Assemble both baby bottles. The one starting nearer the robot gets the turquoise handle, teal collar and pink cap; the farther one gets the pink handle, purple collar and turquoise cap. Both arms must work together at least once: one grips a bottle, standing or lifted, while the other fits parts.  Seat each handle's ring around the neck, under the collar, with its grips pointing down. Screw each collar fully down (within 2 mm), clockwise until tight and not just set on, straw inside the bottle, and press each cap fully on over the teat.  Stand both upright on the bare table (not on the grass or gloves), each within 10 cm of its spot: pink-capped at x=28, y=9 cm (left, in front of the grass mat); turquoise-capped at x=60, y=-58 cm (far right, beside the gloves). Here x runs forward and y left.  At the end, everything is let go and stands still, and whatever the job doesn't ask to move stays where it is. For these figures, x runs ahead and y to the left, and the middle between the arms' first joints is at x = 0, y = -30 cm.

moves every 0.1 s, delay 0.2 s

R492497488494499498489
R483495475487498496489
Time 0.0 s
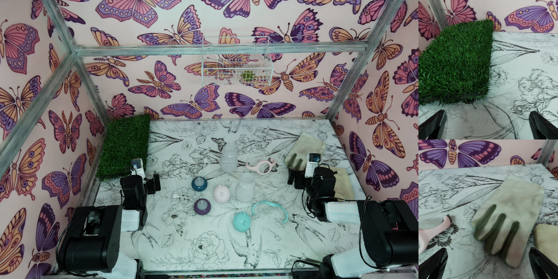C550 R596701380505545589600501494094 L436700375484539591599504515093

R484493475487499496493
R483493471485499495488
R486501466480501494488
R489504467481501494494
R489500464481501494489
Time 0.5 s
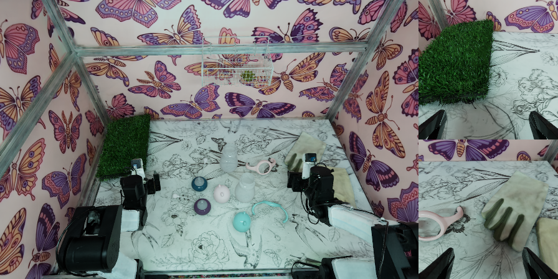C550 R590697373503553585600497498075 L436700375484539591599504515093

R490500460479502493489
R491499463481501494493
R491497460481501493487
R493498456480502492488
R493498460482502493493
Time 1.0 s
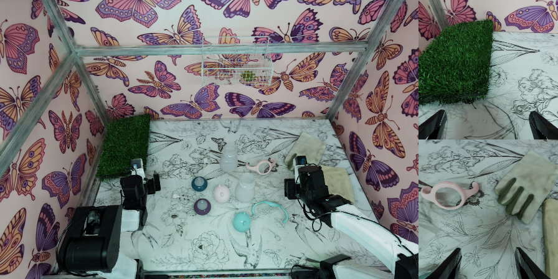C550 R582695362503569573600491504059 L436700375484539591599504515093

R494496458482502492487
R496496455481503491487
R496496460483502492493
R498499460482502492494
R501504461482503491494
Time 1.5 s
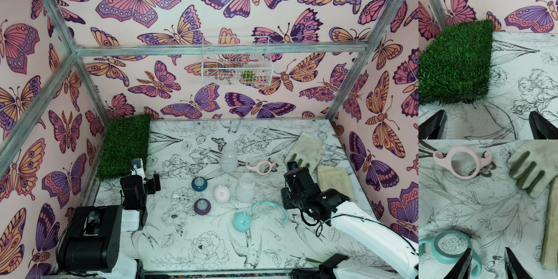C550 R576693349506581558599486510037 L436700375484539591599504515093

R500505461483502490500
R503508470486502491500
R507511480490503493500
R508512487492503494500
R505511490494502495500
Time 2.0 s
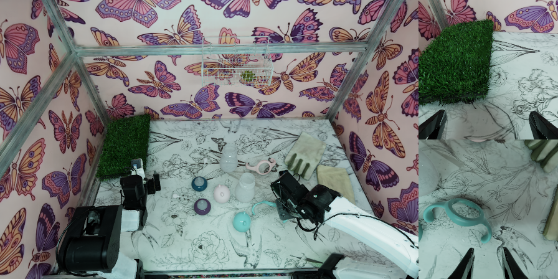C550 R571695336511591541597482515031 L436700375484539591599504515093

R504512490494501495500
R504512490495500496500
R504512490495500496500
R504512490495500496500
R503511491495500497500
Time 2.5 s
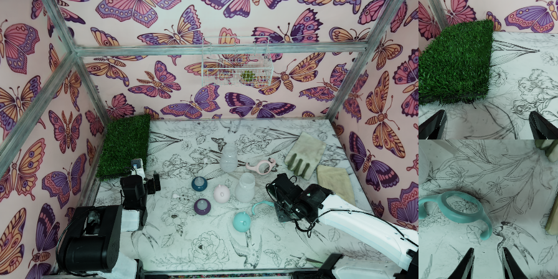C550 R572698335515592536597479514031 L436700375484539591599504515093

R503508492496500497500
R503505493497500498500
R503503494497500498500
R504503494497500498500
R504503494498500497500
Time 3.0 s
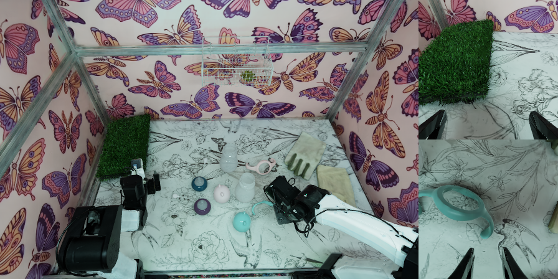C550 R572700334516593534597478515031 L436700375484539591599504515093

R504503494498500497500
R504503495498500498500
R504502496
R504501497
R503501498
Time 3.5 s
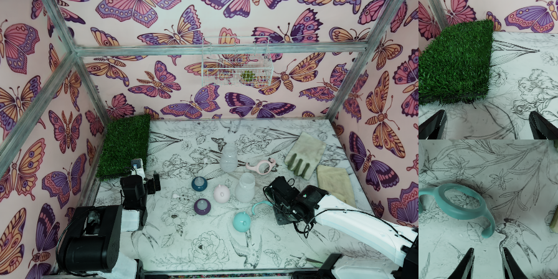C550 R571701333515593533596479515031 L436700375484539591599504515093

R503500499
R502500499
hold
hold
hold
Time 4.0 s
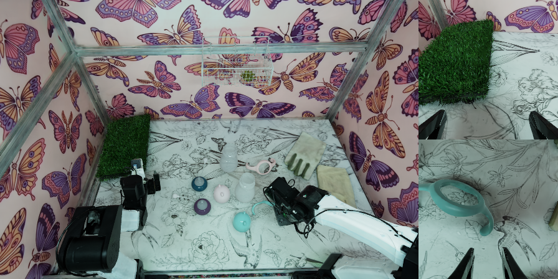C550 R572701332517593532596478516031 L436700375484539591599504515093

hold
R504511506
R506520510500499499500
R507524513
R501519514501497500500
R497513515503496502500
R495511514503496502500
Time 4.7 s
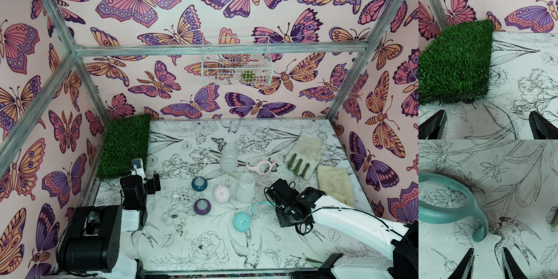C550 R576707333520594528596475514031 L436700375484539591599504515093

R496511513503497502500
R496510511502497502500
R496508510502498502500
R496507509502498502500
R496508509502498502500
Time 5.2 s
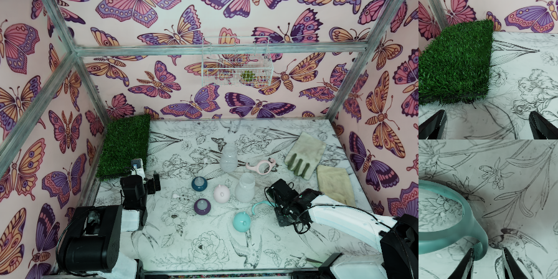C550 R577712335520593530596475515031 L436700375484539591599504515093

R497508508502498502500
R496505507502497502500
R495502506502497502500
R495500505501498502500
R496500504
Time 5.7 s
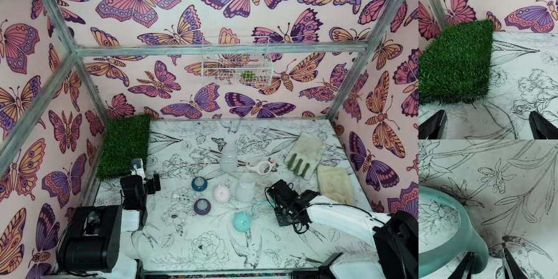C550 R577715337519593530596475515031 L436700375484539591599504515093

R496500504
R496500504
R496500503
R496499503
R497499502
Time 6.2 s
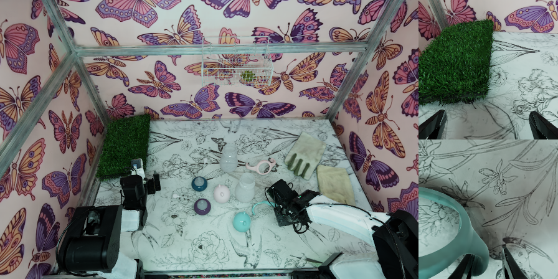C550 R577715337519593530596475516031 L436700375484539591599504515093

R498499502
R499499501
R499499501
R499499501
R499499501
R499499501
hold
R499499501
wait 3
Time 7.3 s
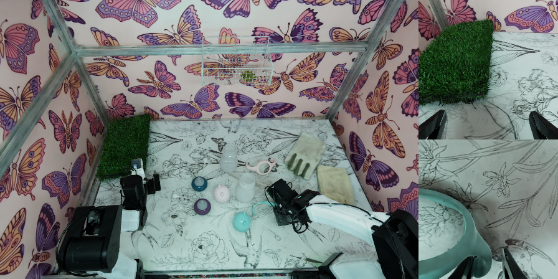C550 R576715338518593531596476517031 L436700375484539591599504515093

hold
R501500500500500500469
R501500500500500500469
R500500500500500500487
R500500500500500500491
R500500500500500500491
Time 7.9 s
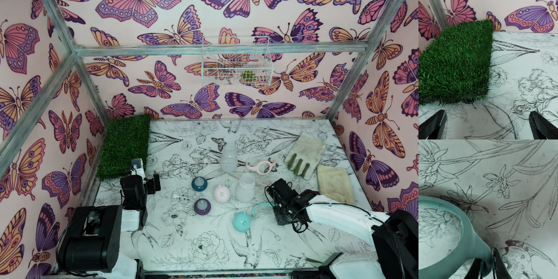C550 R576715338517593531596477516010 L436700375484539591599504515093

R500500500500500500491
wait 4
R500481499
R499462497
R495443496507498499491
R494435492512498499491
R494449487516497496491
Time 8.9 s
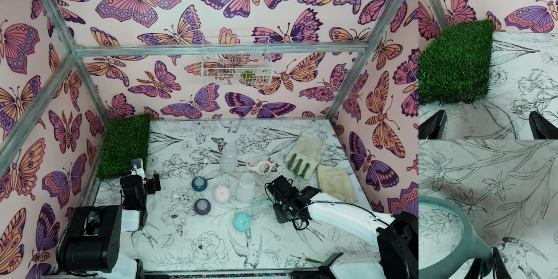C550 R575709339516593533596477516010 L436700375484539591599504515093

R496463488519498494491
R497478493522499494491
R496483498525500495491
R496487502528501496491
R494488505530501498491
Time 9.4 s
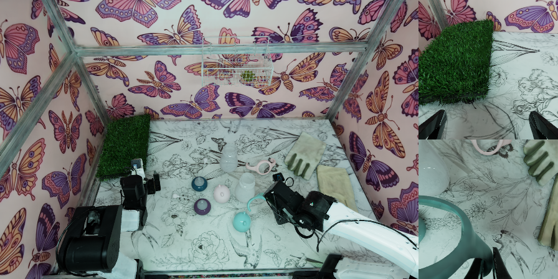C550 R567691336512583554594473521010 L436700375484539591599504515093

R492487507532500499491
R490486508533500501491
R488484509534500502491
R487483509534500503491
R486483511534501503491
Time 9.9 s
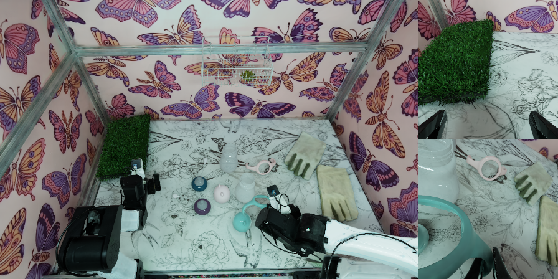C550 R562690335510562578591462519010 L436700375484539591599504515093

R485483511534501502491
R487483515529502501491
R490482517523503502491
R492481518517504503491
R494483516513504503491
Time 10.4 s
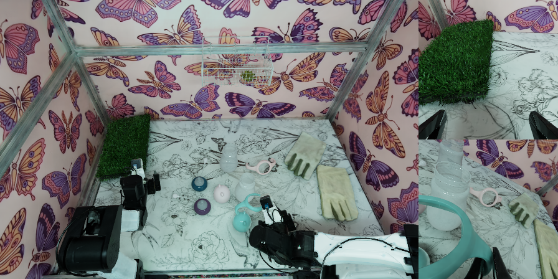C550 R556689338506534594590457510010 L436700375484539591599504515093

R497487513511504502491
R499491511509503501491
R500493510508503501491
R500493509507503501491
R500493507507502502491
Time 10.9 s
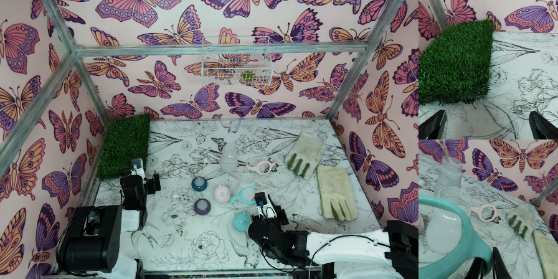C550 R552686343507522597590457504010 L436700375484539591599504515093

R502494504505502502491
R504495502504502502491
R505496501503502501491
R505497500503503501491
R506499500502503501491
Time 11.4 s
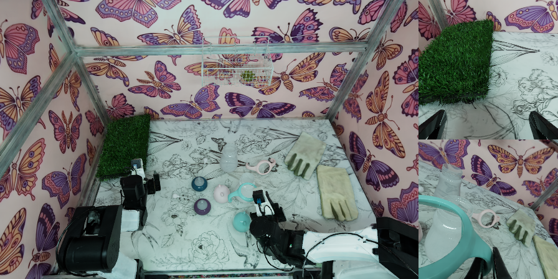C550 R551685345507518598590457502010 L436700375484539591599504515093

R506500500502503500491
R506500499
R504500500
R502500500
hold
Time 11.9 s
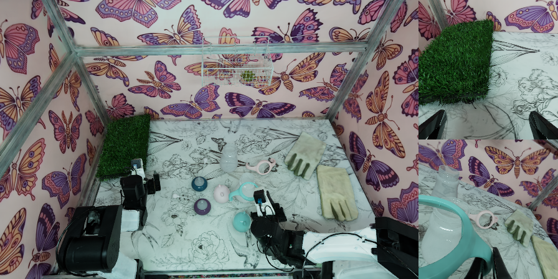C550 R552684345509516598591458499010 L436700375484539591599504515093

hold
hold
hold
R501501515
R502501530
R500500529
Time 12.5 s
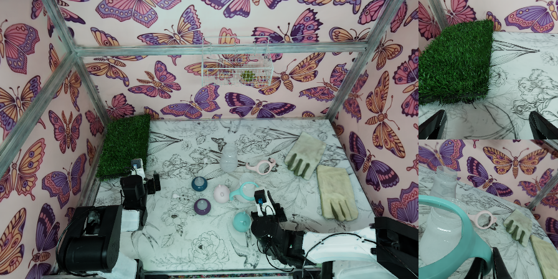C550 R553684346510516598591458498010 L436700375484539591599504515093

R493496529501495501491
R488493529502493503491
R487494527502494503491
R487491523502494503491
R484492514503494504491
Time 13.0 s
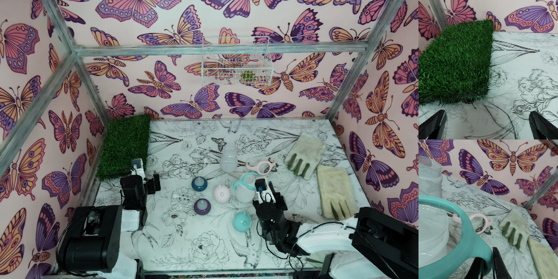C550 R557687357515517597589454494010 L436700375484539591599504515093

R485497508502494504491
R487504505502495504491
R489506504502496504491
R491509503502496504491
R493510502502497503491
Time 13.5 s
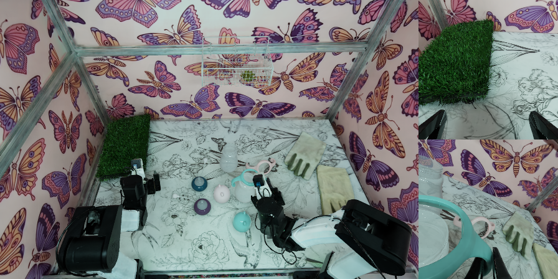C550 R555689361513516598589454496010 L436700375484539591599504515093

R494508501502497503491
R494506502502497504491
R494503502502497504491
R494504502501497504491
R494505501501497503491
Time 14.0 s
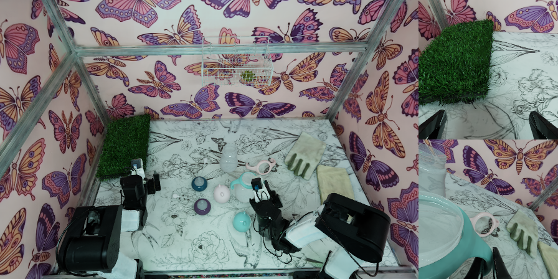C550 R555694361513516598589454496010 L436700375484539591599504515093

R494506501501497503491
R494504501501497502491
R494501501501497502491
R495501500500497501491
R495501500500497501491
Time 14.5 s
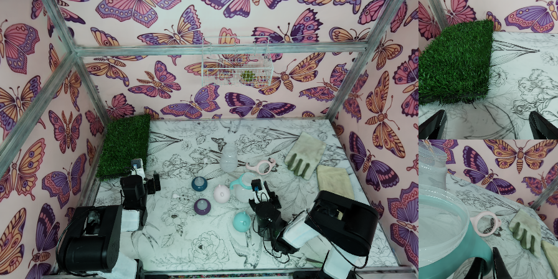C550 R554696361512515598590456495010 L436700375484539591599504515093

R495501500499497501491
R495501500499497501491
R495501500
R497501500
R498500500
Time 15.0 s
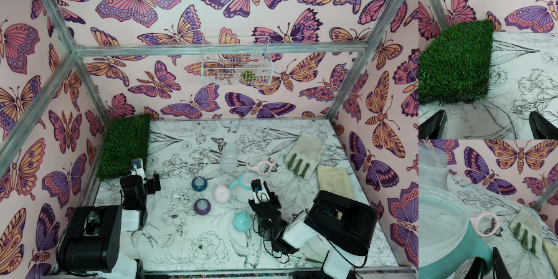C550 R554696361511515598590457496010 L436700375484539591599504515093

hold
hold
hold
hold
hold
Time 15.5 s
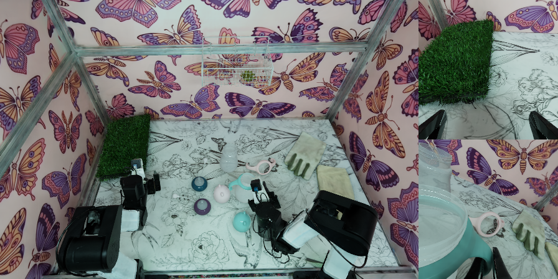C550 R553696361509515598590457498010 L436700375484539591599504515093

hold
hold
R500500500501500500518
R500500500501500500518
R500500500501500500515
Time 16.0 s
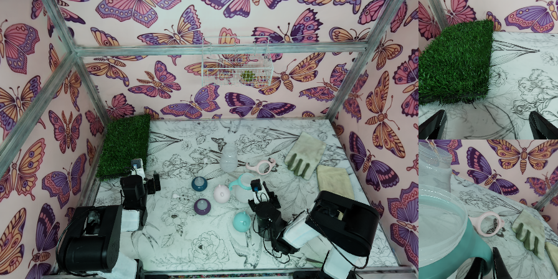C550 R553696361509516598590457498010 L436700375484539591599504515093

hold
hold
hold
R500499493
R499498485
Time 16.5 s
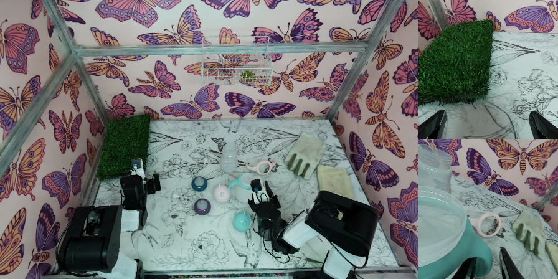C550 R553696362509515598591458498026 L436700375484539591599504515093

R498495472
R497491462
R500491471500503502500
R509490474498501496500
R517491473496498489500
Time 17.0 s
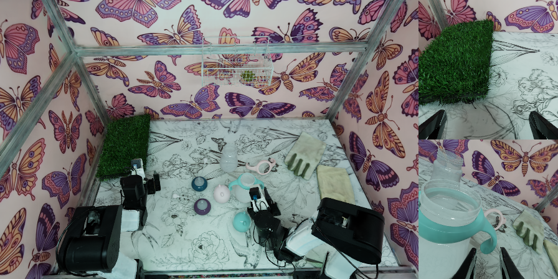C550 R550694353505515599590457501026 L436700375484539591599504515093

R522490485495493484500
R522493500494490480500
R522501517493487475500
R517505524492483473500
R510505525493478474500
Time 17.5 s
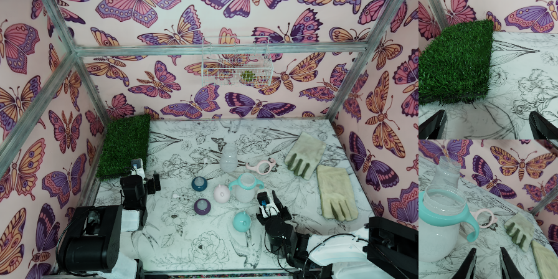C550 R557688348502516599586450506026 L436700375484539591599504515093

R505505525494475476500
R503508523495473477500
R502508521496471478500
R502508518497470480505
R501508516498468481505
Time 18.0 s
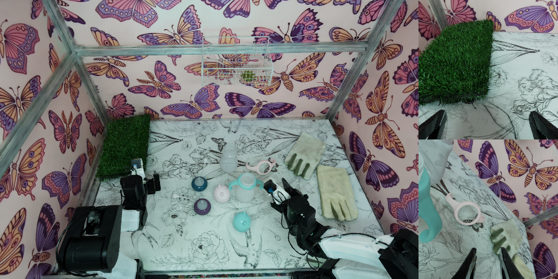C550 R568689359496524597569431520026 L436700375484539591599504515093

R499508514498467482500
R498505514500467483500
R497501515502466485500
R499502515502466486500
R500505514501466486500
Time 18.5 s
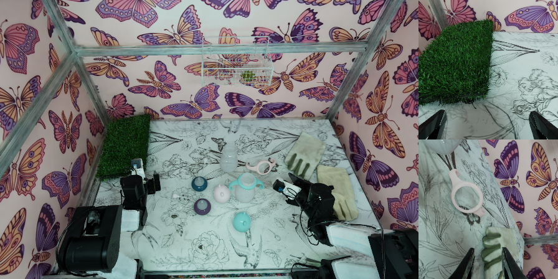C550 R578695367479534592544419540031 L436700375484539591599504515093

R501507513502467487500
R499512514502467487500
R498517513501468489500
R493512508501474492500
R488509506501479495500
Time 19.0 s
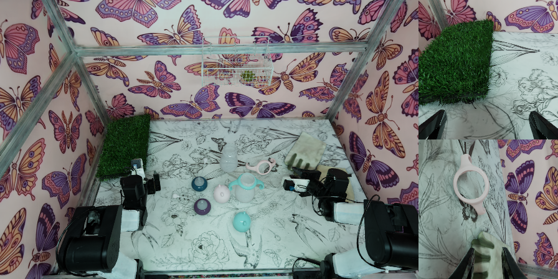C550 R586699377457540581512414549031 L436700375484539591599504515093

R485508505501484498500
R485510508500487499500
R487509508499490500500
R488504507500491500500
R489502507500493500500
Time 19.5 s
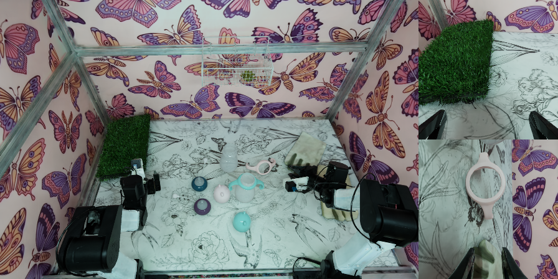C550 R585705382446543572496413549031 L436700375484539591599504515093

R490502506500493501500
R489504505499493501500
R490503506499494501500
R491501505499494501500
R491500502499495502500
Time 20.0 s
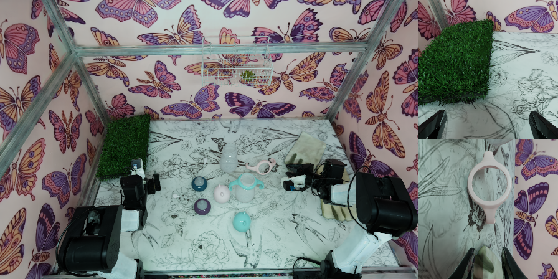C550 R584707385443543570492412548031 L436700375484539591599504515093

R492500499498496502500
R492500498498496502500
R493500498498496502500
R493500498498496502500
R494500498498497502500
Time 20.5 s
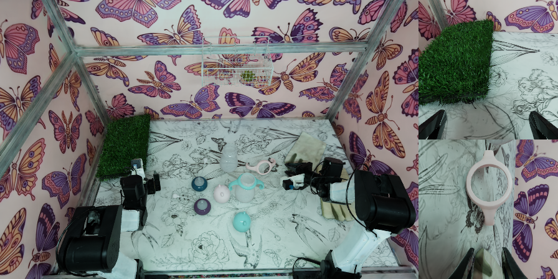C550 R583707386442543569490412546031 L436700375484539591599504515093

R495501498498498502500
R497501498
hold
hold
hold
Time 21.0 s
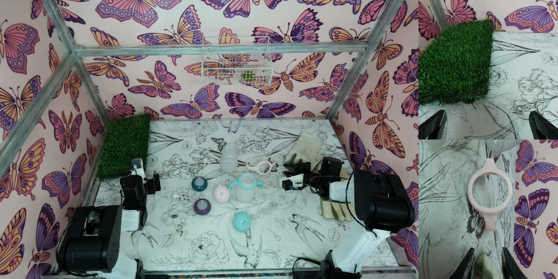C550 R581707386439543567490413548031 L436700375484539591599504515093

hold
R493505509
R487509516500499500500
R484512520
R489509519
R493505518503503499500
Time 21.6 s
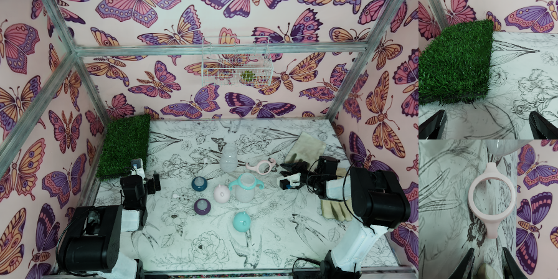C550 R578710388437543564490413549031 L436700375484539591599504515093

R496502516503503499500
R497501515503503499500
R498500513502503499500
R498500512502504499500
R498501511502504499500
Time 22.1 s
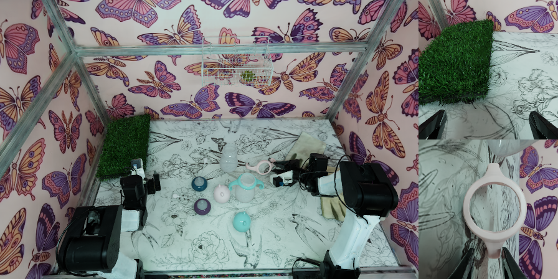C550 R573713392436543563489413548031 L436700375484539591599504515093

R498502511501503499500
R500502511501503499500
R502500509501503499500
R503501505501503499500
R503501503501503499500
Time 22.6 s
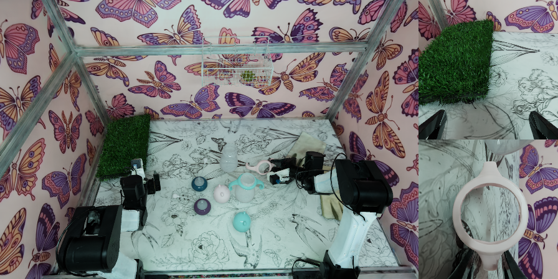C550 R571714395436543564490413548031 L436700375484539591599504515093

R503501503501503499500
R503501503501503499500
R503501503501503499500
R503501502
R502501501
hold
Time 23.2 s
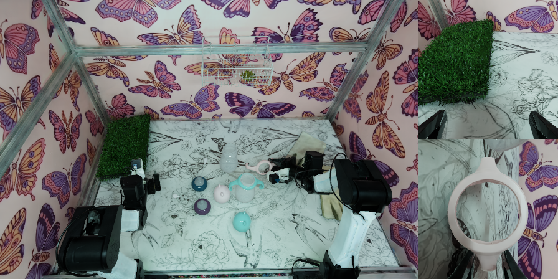C550 R571714396437543565490413547031 L436700375484539591599504515093

R500501498
R500502498
R500502497
R500501498
hold
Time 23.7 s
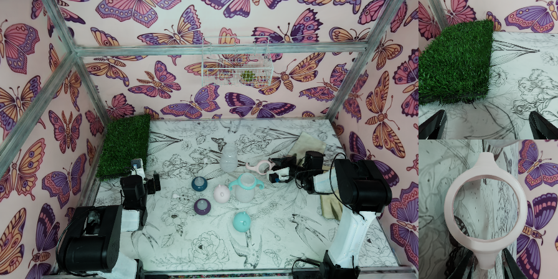C550 R572713397438542566490412547031 L436700375484539591599504515093

hold
hold
R500500499500500500470
R500500499500500500470
R500500499499500500483
R500500500500500500483
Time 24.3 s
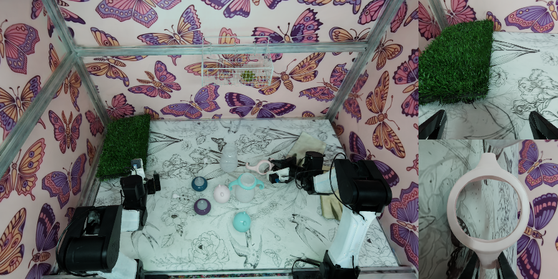C550 R572714397438542566490412547018 L436700375484539591599504515093

R500500500500500500483
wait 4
R502483497
R505465494
R502445498495501501490
R498430505492503502490
R489437515485506503490
R483453518478508503490
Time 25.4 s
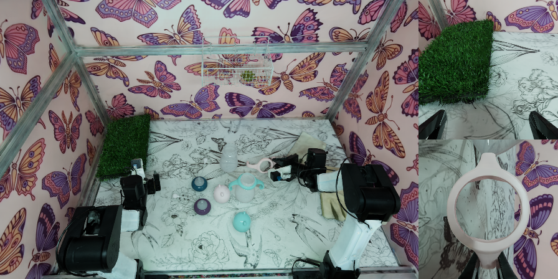C550 R572705395438544565491414549018 L436700375484539591599504515093

R477474514471509503490
R477486510468511503490
R479493508467512502490
R478500505466512501490
R477501500466511500490
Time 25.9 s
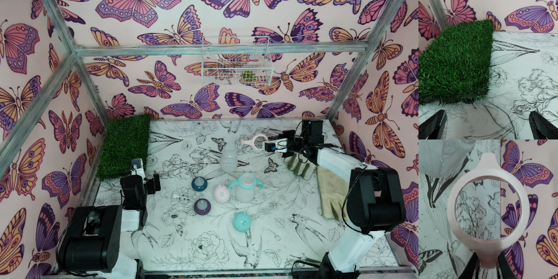C550 R562683405441554560497424565018 L436700375484539591599504515093

R475498495467510500490
R474497488467509499490
R474497484467509499490
R475498478467509498490
R476499473467509497490
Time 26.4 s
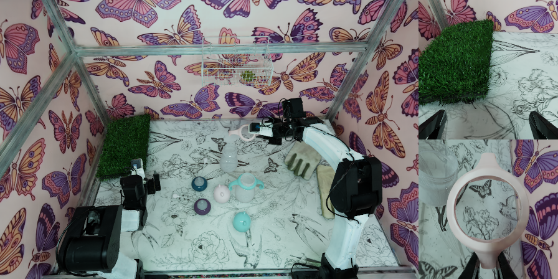C550 R550678408445572543505451587018 L436700375484539591599504515093

R479502468468508496490
R484503467470507496490
R490505468474506496490
R496509472478505496490
R499512476482504496490
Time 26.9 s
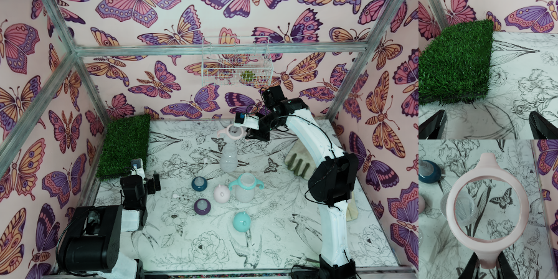C550 R538676402449583522511481598018 L436700375484539591599504515093

R499512481486503497490
R498509485490502498490
R497507488492501498490
R496505490493501499490
R496506491493501499490
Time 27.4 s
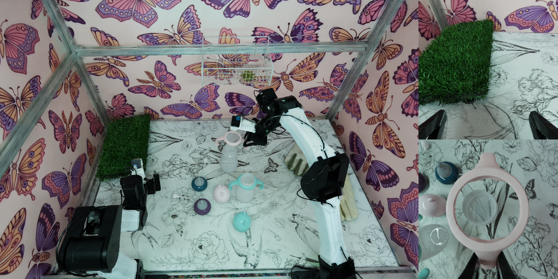C550 R537679395453588509514498599018 L436700375484539591599504515093

R497506493494501499490
R498503495496500500490
R498501497
R499499498
R499499498
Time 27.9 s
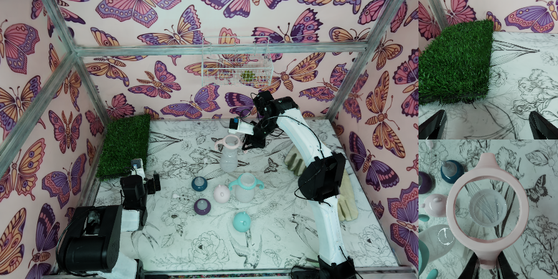C550 R536681393455589504515504599018 L436700375484539591599504515093

R499499498
R498499498
R499499499
R498499499
R498499499
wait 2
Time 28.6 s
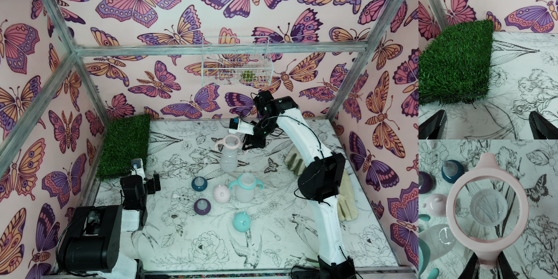C550 R536681393455589503515504599018 L436700375484539591599504515093

hold
hold
hold
hold
hold
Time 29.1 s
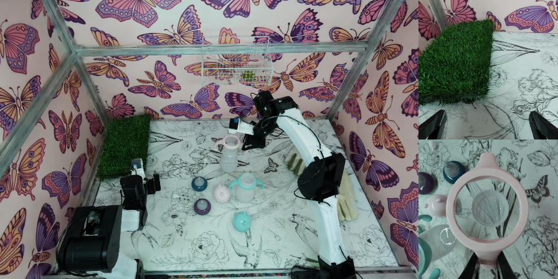C550 R536681392454589502515505599018 L436700375484539591599504515093

hold
R500505501502500500490
R499511501505501500490
R500514500504501500490
R499502503507501501490
R499490510510501502490
R501490508510501502490
R502495505508501501490
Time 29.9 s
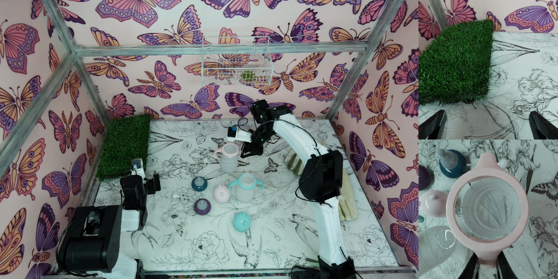C550 R535691391455589499515509599018 L436700375484539591599504515093

R502498504507501501490
R502497505507501501490
R502495505506501501490
R502492505506501501490
R503493503506501500490
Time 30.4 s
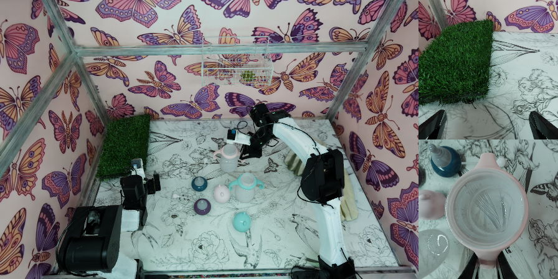C550 R535695391454589501515506599018 L436700375484539591599504515093

R504496502505501500490
R504497501504501500490
R504497502504501499490
R505497501503501499490
R506496500503502498490
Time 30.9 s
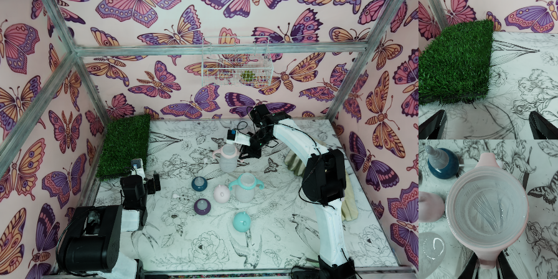C550 R534696392452588503514504599018 L436700375484539591599504515093

R507496500503502498490
R507496500502502498490
R507496500502502497490
R507496500502502497490
R506496500
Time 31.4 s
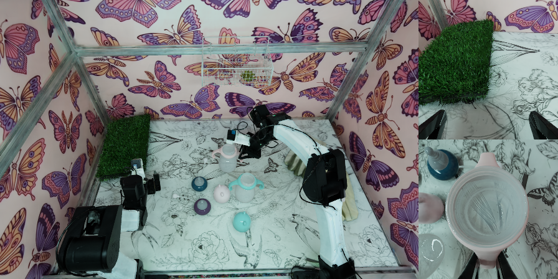C550 R534696392452588504514503599018 L436700375484539591599504515093

R504496501
R502497501
R501498501
R500498501
R500498501
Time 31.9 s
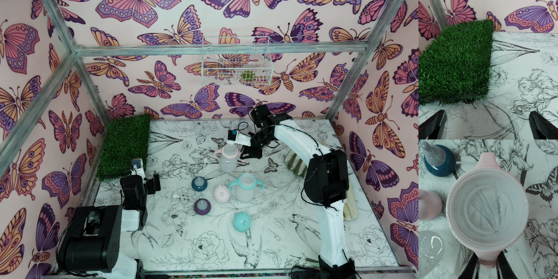C550 R535696392454589506516501599018 L436700375484539591599504515093

R499498500
R499498500
R499498500
R500498500
R500498500
R499498500
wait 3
R500499500500499501515
R500499500500499501515
R499499500500499501514
R498499500
hold
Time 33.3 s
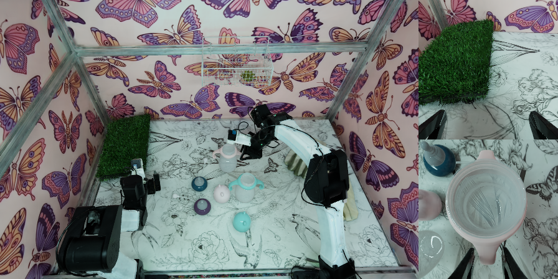C550 R536695392455589506516501599031 L436700375484539591599504515093

hold
R502492500 L512498502493498496500
R506486500 L525496504486495492500
R512475498 L534492505480493489500
R519466497 L535495501476490488500
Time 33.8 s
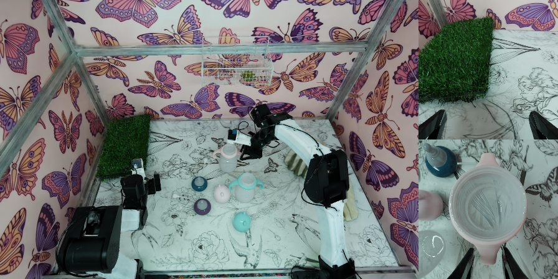C550 R535694392454589506516501599032 L438700375485542589599504515093

R516472496 L517510491477490492500
R521477489499497503519 L511518484476490494500
R527484481497495506519 L510518482476490495500
R533486477495493508511 L516508487478490494500
R534498473495492512516 L523503490478491493500
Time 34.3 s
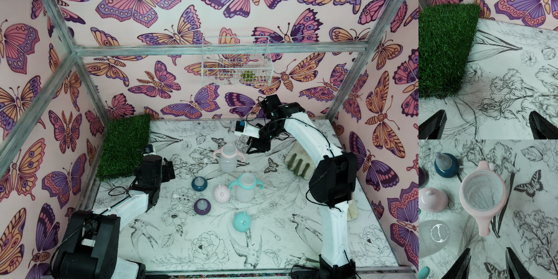C550 R542683392452587508516499599045 L451694379487559579598495520093

R531510469496490516516 L523506487476490493500
R521518468496489516509 L518509485477490495500
R515522473499489519514 L518508482477490495500
R511523476503490521514 L519507481476489495500
R510524476503491520508 L519505482478490496500
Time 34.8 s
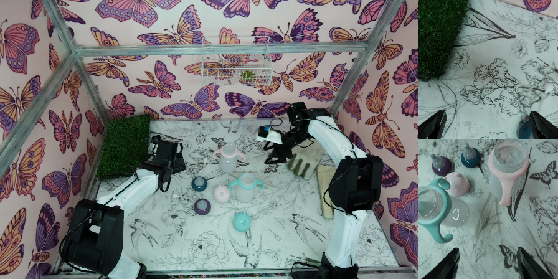C550 R557683382439579499510508599069 L462691380489575565595489529093

R506524476505492521513 L522505482477491495500
R505525477507493522512 L522506479475491495500
R503524477506494521507 L520506480477491495500
R498526477507496522500 L523506478476491495500
R493527477508497524500 L525507475474490495500
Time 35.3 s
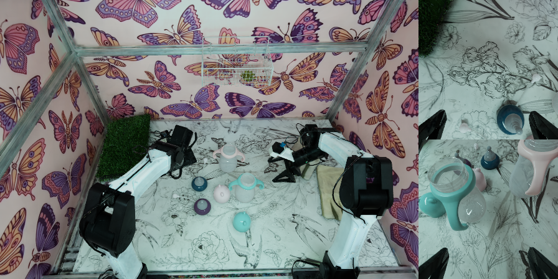C550 R562692372424565494501510599091 L471689380490587549591489539093

R492525479506498520500 L521506477476492496500
R482523483506499522500 L523511476475491496500
R475522488505501522500 L522513474474491496500
R476523488502501520500 L520513476476492497500
R482518493500501514500 L515519476479493498500
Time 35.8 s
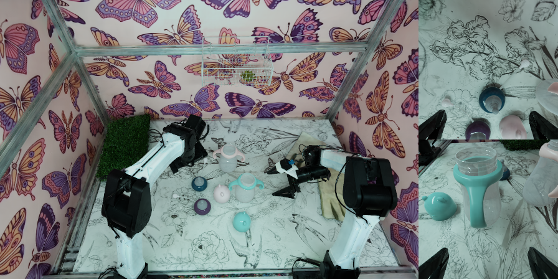C550 R561701363410543496497502600091 L483688379496596527586490550093

R490510499499501509500 L508522476483494500500
R495508499498501506500 L505523480486495500500
R496509495495500504500 L505520484488496500500
R497510493493500503500 L504518486489497501500
R497512492492500502500 L503517487490498501500
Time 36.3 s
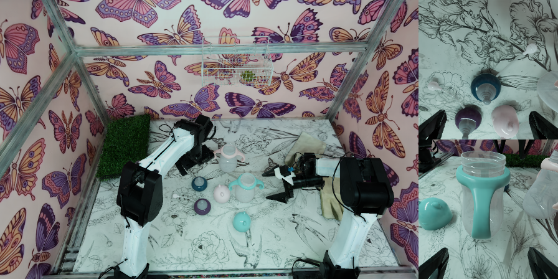C550 R556704362405531500498494600091 L489694376500599511582494557093

R497511492493500501500 L503515488491498502500
R498507494495500501500 L503513489492498501500
R499502497 L503512489492498501500
L503512490493499501500
L502509490494499502500
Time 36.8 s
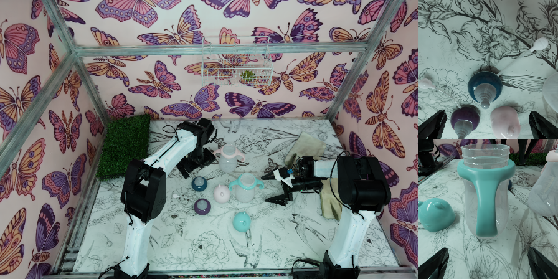C550 R555706360404529498498500600091 L491698375501600506581496559093

L501507491494499502500
L500506491495499502500
L499505492495499502500
L498505491495500502500
L498505491495500502500
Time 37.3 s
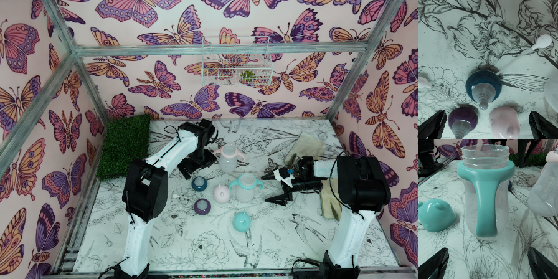C550 R555706360404529498498500600091 L492700375502600504581496559093

L498505491495500502500
L498504493496500502500
L499501495497500502500
L499499498
hold
hold
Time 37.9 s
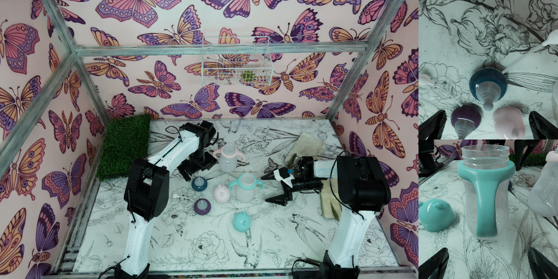C550 R555706360404529498498500600091 L491701373500600500581500559093

hold
hold
hold
R489503499500500503500 L501509500
R478506498500500507500 L503517500
R469507498501500511500 L502527500
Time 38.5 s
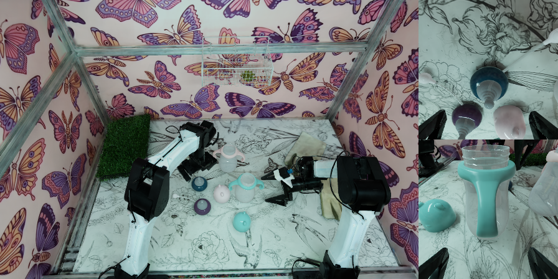C550 R555706360404528498498501600091 L492701373500600499581501559093

R468504503502500512500 L502531499
R473499511504501512500 L501530501
R484494515506502510500 L502520503
R486491514507501509500 L502516504
R487490513507501508500 L502515503
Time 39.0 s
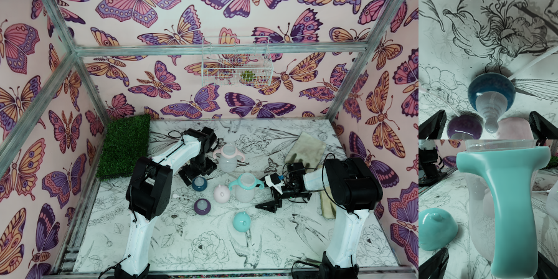C550 R545711356402519496497506600091 L492709371499600498580502559093

R486491509506500507500 L501516502
R487491507505500507500 L500516501
R488489508507500506500 L500516500
R489490507506501506500 L500515500
R489491506505501505500 L500515500
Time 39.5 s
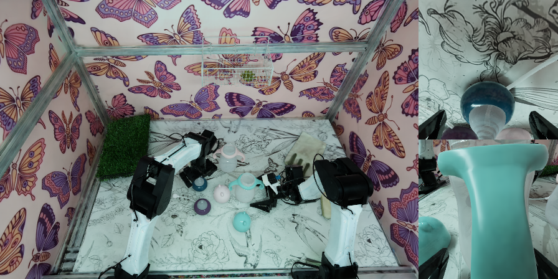C550 R541711358401510497498506600091 L492713372500600499580501559093

R490491505505501504500 L500513500
R493491504504501503500 L499510499
R496492504504502502500 L499507499
R498494503504502501500 L499506499
R498495503504502501500 L499505499
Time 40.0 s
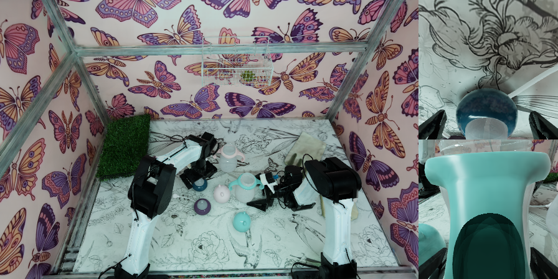C550 R538710359400505497497505600091 L492716373500600499580501559093

R498496503504502500500 L499505498
R498496503504501500500 L499504499
R499497503504502500500 L499503500
R500497503503502500500
R500498503503501500500
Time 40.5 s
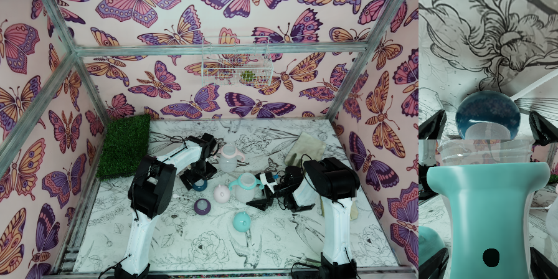C550 R537710359400504497497504600091 L492717372500600499580501559093

R500499502
hold
hold
R500499501500500500460 L500500499500500500460
R500499501500500500460 L500500499500500500460
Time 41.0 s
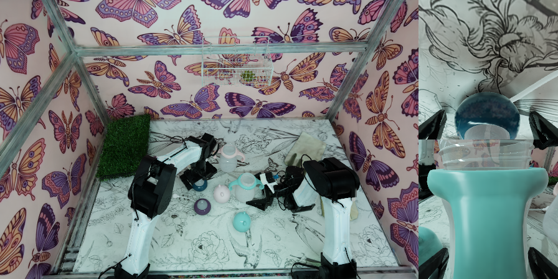C550 R537709359400504498498502600091 L492717373500600500580500559093

R500499501501500500460 L500500499500500500460
R500499501501500500460 L500499500500500500460
R500499501500500500460 L500499500500500500460
L500499500500500500460
R500491501 L500487500
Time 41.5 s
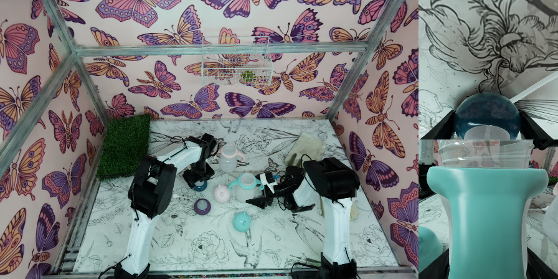C550 R537709359400504498498501600078 L492718372499600500580501559068

R500483500 L500474499
R501477502503503499490 L500460499
R502474504505506497490 L501447501
R503476504506508496490 L500440501
R503486502503506497490 L499451499
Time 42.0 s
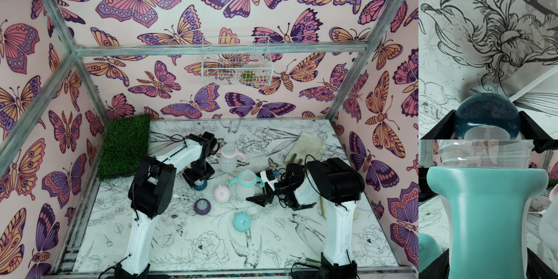C550 R537705360400505500500500600078 L492714372499600498581502559068

R504496503503507496490 L497449496
R504504504503508495490 L496446494
R505504505505509494490 L497439496
R505500505506508495490 L497448496
R505500506507508495490 L500450491502499498490
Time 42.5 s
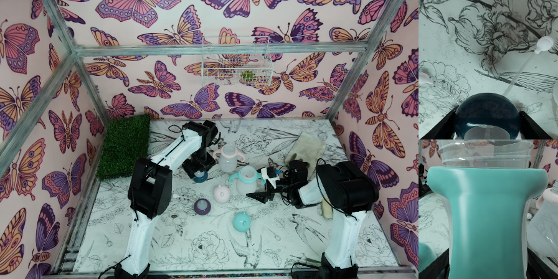C550 R538700362401510508508495600078 L493699374499600499581502559068

R506502506508509494490 L502452487502499496490
R507503507508509493490 L507446488504498495490
R507503508509510492490 L513441488508498491490
R507503509509510492490 L518439487509497488490
R507504508509510491490 L520441484510497487490
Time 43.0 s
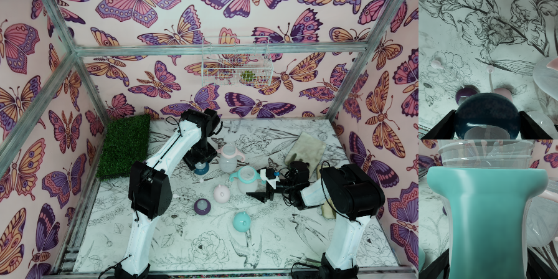C550 R540701364403516519517486598078 L495685373501600502580498560068

R505502505507507494490 L524442486511496485490
R503500503505504496490 L526444486511496484490
R502498500503502499490 L528445487511496484490
R501498499 L531446488511496483490
R500496498 L532447488511496482490
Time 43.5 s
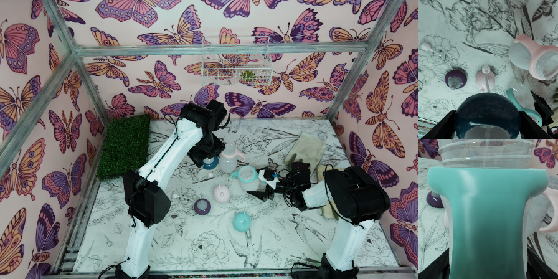C550 R542703367407523529524478594078 L503669369512598513578483560068

R500496498 L532448488511495482490
R500495499 L534448489512495481490
R499495500503500500490 L537447491513495480490
R499495501 L536450493513495480490
R499498500 L527456497511496483490
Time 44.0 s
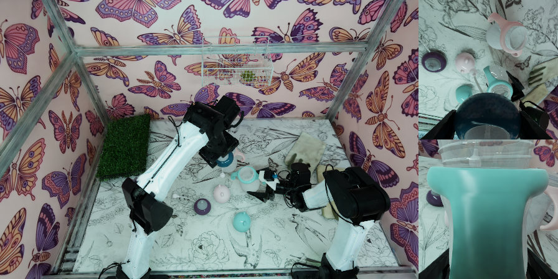C550 R542703367407523530525477594078 L516658364524594522572467561068

L523461500510496484490
L520464502510496486490
L520467502510497487490
L519468501509498488490
L516469502509498488490
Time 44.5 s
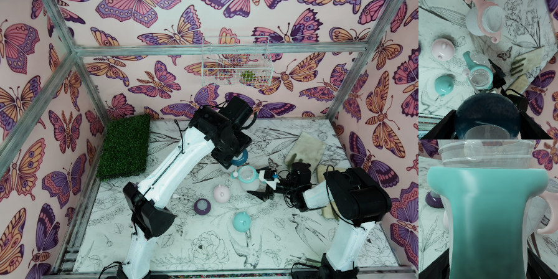C550 R542702367407522531525476594078 L526652362534589529566455561068

L512470503508498489490
L511471504508498490490
L510472502507498490490
L511472502508498490490
L511473503508499491490
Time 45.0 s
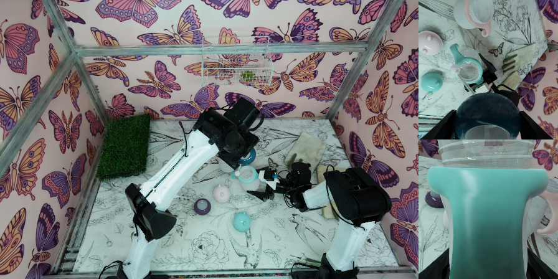C550 R542702367407522531525475594078 L532650361538586533562450560068

L508474503507499492490
L504476503506499493490
L502476504506499493490
L502478503505500493490
L502478503505500493490
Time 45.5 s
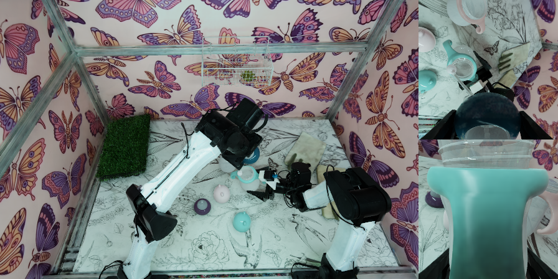C550 R542702367407522531525475594078 L534648361540584535560447560068

L502478503505500494490
L501479502505500494490
L500482501504500495490
L499490500502500497490
L499496500
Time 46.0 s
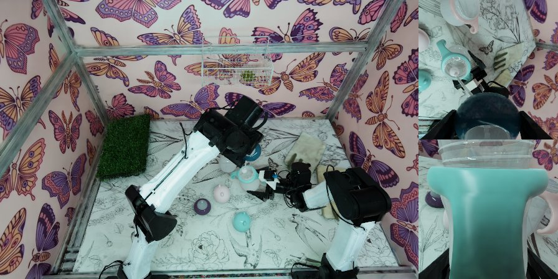C550 R542702367407522531525475594078 L535645362543582538558442558068

hold
L501503499
L501503499
L501503499
L500503500
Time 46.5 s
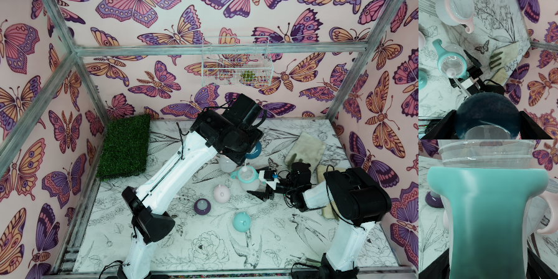C550 R542702367407522531525475594078 L535642362545580540556440557068

L500503500
L500503500
hold
hold
hold
hold
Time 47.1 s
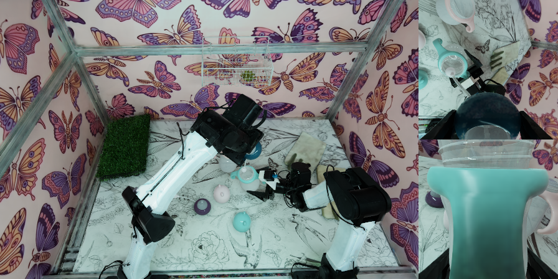C550 R542702367407523531525475594078 L535643362545580539557440557068

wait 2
L503501503499500499490
L506501505498501498490
L506510504498501499490
L503522504497500501490
L499538503496500504490
L498536502
L498527503501500499490
L499521504503499498490
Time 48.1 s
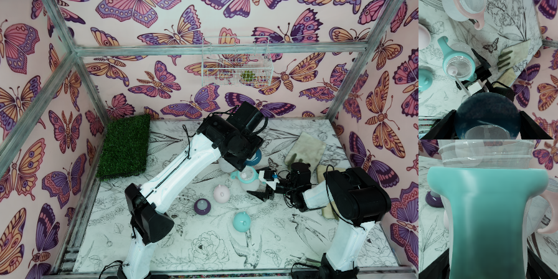C550 R542703367408523531525476594078 L536653361542584533560447560068

L501518506503499497490
L500518506502499498490
L500516506
L500506506
L499502505502499498490
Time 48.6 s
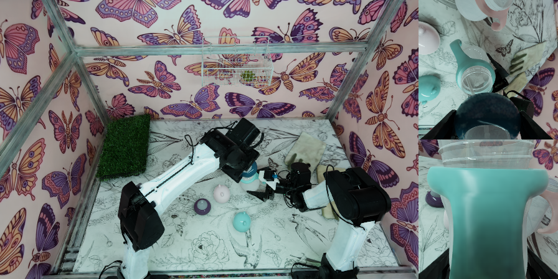C550 R542703367408523531525476594078 L535667360540586531561450561068

L498500505
L497503503502499499490
L496505503501500500490
L497504503
L497503503
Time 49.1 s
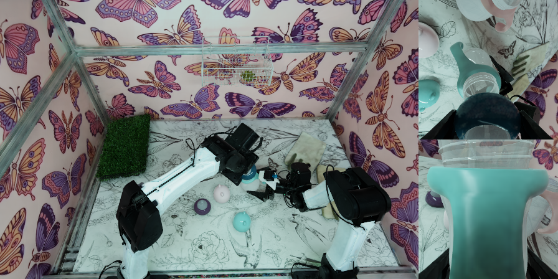C550 R542703367408523531525476594078 L535672360541586531561449561068

L497505502501500501490
L496503502
L497499503
L497498503
L497498502
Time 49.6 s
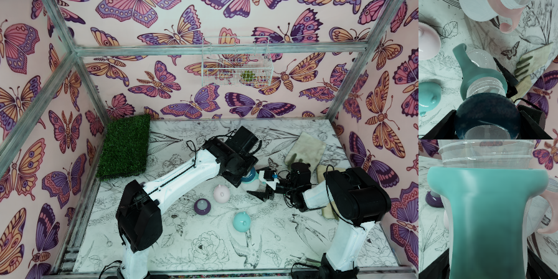C550 R542703367408523531525476594078 L535675360540586531561449561068

L496498502
L496498502
L496498502
L497498502
L497498501
L498498500
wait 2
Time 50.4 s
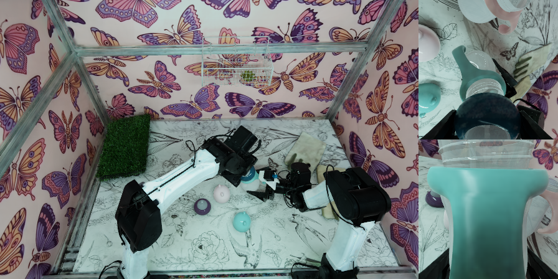C550 R542703367408523531525476594078 L535674361541586532561449561068

hold
hold
L500506501
L501511502
L501513503
L503512504
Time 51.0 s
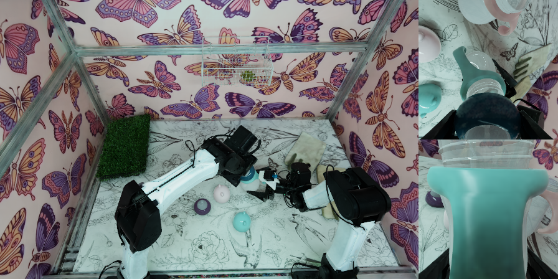C550 R542703367408523531525476594078 L534674361540586532561449561068

L506506506
L507504506
L508503507499500500490
L509503508497500502490
L509504508495500505490
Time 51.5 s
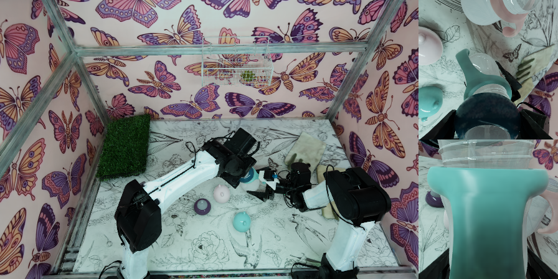C550 R542703367408523531525476594078 L534677361539586532561450561068

L506509505492500508490
L501515499489500511490
L497518495488500512490
L494519493488500512490
L494519492489500511490
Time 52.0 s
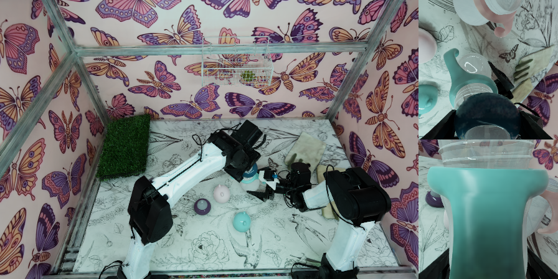C550 R542703367408523531525476594078 L537674364536589529563454563068

L496518494491500509490
L498518496492500508490
L500518498494500506490
L502518499495500504490
L503519500496500503490
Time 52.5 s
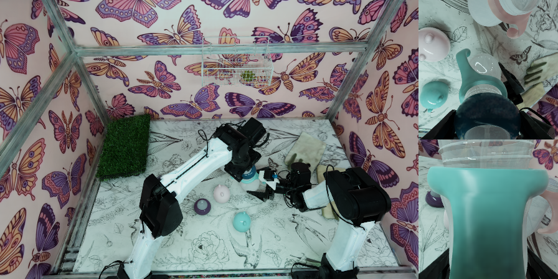C550 R542703367408523531525476594078 L536675363528593522566465566068

L504521501496500503490
L504520501496500503490
L504519501497500503490
L504516501497500502490
L505515501
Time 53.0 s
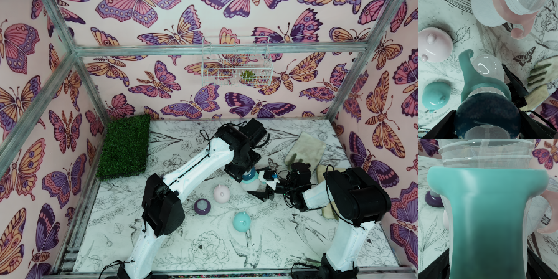C550 R542703367408523531525476594078 L535677363526594520567467566068

L505515501
L505515501
R500498500 L504514501
R500495501 L504511501
R499492501503498502490 L504508500
R498491501504498502490 L504507500
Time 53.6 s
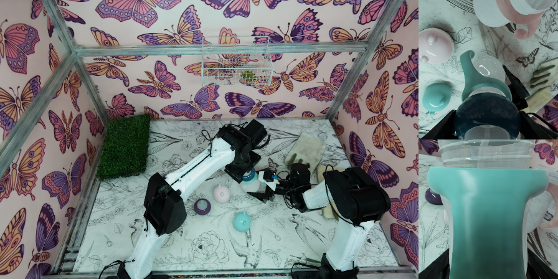C550 R542705366408525531526478594078 L535679363525595519568469567068

R498491501504498502490 L503506500
R497491501504498502490 L502506500
R497491501504498502490 L502506500
R497491501504498502490 L501506500
R497491501504498502490 L501506500
R497491501504498502490 L501506500
R497491501503498502490 L501506500
R497492500503498502490 L501506500
R499497499 L500503500
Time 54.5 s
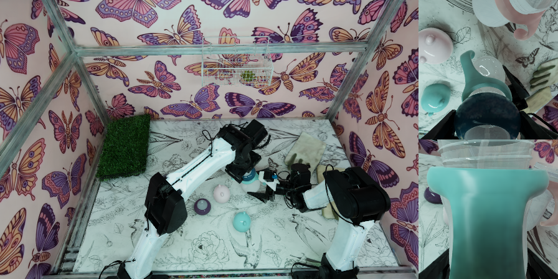C550 R542704367408524531526477594078 L536680363525595519568469567068

R499497499 L500503500
R499497499 L500503500
R499497499 L500503500
R499497499 L500503500
R499497499 L500503500
R499497499 L500503500
R499497499 L500503500
R499497499 L500503500
R499498499 L500503500
R499498499 L500503500504513503505
R499498499 L500503501508528506500
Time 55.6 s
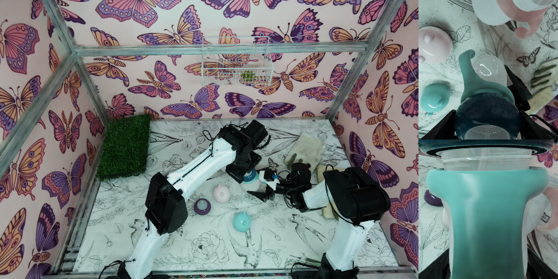C550 R542704367408523531526476594078 L536680363525595518568469567068

R499498500 L500503501512540509500
R499498499 L500503501514547510500
R499498499 L501503501515551511500
R499498499 L500503501515553512500
L500503501512539509500
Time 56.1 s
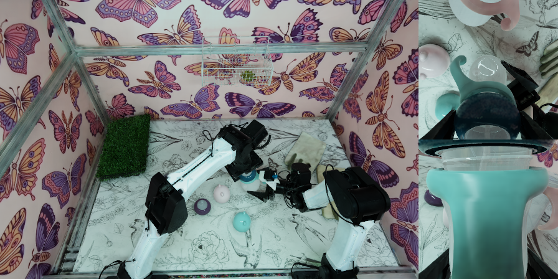C550 R542703367408523531526477594078 L536680363526595518587469538068

L500502502508524506500
L499502502505513504500
L499502502503507502500
L499502502502504502500
L499502502502503502500
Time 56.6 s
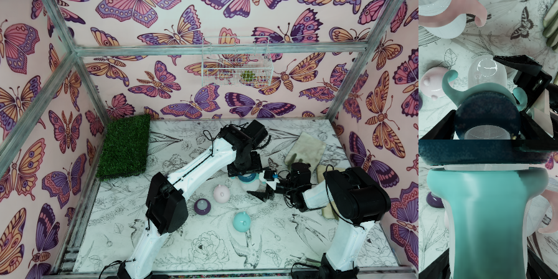C550 R542703366407522530525477594078 L537680363526595517596473501068

L499502502
L499502502
L499502502
L499502502
L499502502
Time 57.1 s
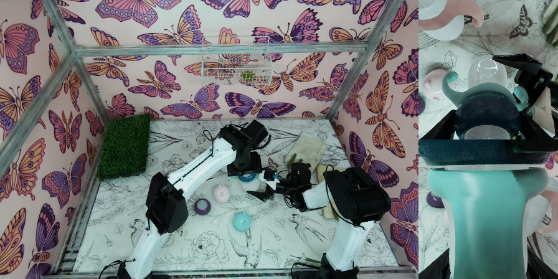C550 R542703366407522530525477594078 L537680363526595518597474497068

L499501502
L499501502
L499501502506518504500
L500501502511537508500
L500501501516553511500
L501501500518561513500
L500501500519565514500
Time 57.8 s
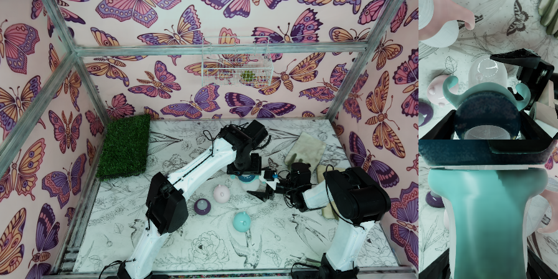C550 R542703367408523531525476594078 L537680363526595518595479477068

L500501499520567514500
L500501499520569515500
L500501499520569515500
L499501498520569515500
L499501498520571515500
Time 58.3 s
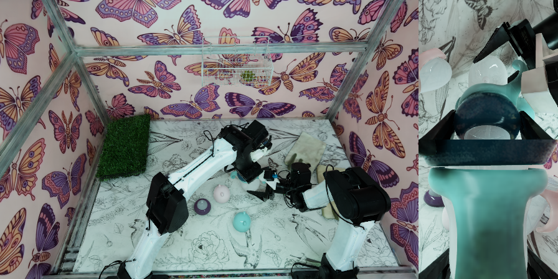C550 R542703367408523532526475593078 L537680363526595518551503414068

R499501496 L498501497521575516500
R497503492496496501490 L497502493522581519500
R496503489495494501490 L496502491518569517500
R495504488495494501490 L496502490514557515505
R495504489495495501490 L495502491510542512500
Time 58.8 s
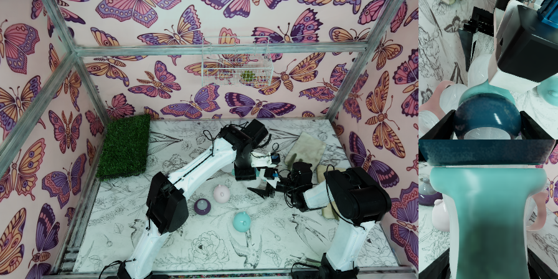C550 R543702370410522537530471591078 L538680365527594520494523403069

R496503491496495501490 L496501491507531509500
R496503492497496501490 L497500492506524507500
R496501493498496501490 L497499492505520506500
R497500495499497501490 L498497493504517505500
R498498496500497502490 L498496494504515504500
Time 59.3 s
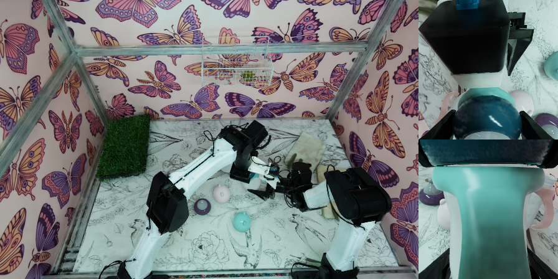C550 R543703368409524534528475593078 L537682364526595519464527411069

R498498497500497502490 L499495495503512502500
R499498498 L500495496503509501500
R499498499 L500495496502507500500
R499498499 L500495497501505500500
L501495498
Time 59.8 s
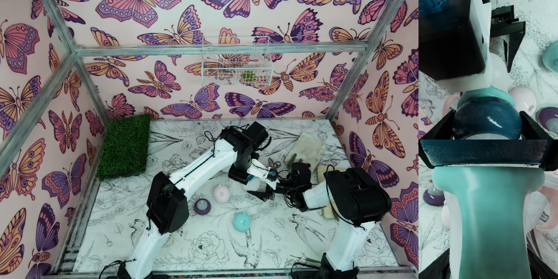C550 R542703367408524532526476594078 L537682363524595518454528416069

L501496498
L501496498
L501496499
L500497500
L500498500
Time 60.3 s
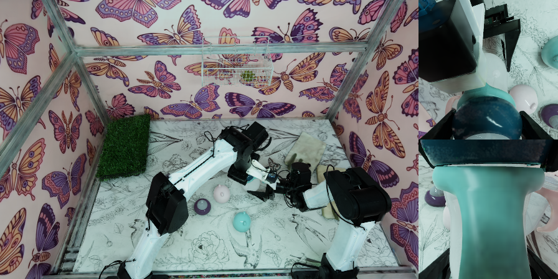C550 R542703367408523531525476594078 L537682363524595518449529419069

hold
R501501501
R501501502
R501501502
R501501502
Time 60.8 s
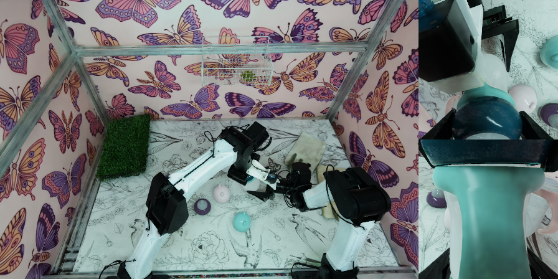C550 R542702367407522530524476594078 L536681362524595518449529419068

R501501502
R501501502
R501501502
R501501502
R501501501 L500499501502505500500
R501501502 L500499501504513502500
R501502501 L500500501506520503500
R501502501 L500500501508527505500
R501502500 L499500500507525505500
R501503499 L499501499506521504500
R501503498 L498501499505516504500
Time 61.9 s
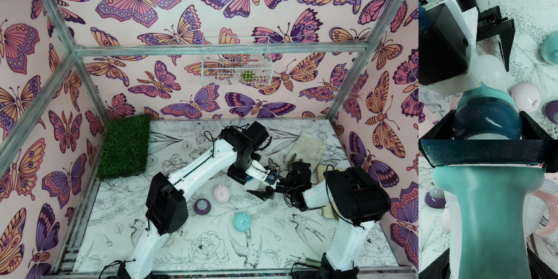C550 R542702367407522531525475593078 L537681363525595519442530424069

R501503498 L498501500504512503500
R501503498 L497501501503509503500
R501503498 L497501501503508503500
R501503498 L497501501503507502500
R501503498 L498501500503506502500
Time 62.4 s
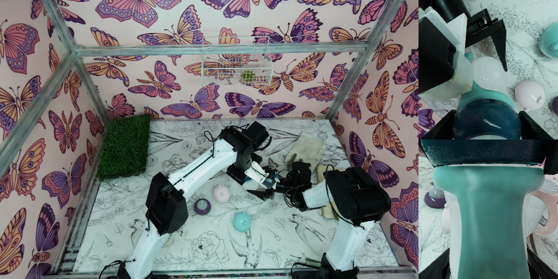C550 R542702367407522531525475593078 L537681362526595518435531431068

R500502498 L498500500502506502500
R500502498 L498500500501505502500
R500502498 L499500500501503502500
R500502498
R500502498
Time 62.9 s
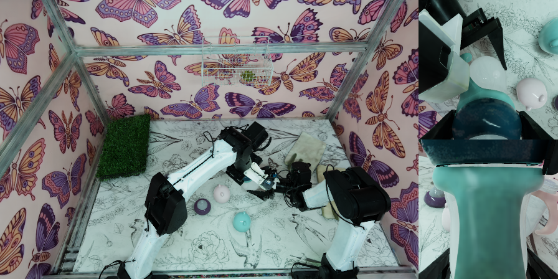C550 R542702367407522531525474593078 L537681362526595518431531435069

R500502498
R500502498
R500502499
R501502499
R501503500
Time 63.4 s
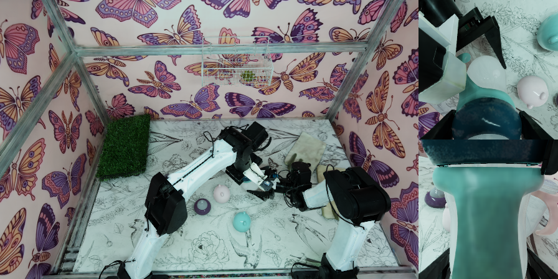C550 R542702367407522530525475594078 L537681362525595518428531438069

R501503500 L501500501500497499500
R501503501 L500500502499497499500
R501503501 L500501501499497499500
R501502501 L500501501502505500500
R501502501 L500500501504512502500
R501502501 L499501501506520503500
R501502501 L499500500508527505500
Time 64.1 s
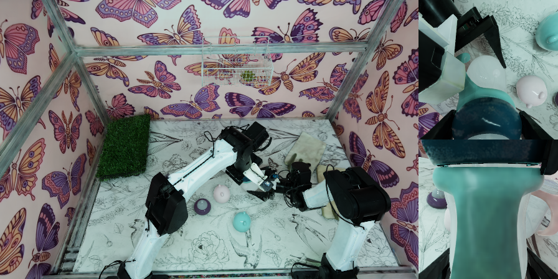C550 R542702367407522529524475594078 L536681362525595518428530438068

R501502501 L499500500507524504500
L500500499504518502500
L500500499502510501500
L500500499502508500500
L500500499501507500500
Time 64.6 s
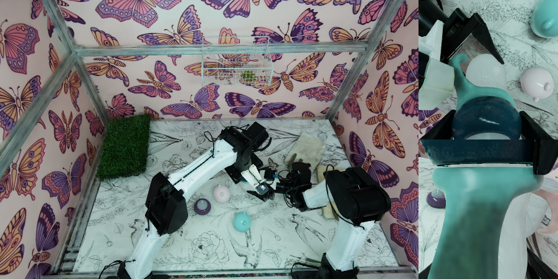C550 R542702367407522530524476594078 L536681362524595519417530453068

L500500498501506500500
L500498498501505500500
L500498498500504500500
R500498501 L500497498
R500498500 L499497498
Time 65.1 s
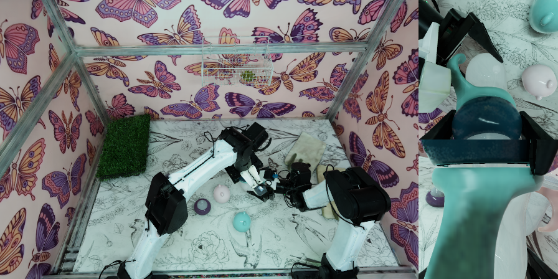C550 R542703367407523530525477594078 L536682363524595519415530457068

R500498500 L499497498
R500498500 L500497498
R500498500 L500497499
R500498500 L500497499
R500498500 L500497499499497498500
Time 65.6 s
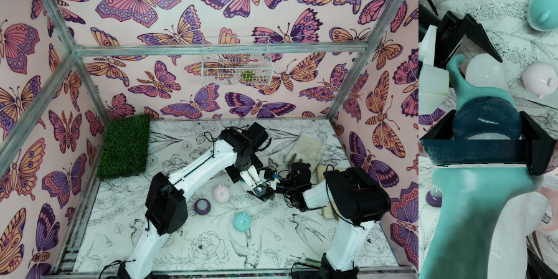C550 R542703367408523530525477594078 L536682363524595519413530461068

R500498500 L500497500502506500500
R500498501 L500497500504515502500
L500498500504514502500
L500499500504512502500
L500499501504510502500
L499499501504509502500
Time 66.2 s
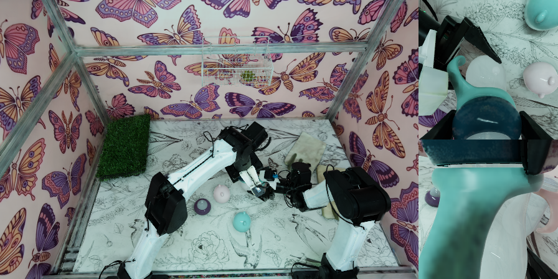C550 R542703367407522531525475594078 L536682362525595518411530465068

L499499501504508502500
L499499501503506502500
L498500501503505502500
L498500501503504502500
L499500500502504501500
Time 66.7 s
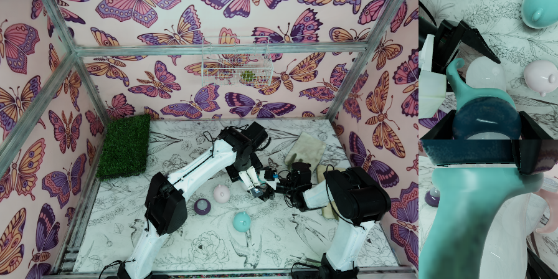C550 R542702367407522531525475594078 L536682362526595517410530469068

L499499501502503501500
L499500501502503501500
L499500501502503501500
L499500501502503501514
L499500501501503501509
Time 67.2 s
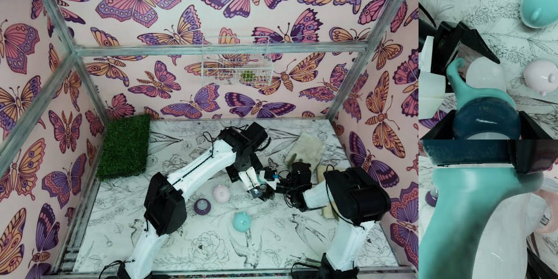C550 R542702367407522530525475594078 L536682362526595517409530471068

R501500503
R504501510503506498490 L502502499497497499500
R505501512503507497490 L502502499497495498500
R505501512503507497490 L503502499497494498500
R505501511503507498490 L503501499497494498500
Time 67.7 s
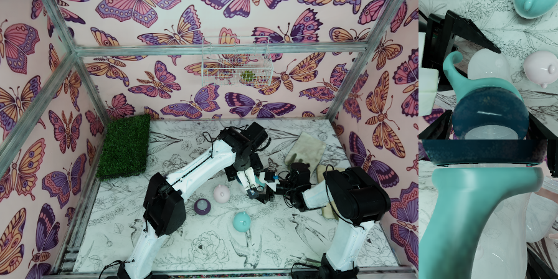C550 R540702364405521524519479596078 L535681363524595520406528480077

R504500509503505498490 L502500499495493495500
R503499506502504499490 L502498499494492491500
R502500503 L502499499493485490500
L501499499491478491500
L501497501490471491500
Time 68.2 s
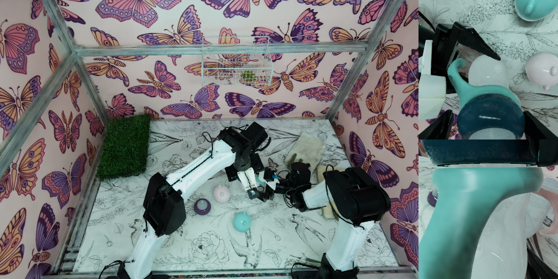C550 R541703366407522530524476594078 L536681362527595518407530480077

L501497501489467491500
R500500498 L500497501488465491500
R500500498 L499497501488464492500
L499498501487464492500
L499497501487463492500
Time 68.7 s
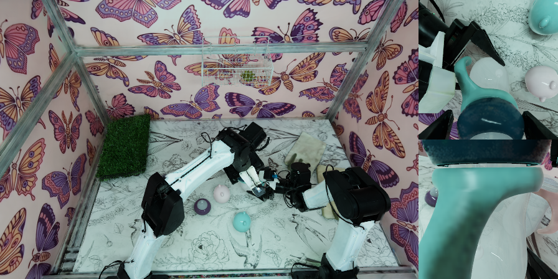C550 R542703367408523531525475594078 L537681362529594518415534459077

L499497501489470493500
L499498501492477494500
L499499501494483496500
L498499501495486497500
L498499501495487497500
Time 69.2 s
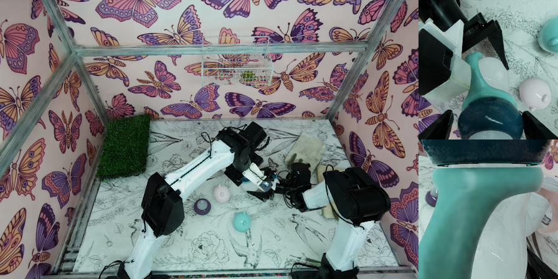C550 R542703367408523531525476594078 L537681362529594518429534439077

L498499501495488497500
L498499501495489497500
L499499500496490498500
L500499500497493498500
L501499499498495499500
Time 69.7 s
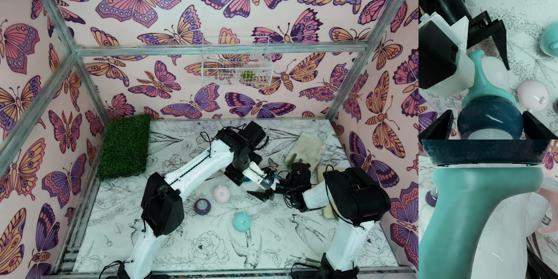C550 R542703367408523531525476594078 L537681362530594518433534433077

hold
hold
hold
hold
hold
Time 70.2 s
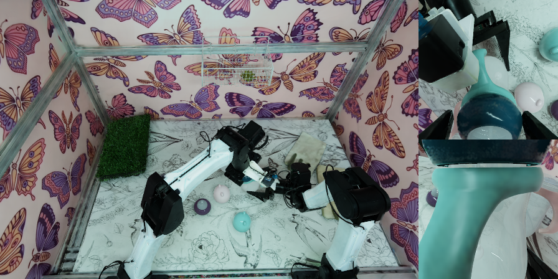C550 R541703366407522530525476594078 L537680362530594517438533429077

L500502500
L498503500
L499503500
L498503500
L498503500501501500495
L499503500501501500495
L499502500501501500490
L499500500501501500490
L499499500501501500490
L499499500501501500490
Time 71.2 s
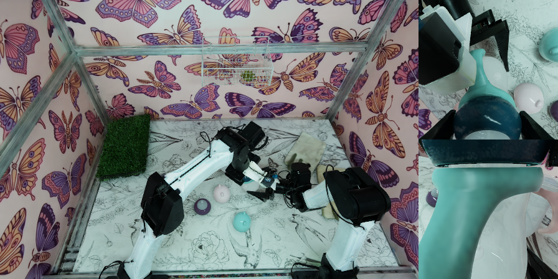C550 R542703366407522530525476594078 L536681362530594517438532428069

L499499500501501500495
L499499500501501500495
L499499500501501500495
L499499501500501500505
L499499501
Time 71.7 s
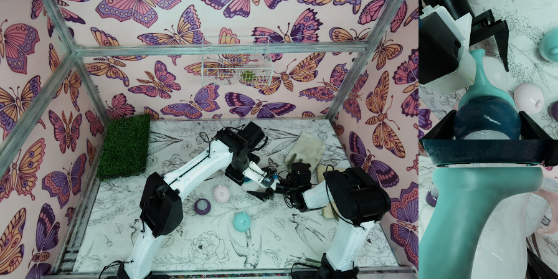C550 R542702367407522530525475594078 L536681362530594517438533429068

L500500500
L499500500503509502500
L499500500506517504500
L499500499509525505500
R499502497 L499501498511531507500
R497503493496496501490 L498502495509529508500
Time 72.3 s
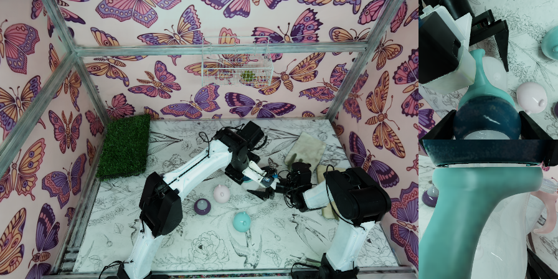C550 R542702368408522533527473592078 L537681363531593518437535431068

R496504491495495501490 L496503494507524508500
R496504490495495501490 L496502493506521507500
R496504490496495501490 L496502493505520507500
R496504491496495501490 L497503493505518507500
R496504491496495501490 L497502493505518507500
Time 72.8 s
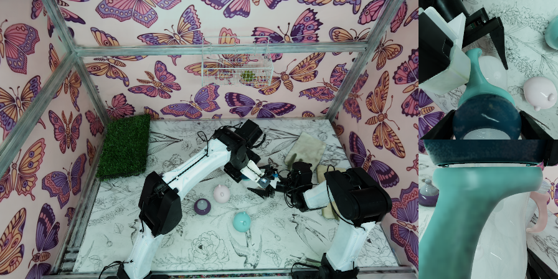C550 R543701369409522536529471591078 L536680364533592519430537439068

R496503492497496501490 L497502494505517506500
R497503494497497501490 L498502494505517506500
R498502496498498501490 L499501495505515505500
R499501498 L500501496504512504500
L501500497503509502500
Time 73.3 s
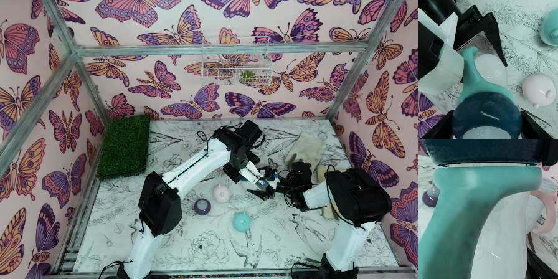C550 R542702367408522532526474593078 L536681364531593518425536444069

R500500502 L501500498502506501500
R500501504 L502500498501503500500
R501501504 L502500498
R501501504 L503500498
R502501504 L503500499
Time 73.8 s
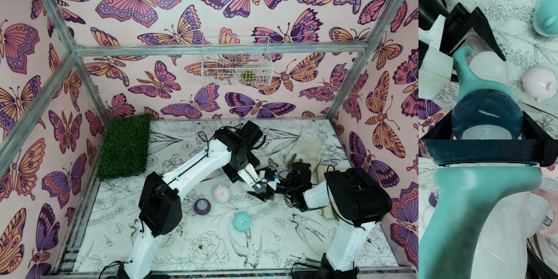C550 R541702366407522529524476594078 L535681363529594519419535453068

R502501504 L503500499498498498500
R502501504 L503500499498497498500
R502501504 L503500499498497498500
R502501505 L503500499498497498500
R502501505 L503500499498497498500
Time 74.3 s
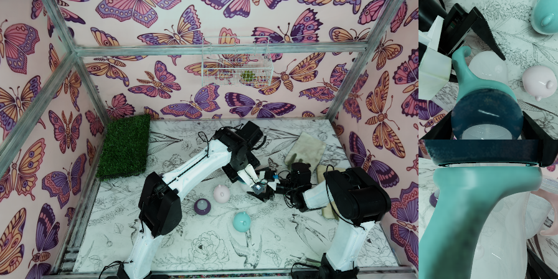C550 R541702366407522529523476594078 L535681363529594519417534455068

R502501505 L503500500498497498500
R502501505501502499516 L503500500498497498490
R502501505501502499516 L503500500498497498490
R502501504501502499515 L503500500498497498490
R502498505502502499500 L499499505499495499490
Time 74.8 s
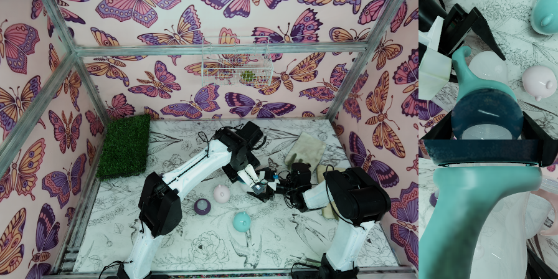C550 R541702365407522528523477594085 L535681362529594518417534456068

R502497506504502499500 L497499508500494499490
R502497506503502499500 L497499508500494499490
R511494503503502499500 L498500507500495499490
R520492499503502499500 L498500506500496500490
R532489493503501499500 L498500505
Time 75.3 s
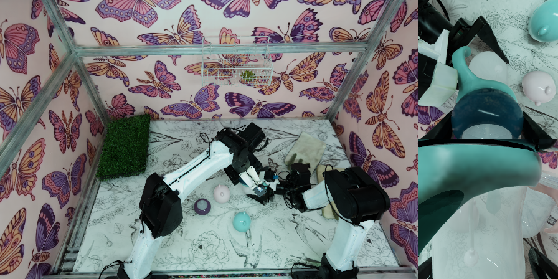C550 R541703365407522528523479595093 L537681360530594516417534456067

R540487487503500499500 L497502504
R538488482 L496506502
R532491494500496503500 L495507500
R526494506496494506500 L497506500
R521495513495494507500 L499506501
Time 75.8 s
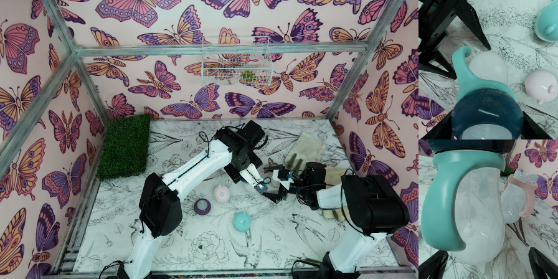C550 R555699366409523534529475593093 L537679362531593518419536453067

R511497520495493508500 L487496501500497501490
R503501521493493508500 L475487501499492500490
R499503527492493509500 L465477501498489499490
R498501517494494507500 L472470501501490498490
R492500517493494508500 L471463498502490496490
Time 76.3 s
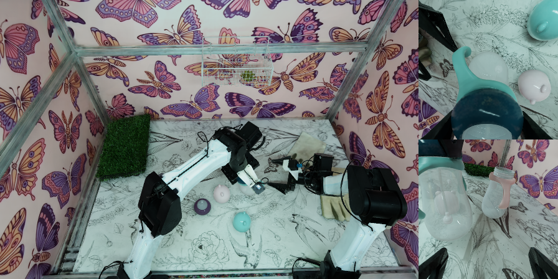C550 R563699376407519531528480594093 L533682362528595516420532449067

R486501519492494508500 L469464495501489497490
R482504528491493509500 L463466494499487498490
R486501520494494507500 L470473496500490498490
R482501515494494506500 L468477494499489498490
R476502513494494506500 L465480492499489499490
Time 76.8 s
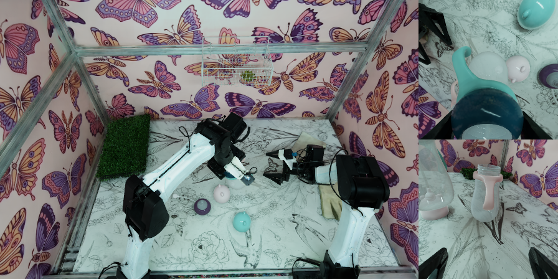C550 R559702388405515526524489596093 L520672363527594519429533438067

R468505516494493507500 L458478492498486499490
R476505511495494506500 L467480494499490499490
R475504503496495505500 L467482493499489499490
R473502498497495505500 L465486491498489500490
R465504496498494505500 L457488491497487501490
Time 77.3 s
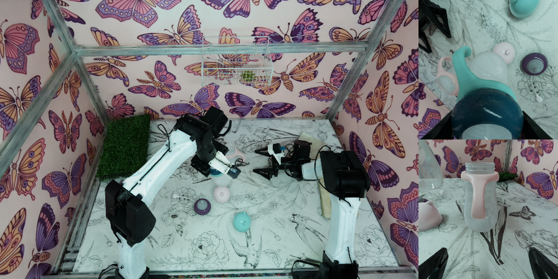C550 R550705393403512519519497598093 L508667362524595519438530428067

R472504496498495504500 L466487493499490500490
R485501500 L466487491499490500490
R498496504 L465490489499489501490
R503496505 L457491488497487502490
R503498504 L466491491499490501490
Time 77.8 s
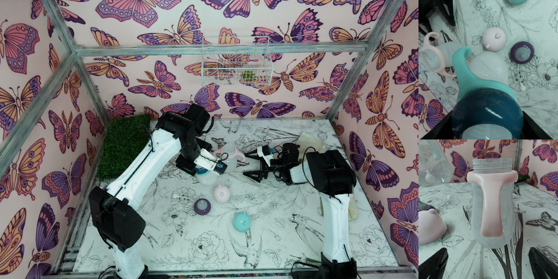C550 R539707391401508512512502599093 L494665361520596519450527418067

R503500503 L466492490499490501490
R503501503 L465494488498489502490
R502501502 L457495487497487502490
L467493490498490502490
L467494489498491502490
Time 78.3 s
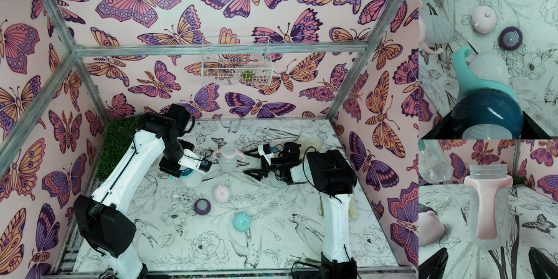C550 R539706392401507513513501599093 L479664359515597517463522410067

L466496487497490502490
L458497485497488503490
L467495487498491502490
L468496486498491503490
L467497486497491503490
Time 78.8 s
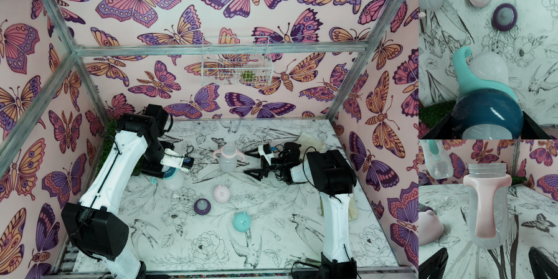C550 R540706392401507513513501599093 L466665357511598515476517404067

L459499484496489503490
L467498486497492503490
L469499485497492503490
L468501484496492503490
L461502482495490503490
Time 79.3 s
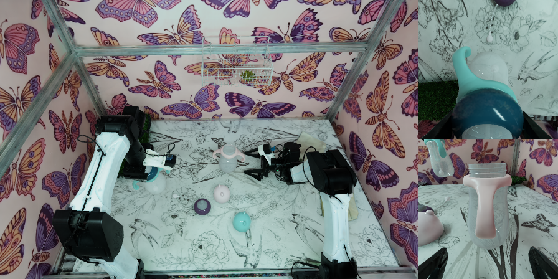C550 R540706392401507513513501599093 L450665354506599511494512401067

L469500485496493503490
L471504485496494503490
L470509484496494503490
L464513482495492503490
L472507487497494504490
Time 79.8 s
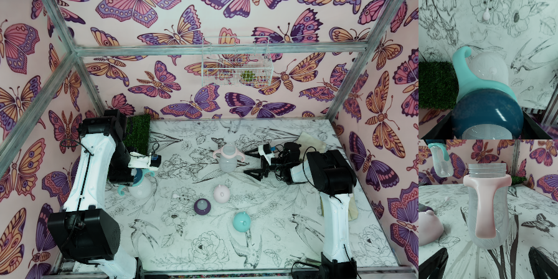C550 R540706392401507513513501599093 L437668351502600506508506400067

L479513492499497503490
L484520494499498503490
L484525493499498502490
L483521496500498503490
L489516499502500503490
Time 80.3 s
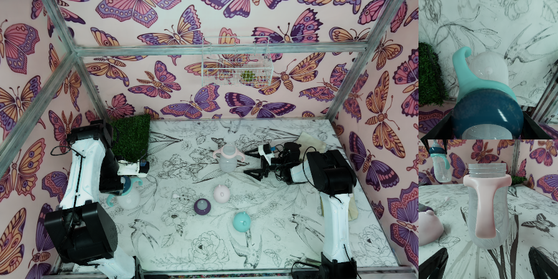C550 R540706392401507513513501599093 L427676346501600499519498402067

L494513501503502503490
L498511501503502502490
L498506501503502502490
L498503500503502502490
L499503499503502502490
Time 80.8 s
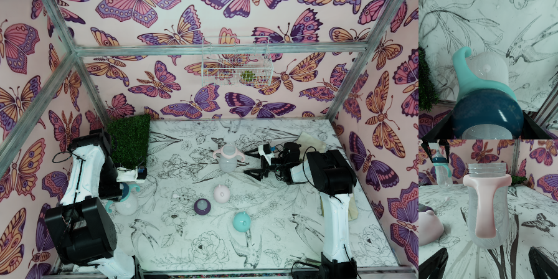C550 R540706392401507513513502599093 L424684345500600497522497402067

L499504498502502502490
L499501497502502502490
L499500498502502501490
L499501498502502501490
L499501497
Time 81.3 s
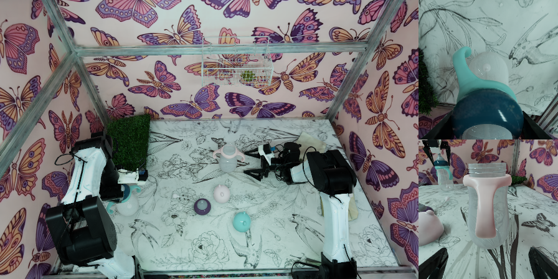C550 R540706392401507513513502599093 L423687346499600498522499402067

L499501498
hold
hold
hold
hold
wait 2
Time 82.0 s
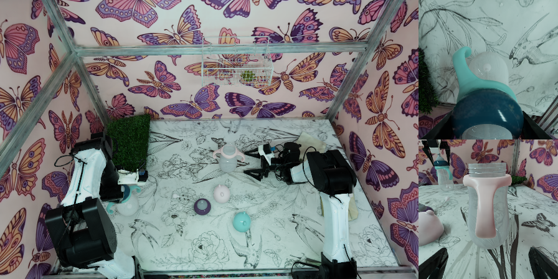C550 R540706392401507513513502599093 L424687345499600500521500402067

hold
hold
hold
L499500499499500501518
L499500499499500501518
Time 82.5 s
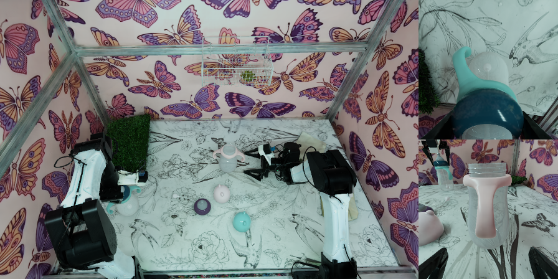C550 R540706392401507513513502599093 L424687345499600500520501402067

L500500499499500500513
L502499499
L502499499
L502499499
L502487498
L502474498
L510457500500494499500
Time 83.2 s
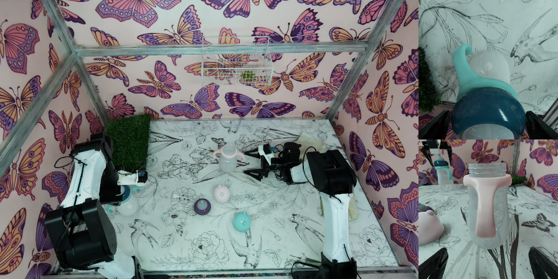C550 R540706392401507513513502599093 L423687345497600500520501402084

L517448499500488499500
L527459495498481498500
L534474492497476497500
L536490491496472497500
L535494494497469497500
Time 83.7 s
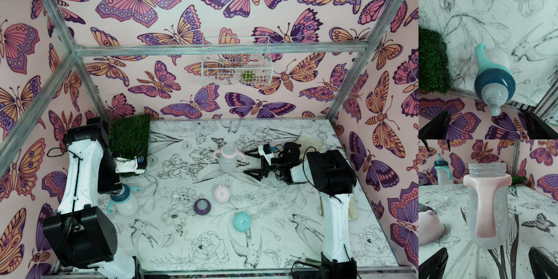C550 R540706392401507513513502599093 L425672348496600505526506404084

L534495498499467498500
L533496500501467499500
L533499501501467499500
L533500501501466499500
L532502501501466499505
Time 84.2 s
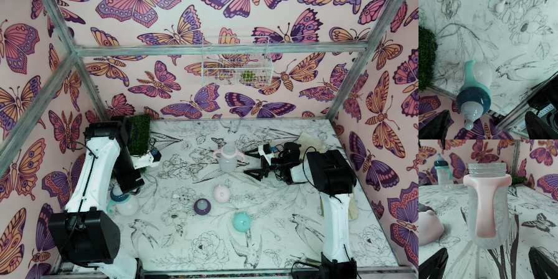C550 R540706392401507513513502599093 L440670346497600500557501418084

L533504501501466499505
L533506501501466498500
L534509502500466498500
L534510503500466498500
L535511504501467498500
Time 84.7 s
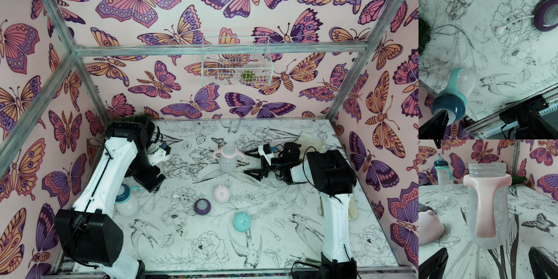C550 R540706392401507513513502599093 L452671346497600500581502442089

L535511504501467499500
L535510503501467499500
L535511504501466499500
L535511504501466498500
L535511504502466498500
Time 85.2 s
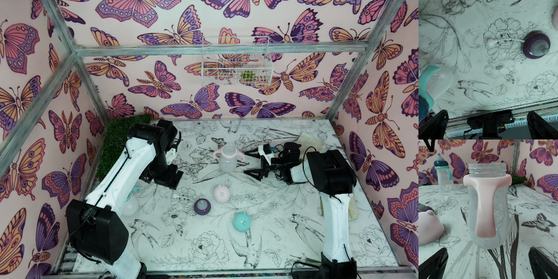C550 R540706392401507513513502599093 L465674346497600499596502473089

L535512504502467498500
L535513503502467499500
L535515503502467499500
L535518503501467499500
L534520503501467499500
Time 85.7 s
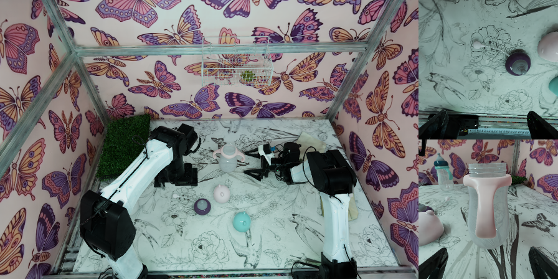C550 R540706392401507513513502599093 L478679346499600499600502508089

L534526503501467499500
L532529503501468499500
L524524503502475499500
L518523504502481499500
L513521504502486499500
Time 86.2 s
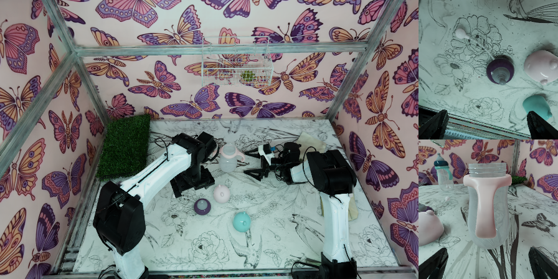C550 R540706392401507513513502599093 L490687346499600498591502541089

L512522503502489500500
L511521502501492500500
L510518502502493500500
L508514502502494500500
L507513501501495500500
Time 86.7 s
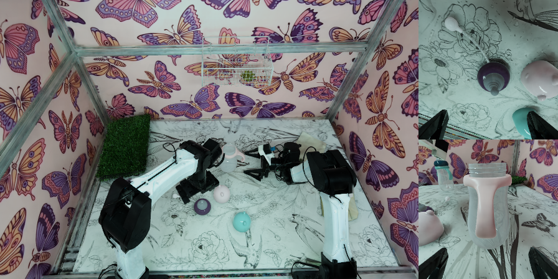C550 R540706392401507513513502599093 L493695347500600499584501554089

L507512501501496500500
L506513500501496501500
L506513500500497501500
L505510500
L504508500
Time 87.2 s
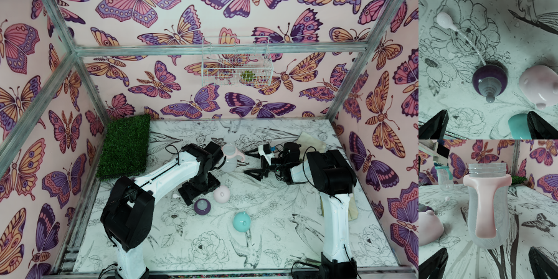C550 R540706392401507513513502599093 L495698347500600500581500558089

L503505499
L503504498
L502504498
L502504498
L502504498
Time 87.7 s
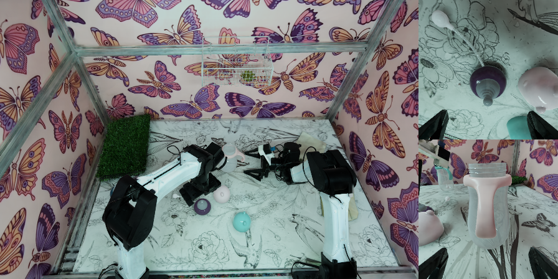C550 R540706392401507513513502599093 L495699348500600500581500559089

L501503499
hold
hold
hold
hold
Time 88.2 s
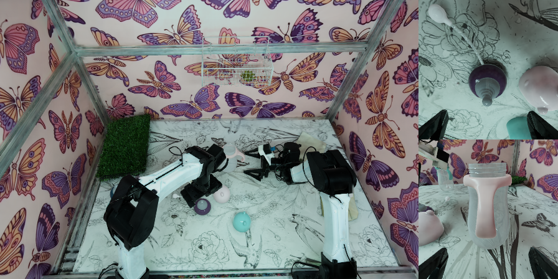C550 R540706392401507513513502599093 L496700347500600499580500559089

R490503502 L499510500
R481506503501500501500 L499519500
R474507506501501502500 L499527500
R470507505 L501527503
R472503506501502503500 L503523505
R483498507502503502500 L504513507503500498500
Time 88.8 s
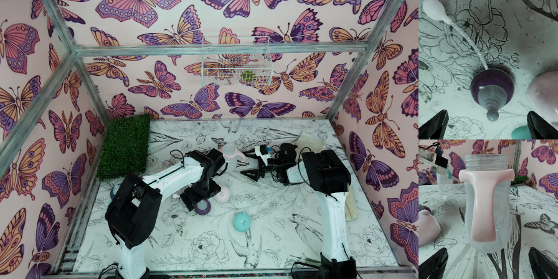C550 R535709392401506512512502599093 L495707346498600497580503559089

R488496507502503502500 L504510506503500498500
R489496506501503502500 L503509506503500498500
R487497505501503502500 L502511504
R486499504 L501511503
R487498504 L501509503
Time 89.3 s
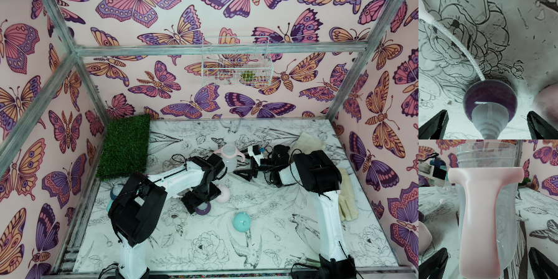C550 R529709393401504512512501599093 L495712346499600499580501560089

R489499504 L501508503
R489499504 L501508503
R491499504501502501500 L501507503
R493499503 L500505502
R496500503 L500502502
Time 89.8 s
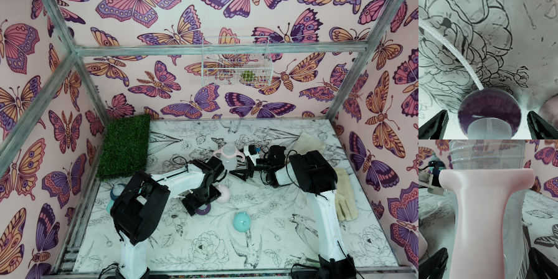C550 R525709394401503512512501599093 L496717346500600500580500560089

R497500502 L500500502
R497500502
R497500502
R497500501
R498501501
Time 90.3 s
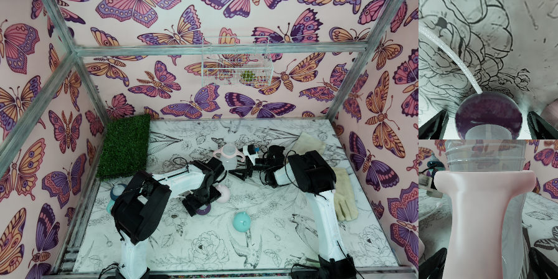C550 R524709394401502512512501599093 L496718347500600500580500560089

hold
hold
hold
hold
hold
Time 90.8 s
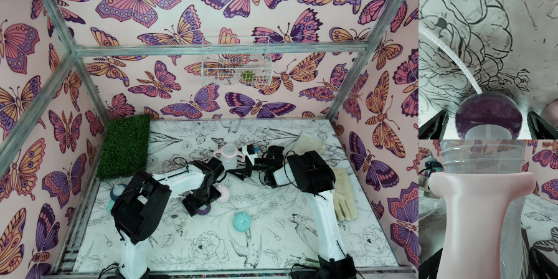C550 R523709395401502514514500599093 L496718347500600500580500560089

L500500501
L499500502
R500501499499500500460 L499500502500500500460
R500501499499500500460 L500500502500500500460
R500501499499500500460 L500500502500500500460
R500501499499500500460 L500499502500500500460
R500501499499500500460 L500499502500500500460
L500499502500500500460
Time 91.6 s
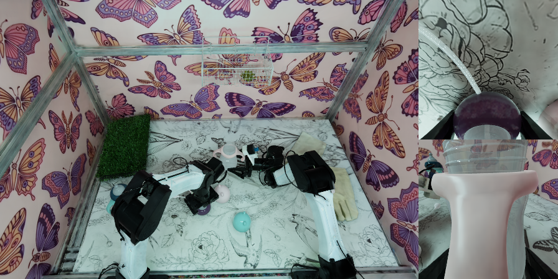C550 R523709395401502514514500599078 L496718347500600500580500560067

R500493499 L500487501
R500485499 L500474501
R505474494505500499490 L499453500
R509462488511501499490 L498436498
R512462486516502498490 L496431496
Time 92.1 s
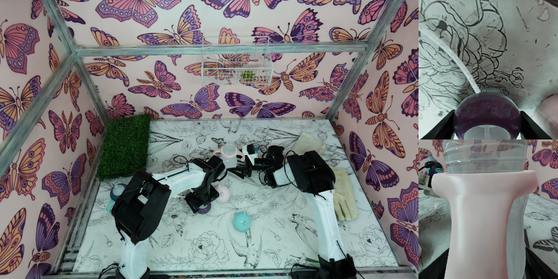C550 R523709395401502514514501599078 L496715348500600500580500560067

R513464490521502499490 L494434493
R513471493522502499490 L491442489
R511477496519502499490 L490459487497500502490
R512478495520502499490 L494459489499500501490
R512475494522502499490 L498455492502499499490
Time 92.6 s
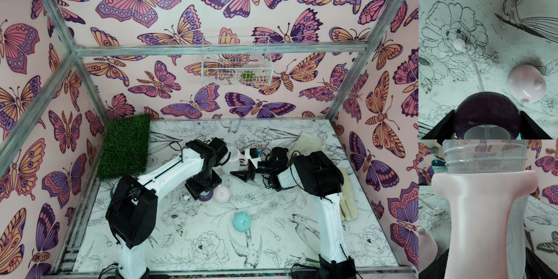C550 R526705388401504515514493599078 L498694350501600502580498560067

R514474493524503499490 L503447496505499497490
R512473496522502500490 L502456496504498497490
R512474496523502500490 L506458496506497497490
R512476495523502500490 L510458497507497496490
R513477492524502499490 L516453501510496494490
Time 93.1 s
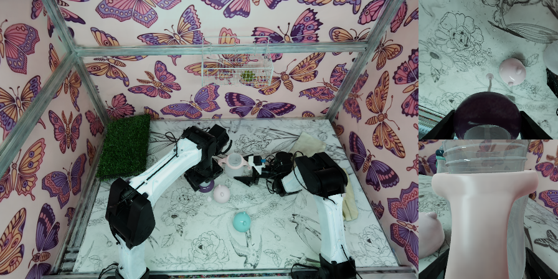C550 R529707385402505517516480597078 L499680352503600505580494560067

R511476495521502499490 L512463501509496495490
R507474499518501500490 L513468503509495495490
R505476502514501501490 L516470506510494494490
R504477503512501501490 L523463511513494492490
R504478502510501501490 L518473508510495494490
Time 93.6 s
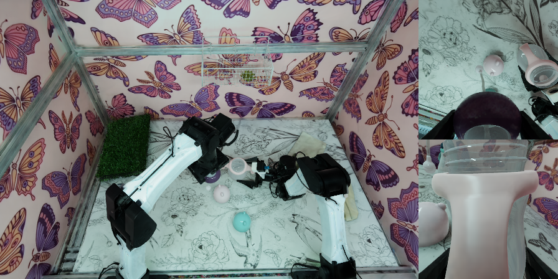C550 R532706382402504519516467593078 L504665354509598518577482561067

R504479502509501501490 L519476510510495494490
R503481502508501501490 L521476512511494493490
R502486502506500500490 L526472516514494491490
R501494501 L530469519516494490490
L532469522517493489490
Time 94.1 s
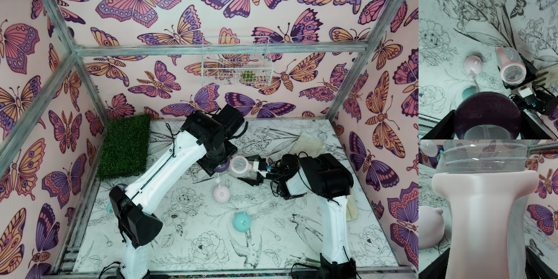C550 R533702382402501520517459590078 L512655358515594531572468561067

R500503499 L532471524517493489490
R499504499 L523479518512494492490
R499503499 L520483517511495492490
R499502499 L518485517510495493490
L519486516510496493490
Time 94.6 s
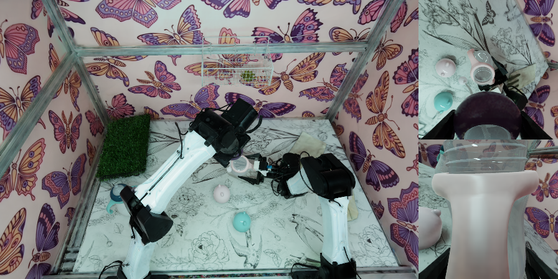C550 R533700383402501520518457589078 L522647365521586547565452559067

L520486515510497493490
L518487512509497493490
L516485511508498493490
L515485510508498493490
L514485510507498493490
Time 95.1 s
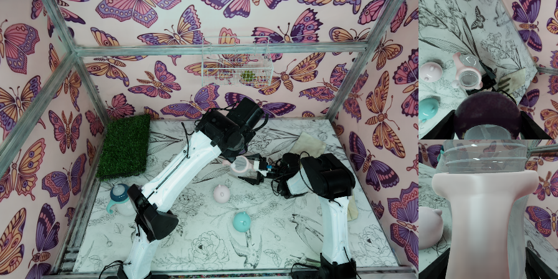C550 R533701382402502520517458589078 L526646370521581554562446557067

L514487508507498494490
L514488508506498494490
L512489505506499495490
L510489504505499495490
L508489502504499495490
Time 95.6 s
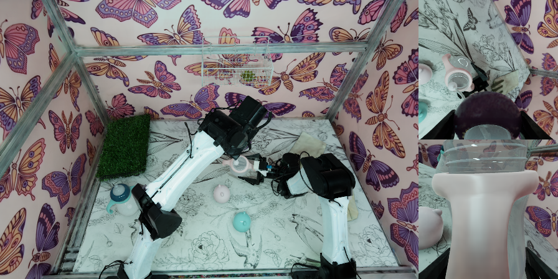C550 R533701382402502520517458589078 L529645372523578558559442556067

L507490502504499496490
L507490501503500496490
L507490501503500496490
L506491501503500496490
L504495501502500497490
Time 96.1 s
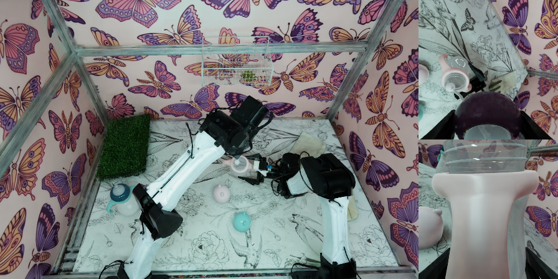C550 R533701382402502520517458589078 L530644373523577559558440555067

L502497501
hold
L498498499
L498498498
L498499498
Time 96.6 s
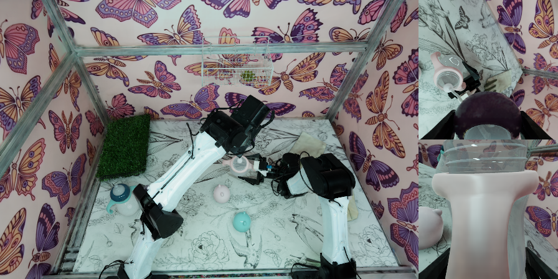C550 R533701382402502520517458589078 L532643374525575561556437554067

L498497498
L498495498
L498493498
L498494498
L498495499
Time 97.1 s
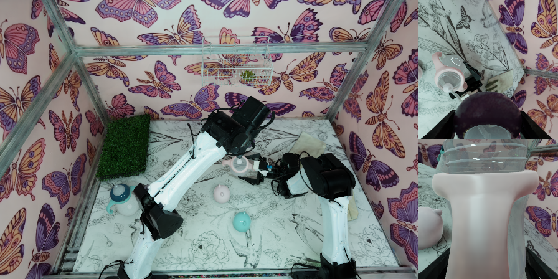C550 R533701382402502520517458589078 L532644374525576561556438555067

L499498499
hold
L500502501
L500502500
hold
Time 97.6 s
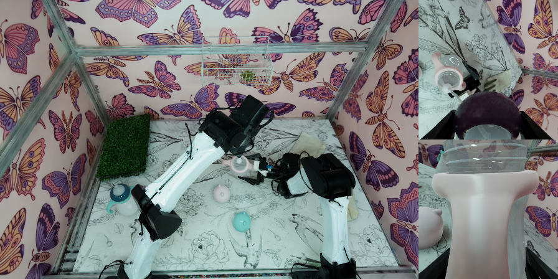C550 R533701382402502520517458589078 L531642373526575561555437554067

L500502500
L501512499500501499490
L502523498500501497490
L502531497500501497490
L506526501502501495490
L508532502500501497490
L509535502500501498490
L508531501500501498490
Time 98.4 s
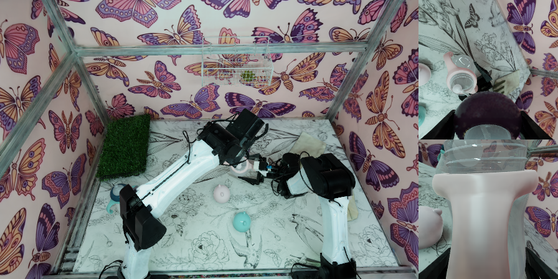C550 R533701383402502520517457589078 L529654371524577559557440555067

L507523500500501497490
L507515500501501496490
L507506500501501496490
L506505499501501497490
L506505499500501497490
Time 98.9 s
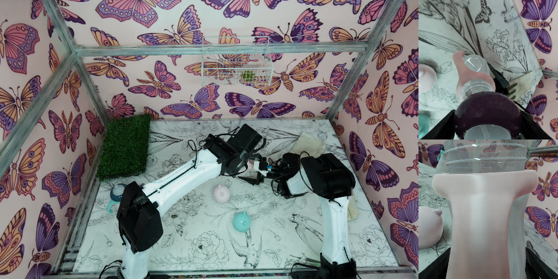C550 R533701383402502520517458589078 L529668371522579557559443557067

L504508497
L503509497
L503508497
L504506498499501499490
L504505498
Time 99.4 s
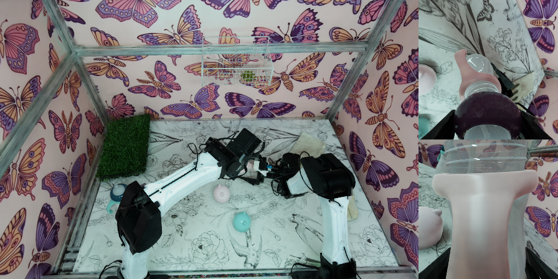C550 R533701383402502520517458589078 L529672370522579557559442557067

L504505498
L504505498
L504504498
L504502498
L504502498
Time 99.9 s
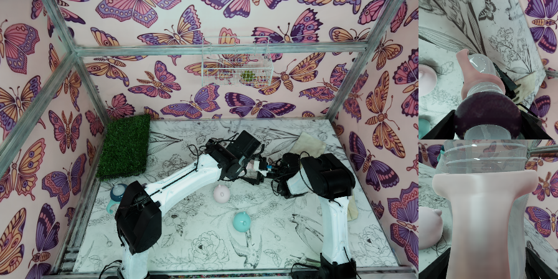C550 R533701383402502520517458589078 L529674370522579557559442557067

L503503498
L503503498
L503503498
L502502498
L501502499
L500502500
hold
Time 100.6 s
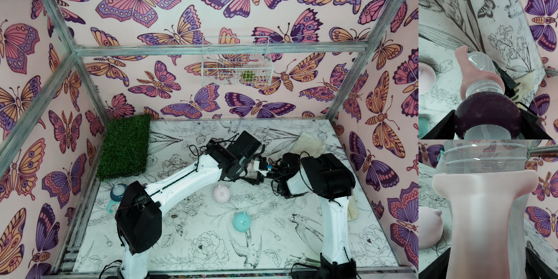C550 R533701383402502520517458589078 L530674370524579557558442557067

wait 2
L500508502
L500514504
L501515505
L501512506
L503508507
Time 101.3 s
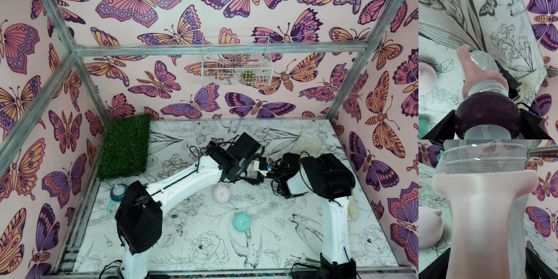C550 R533701383402502520517458589078 L530676369524579556559442557067

L504507507
L505507507498500502490
L505506508497500504490
L505503507494500506490
L502504505492500508490
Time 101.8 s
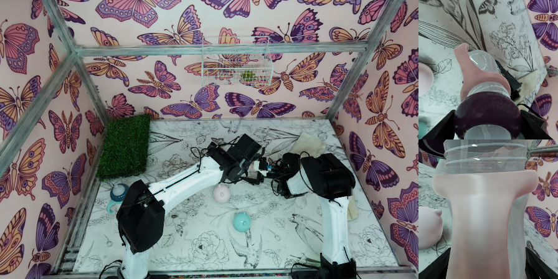C550 R533701383402502520517458589078 L531677370524579556558442557067

R498500498 L499505503491500509490
R497500498 L497506501490500509490
R497500498 L496508499491500508490
R498500498 L493510498491500508490
R499500498 L492513499492500508490
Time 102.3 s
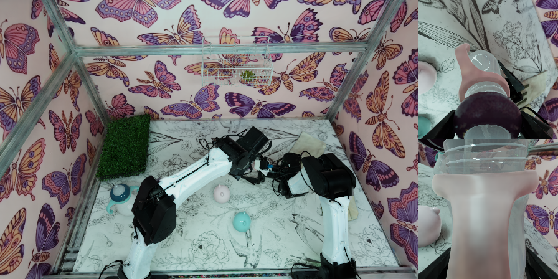C550 R534701383402502521518459589078 L533677372518584551563450560067

L494513501493499507490
L495513503494499505490
L495514503495499504490
L496517504495499504490
L497519505496499503490
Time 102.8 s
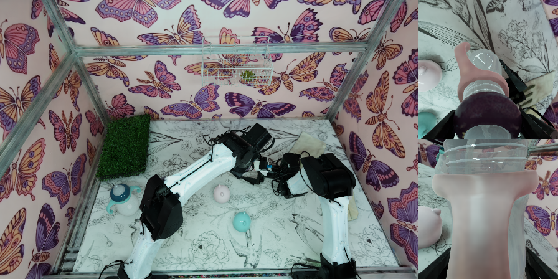C550 R534701383402502520518459589078 L533677372514588546565457563067

L498518505496499503490
L499518504496500503490
L499518503496500503490
L500517502496500502490
L500517502496500502490
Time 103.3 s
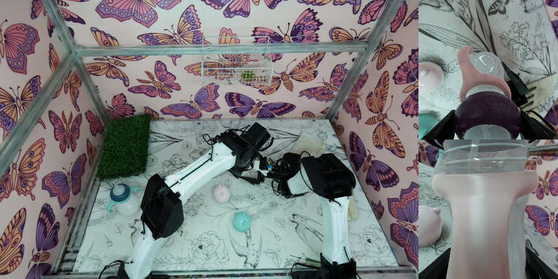C550 R534701383402502521518458589078 L532677372513588545565458563067

L500517502496500502490
L499516502497500503490
R498498499 L498515502497500503490
R497497498 L498513501497500502490
R497494498 L498511500
R497493498502498502490 L498510499
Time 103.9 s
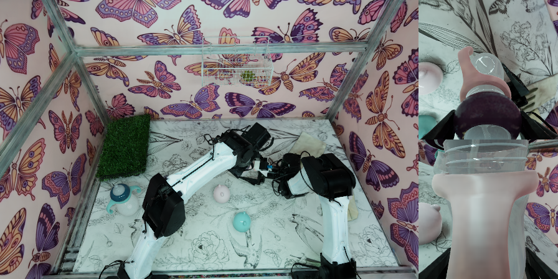C550 R535702383402503522519460590078 L532679373512589545565459564067

R497493498502498502490 L498510499
R497493498502498501490 L498510499
R497493498502498501490 L498510499
R498493498502499501490 L498510499
R498494498 L498510499
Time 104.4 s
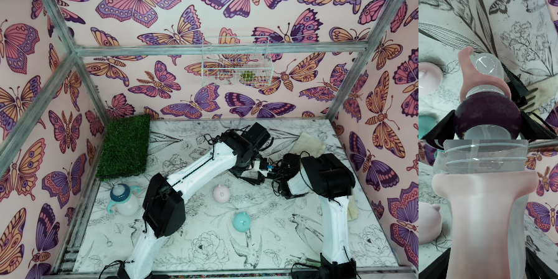C550 R535703383402503522519460590078 L532679373513589544565459564067

R498494498502499501490 L498510499
R498494498503499501490 L498510499498500502490
R498495499503499501490 L498511499498500502490
R498495499503499500490 L498511499498500502490
R498496499503499500490 L498512499498500502490
R498496499503499500490 L498512499498500502490
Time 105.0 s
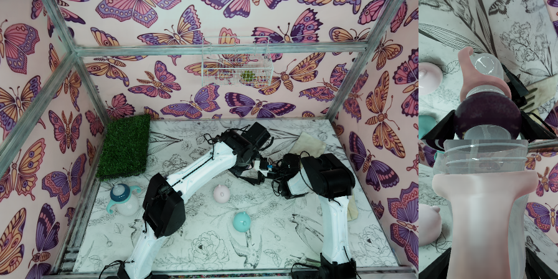C550 R534702383402502522519461590078 L532678373513589545565459564067

R499496499503499500490 L498511499
R499496499 L499512499
R499496499 L499512499
R499496499 L499511499
R499496499 L499511499
R499496499 L499511499
R500497499 L499511499
R500497500 L499511500
R500497500 L500511500
R500497500 L500511500
R500497500 L500511500
R500497499 L500511500
R500497500 L500511500
R500497499 L500511500
R500497499 L500511500497490496505
R500497499 L500511500495479490500
R500498500 L500511500494469486500
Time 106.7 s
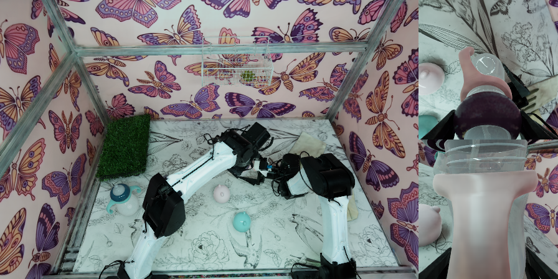C550 R534702383402502522519460589078 L532679373512589544565460565067

L501510500493464483500
L501511501495472487500
R501507502495501499490 L501509501497483492500
R502508503495502499490 L500509501498490496500
R502508503496502499490 L500509501499494498500
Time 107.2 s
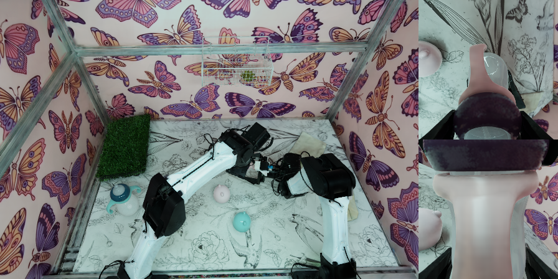C550 R534699382402500519517456588078 L532679373512589543536456582068

R502507503496502499490 L500508501499496499500
R502507503496502499490 L500509501
R502507503496502499490 L500508501
R502507503497502499490 L500508501
R502505503497502500490 L500507501
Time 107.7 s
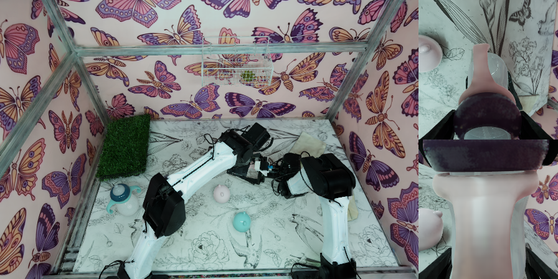C550 R534700382402500519517456588078 L532679373512590543530455584068

R501505503497502500490 L500506501
R501504503497502500490 L500506501
R501503503498502500490 L500506501
R501503503 L500505501
R501503503 L500505500
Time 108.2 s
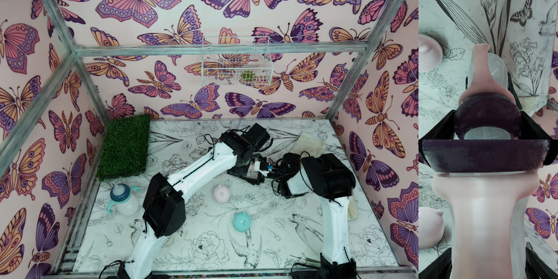C550 R534700382402501519517457589078 L532680373512590543529456585068

R501503503 L500505500
R501503502 L500505500
R501503502 L500505499
R501503501 L500505499
R501503501 L500505499
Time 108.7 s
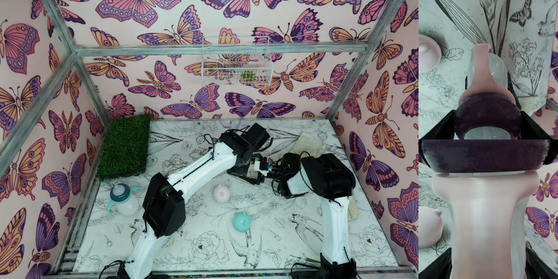C550 R534700383402501520517457589078 L532680373512589543528455585068

R501503501 L500505498
R501502501 L500505498
R501502501 L500505498
R501502500 L500505497
L499505497
L499504497
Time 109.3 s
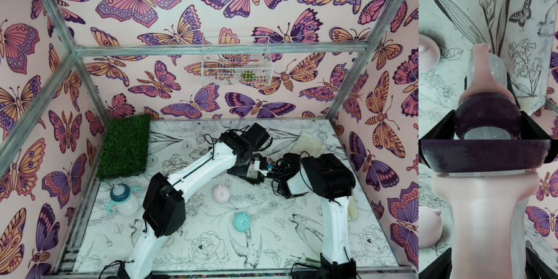C550 R534701383402501520518458589078 L532680374512589544528455585068

L499504497
L499503497
L499503497
L499503497502520511500
L499503497505539520500
L499503497507555528500
L499503497508563533500
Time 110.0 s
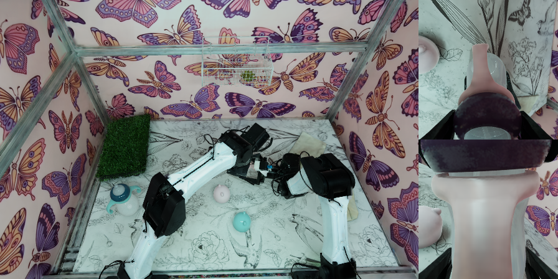C550 R534701383402501520518458589078 L532681374512589544535455582068

L498502497509567535500
L498502497509570536500
R499500498497499500490 L499502497510572537500
R499500497497499500490 L499502497510573538500
R499500498497499500490 L500502496510574538500
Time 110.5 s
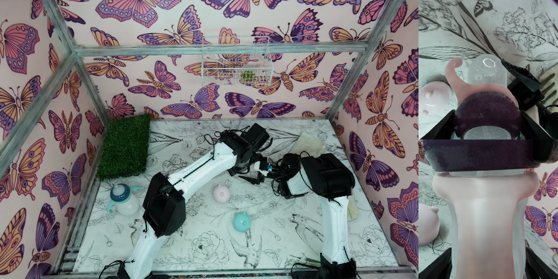C550 R534701384402501522519456588078 L532681374512589544590472533068

R499500498 L500502496509574538500
L499501496506556529500
R497500494500496500490 L498502492504543523500
R496500490500493500490 L497502487502534520500
R496500488501492500490 L496502486501529518500
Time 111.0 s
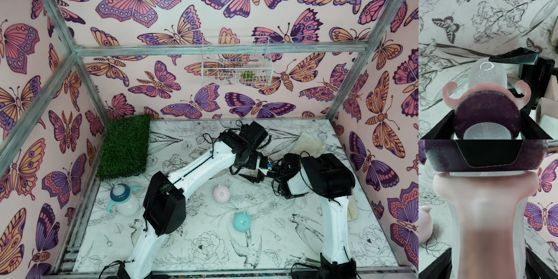C550 R535701386404501527524458588078 L533681377514588546597498476068

R496500488501493499490 L496502486500525517500
R496500489501493499490 L495502486500522515500
R496499490502493500490 L496502486499520514500
R497498492502495500490 L496501488500519513500
R497498493503496500490 L496500489500518512500
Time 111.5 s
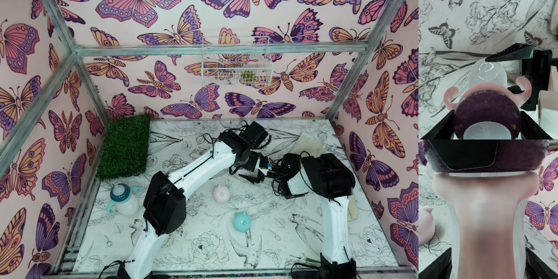C550 R535702385403502525523460589078 L533681377514588546593505462068

R497498494503496500490 L496500491500517511500
R498498495502497500490 L497500492500515510500
R498498496 L497499494500514508500
R499498497 L498499496501512507505
R500498498 L500498498501509504500
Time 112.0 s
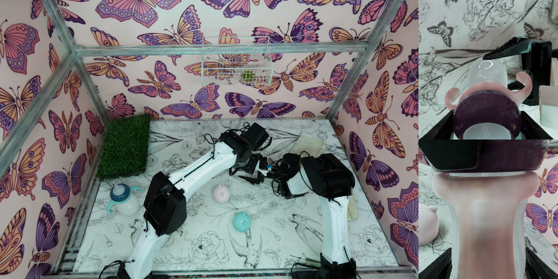C550 R534702384403502523520459589078 L532682375512589544589510456068

R501498500 L500498501501505502500
R501498502 L501497503
R501498502 L501497503
R501498502 L501497503
R501499502 L501498503
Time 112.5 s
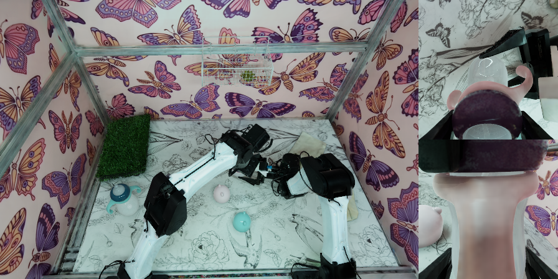C550 R534701383402502520518458589078 L532682373510590543584515448068

R501499502 L501498503
R501500502 L501499503501498498500
R501500502 L501499503501498498500
R501500502 L501499503501498497500
R501500502 L501499503504517507500
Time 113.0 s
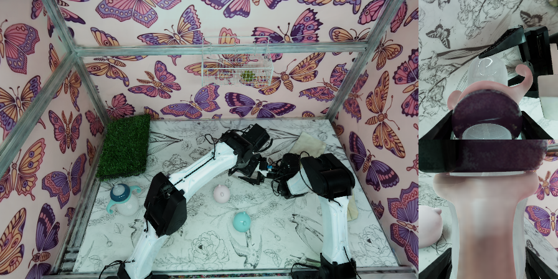C550 R534701383402502520518458589078 L531682373510590542583516446068

R501500502 L501499503506537516500
L501499503506535516500
L501499502504527512500
R500502501 L502499502503514505500
R500503500 L502499501502510503500
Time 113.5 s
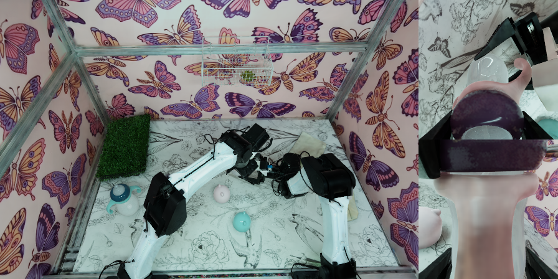C550 R534700383402501521518458589078 L531682374510590543567526430068

R500503500 L502499501502507502500
R500503500 L502499501501505501500
R500503500 L503498501
R500503500 L503498501
R500503500 L503498501
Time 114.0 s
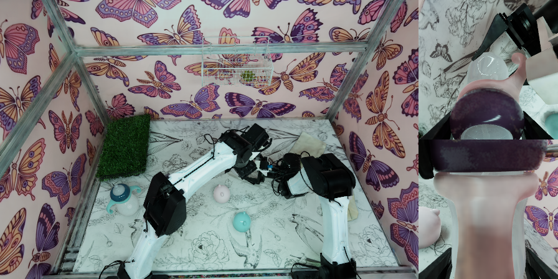C550 R534700383402501521519458589078 L531682374510590543558530424069

R500502500 L503498501501498497500
R500502500 L503498501500497497500
R500502500 L503499501500497497500
L502498501500497497500
L502498501500497497500
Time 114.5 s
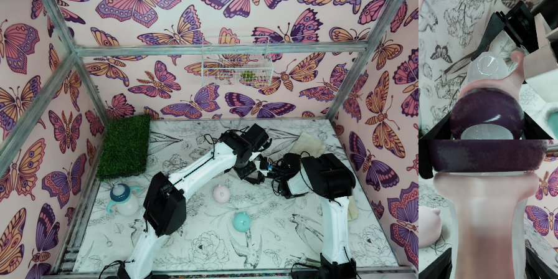C550 R534701383402501521518458589078 L531682374510590543555531422068

L502498501500497497514
L502498501500497498509
R501501504 L502497503501496497500
R507504516498509500490 L499495505502494498500
R510505520498512499490 L498494507503494498500
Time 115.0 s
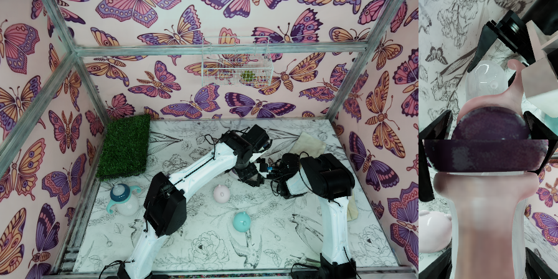C550 R532700378401500511510457590078 L532683372512591540553529420078

R508505519498511499490 L498494507503494498500
R507506517497510499490 L498494506503495498500
R505505514497509499490 L497484500502496499500
R503505510498506500490 L496473493502498499500
R501504506498504500490 L492468480498498500505
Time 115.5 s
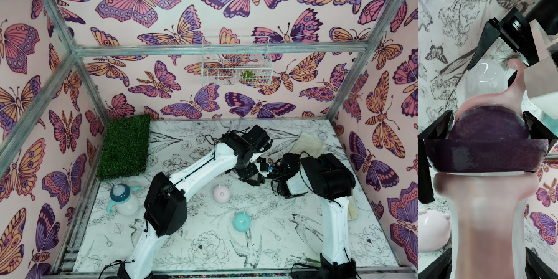C550 R532699380401500514512456589078 L532683372511591541555528422077

R500504503 L487469467495498501505
R500504501 L484469459492497502500
R499503500 L486477453490497501505
R499503500 L489485448487496501505
R499503499 L491496446485496501500
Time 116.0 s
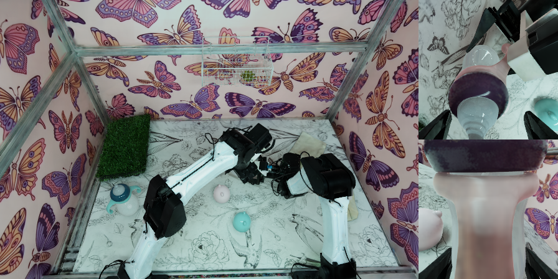C550 R533700382402501519517457589078 L530676366508592538559527424083

R500503499 L494509447483496502505
R500502499 L496517448482496503505
L498518451483496503500
L501520455484496502500
L502525458485496502500
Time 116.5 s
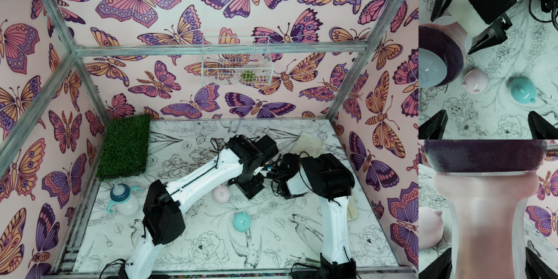C550 R533701382402501520518459590078 L530679350504597523562516423091

L502526462486496502500
L502519471489497501500
L503517479492498500500
L502518484493499500500
L501520485493499501500
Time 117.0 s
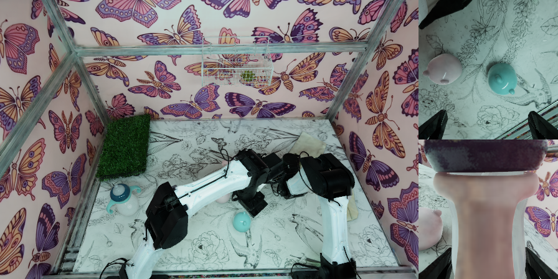C550 R533701383402501520518458589078 L532688338500600509565507424091

L501517486494500500500
L501515488495500500500
L500515488495501501500
L500512489496501501500
L500512489496501501500
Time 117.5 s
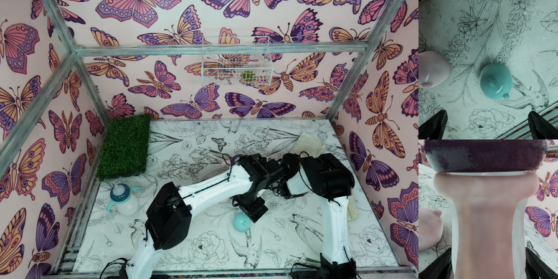C550 R533701383402501520518458589078 L533694335501600505567503426091

L499513489495501502500
L499512489495501502500
L498510490496501502500
L497508491496501502500
L496506491496501502500
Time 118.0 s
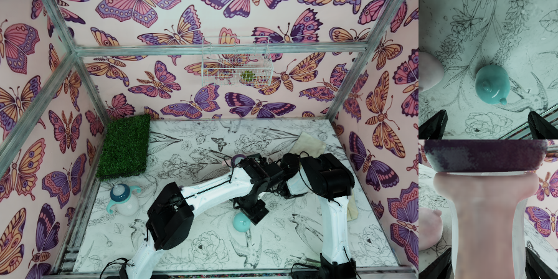C550 R533701383402501520518458589078 L534697334501600504567502426091

L497505492496501502500
L496505492496501502500
L496505492497501502500
L496504493497501502500
L497503494498501502500
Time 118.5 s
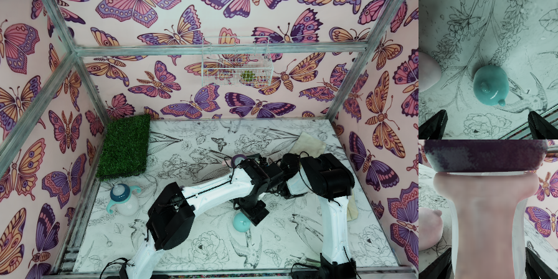C550 R533701382402501520517458589078 L534697333501600503567502426091

L498500497
L498500498
L498500499
hold
hold
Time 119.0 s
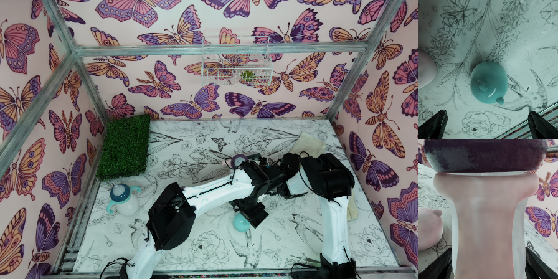C550 R533701382402501520517458589078 L533699332500600501567501426091

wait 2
L502509500
L503518500
L503527501
L504530502
L505526504
L507520505502500497500
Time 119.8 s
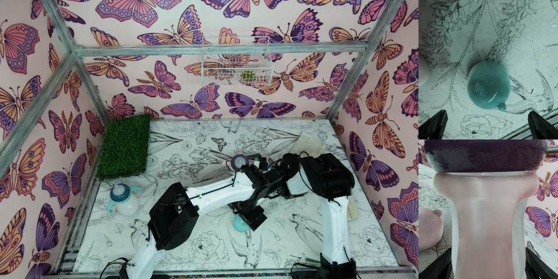C550 R533701382402501520517458589078 L532703331498600500566501425091

L507515505502500496500
L507513505502500497500
L505512504501500497500
L505511504
L503511503
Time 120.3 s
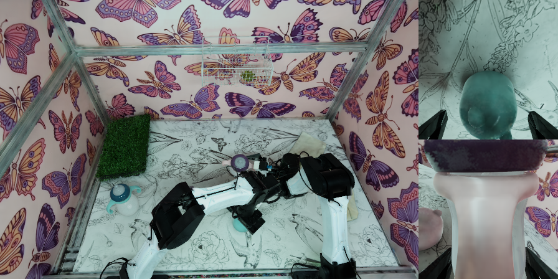C550 R533701382402501520517458589078 L533711331498600500566501425091

L503510503
L503509503
L503506503
L503504503
L502502503
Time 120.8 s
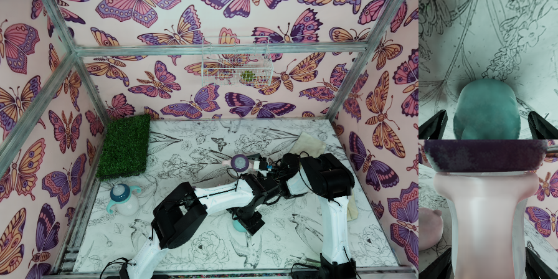C550 R533701382402501520517458589078 L533715331498600500566501425091

L501502502
L501502502
L501502502
L501501502
L501500502
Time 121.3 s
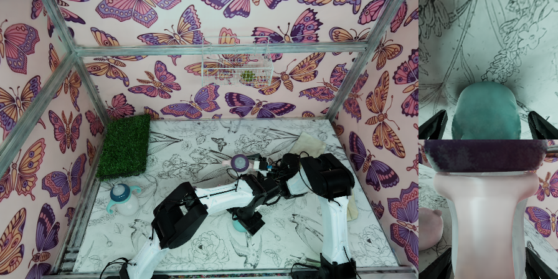C550 R533701382402501520517458589078 L533715331499600500566501425091

hold
hold
hold
hold
L500500500500500500460
L500500500500500500460
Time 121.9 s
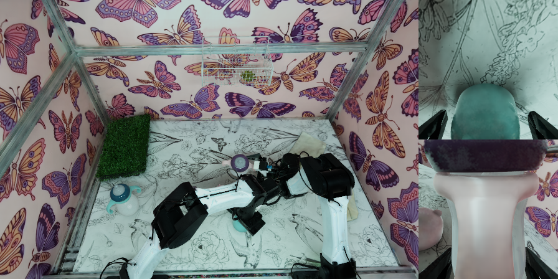C550 R533701382402501520517458589078 L534716331500600500566500425091

L500500500500500500460
L500500500500500500460
L500500500500500500460
L500500500500500500460
L500490500
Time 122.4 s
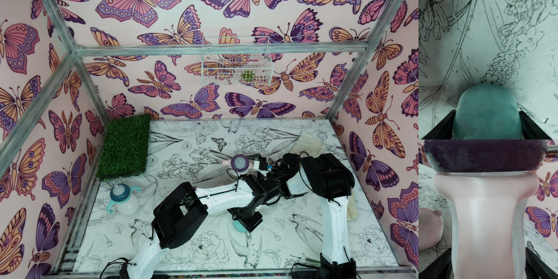C550 R533701382402501520517458589078 L534716331500600500566500425066

L500480500
L500465500
L501452501
L499439505503498498490
L496430508504496498490
L492425514507493497490
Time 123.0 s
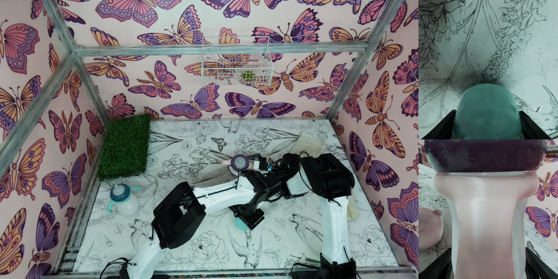C550 R533701382402501520517458589078 L534711332499600500566500425066

L489422521510489496490
L484425529512485495490
L481429534514483495490
L481434537515482494490
L481437538516481494490
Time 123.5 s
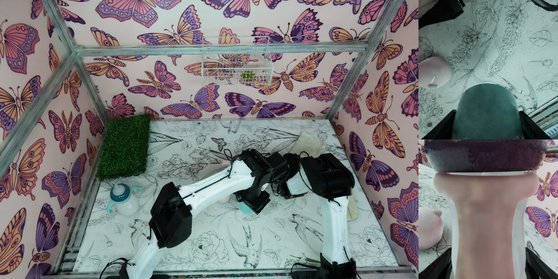C550 R533701382402501520517458589078 L536686339506599508572502430066

L482444540517480493490
L483453541517480493490
L485473537513483496490
L489484531510486497490
L493493525507489498490
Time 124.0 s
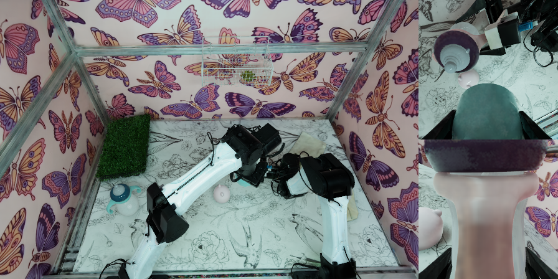C550 R533701382402501520517458589078 L532665353512595528584505447066

L496495521506491498490
L498493520507492497490
L499491520508493496490
L499490520508493496490
L499491519507493496490
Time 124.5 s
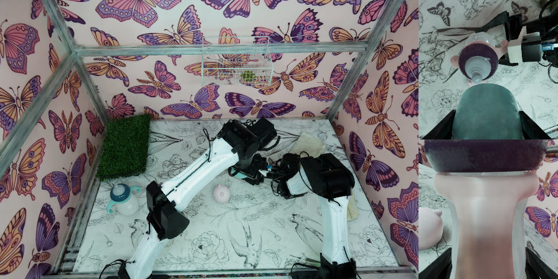C550 R533701382402501520517458589078 L530665358510594533589507454066

L498492517506493497490
L498493514505494497490
L499493512505495498490
L499492511505496498490
L499492510505496498490
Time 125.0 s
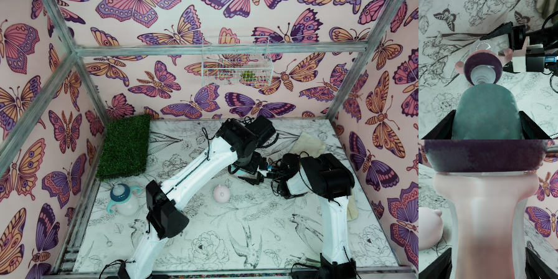C550 R533701382402501520517458589078 L529664362510593537590507458066

L499492510504496498490
L499492510504496498490
L499493508504497498490
L498496505502498499490
L499498502
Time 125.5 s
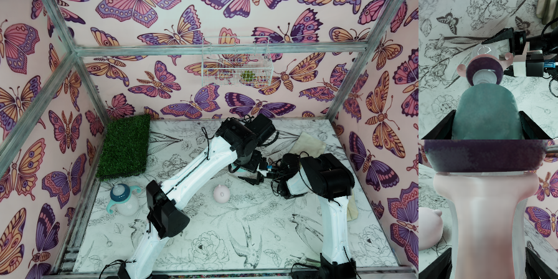C550 R533701382402501520517458589078 L530663364511591539591507460066

hold
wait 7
L501505503500499500490
L501511508500498499490
L503519511
L503522513
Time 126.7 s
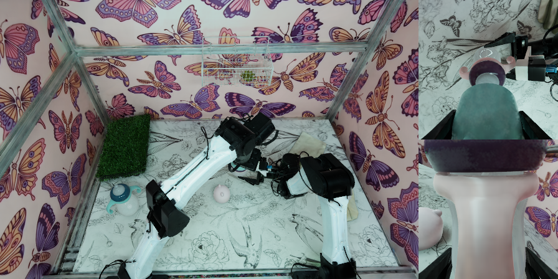C550 R533701382402501520517458589078 L529663365510591540592507461066

L505517512502499497490
L507513511502499496490
L507504508503500496490
L506500507502500496490
L504502505500500497490
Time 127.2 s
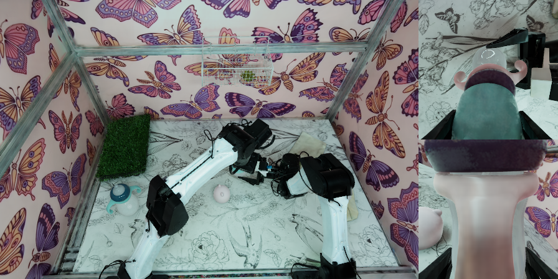C550 R533701382402501520517458589078 L530674369508592539593508464066

L503504504499500497490
L503507504498500498490
L502510504497500500490
L501511504496500501490
L502512505496499503490
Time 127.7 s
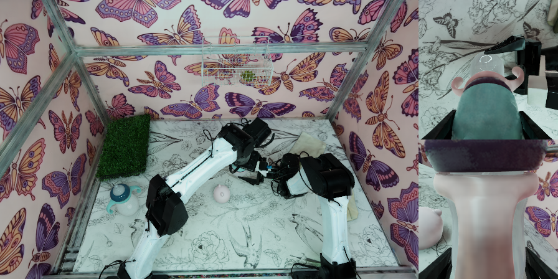C550 R533701383402501520518458589078 L531674371511591540593505464066

L502514504497499505490
L500513503496500501490
R498499498 L498512501496502498490
R498499498 L498510500499502495490
R498498498 L498506499502503494490
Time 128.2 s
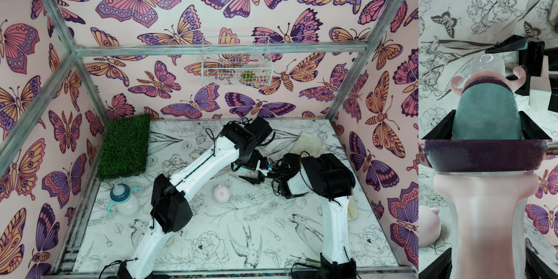C550 R534701383402502522519460590078 L532675372510592538593505464066

R498495498503499500490 L500501498503503495490
R499494499 L503500499502503496490
R501495500 L504501500500503498490
R501495500 L504501500500503498490
R501495500 L504501500500503499490
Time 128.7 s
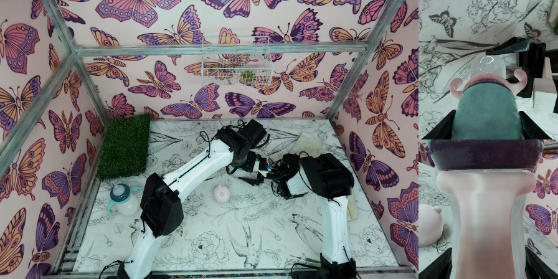C550 R534702383402502520518459589078 L530677372514591540594502465066

R500495500 L504501500500503499490
R500495500 L503501500
R500495500 L503500500
R500495499 L502501500
R499496499 L502500500
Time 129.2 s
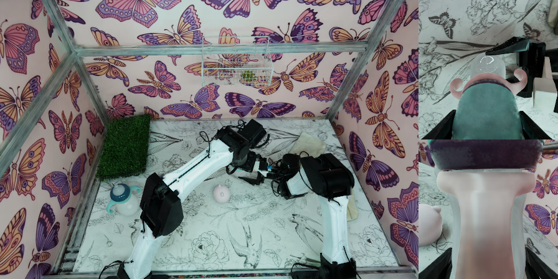C550 R534702383402502521518459589078 L530677372514590540593502464066

R499496499 L502501500
R499496499 L502501500
R499497499 L502501500
R499497499 L502502500
R499497499 L502502500
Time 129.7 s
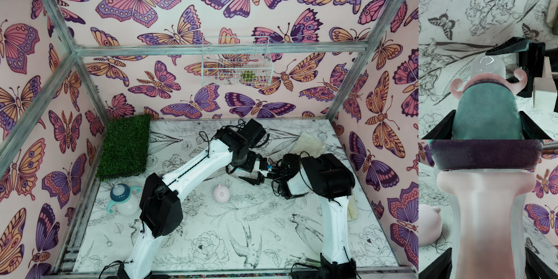C550 R534702383402502521519459589078 L530677372515590541593502463066

R499498499 L502502500
R499498499 L502502499
R499498499 L502502499
R499498500 L501502500
R499498500 L501502500
R499498500 L501502500
R499498500 L501502499
R499498500501501497508 L501502499
R499498500500502493500
R499498500499504490500 L501502499
R498499500499505488500 L501502500
R498502500499504491500 L500505499
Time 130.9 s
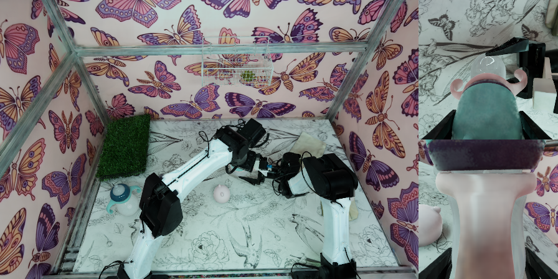C550 R534701383403505523519460590079 L530676373516590541593501463066

R497505499500502494500 L500508499
R496507497500500497500 L499510498
R496507497 L499510498497500502490
R496507497 L499510498
R496507497 L499510498
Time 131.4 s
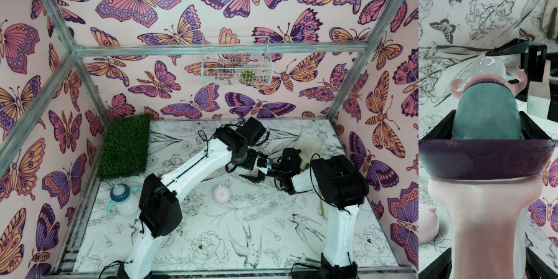C550 R535699384405513527520459589079 L531675373517589542593500463066

R496505497 L499508497
R497503497 L499506498
R498501498 L499504498
R498501498 L500504498
L500503498
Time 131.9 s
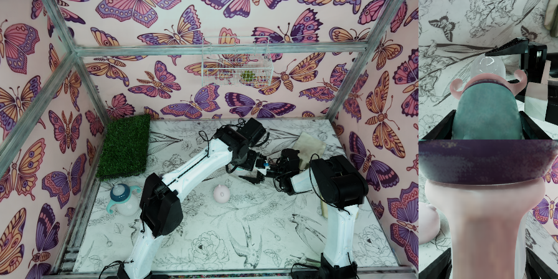C550 R534701383405515527520460590079 L531676373516590541593501463066

L500503499
L499503499
L500503499
L500503499
L500503499
L500503499
L500503499
L500502499
L501502499
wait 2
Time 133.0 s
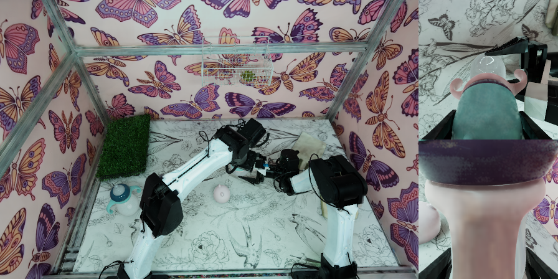C550 R534701383405515527519460589079 L530677373515590540593501463066

R500498499
R500498499501499500490 L500501500500500499515
R500498499 L500501500500500499515
R500498499 L501500500500500499514
R503505505494504499490 L503492502502500498500
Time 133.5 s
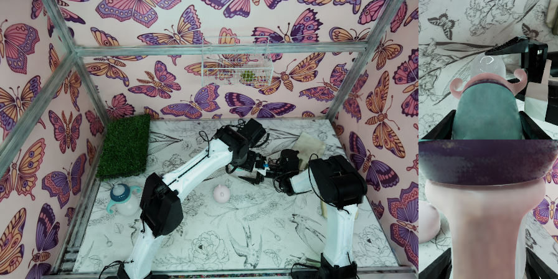C550 R534702383405515527519459589078 L530677373515590540593501463067

R505507507492505498490 L503489504504500498500
R505507507493505498490 L503489504504500498500
R504507507493505498490 L500475498504500498500
R504507507493505498490 L497462492504500499500
R504507506493505498490 L497463492504500499500
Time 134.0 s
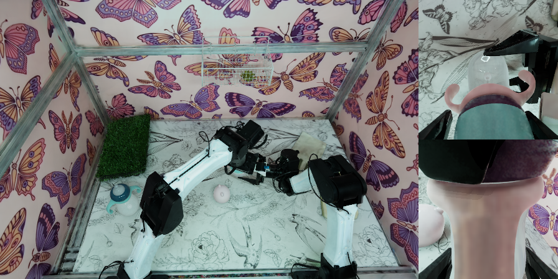C550 R533699381403511522515453587078 L529680372514592537593501463080

R505509505494505498490 L494459485
R504508504495504499490 L489459478
R504505504497503499490 L484463481
R504504503498503499490 L485472485
R504503502 L484484488499498503500
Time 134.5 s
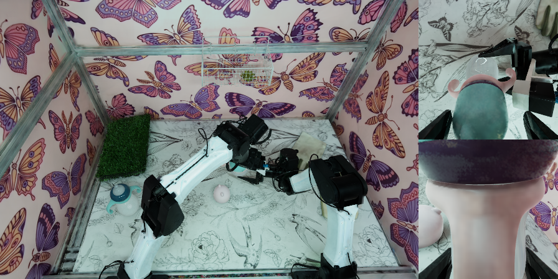C550 R533700382404513524516457589078 L532669370518590540592499461080

R510497511499508501490 L483488491499497503500
R516492521498516503490 L485488493500497502500
R522488528498522504490 L486487494
R526485533498526505490 L486487495
R526482534499527506490 L477489486495499504506
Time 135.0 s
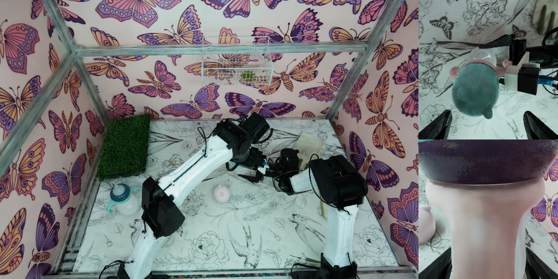C550 R534701385406515530522461589078 L531667368518590539592499461080

R526480535500528507490 L470491478489500507506
R525481531501525507490 L470506479485500508507
R524482528501523507490 L473522483482501508500
R522483525502521506490 L475539488481501509500
R521483523503520505490 L478548492482501509500
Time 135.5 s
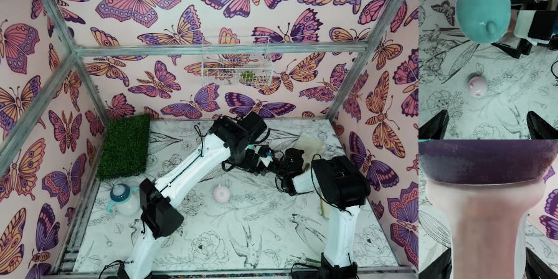C550 R542698397419514557551468580078 L526665363514594532592500461088

R520482522504519505490 L484553494483502508500
R520480522504519505490 L487555496484503507500
R516480518505515505490 L492545499488503505500
R516479519506515505490 L494546501490503504500
R516477520506515505490 L495548501492503503500
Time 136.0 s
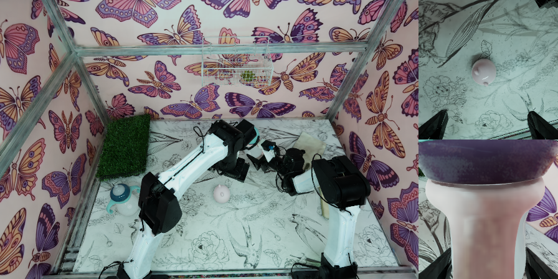C550 R550697405436514576571474565078 L518680359504599511593501462090

R517475522507516505490 L495554501492502504500
R513477518507513504490 L495546502493502503500
R516477521506517505490 L498531504495501501500
R519477524505521506490 L498518504497501500500
R523476529505525508490 L498511502
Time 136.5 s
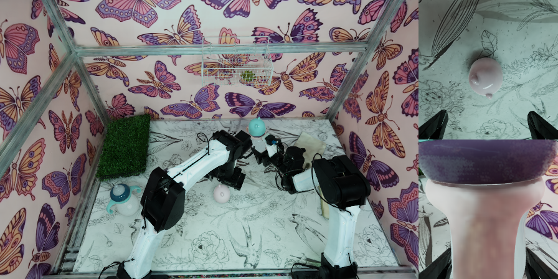C550 R556695411450512586583477551078 L516695359500600503592501461090

R526479530504527508490 L496511501497501502500
R529484529503528508490 L495511499497501502500
R530490528501529508490 L495511499497501502500
R530497527500529508490 L495510499497501502500
R530503526499529508490 L496508499498501502500
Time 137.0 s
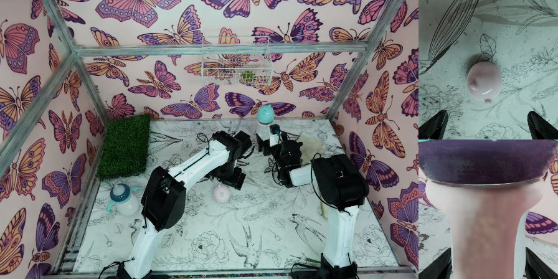C550 R564687421477506597596483524078 L517696360501600503592500461090

R530510524499529508490 L498505499
R531513523498529508490 L499502499
R531518522499529508490
R530522521499529508490
R526534516500525507490
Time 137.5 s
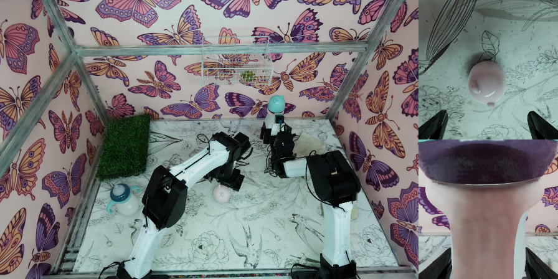C550 R574685432510506599599493490078 L516699359499600501592501460090

R520543510499520505490
R515545506499515503490
R510537504501512503490
R505525503503508502490
R502516502504504501490
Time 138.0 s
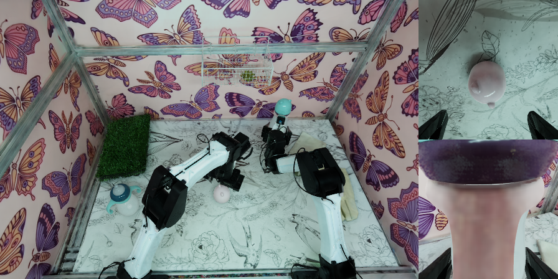C550 R583698437535510593594498465078 L516699359499600501592501460090

R500512501505502501490
R499509502505501501490
R498509502505501501490
R498510502504501500490
R498510502504501500490
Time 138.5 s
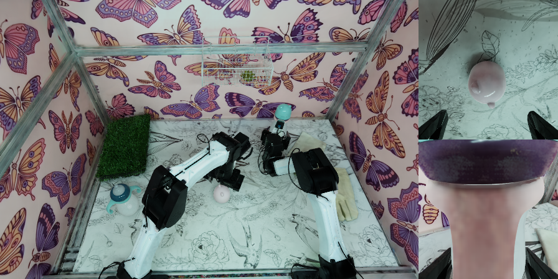C550 R584705437539511591592499461078 L516699359499600501592501460090

R498508501504501500490
R498508501504500500490
R498508501504500500490
R497507501504500500490
R497506501503500500490
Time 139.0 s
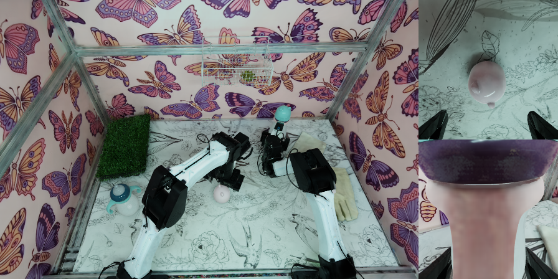C550 R584707438540511591592499460078 L516699359499600501592501460090

R498504501503500500490
R497502501503500500490
R497503501503500500490
R497503501503500500490
R498503501
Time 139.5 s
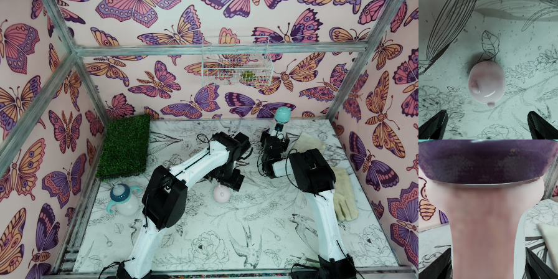C550 R584708438540511591592499460078 L516699359499600501592501460090

R499502500
hold
hold
hold
hold
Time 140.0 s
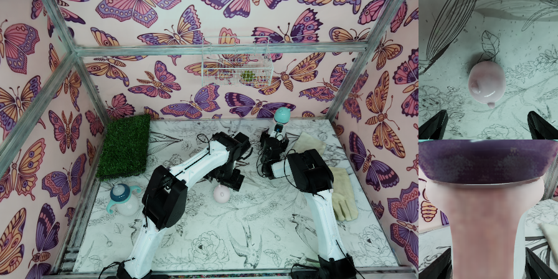C550 R583709438540508591592501460078 L516699359499600501592501460090

hold
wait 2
R500501500500500500516
R500501500500500500516
R500501500500500500512
R500504499
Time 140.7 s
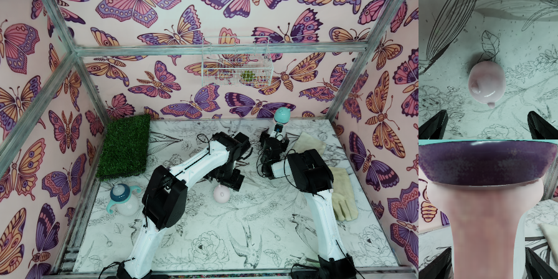C550 R583708438540508591592502460087 L516699359499600501592501460090

R500506498
R500506498
R495502488496500500500 L500508501
R490499477495500500500 L499517502
R487495468494500501500 L499526502
R486480469497500502500 L500529503
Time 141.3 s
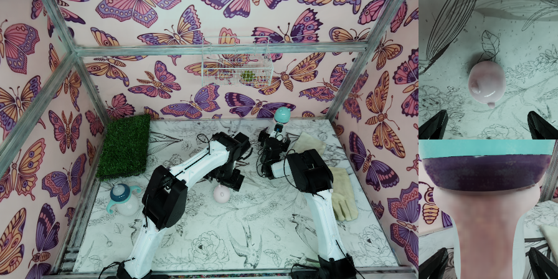C550 R583709437540508591592501460093 L516699359499600500592501460090

R489472475 L502526506
R496475485502502503500 L503517507
R499481487501502503500 L504515507
R500485487500502503500 L503513506
R499485486500501503500 L501514504
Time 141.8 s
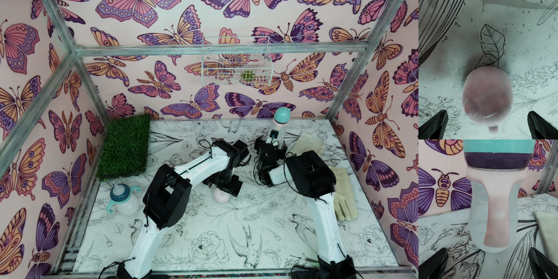C550 R577708427539513591592498461093 L515708359498600499592501460090

R497482488501501503500 L500514504
R498481490501501503500 L500513504
R499482490501501503500 L501512504
R499483489501501503500 L500512504
R499484489501501503500 L500512503
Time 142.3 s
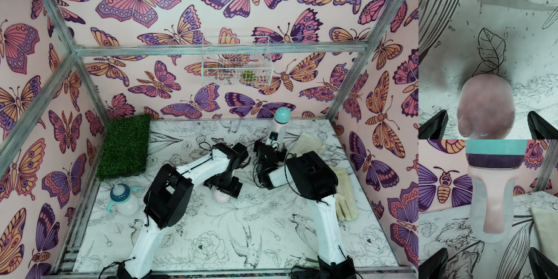C550 R576708423539516591592497461093 L516712359499600500592501460090

R500485492501501503500 L500509503
R501485495501501503500 L500506503
R502486497502502502500 L500504503
R503487497502501502500 L500503503
R502486498502501502500 L499503502
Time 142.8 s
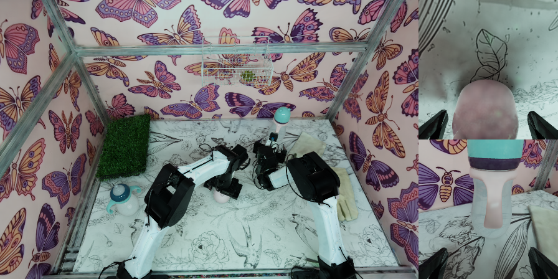C550 R575707420539517591592497461093 L516714359499600500592501460090

R502487498502501502500 L499503502
R502487499502501502500 L499503502
R501491499 L499502502
R501498499 L499501502
R501503499
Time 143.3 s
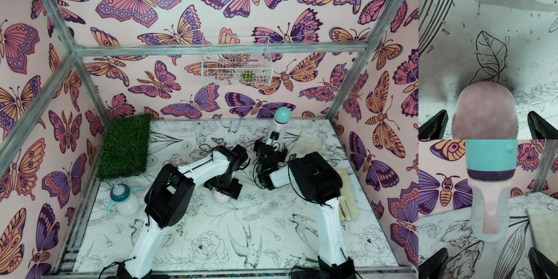C550 R575704420539516591592499460093 L516715359499600500592501460090

R501504499
R500502500
hold
hold
hold
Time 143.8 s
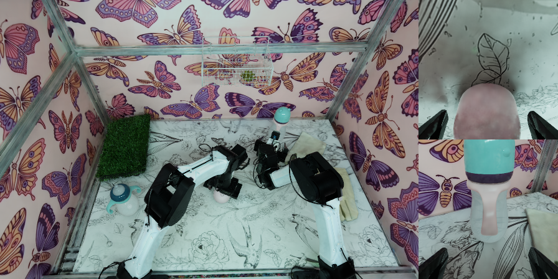C550 R575703420540516590592500460093 L516715360500600501592501460090

L500500499499500500460
L500500499499500500460
L500500499500500500460
L499500500500500500460
L499500500500500500460
L500500500500500500460
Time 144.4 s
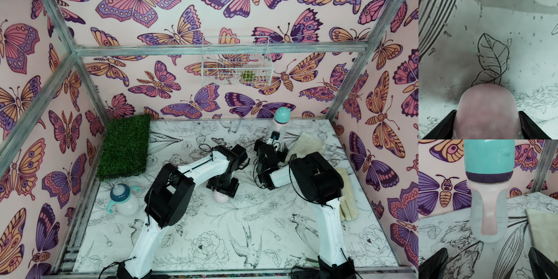C550 R575703420540516590592500460093 L516715360500600501592501460066

L500490499
L499480499
L499465499
L501452501
L491437500502501499490
L479428497503502500490
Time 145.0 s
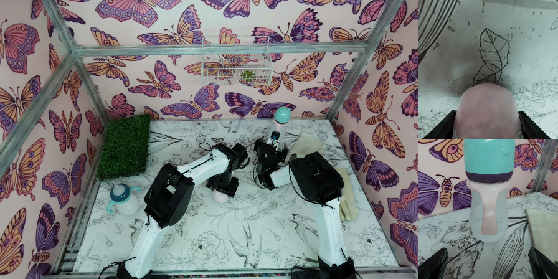C550 R575703420540516590592500460093 L515712360498600499592501460066

L460427492504505502490
L449425491506506502490
L447436491507507502490
L448452490507508503490
L453465490506508504490
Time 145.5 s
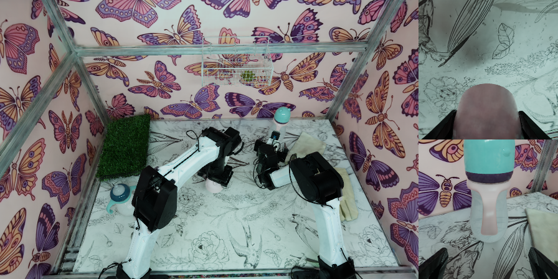C550 R575703420540516590592500460093 L508693360499600501591502458066

L467476493505507504490
L468476495506507503490
L465475495507507502490
L458472494508507502490
L466472497508506501490
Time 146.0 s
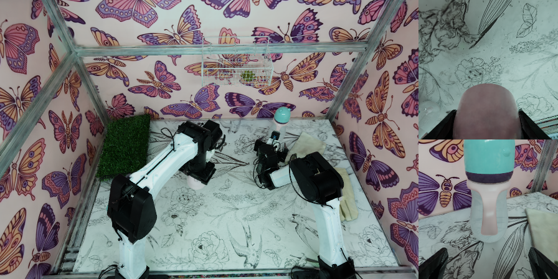C550 R575703420540516590592500460093 L490681357495600506587507451066

L467473496508507502490
L465477494508508502490
L458477492508508503490
L466478495508506502490
L468477497509507502490
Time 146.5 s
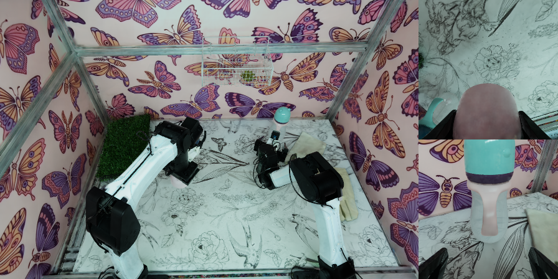C550 R575703420540516590592500460093 L476675354494599511584511446066

L466479495508508502490
L459480493508508503490
L467480496509507502490
L469480495509508503490
L467482495509508503490
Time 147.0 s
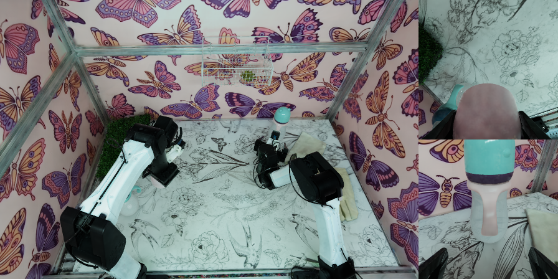C550 R575703420540516590592500460093 L461669352492598517581516443066

L460482494509508503490
L469483496509507502490
L470483497509509502490
L469485497508510502490
L465486496507509502490
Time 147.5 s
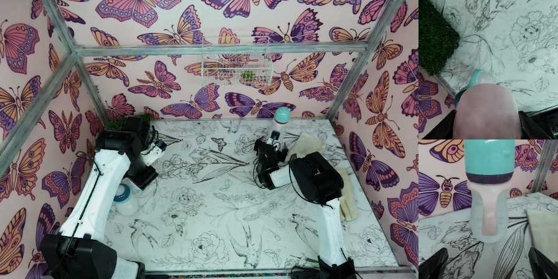C550 R575703420540516590592500460093 L446665348490597522577521440066

L472486496507509502490
L480491497505509501490
L486496499503509500490
L487498500502507499490
L490498501502506498490
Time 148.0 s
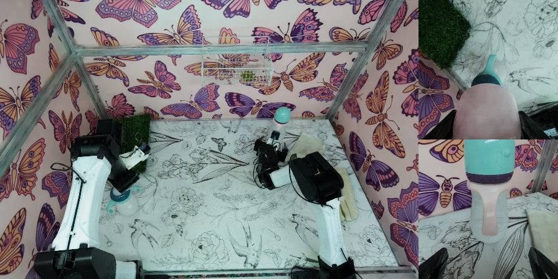C550 R575703420540516590592500460093 L433664346489597524572524436066

L493499502502506498490
L495499503501505498490
L496499503501504499490
L496499502501504499490
L495498502502503499490
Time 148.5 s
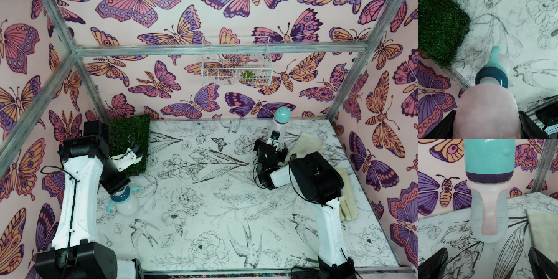C550 R575703420540516590592500460093 L427665345491597521570522432066

L497496502503502499490
L500496503503502499490
L502496503503502498490
L502496503503501498490
L502495503503501499490
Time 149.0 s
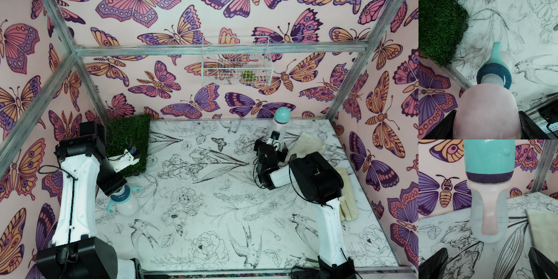C550 R575703420540516590592500460093 L425666344491598520568521430066

L503494504504501499490
L503495503504501499490
L502495503503501499490
L501495502
L501495501
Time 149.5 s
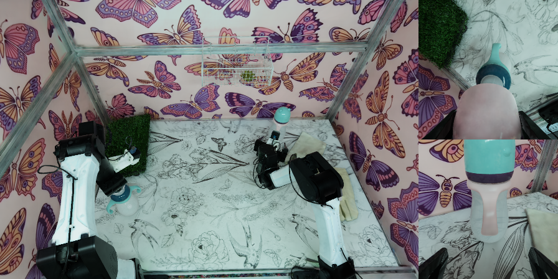C550 R575703420540516590592500460093 L426666345493598520568520429066

L500495501
L500496501
L499496501
hold
hold
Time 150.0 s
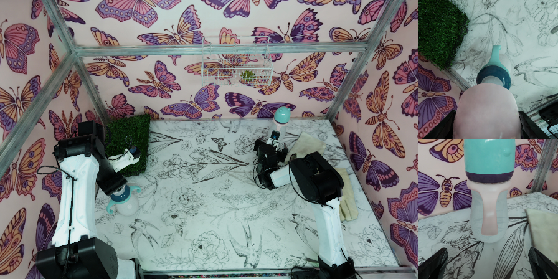C550 R575703420540516590592500460093 L426665345493597522568521429066

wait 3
L498513500494499499490
L497525501487499497490
L497533502482499495490
L497536502478499494490
L498523499484499496490
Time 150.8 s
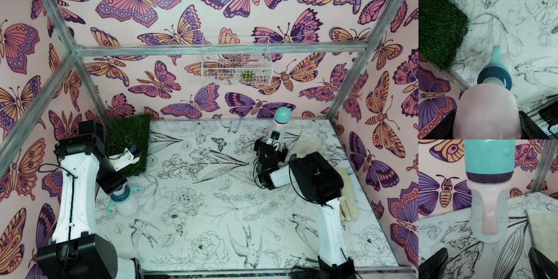C550 R575703420540516590592500460093 L426666346494598521568519429066

L500517496490500497490
L501515493493500498490
L501516493493500498490
L501519493494500498490
L501520495494500499490
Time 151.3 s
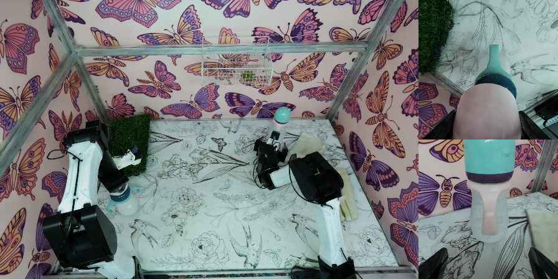C550 R575703420540516590592500460093 L424675348498600505569505428066

L501520495495500499490
L501519496496500499490
L501517496496500499490
L501516496496500499490
L501515497496500499490
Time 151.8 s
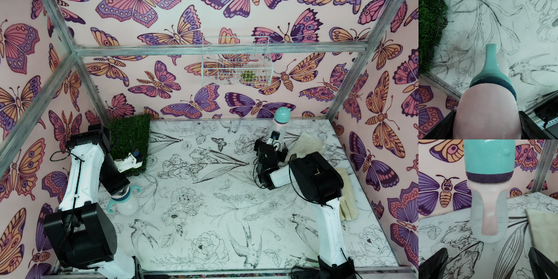C550 R575703420540516590592500460093 L425679347498600503569503427066

L501514496496500499490
L500513497496500499490
L500513497497500499490
L500512497497500499490
L500512497497500499490
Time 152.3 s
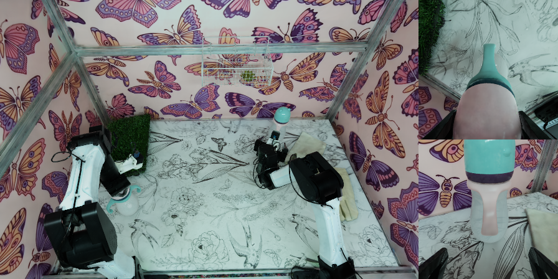C550 R575703420540516590592500460093 L425680347499600502569503427066

L500512497497500500490
L500509499
L500508498
L500508498
L499508498
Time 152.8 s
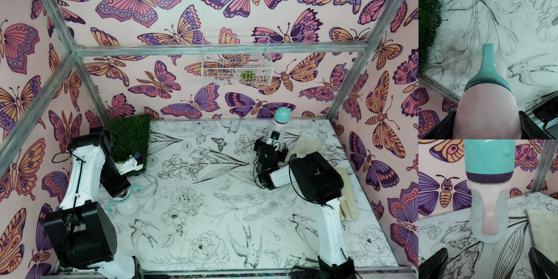C550 R575703420540516590592500460093 L425681346499600501569502427066

L499508498
L500508498
L500508498
L500508498
L500508498
L499508498
L500499498
L500491498
L499491499
L499492499
L500495496
L501497495497500500490
L500497495497499500490
L500497496
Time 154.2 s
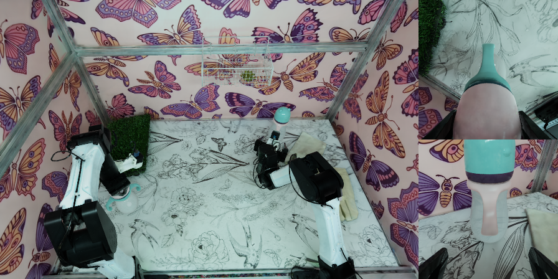C550 R575703420540516590592500460093 L425680347499600502569502427066

L500498497
L500499498
hold
hold
hold
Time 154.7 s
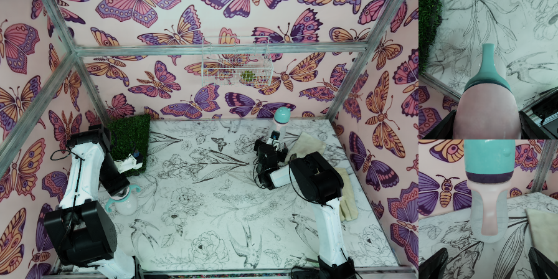C550 R575703420540516590592500460093 L425679346499600500569500427066

hold
hold
L500498501
L500496501
L500495501
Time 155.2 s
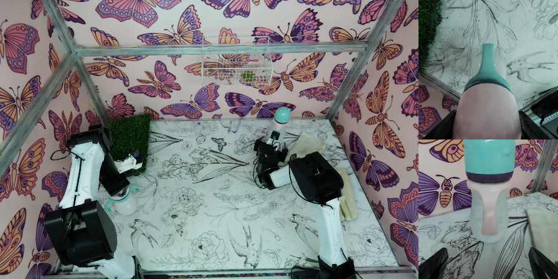C550 R575703420540516590592500460093 L425679346499600499569500428066

L500495500
L500497499
L500499498
L501500498
hold
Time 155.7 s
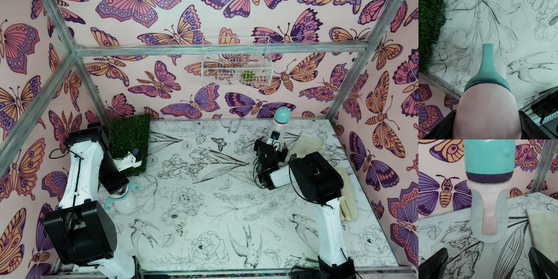C550 R575703420540516590592500460093 L424677347499600500569501428066

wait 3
L500504499
L500508500
L500511500
L500514500
L500512500
L500510501
L500506501
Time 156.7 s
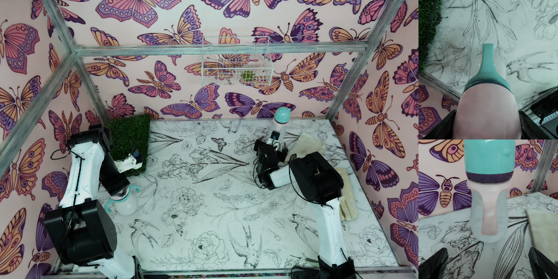C550 R575703420540516590592500460093 L425680346499600499569500428066

L500504501
L500503501501501500516
L500503500501501500516
L500503500501501500514
L501503499
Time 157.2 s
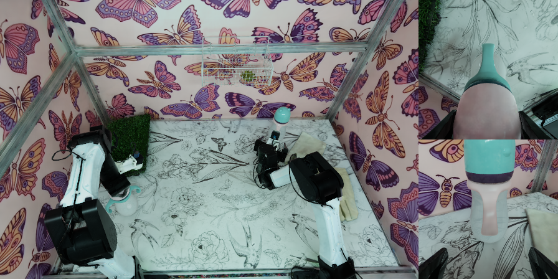C550 R575703420540516590592500460093 L425681346499600499569500428066

hold
hold
L500483500
L500468500
L509454507504504501500
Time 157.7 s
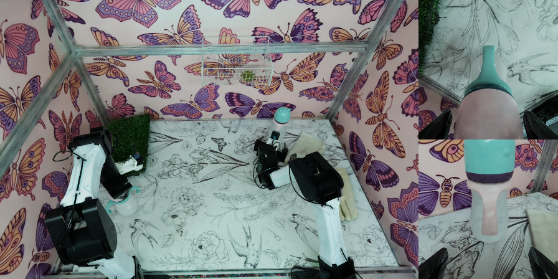C550 R575703420540516590592500460093 L425682346499600499569500428080

L518450511505507502500
L527473516503510503500
L531494519501511503500
L526511521499509503500
L515512518499505502500
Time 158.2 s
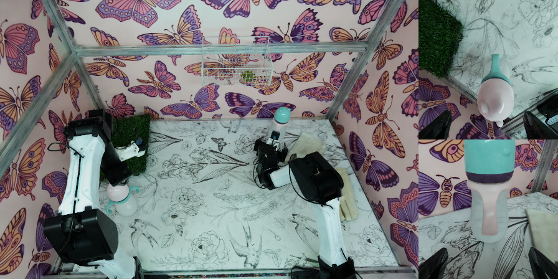C550 R575703420540516590592500460093 L430666352496599511562511423080

L511511519501503502500
L509511518502503502500
L511512518502503502500
L510514517501503502500
L508513515
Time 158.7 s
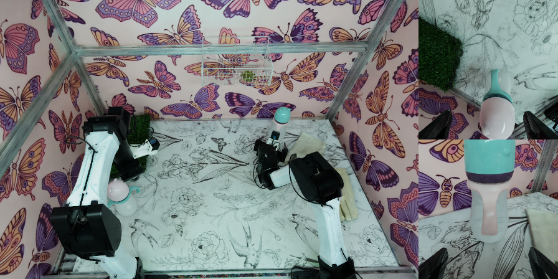C550 R575703420540516590592500460093 L436668357495599512555513417080

L507512513500502502500
L506511511
L506511510499501501500
L506511511499501501500
L506511510
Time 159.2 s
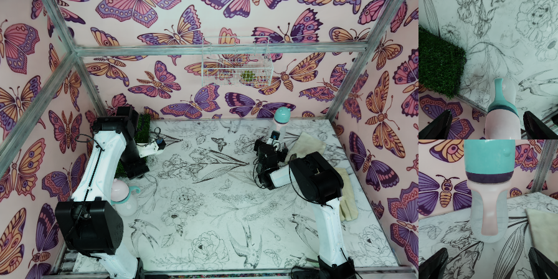C550 R575703420540516590592500460093 L440670361494599515550516415080

L504509508
L502507505
L501507504
L501507504
L501507503
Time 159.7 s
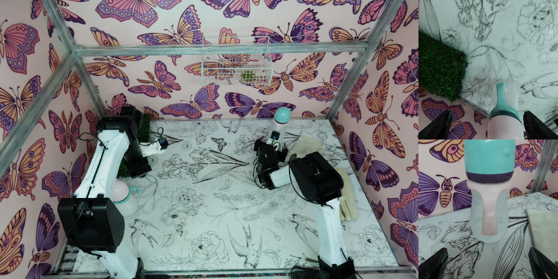C550 R575703420540516590592500460093 L441672363494599516549517414080

L501506503
L501504502
hold
hold
hold
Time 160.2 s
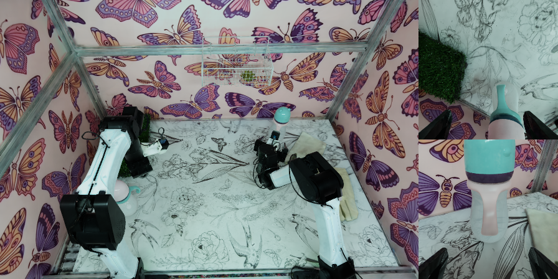C550 R575703420540516590592500460093 L441673364493599514550516415080

hold
hold
hold
hold
hold
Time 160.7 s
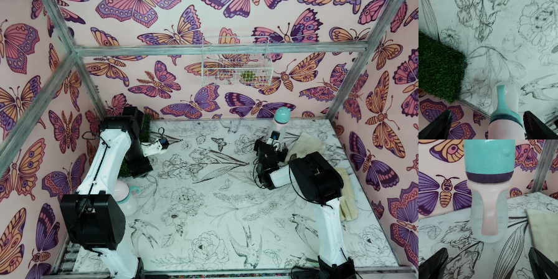C550 R575703420540516590592500460093 L441673364493599514550516415080

hold
hold
hold
hold
hold
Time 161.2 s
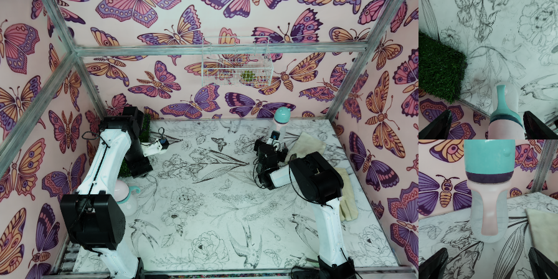C550 R575703420540516590592500460093 L441673364493599514550516415080

hold
hold
hold
hold
hold
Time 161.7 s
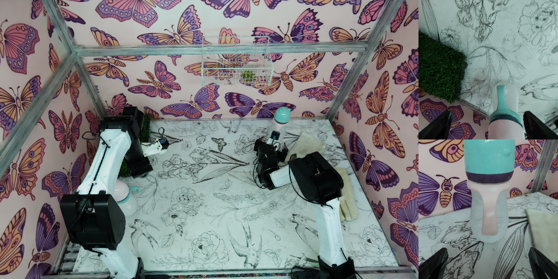C550 R575703420540516590592500460093 L441673364493599514550516415080

done
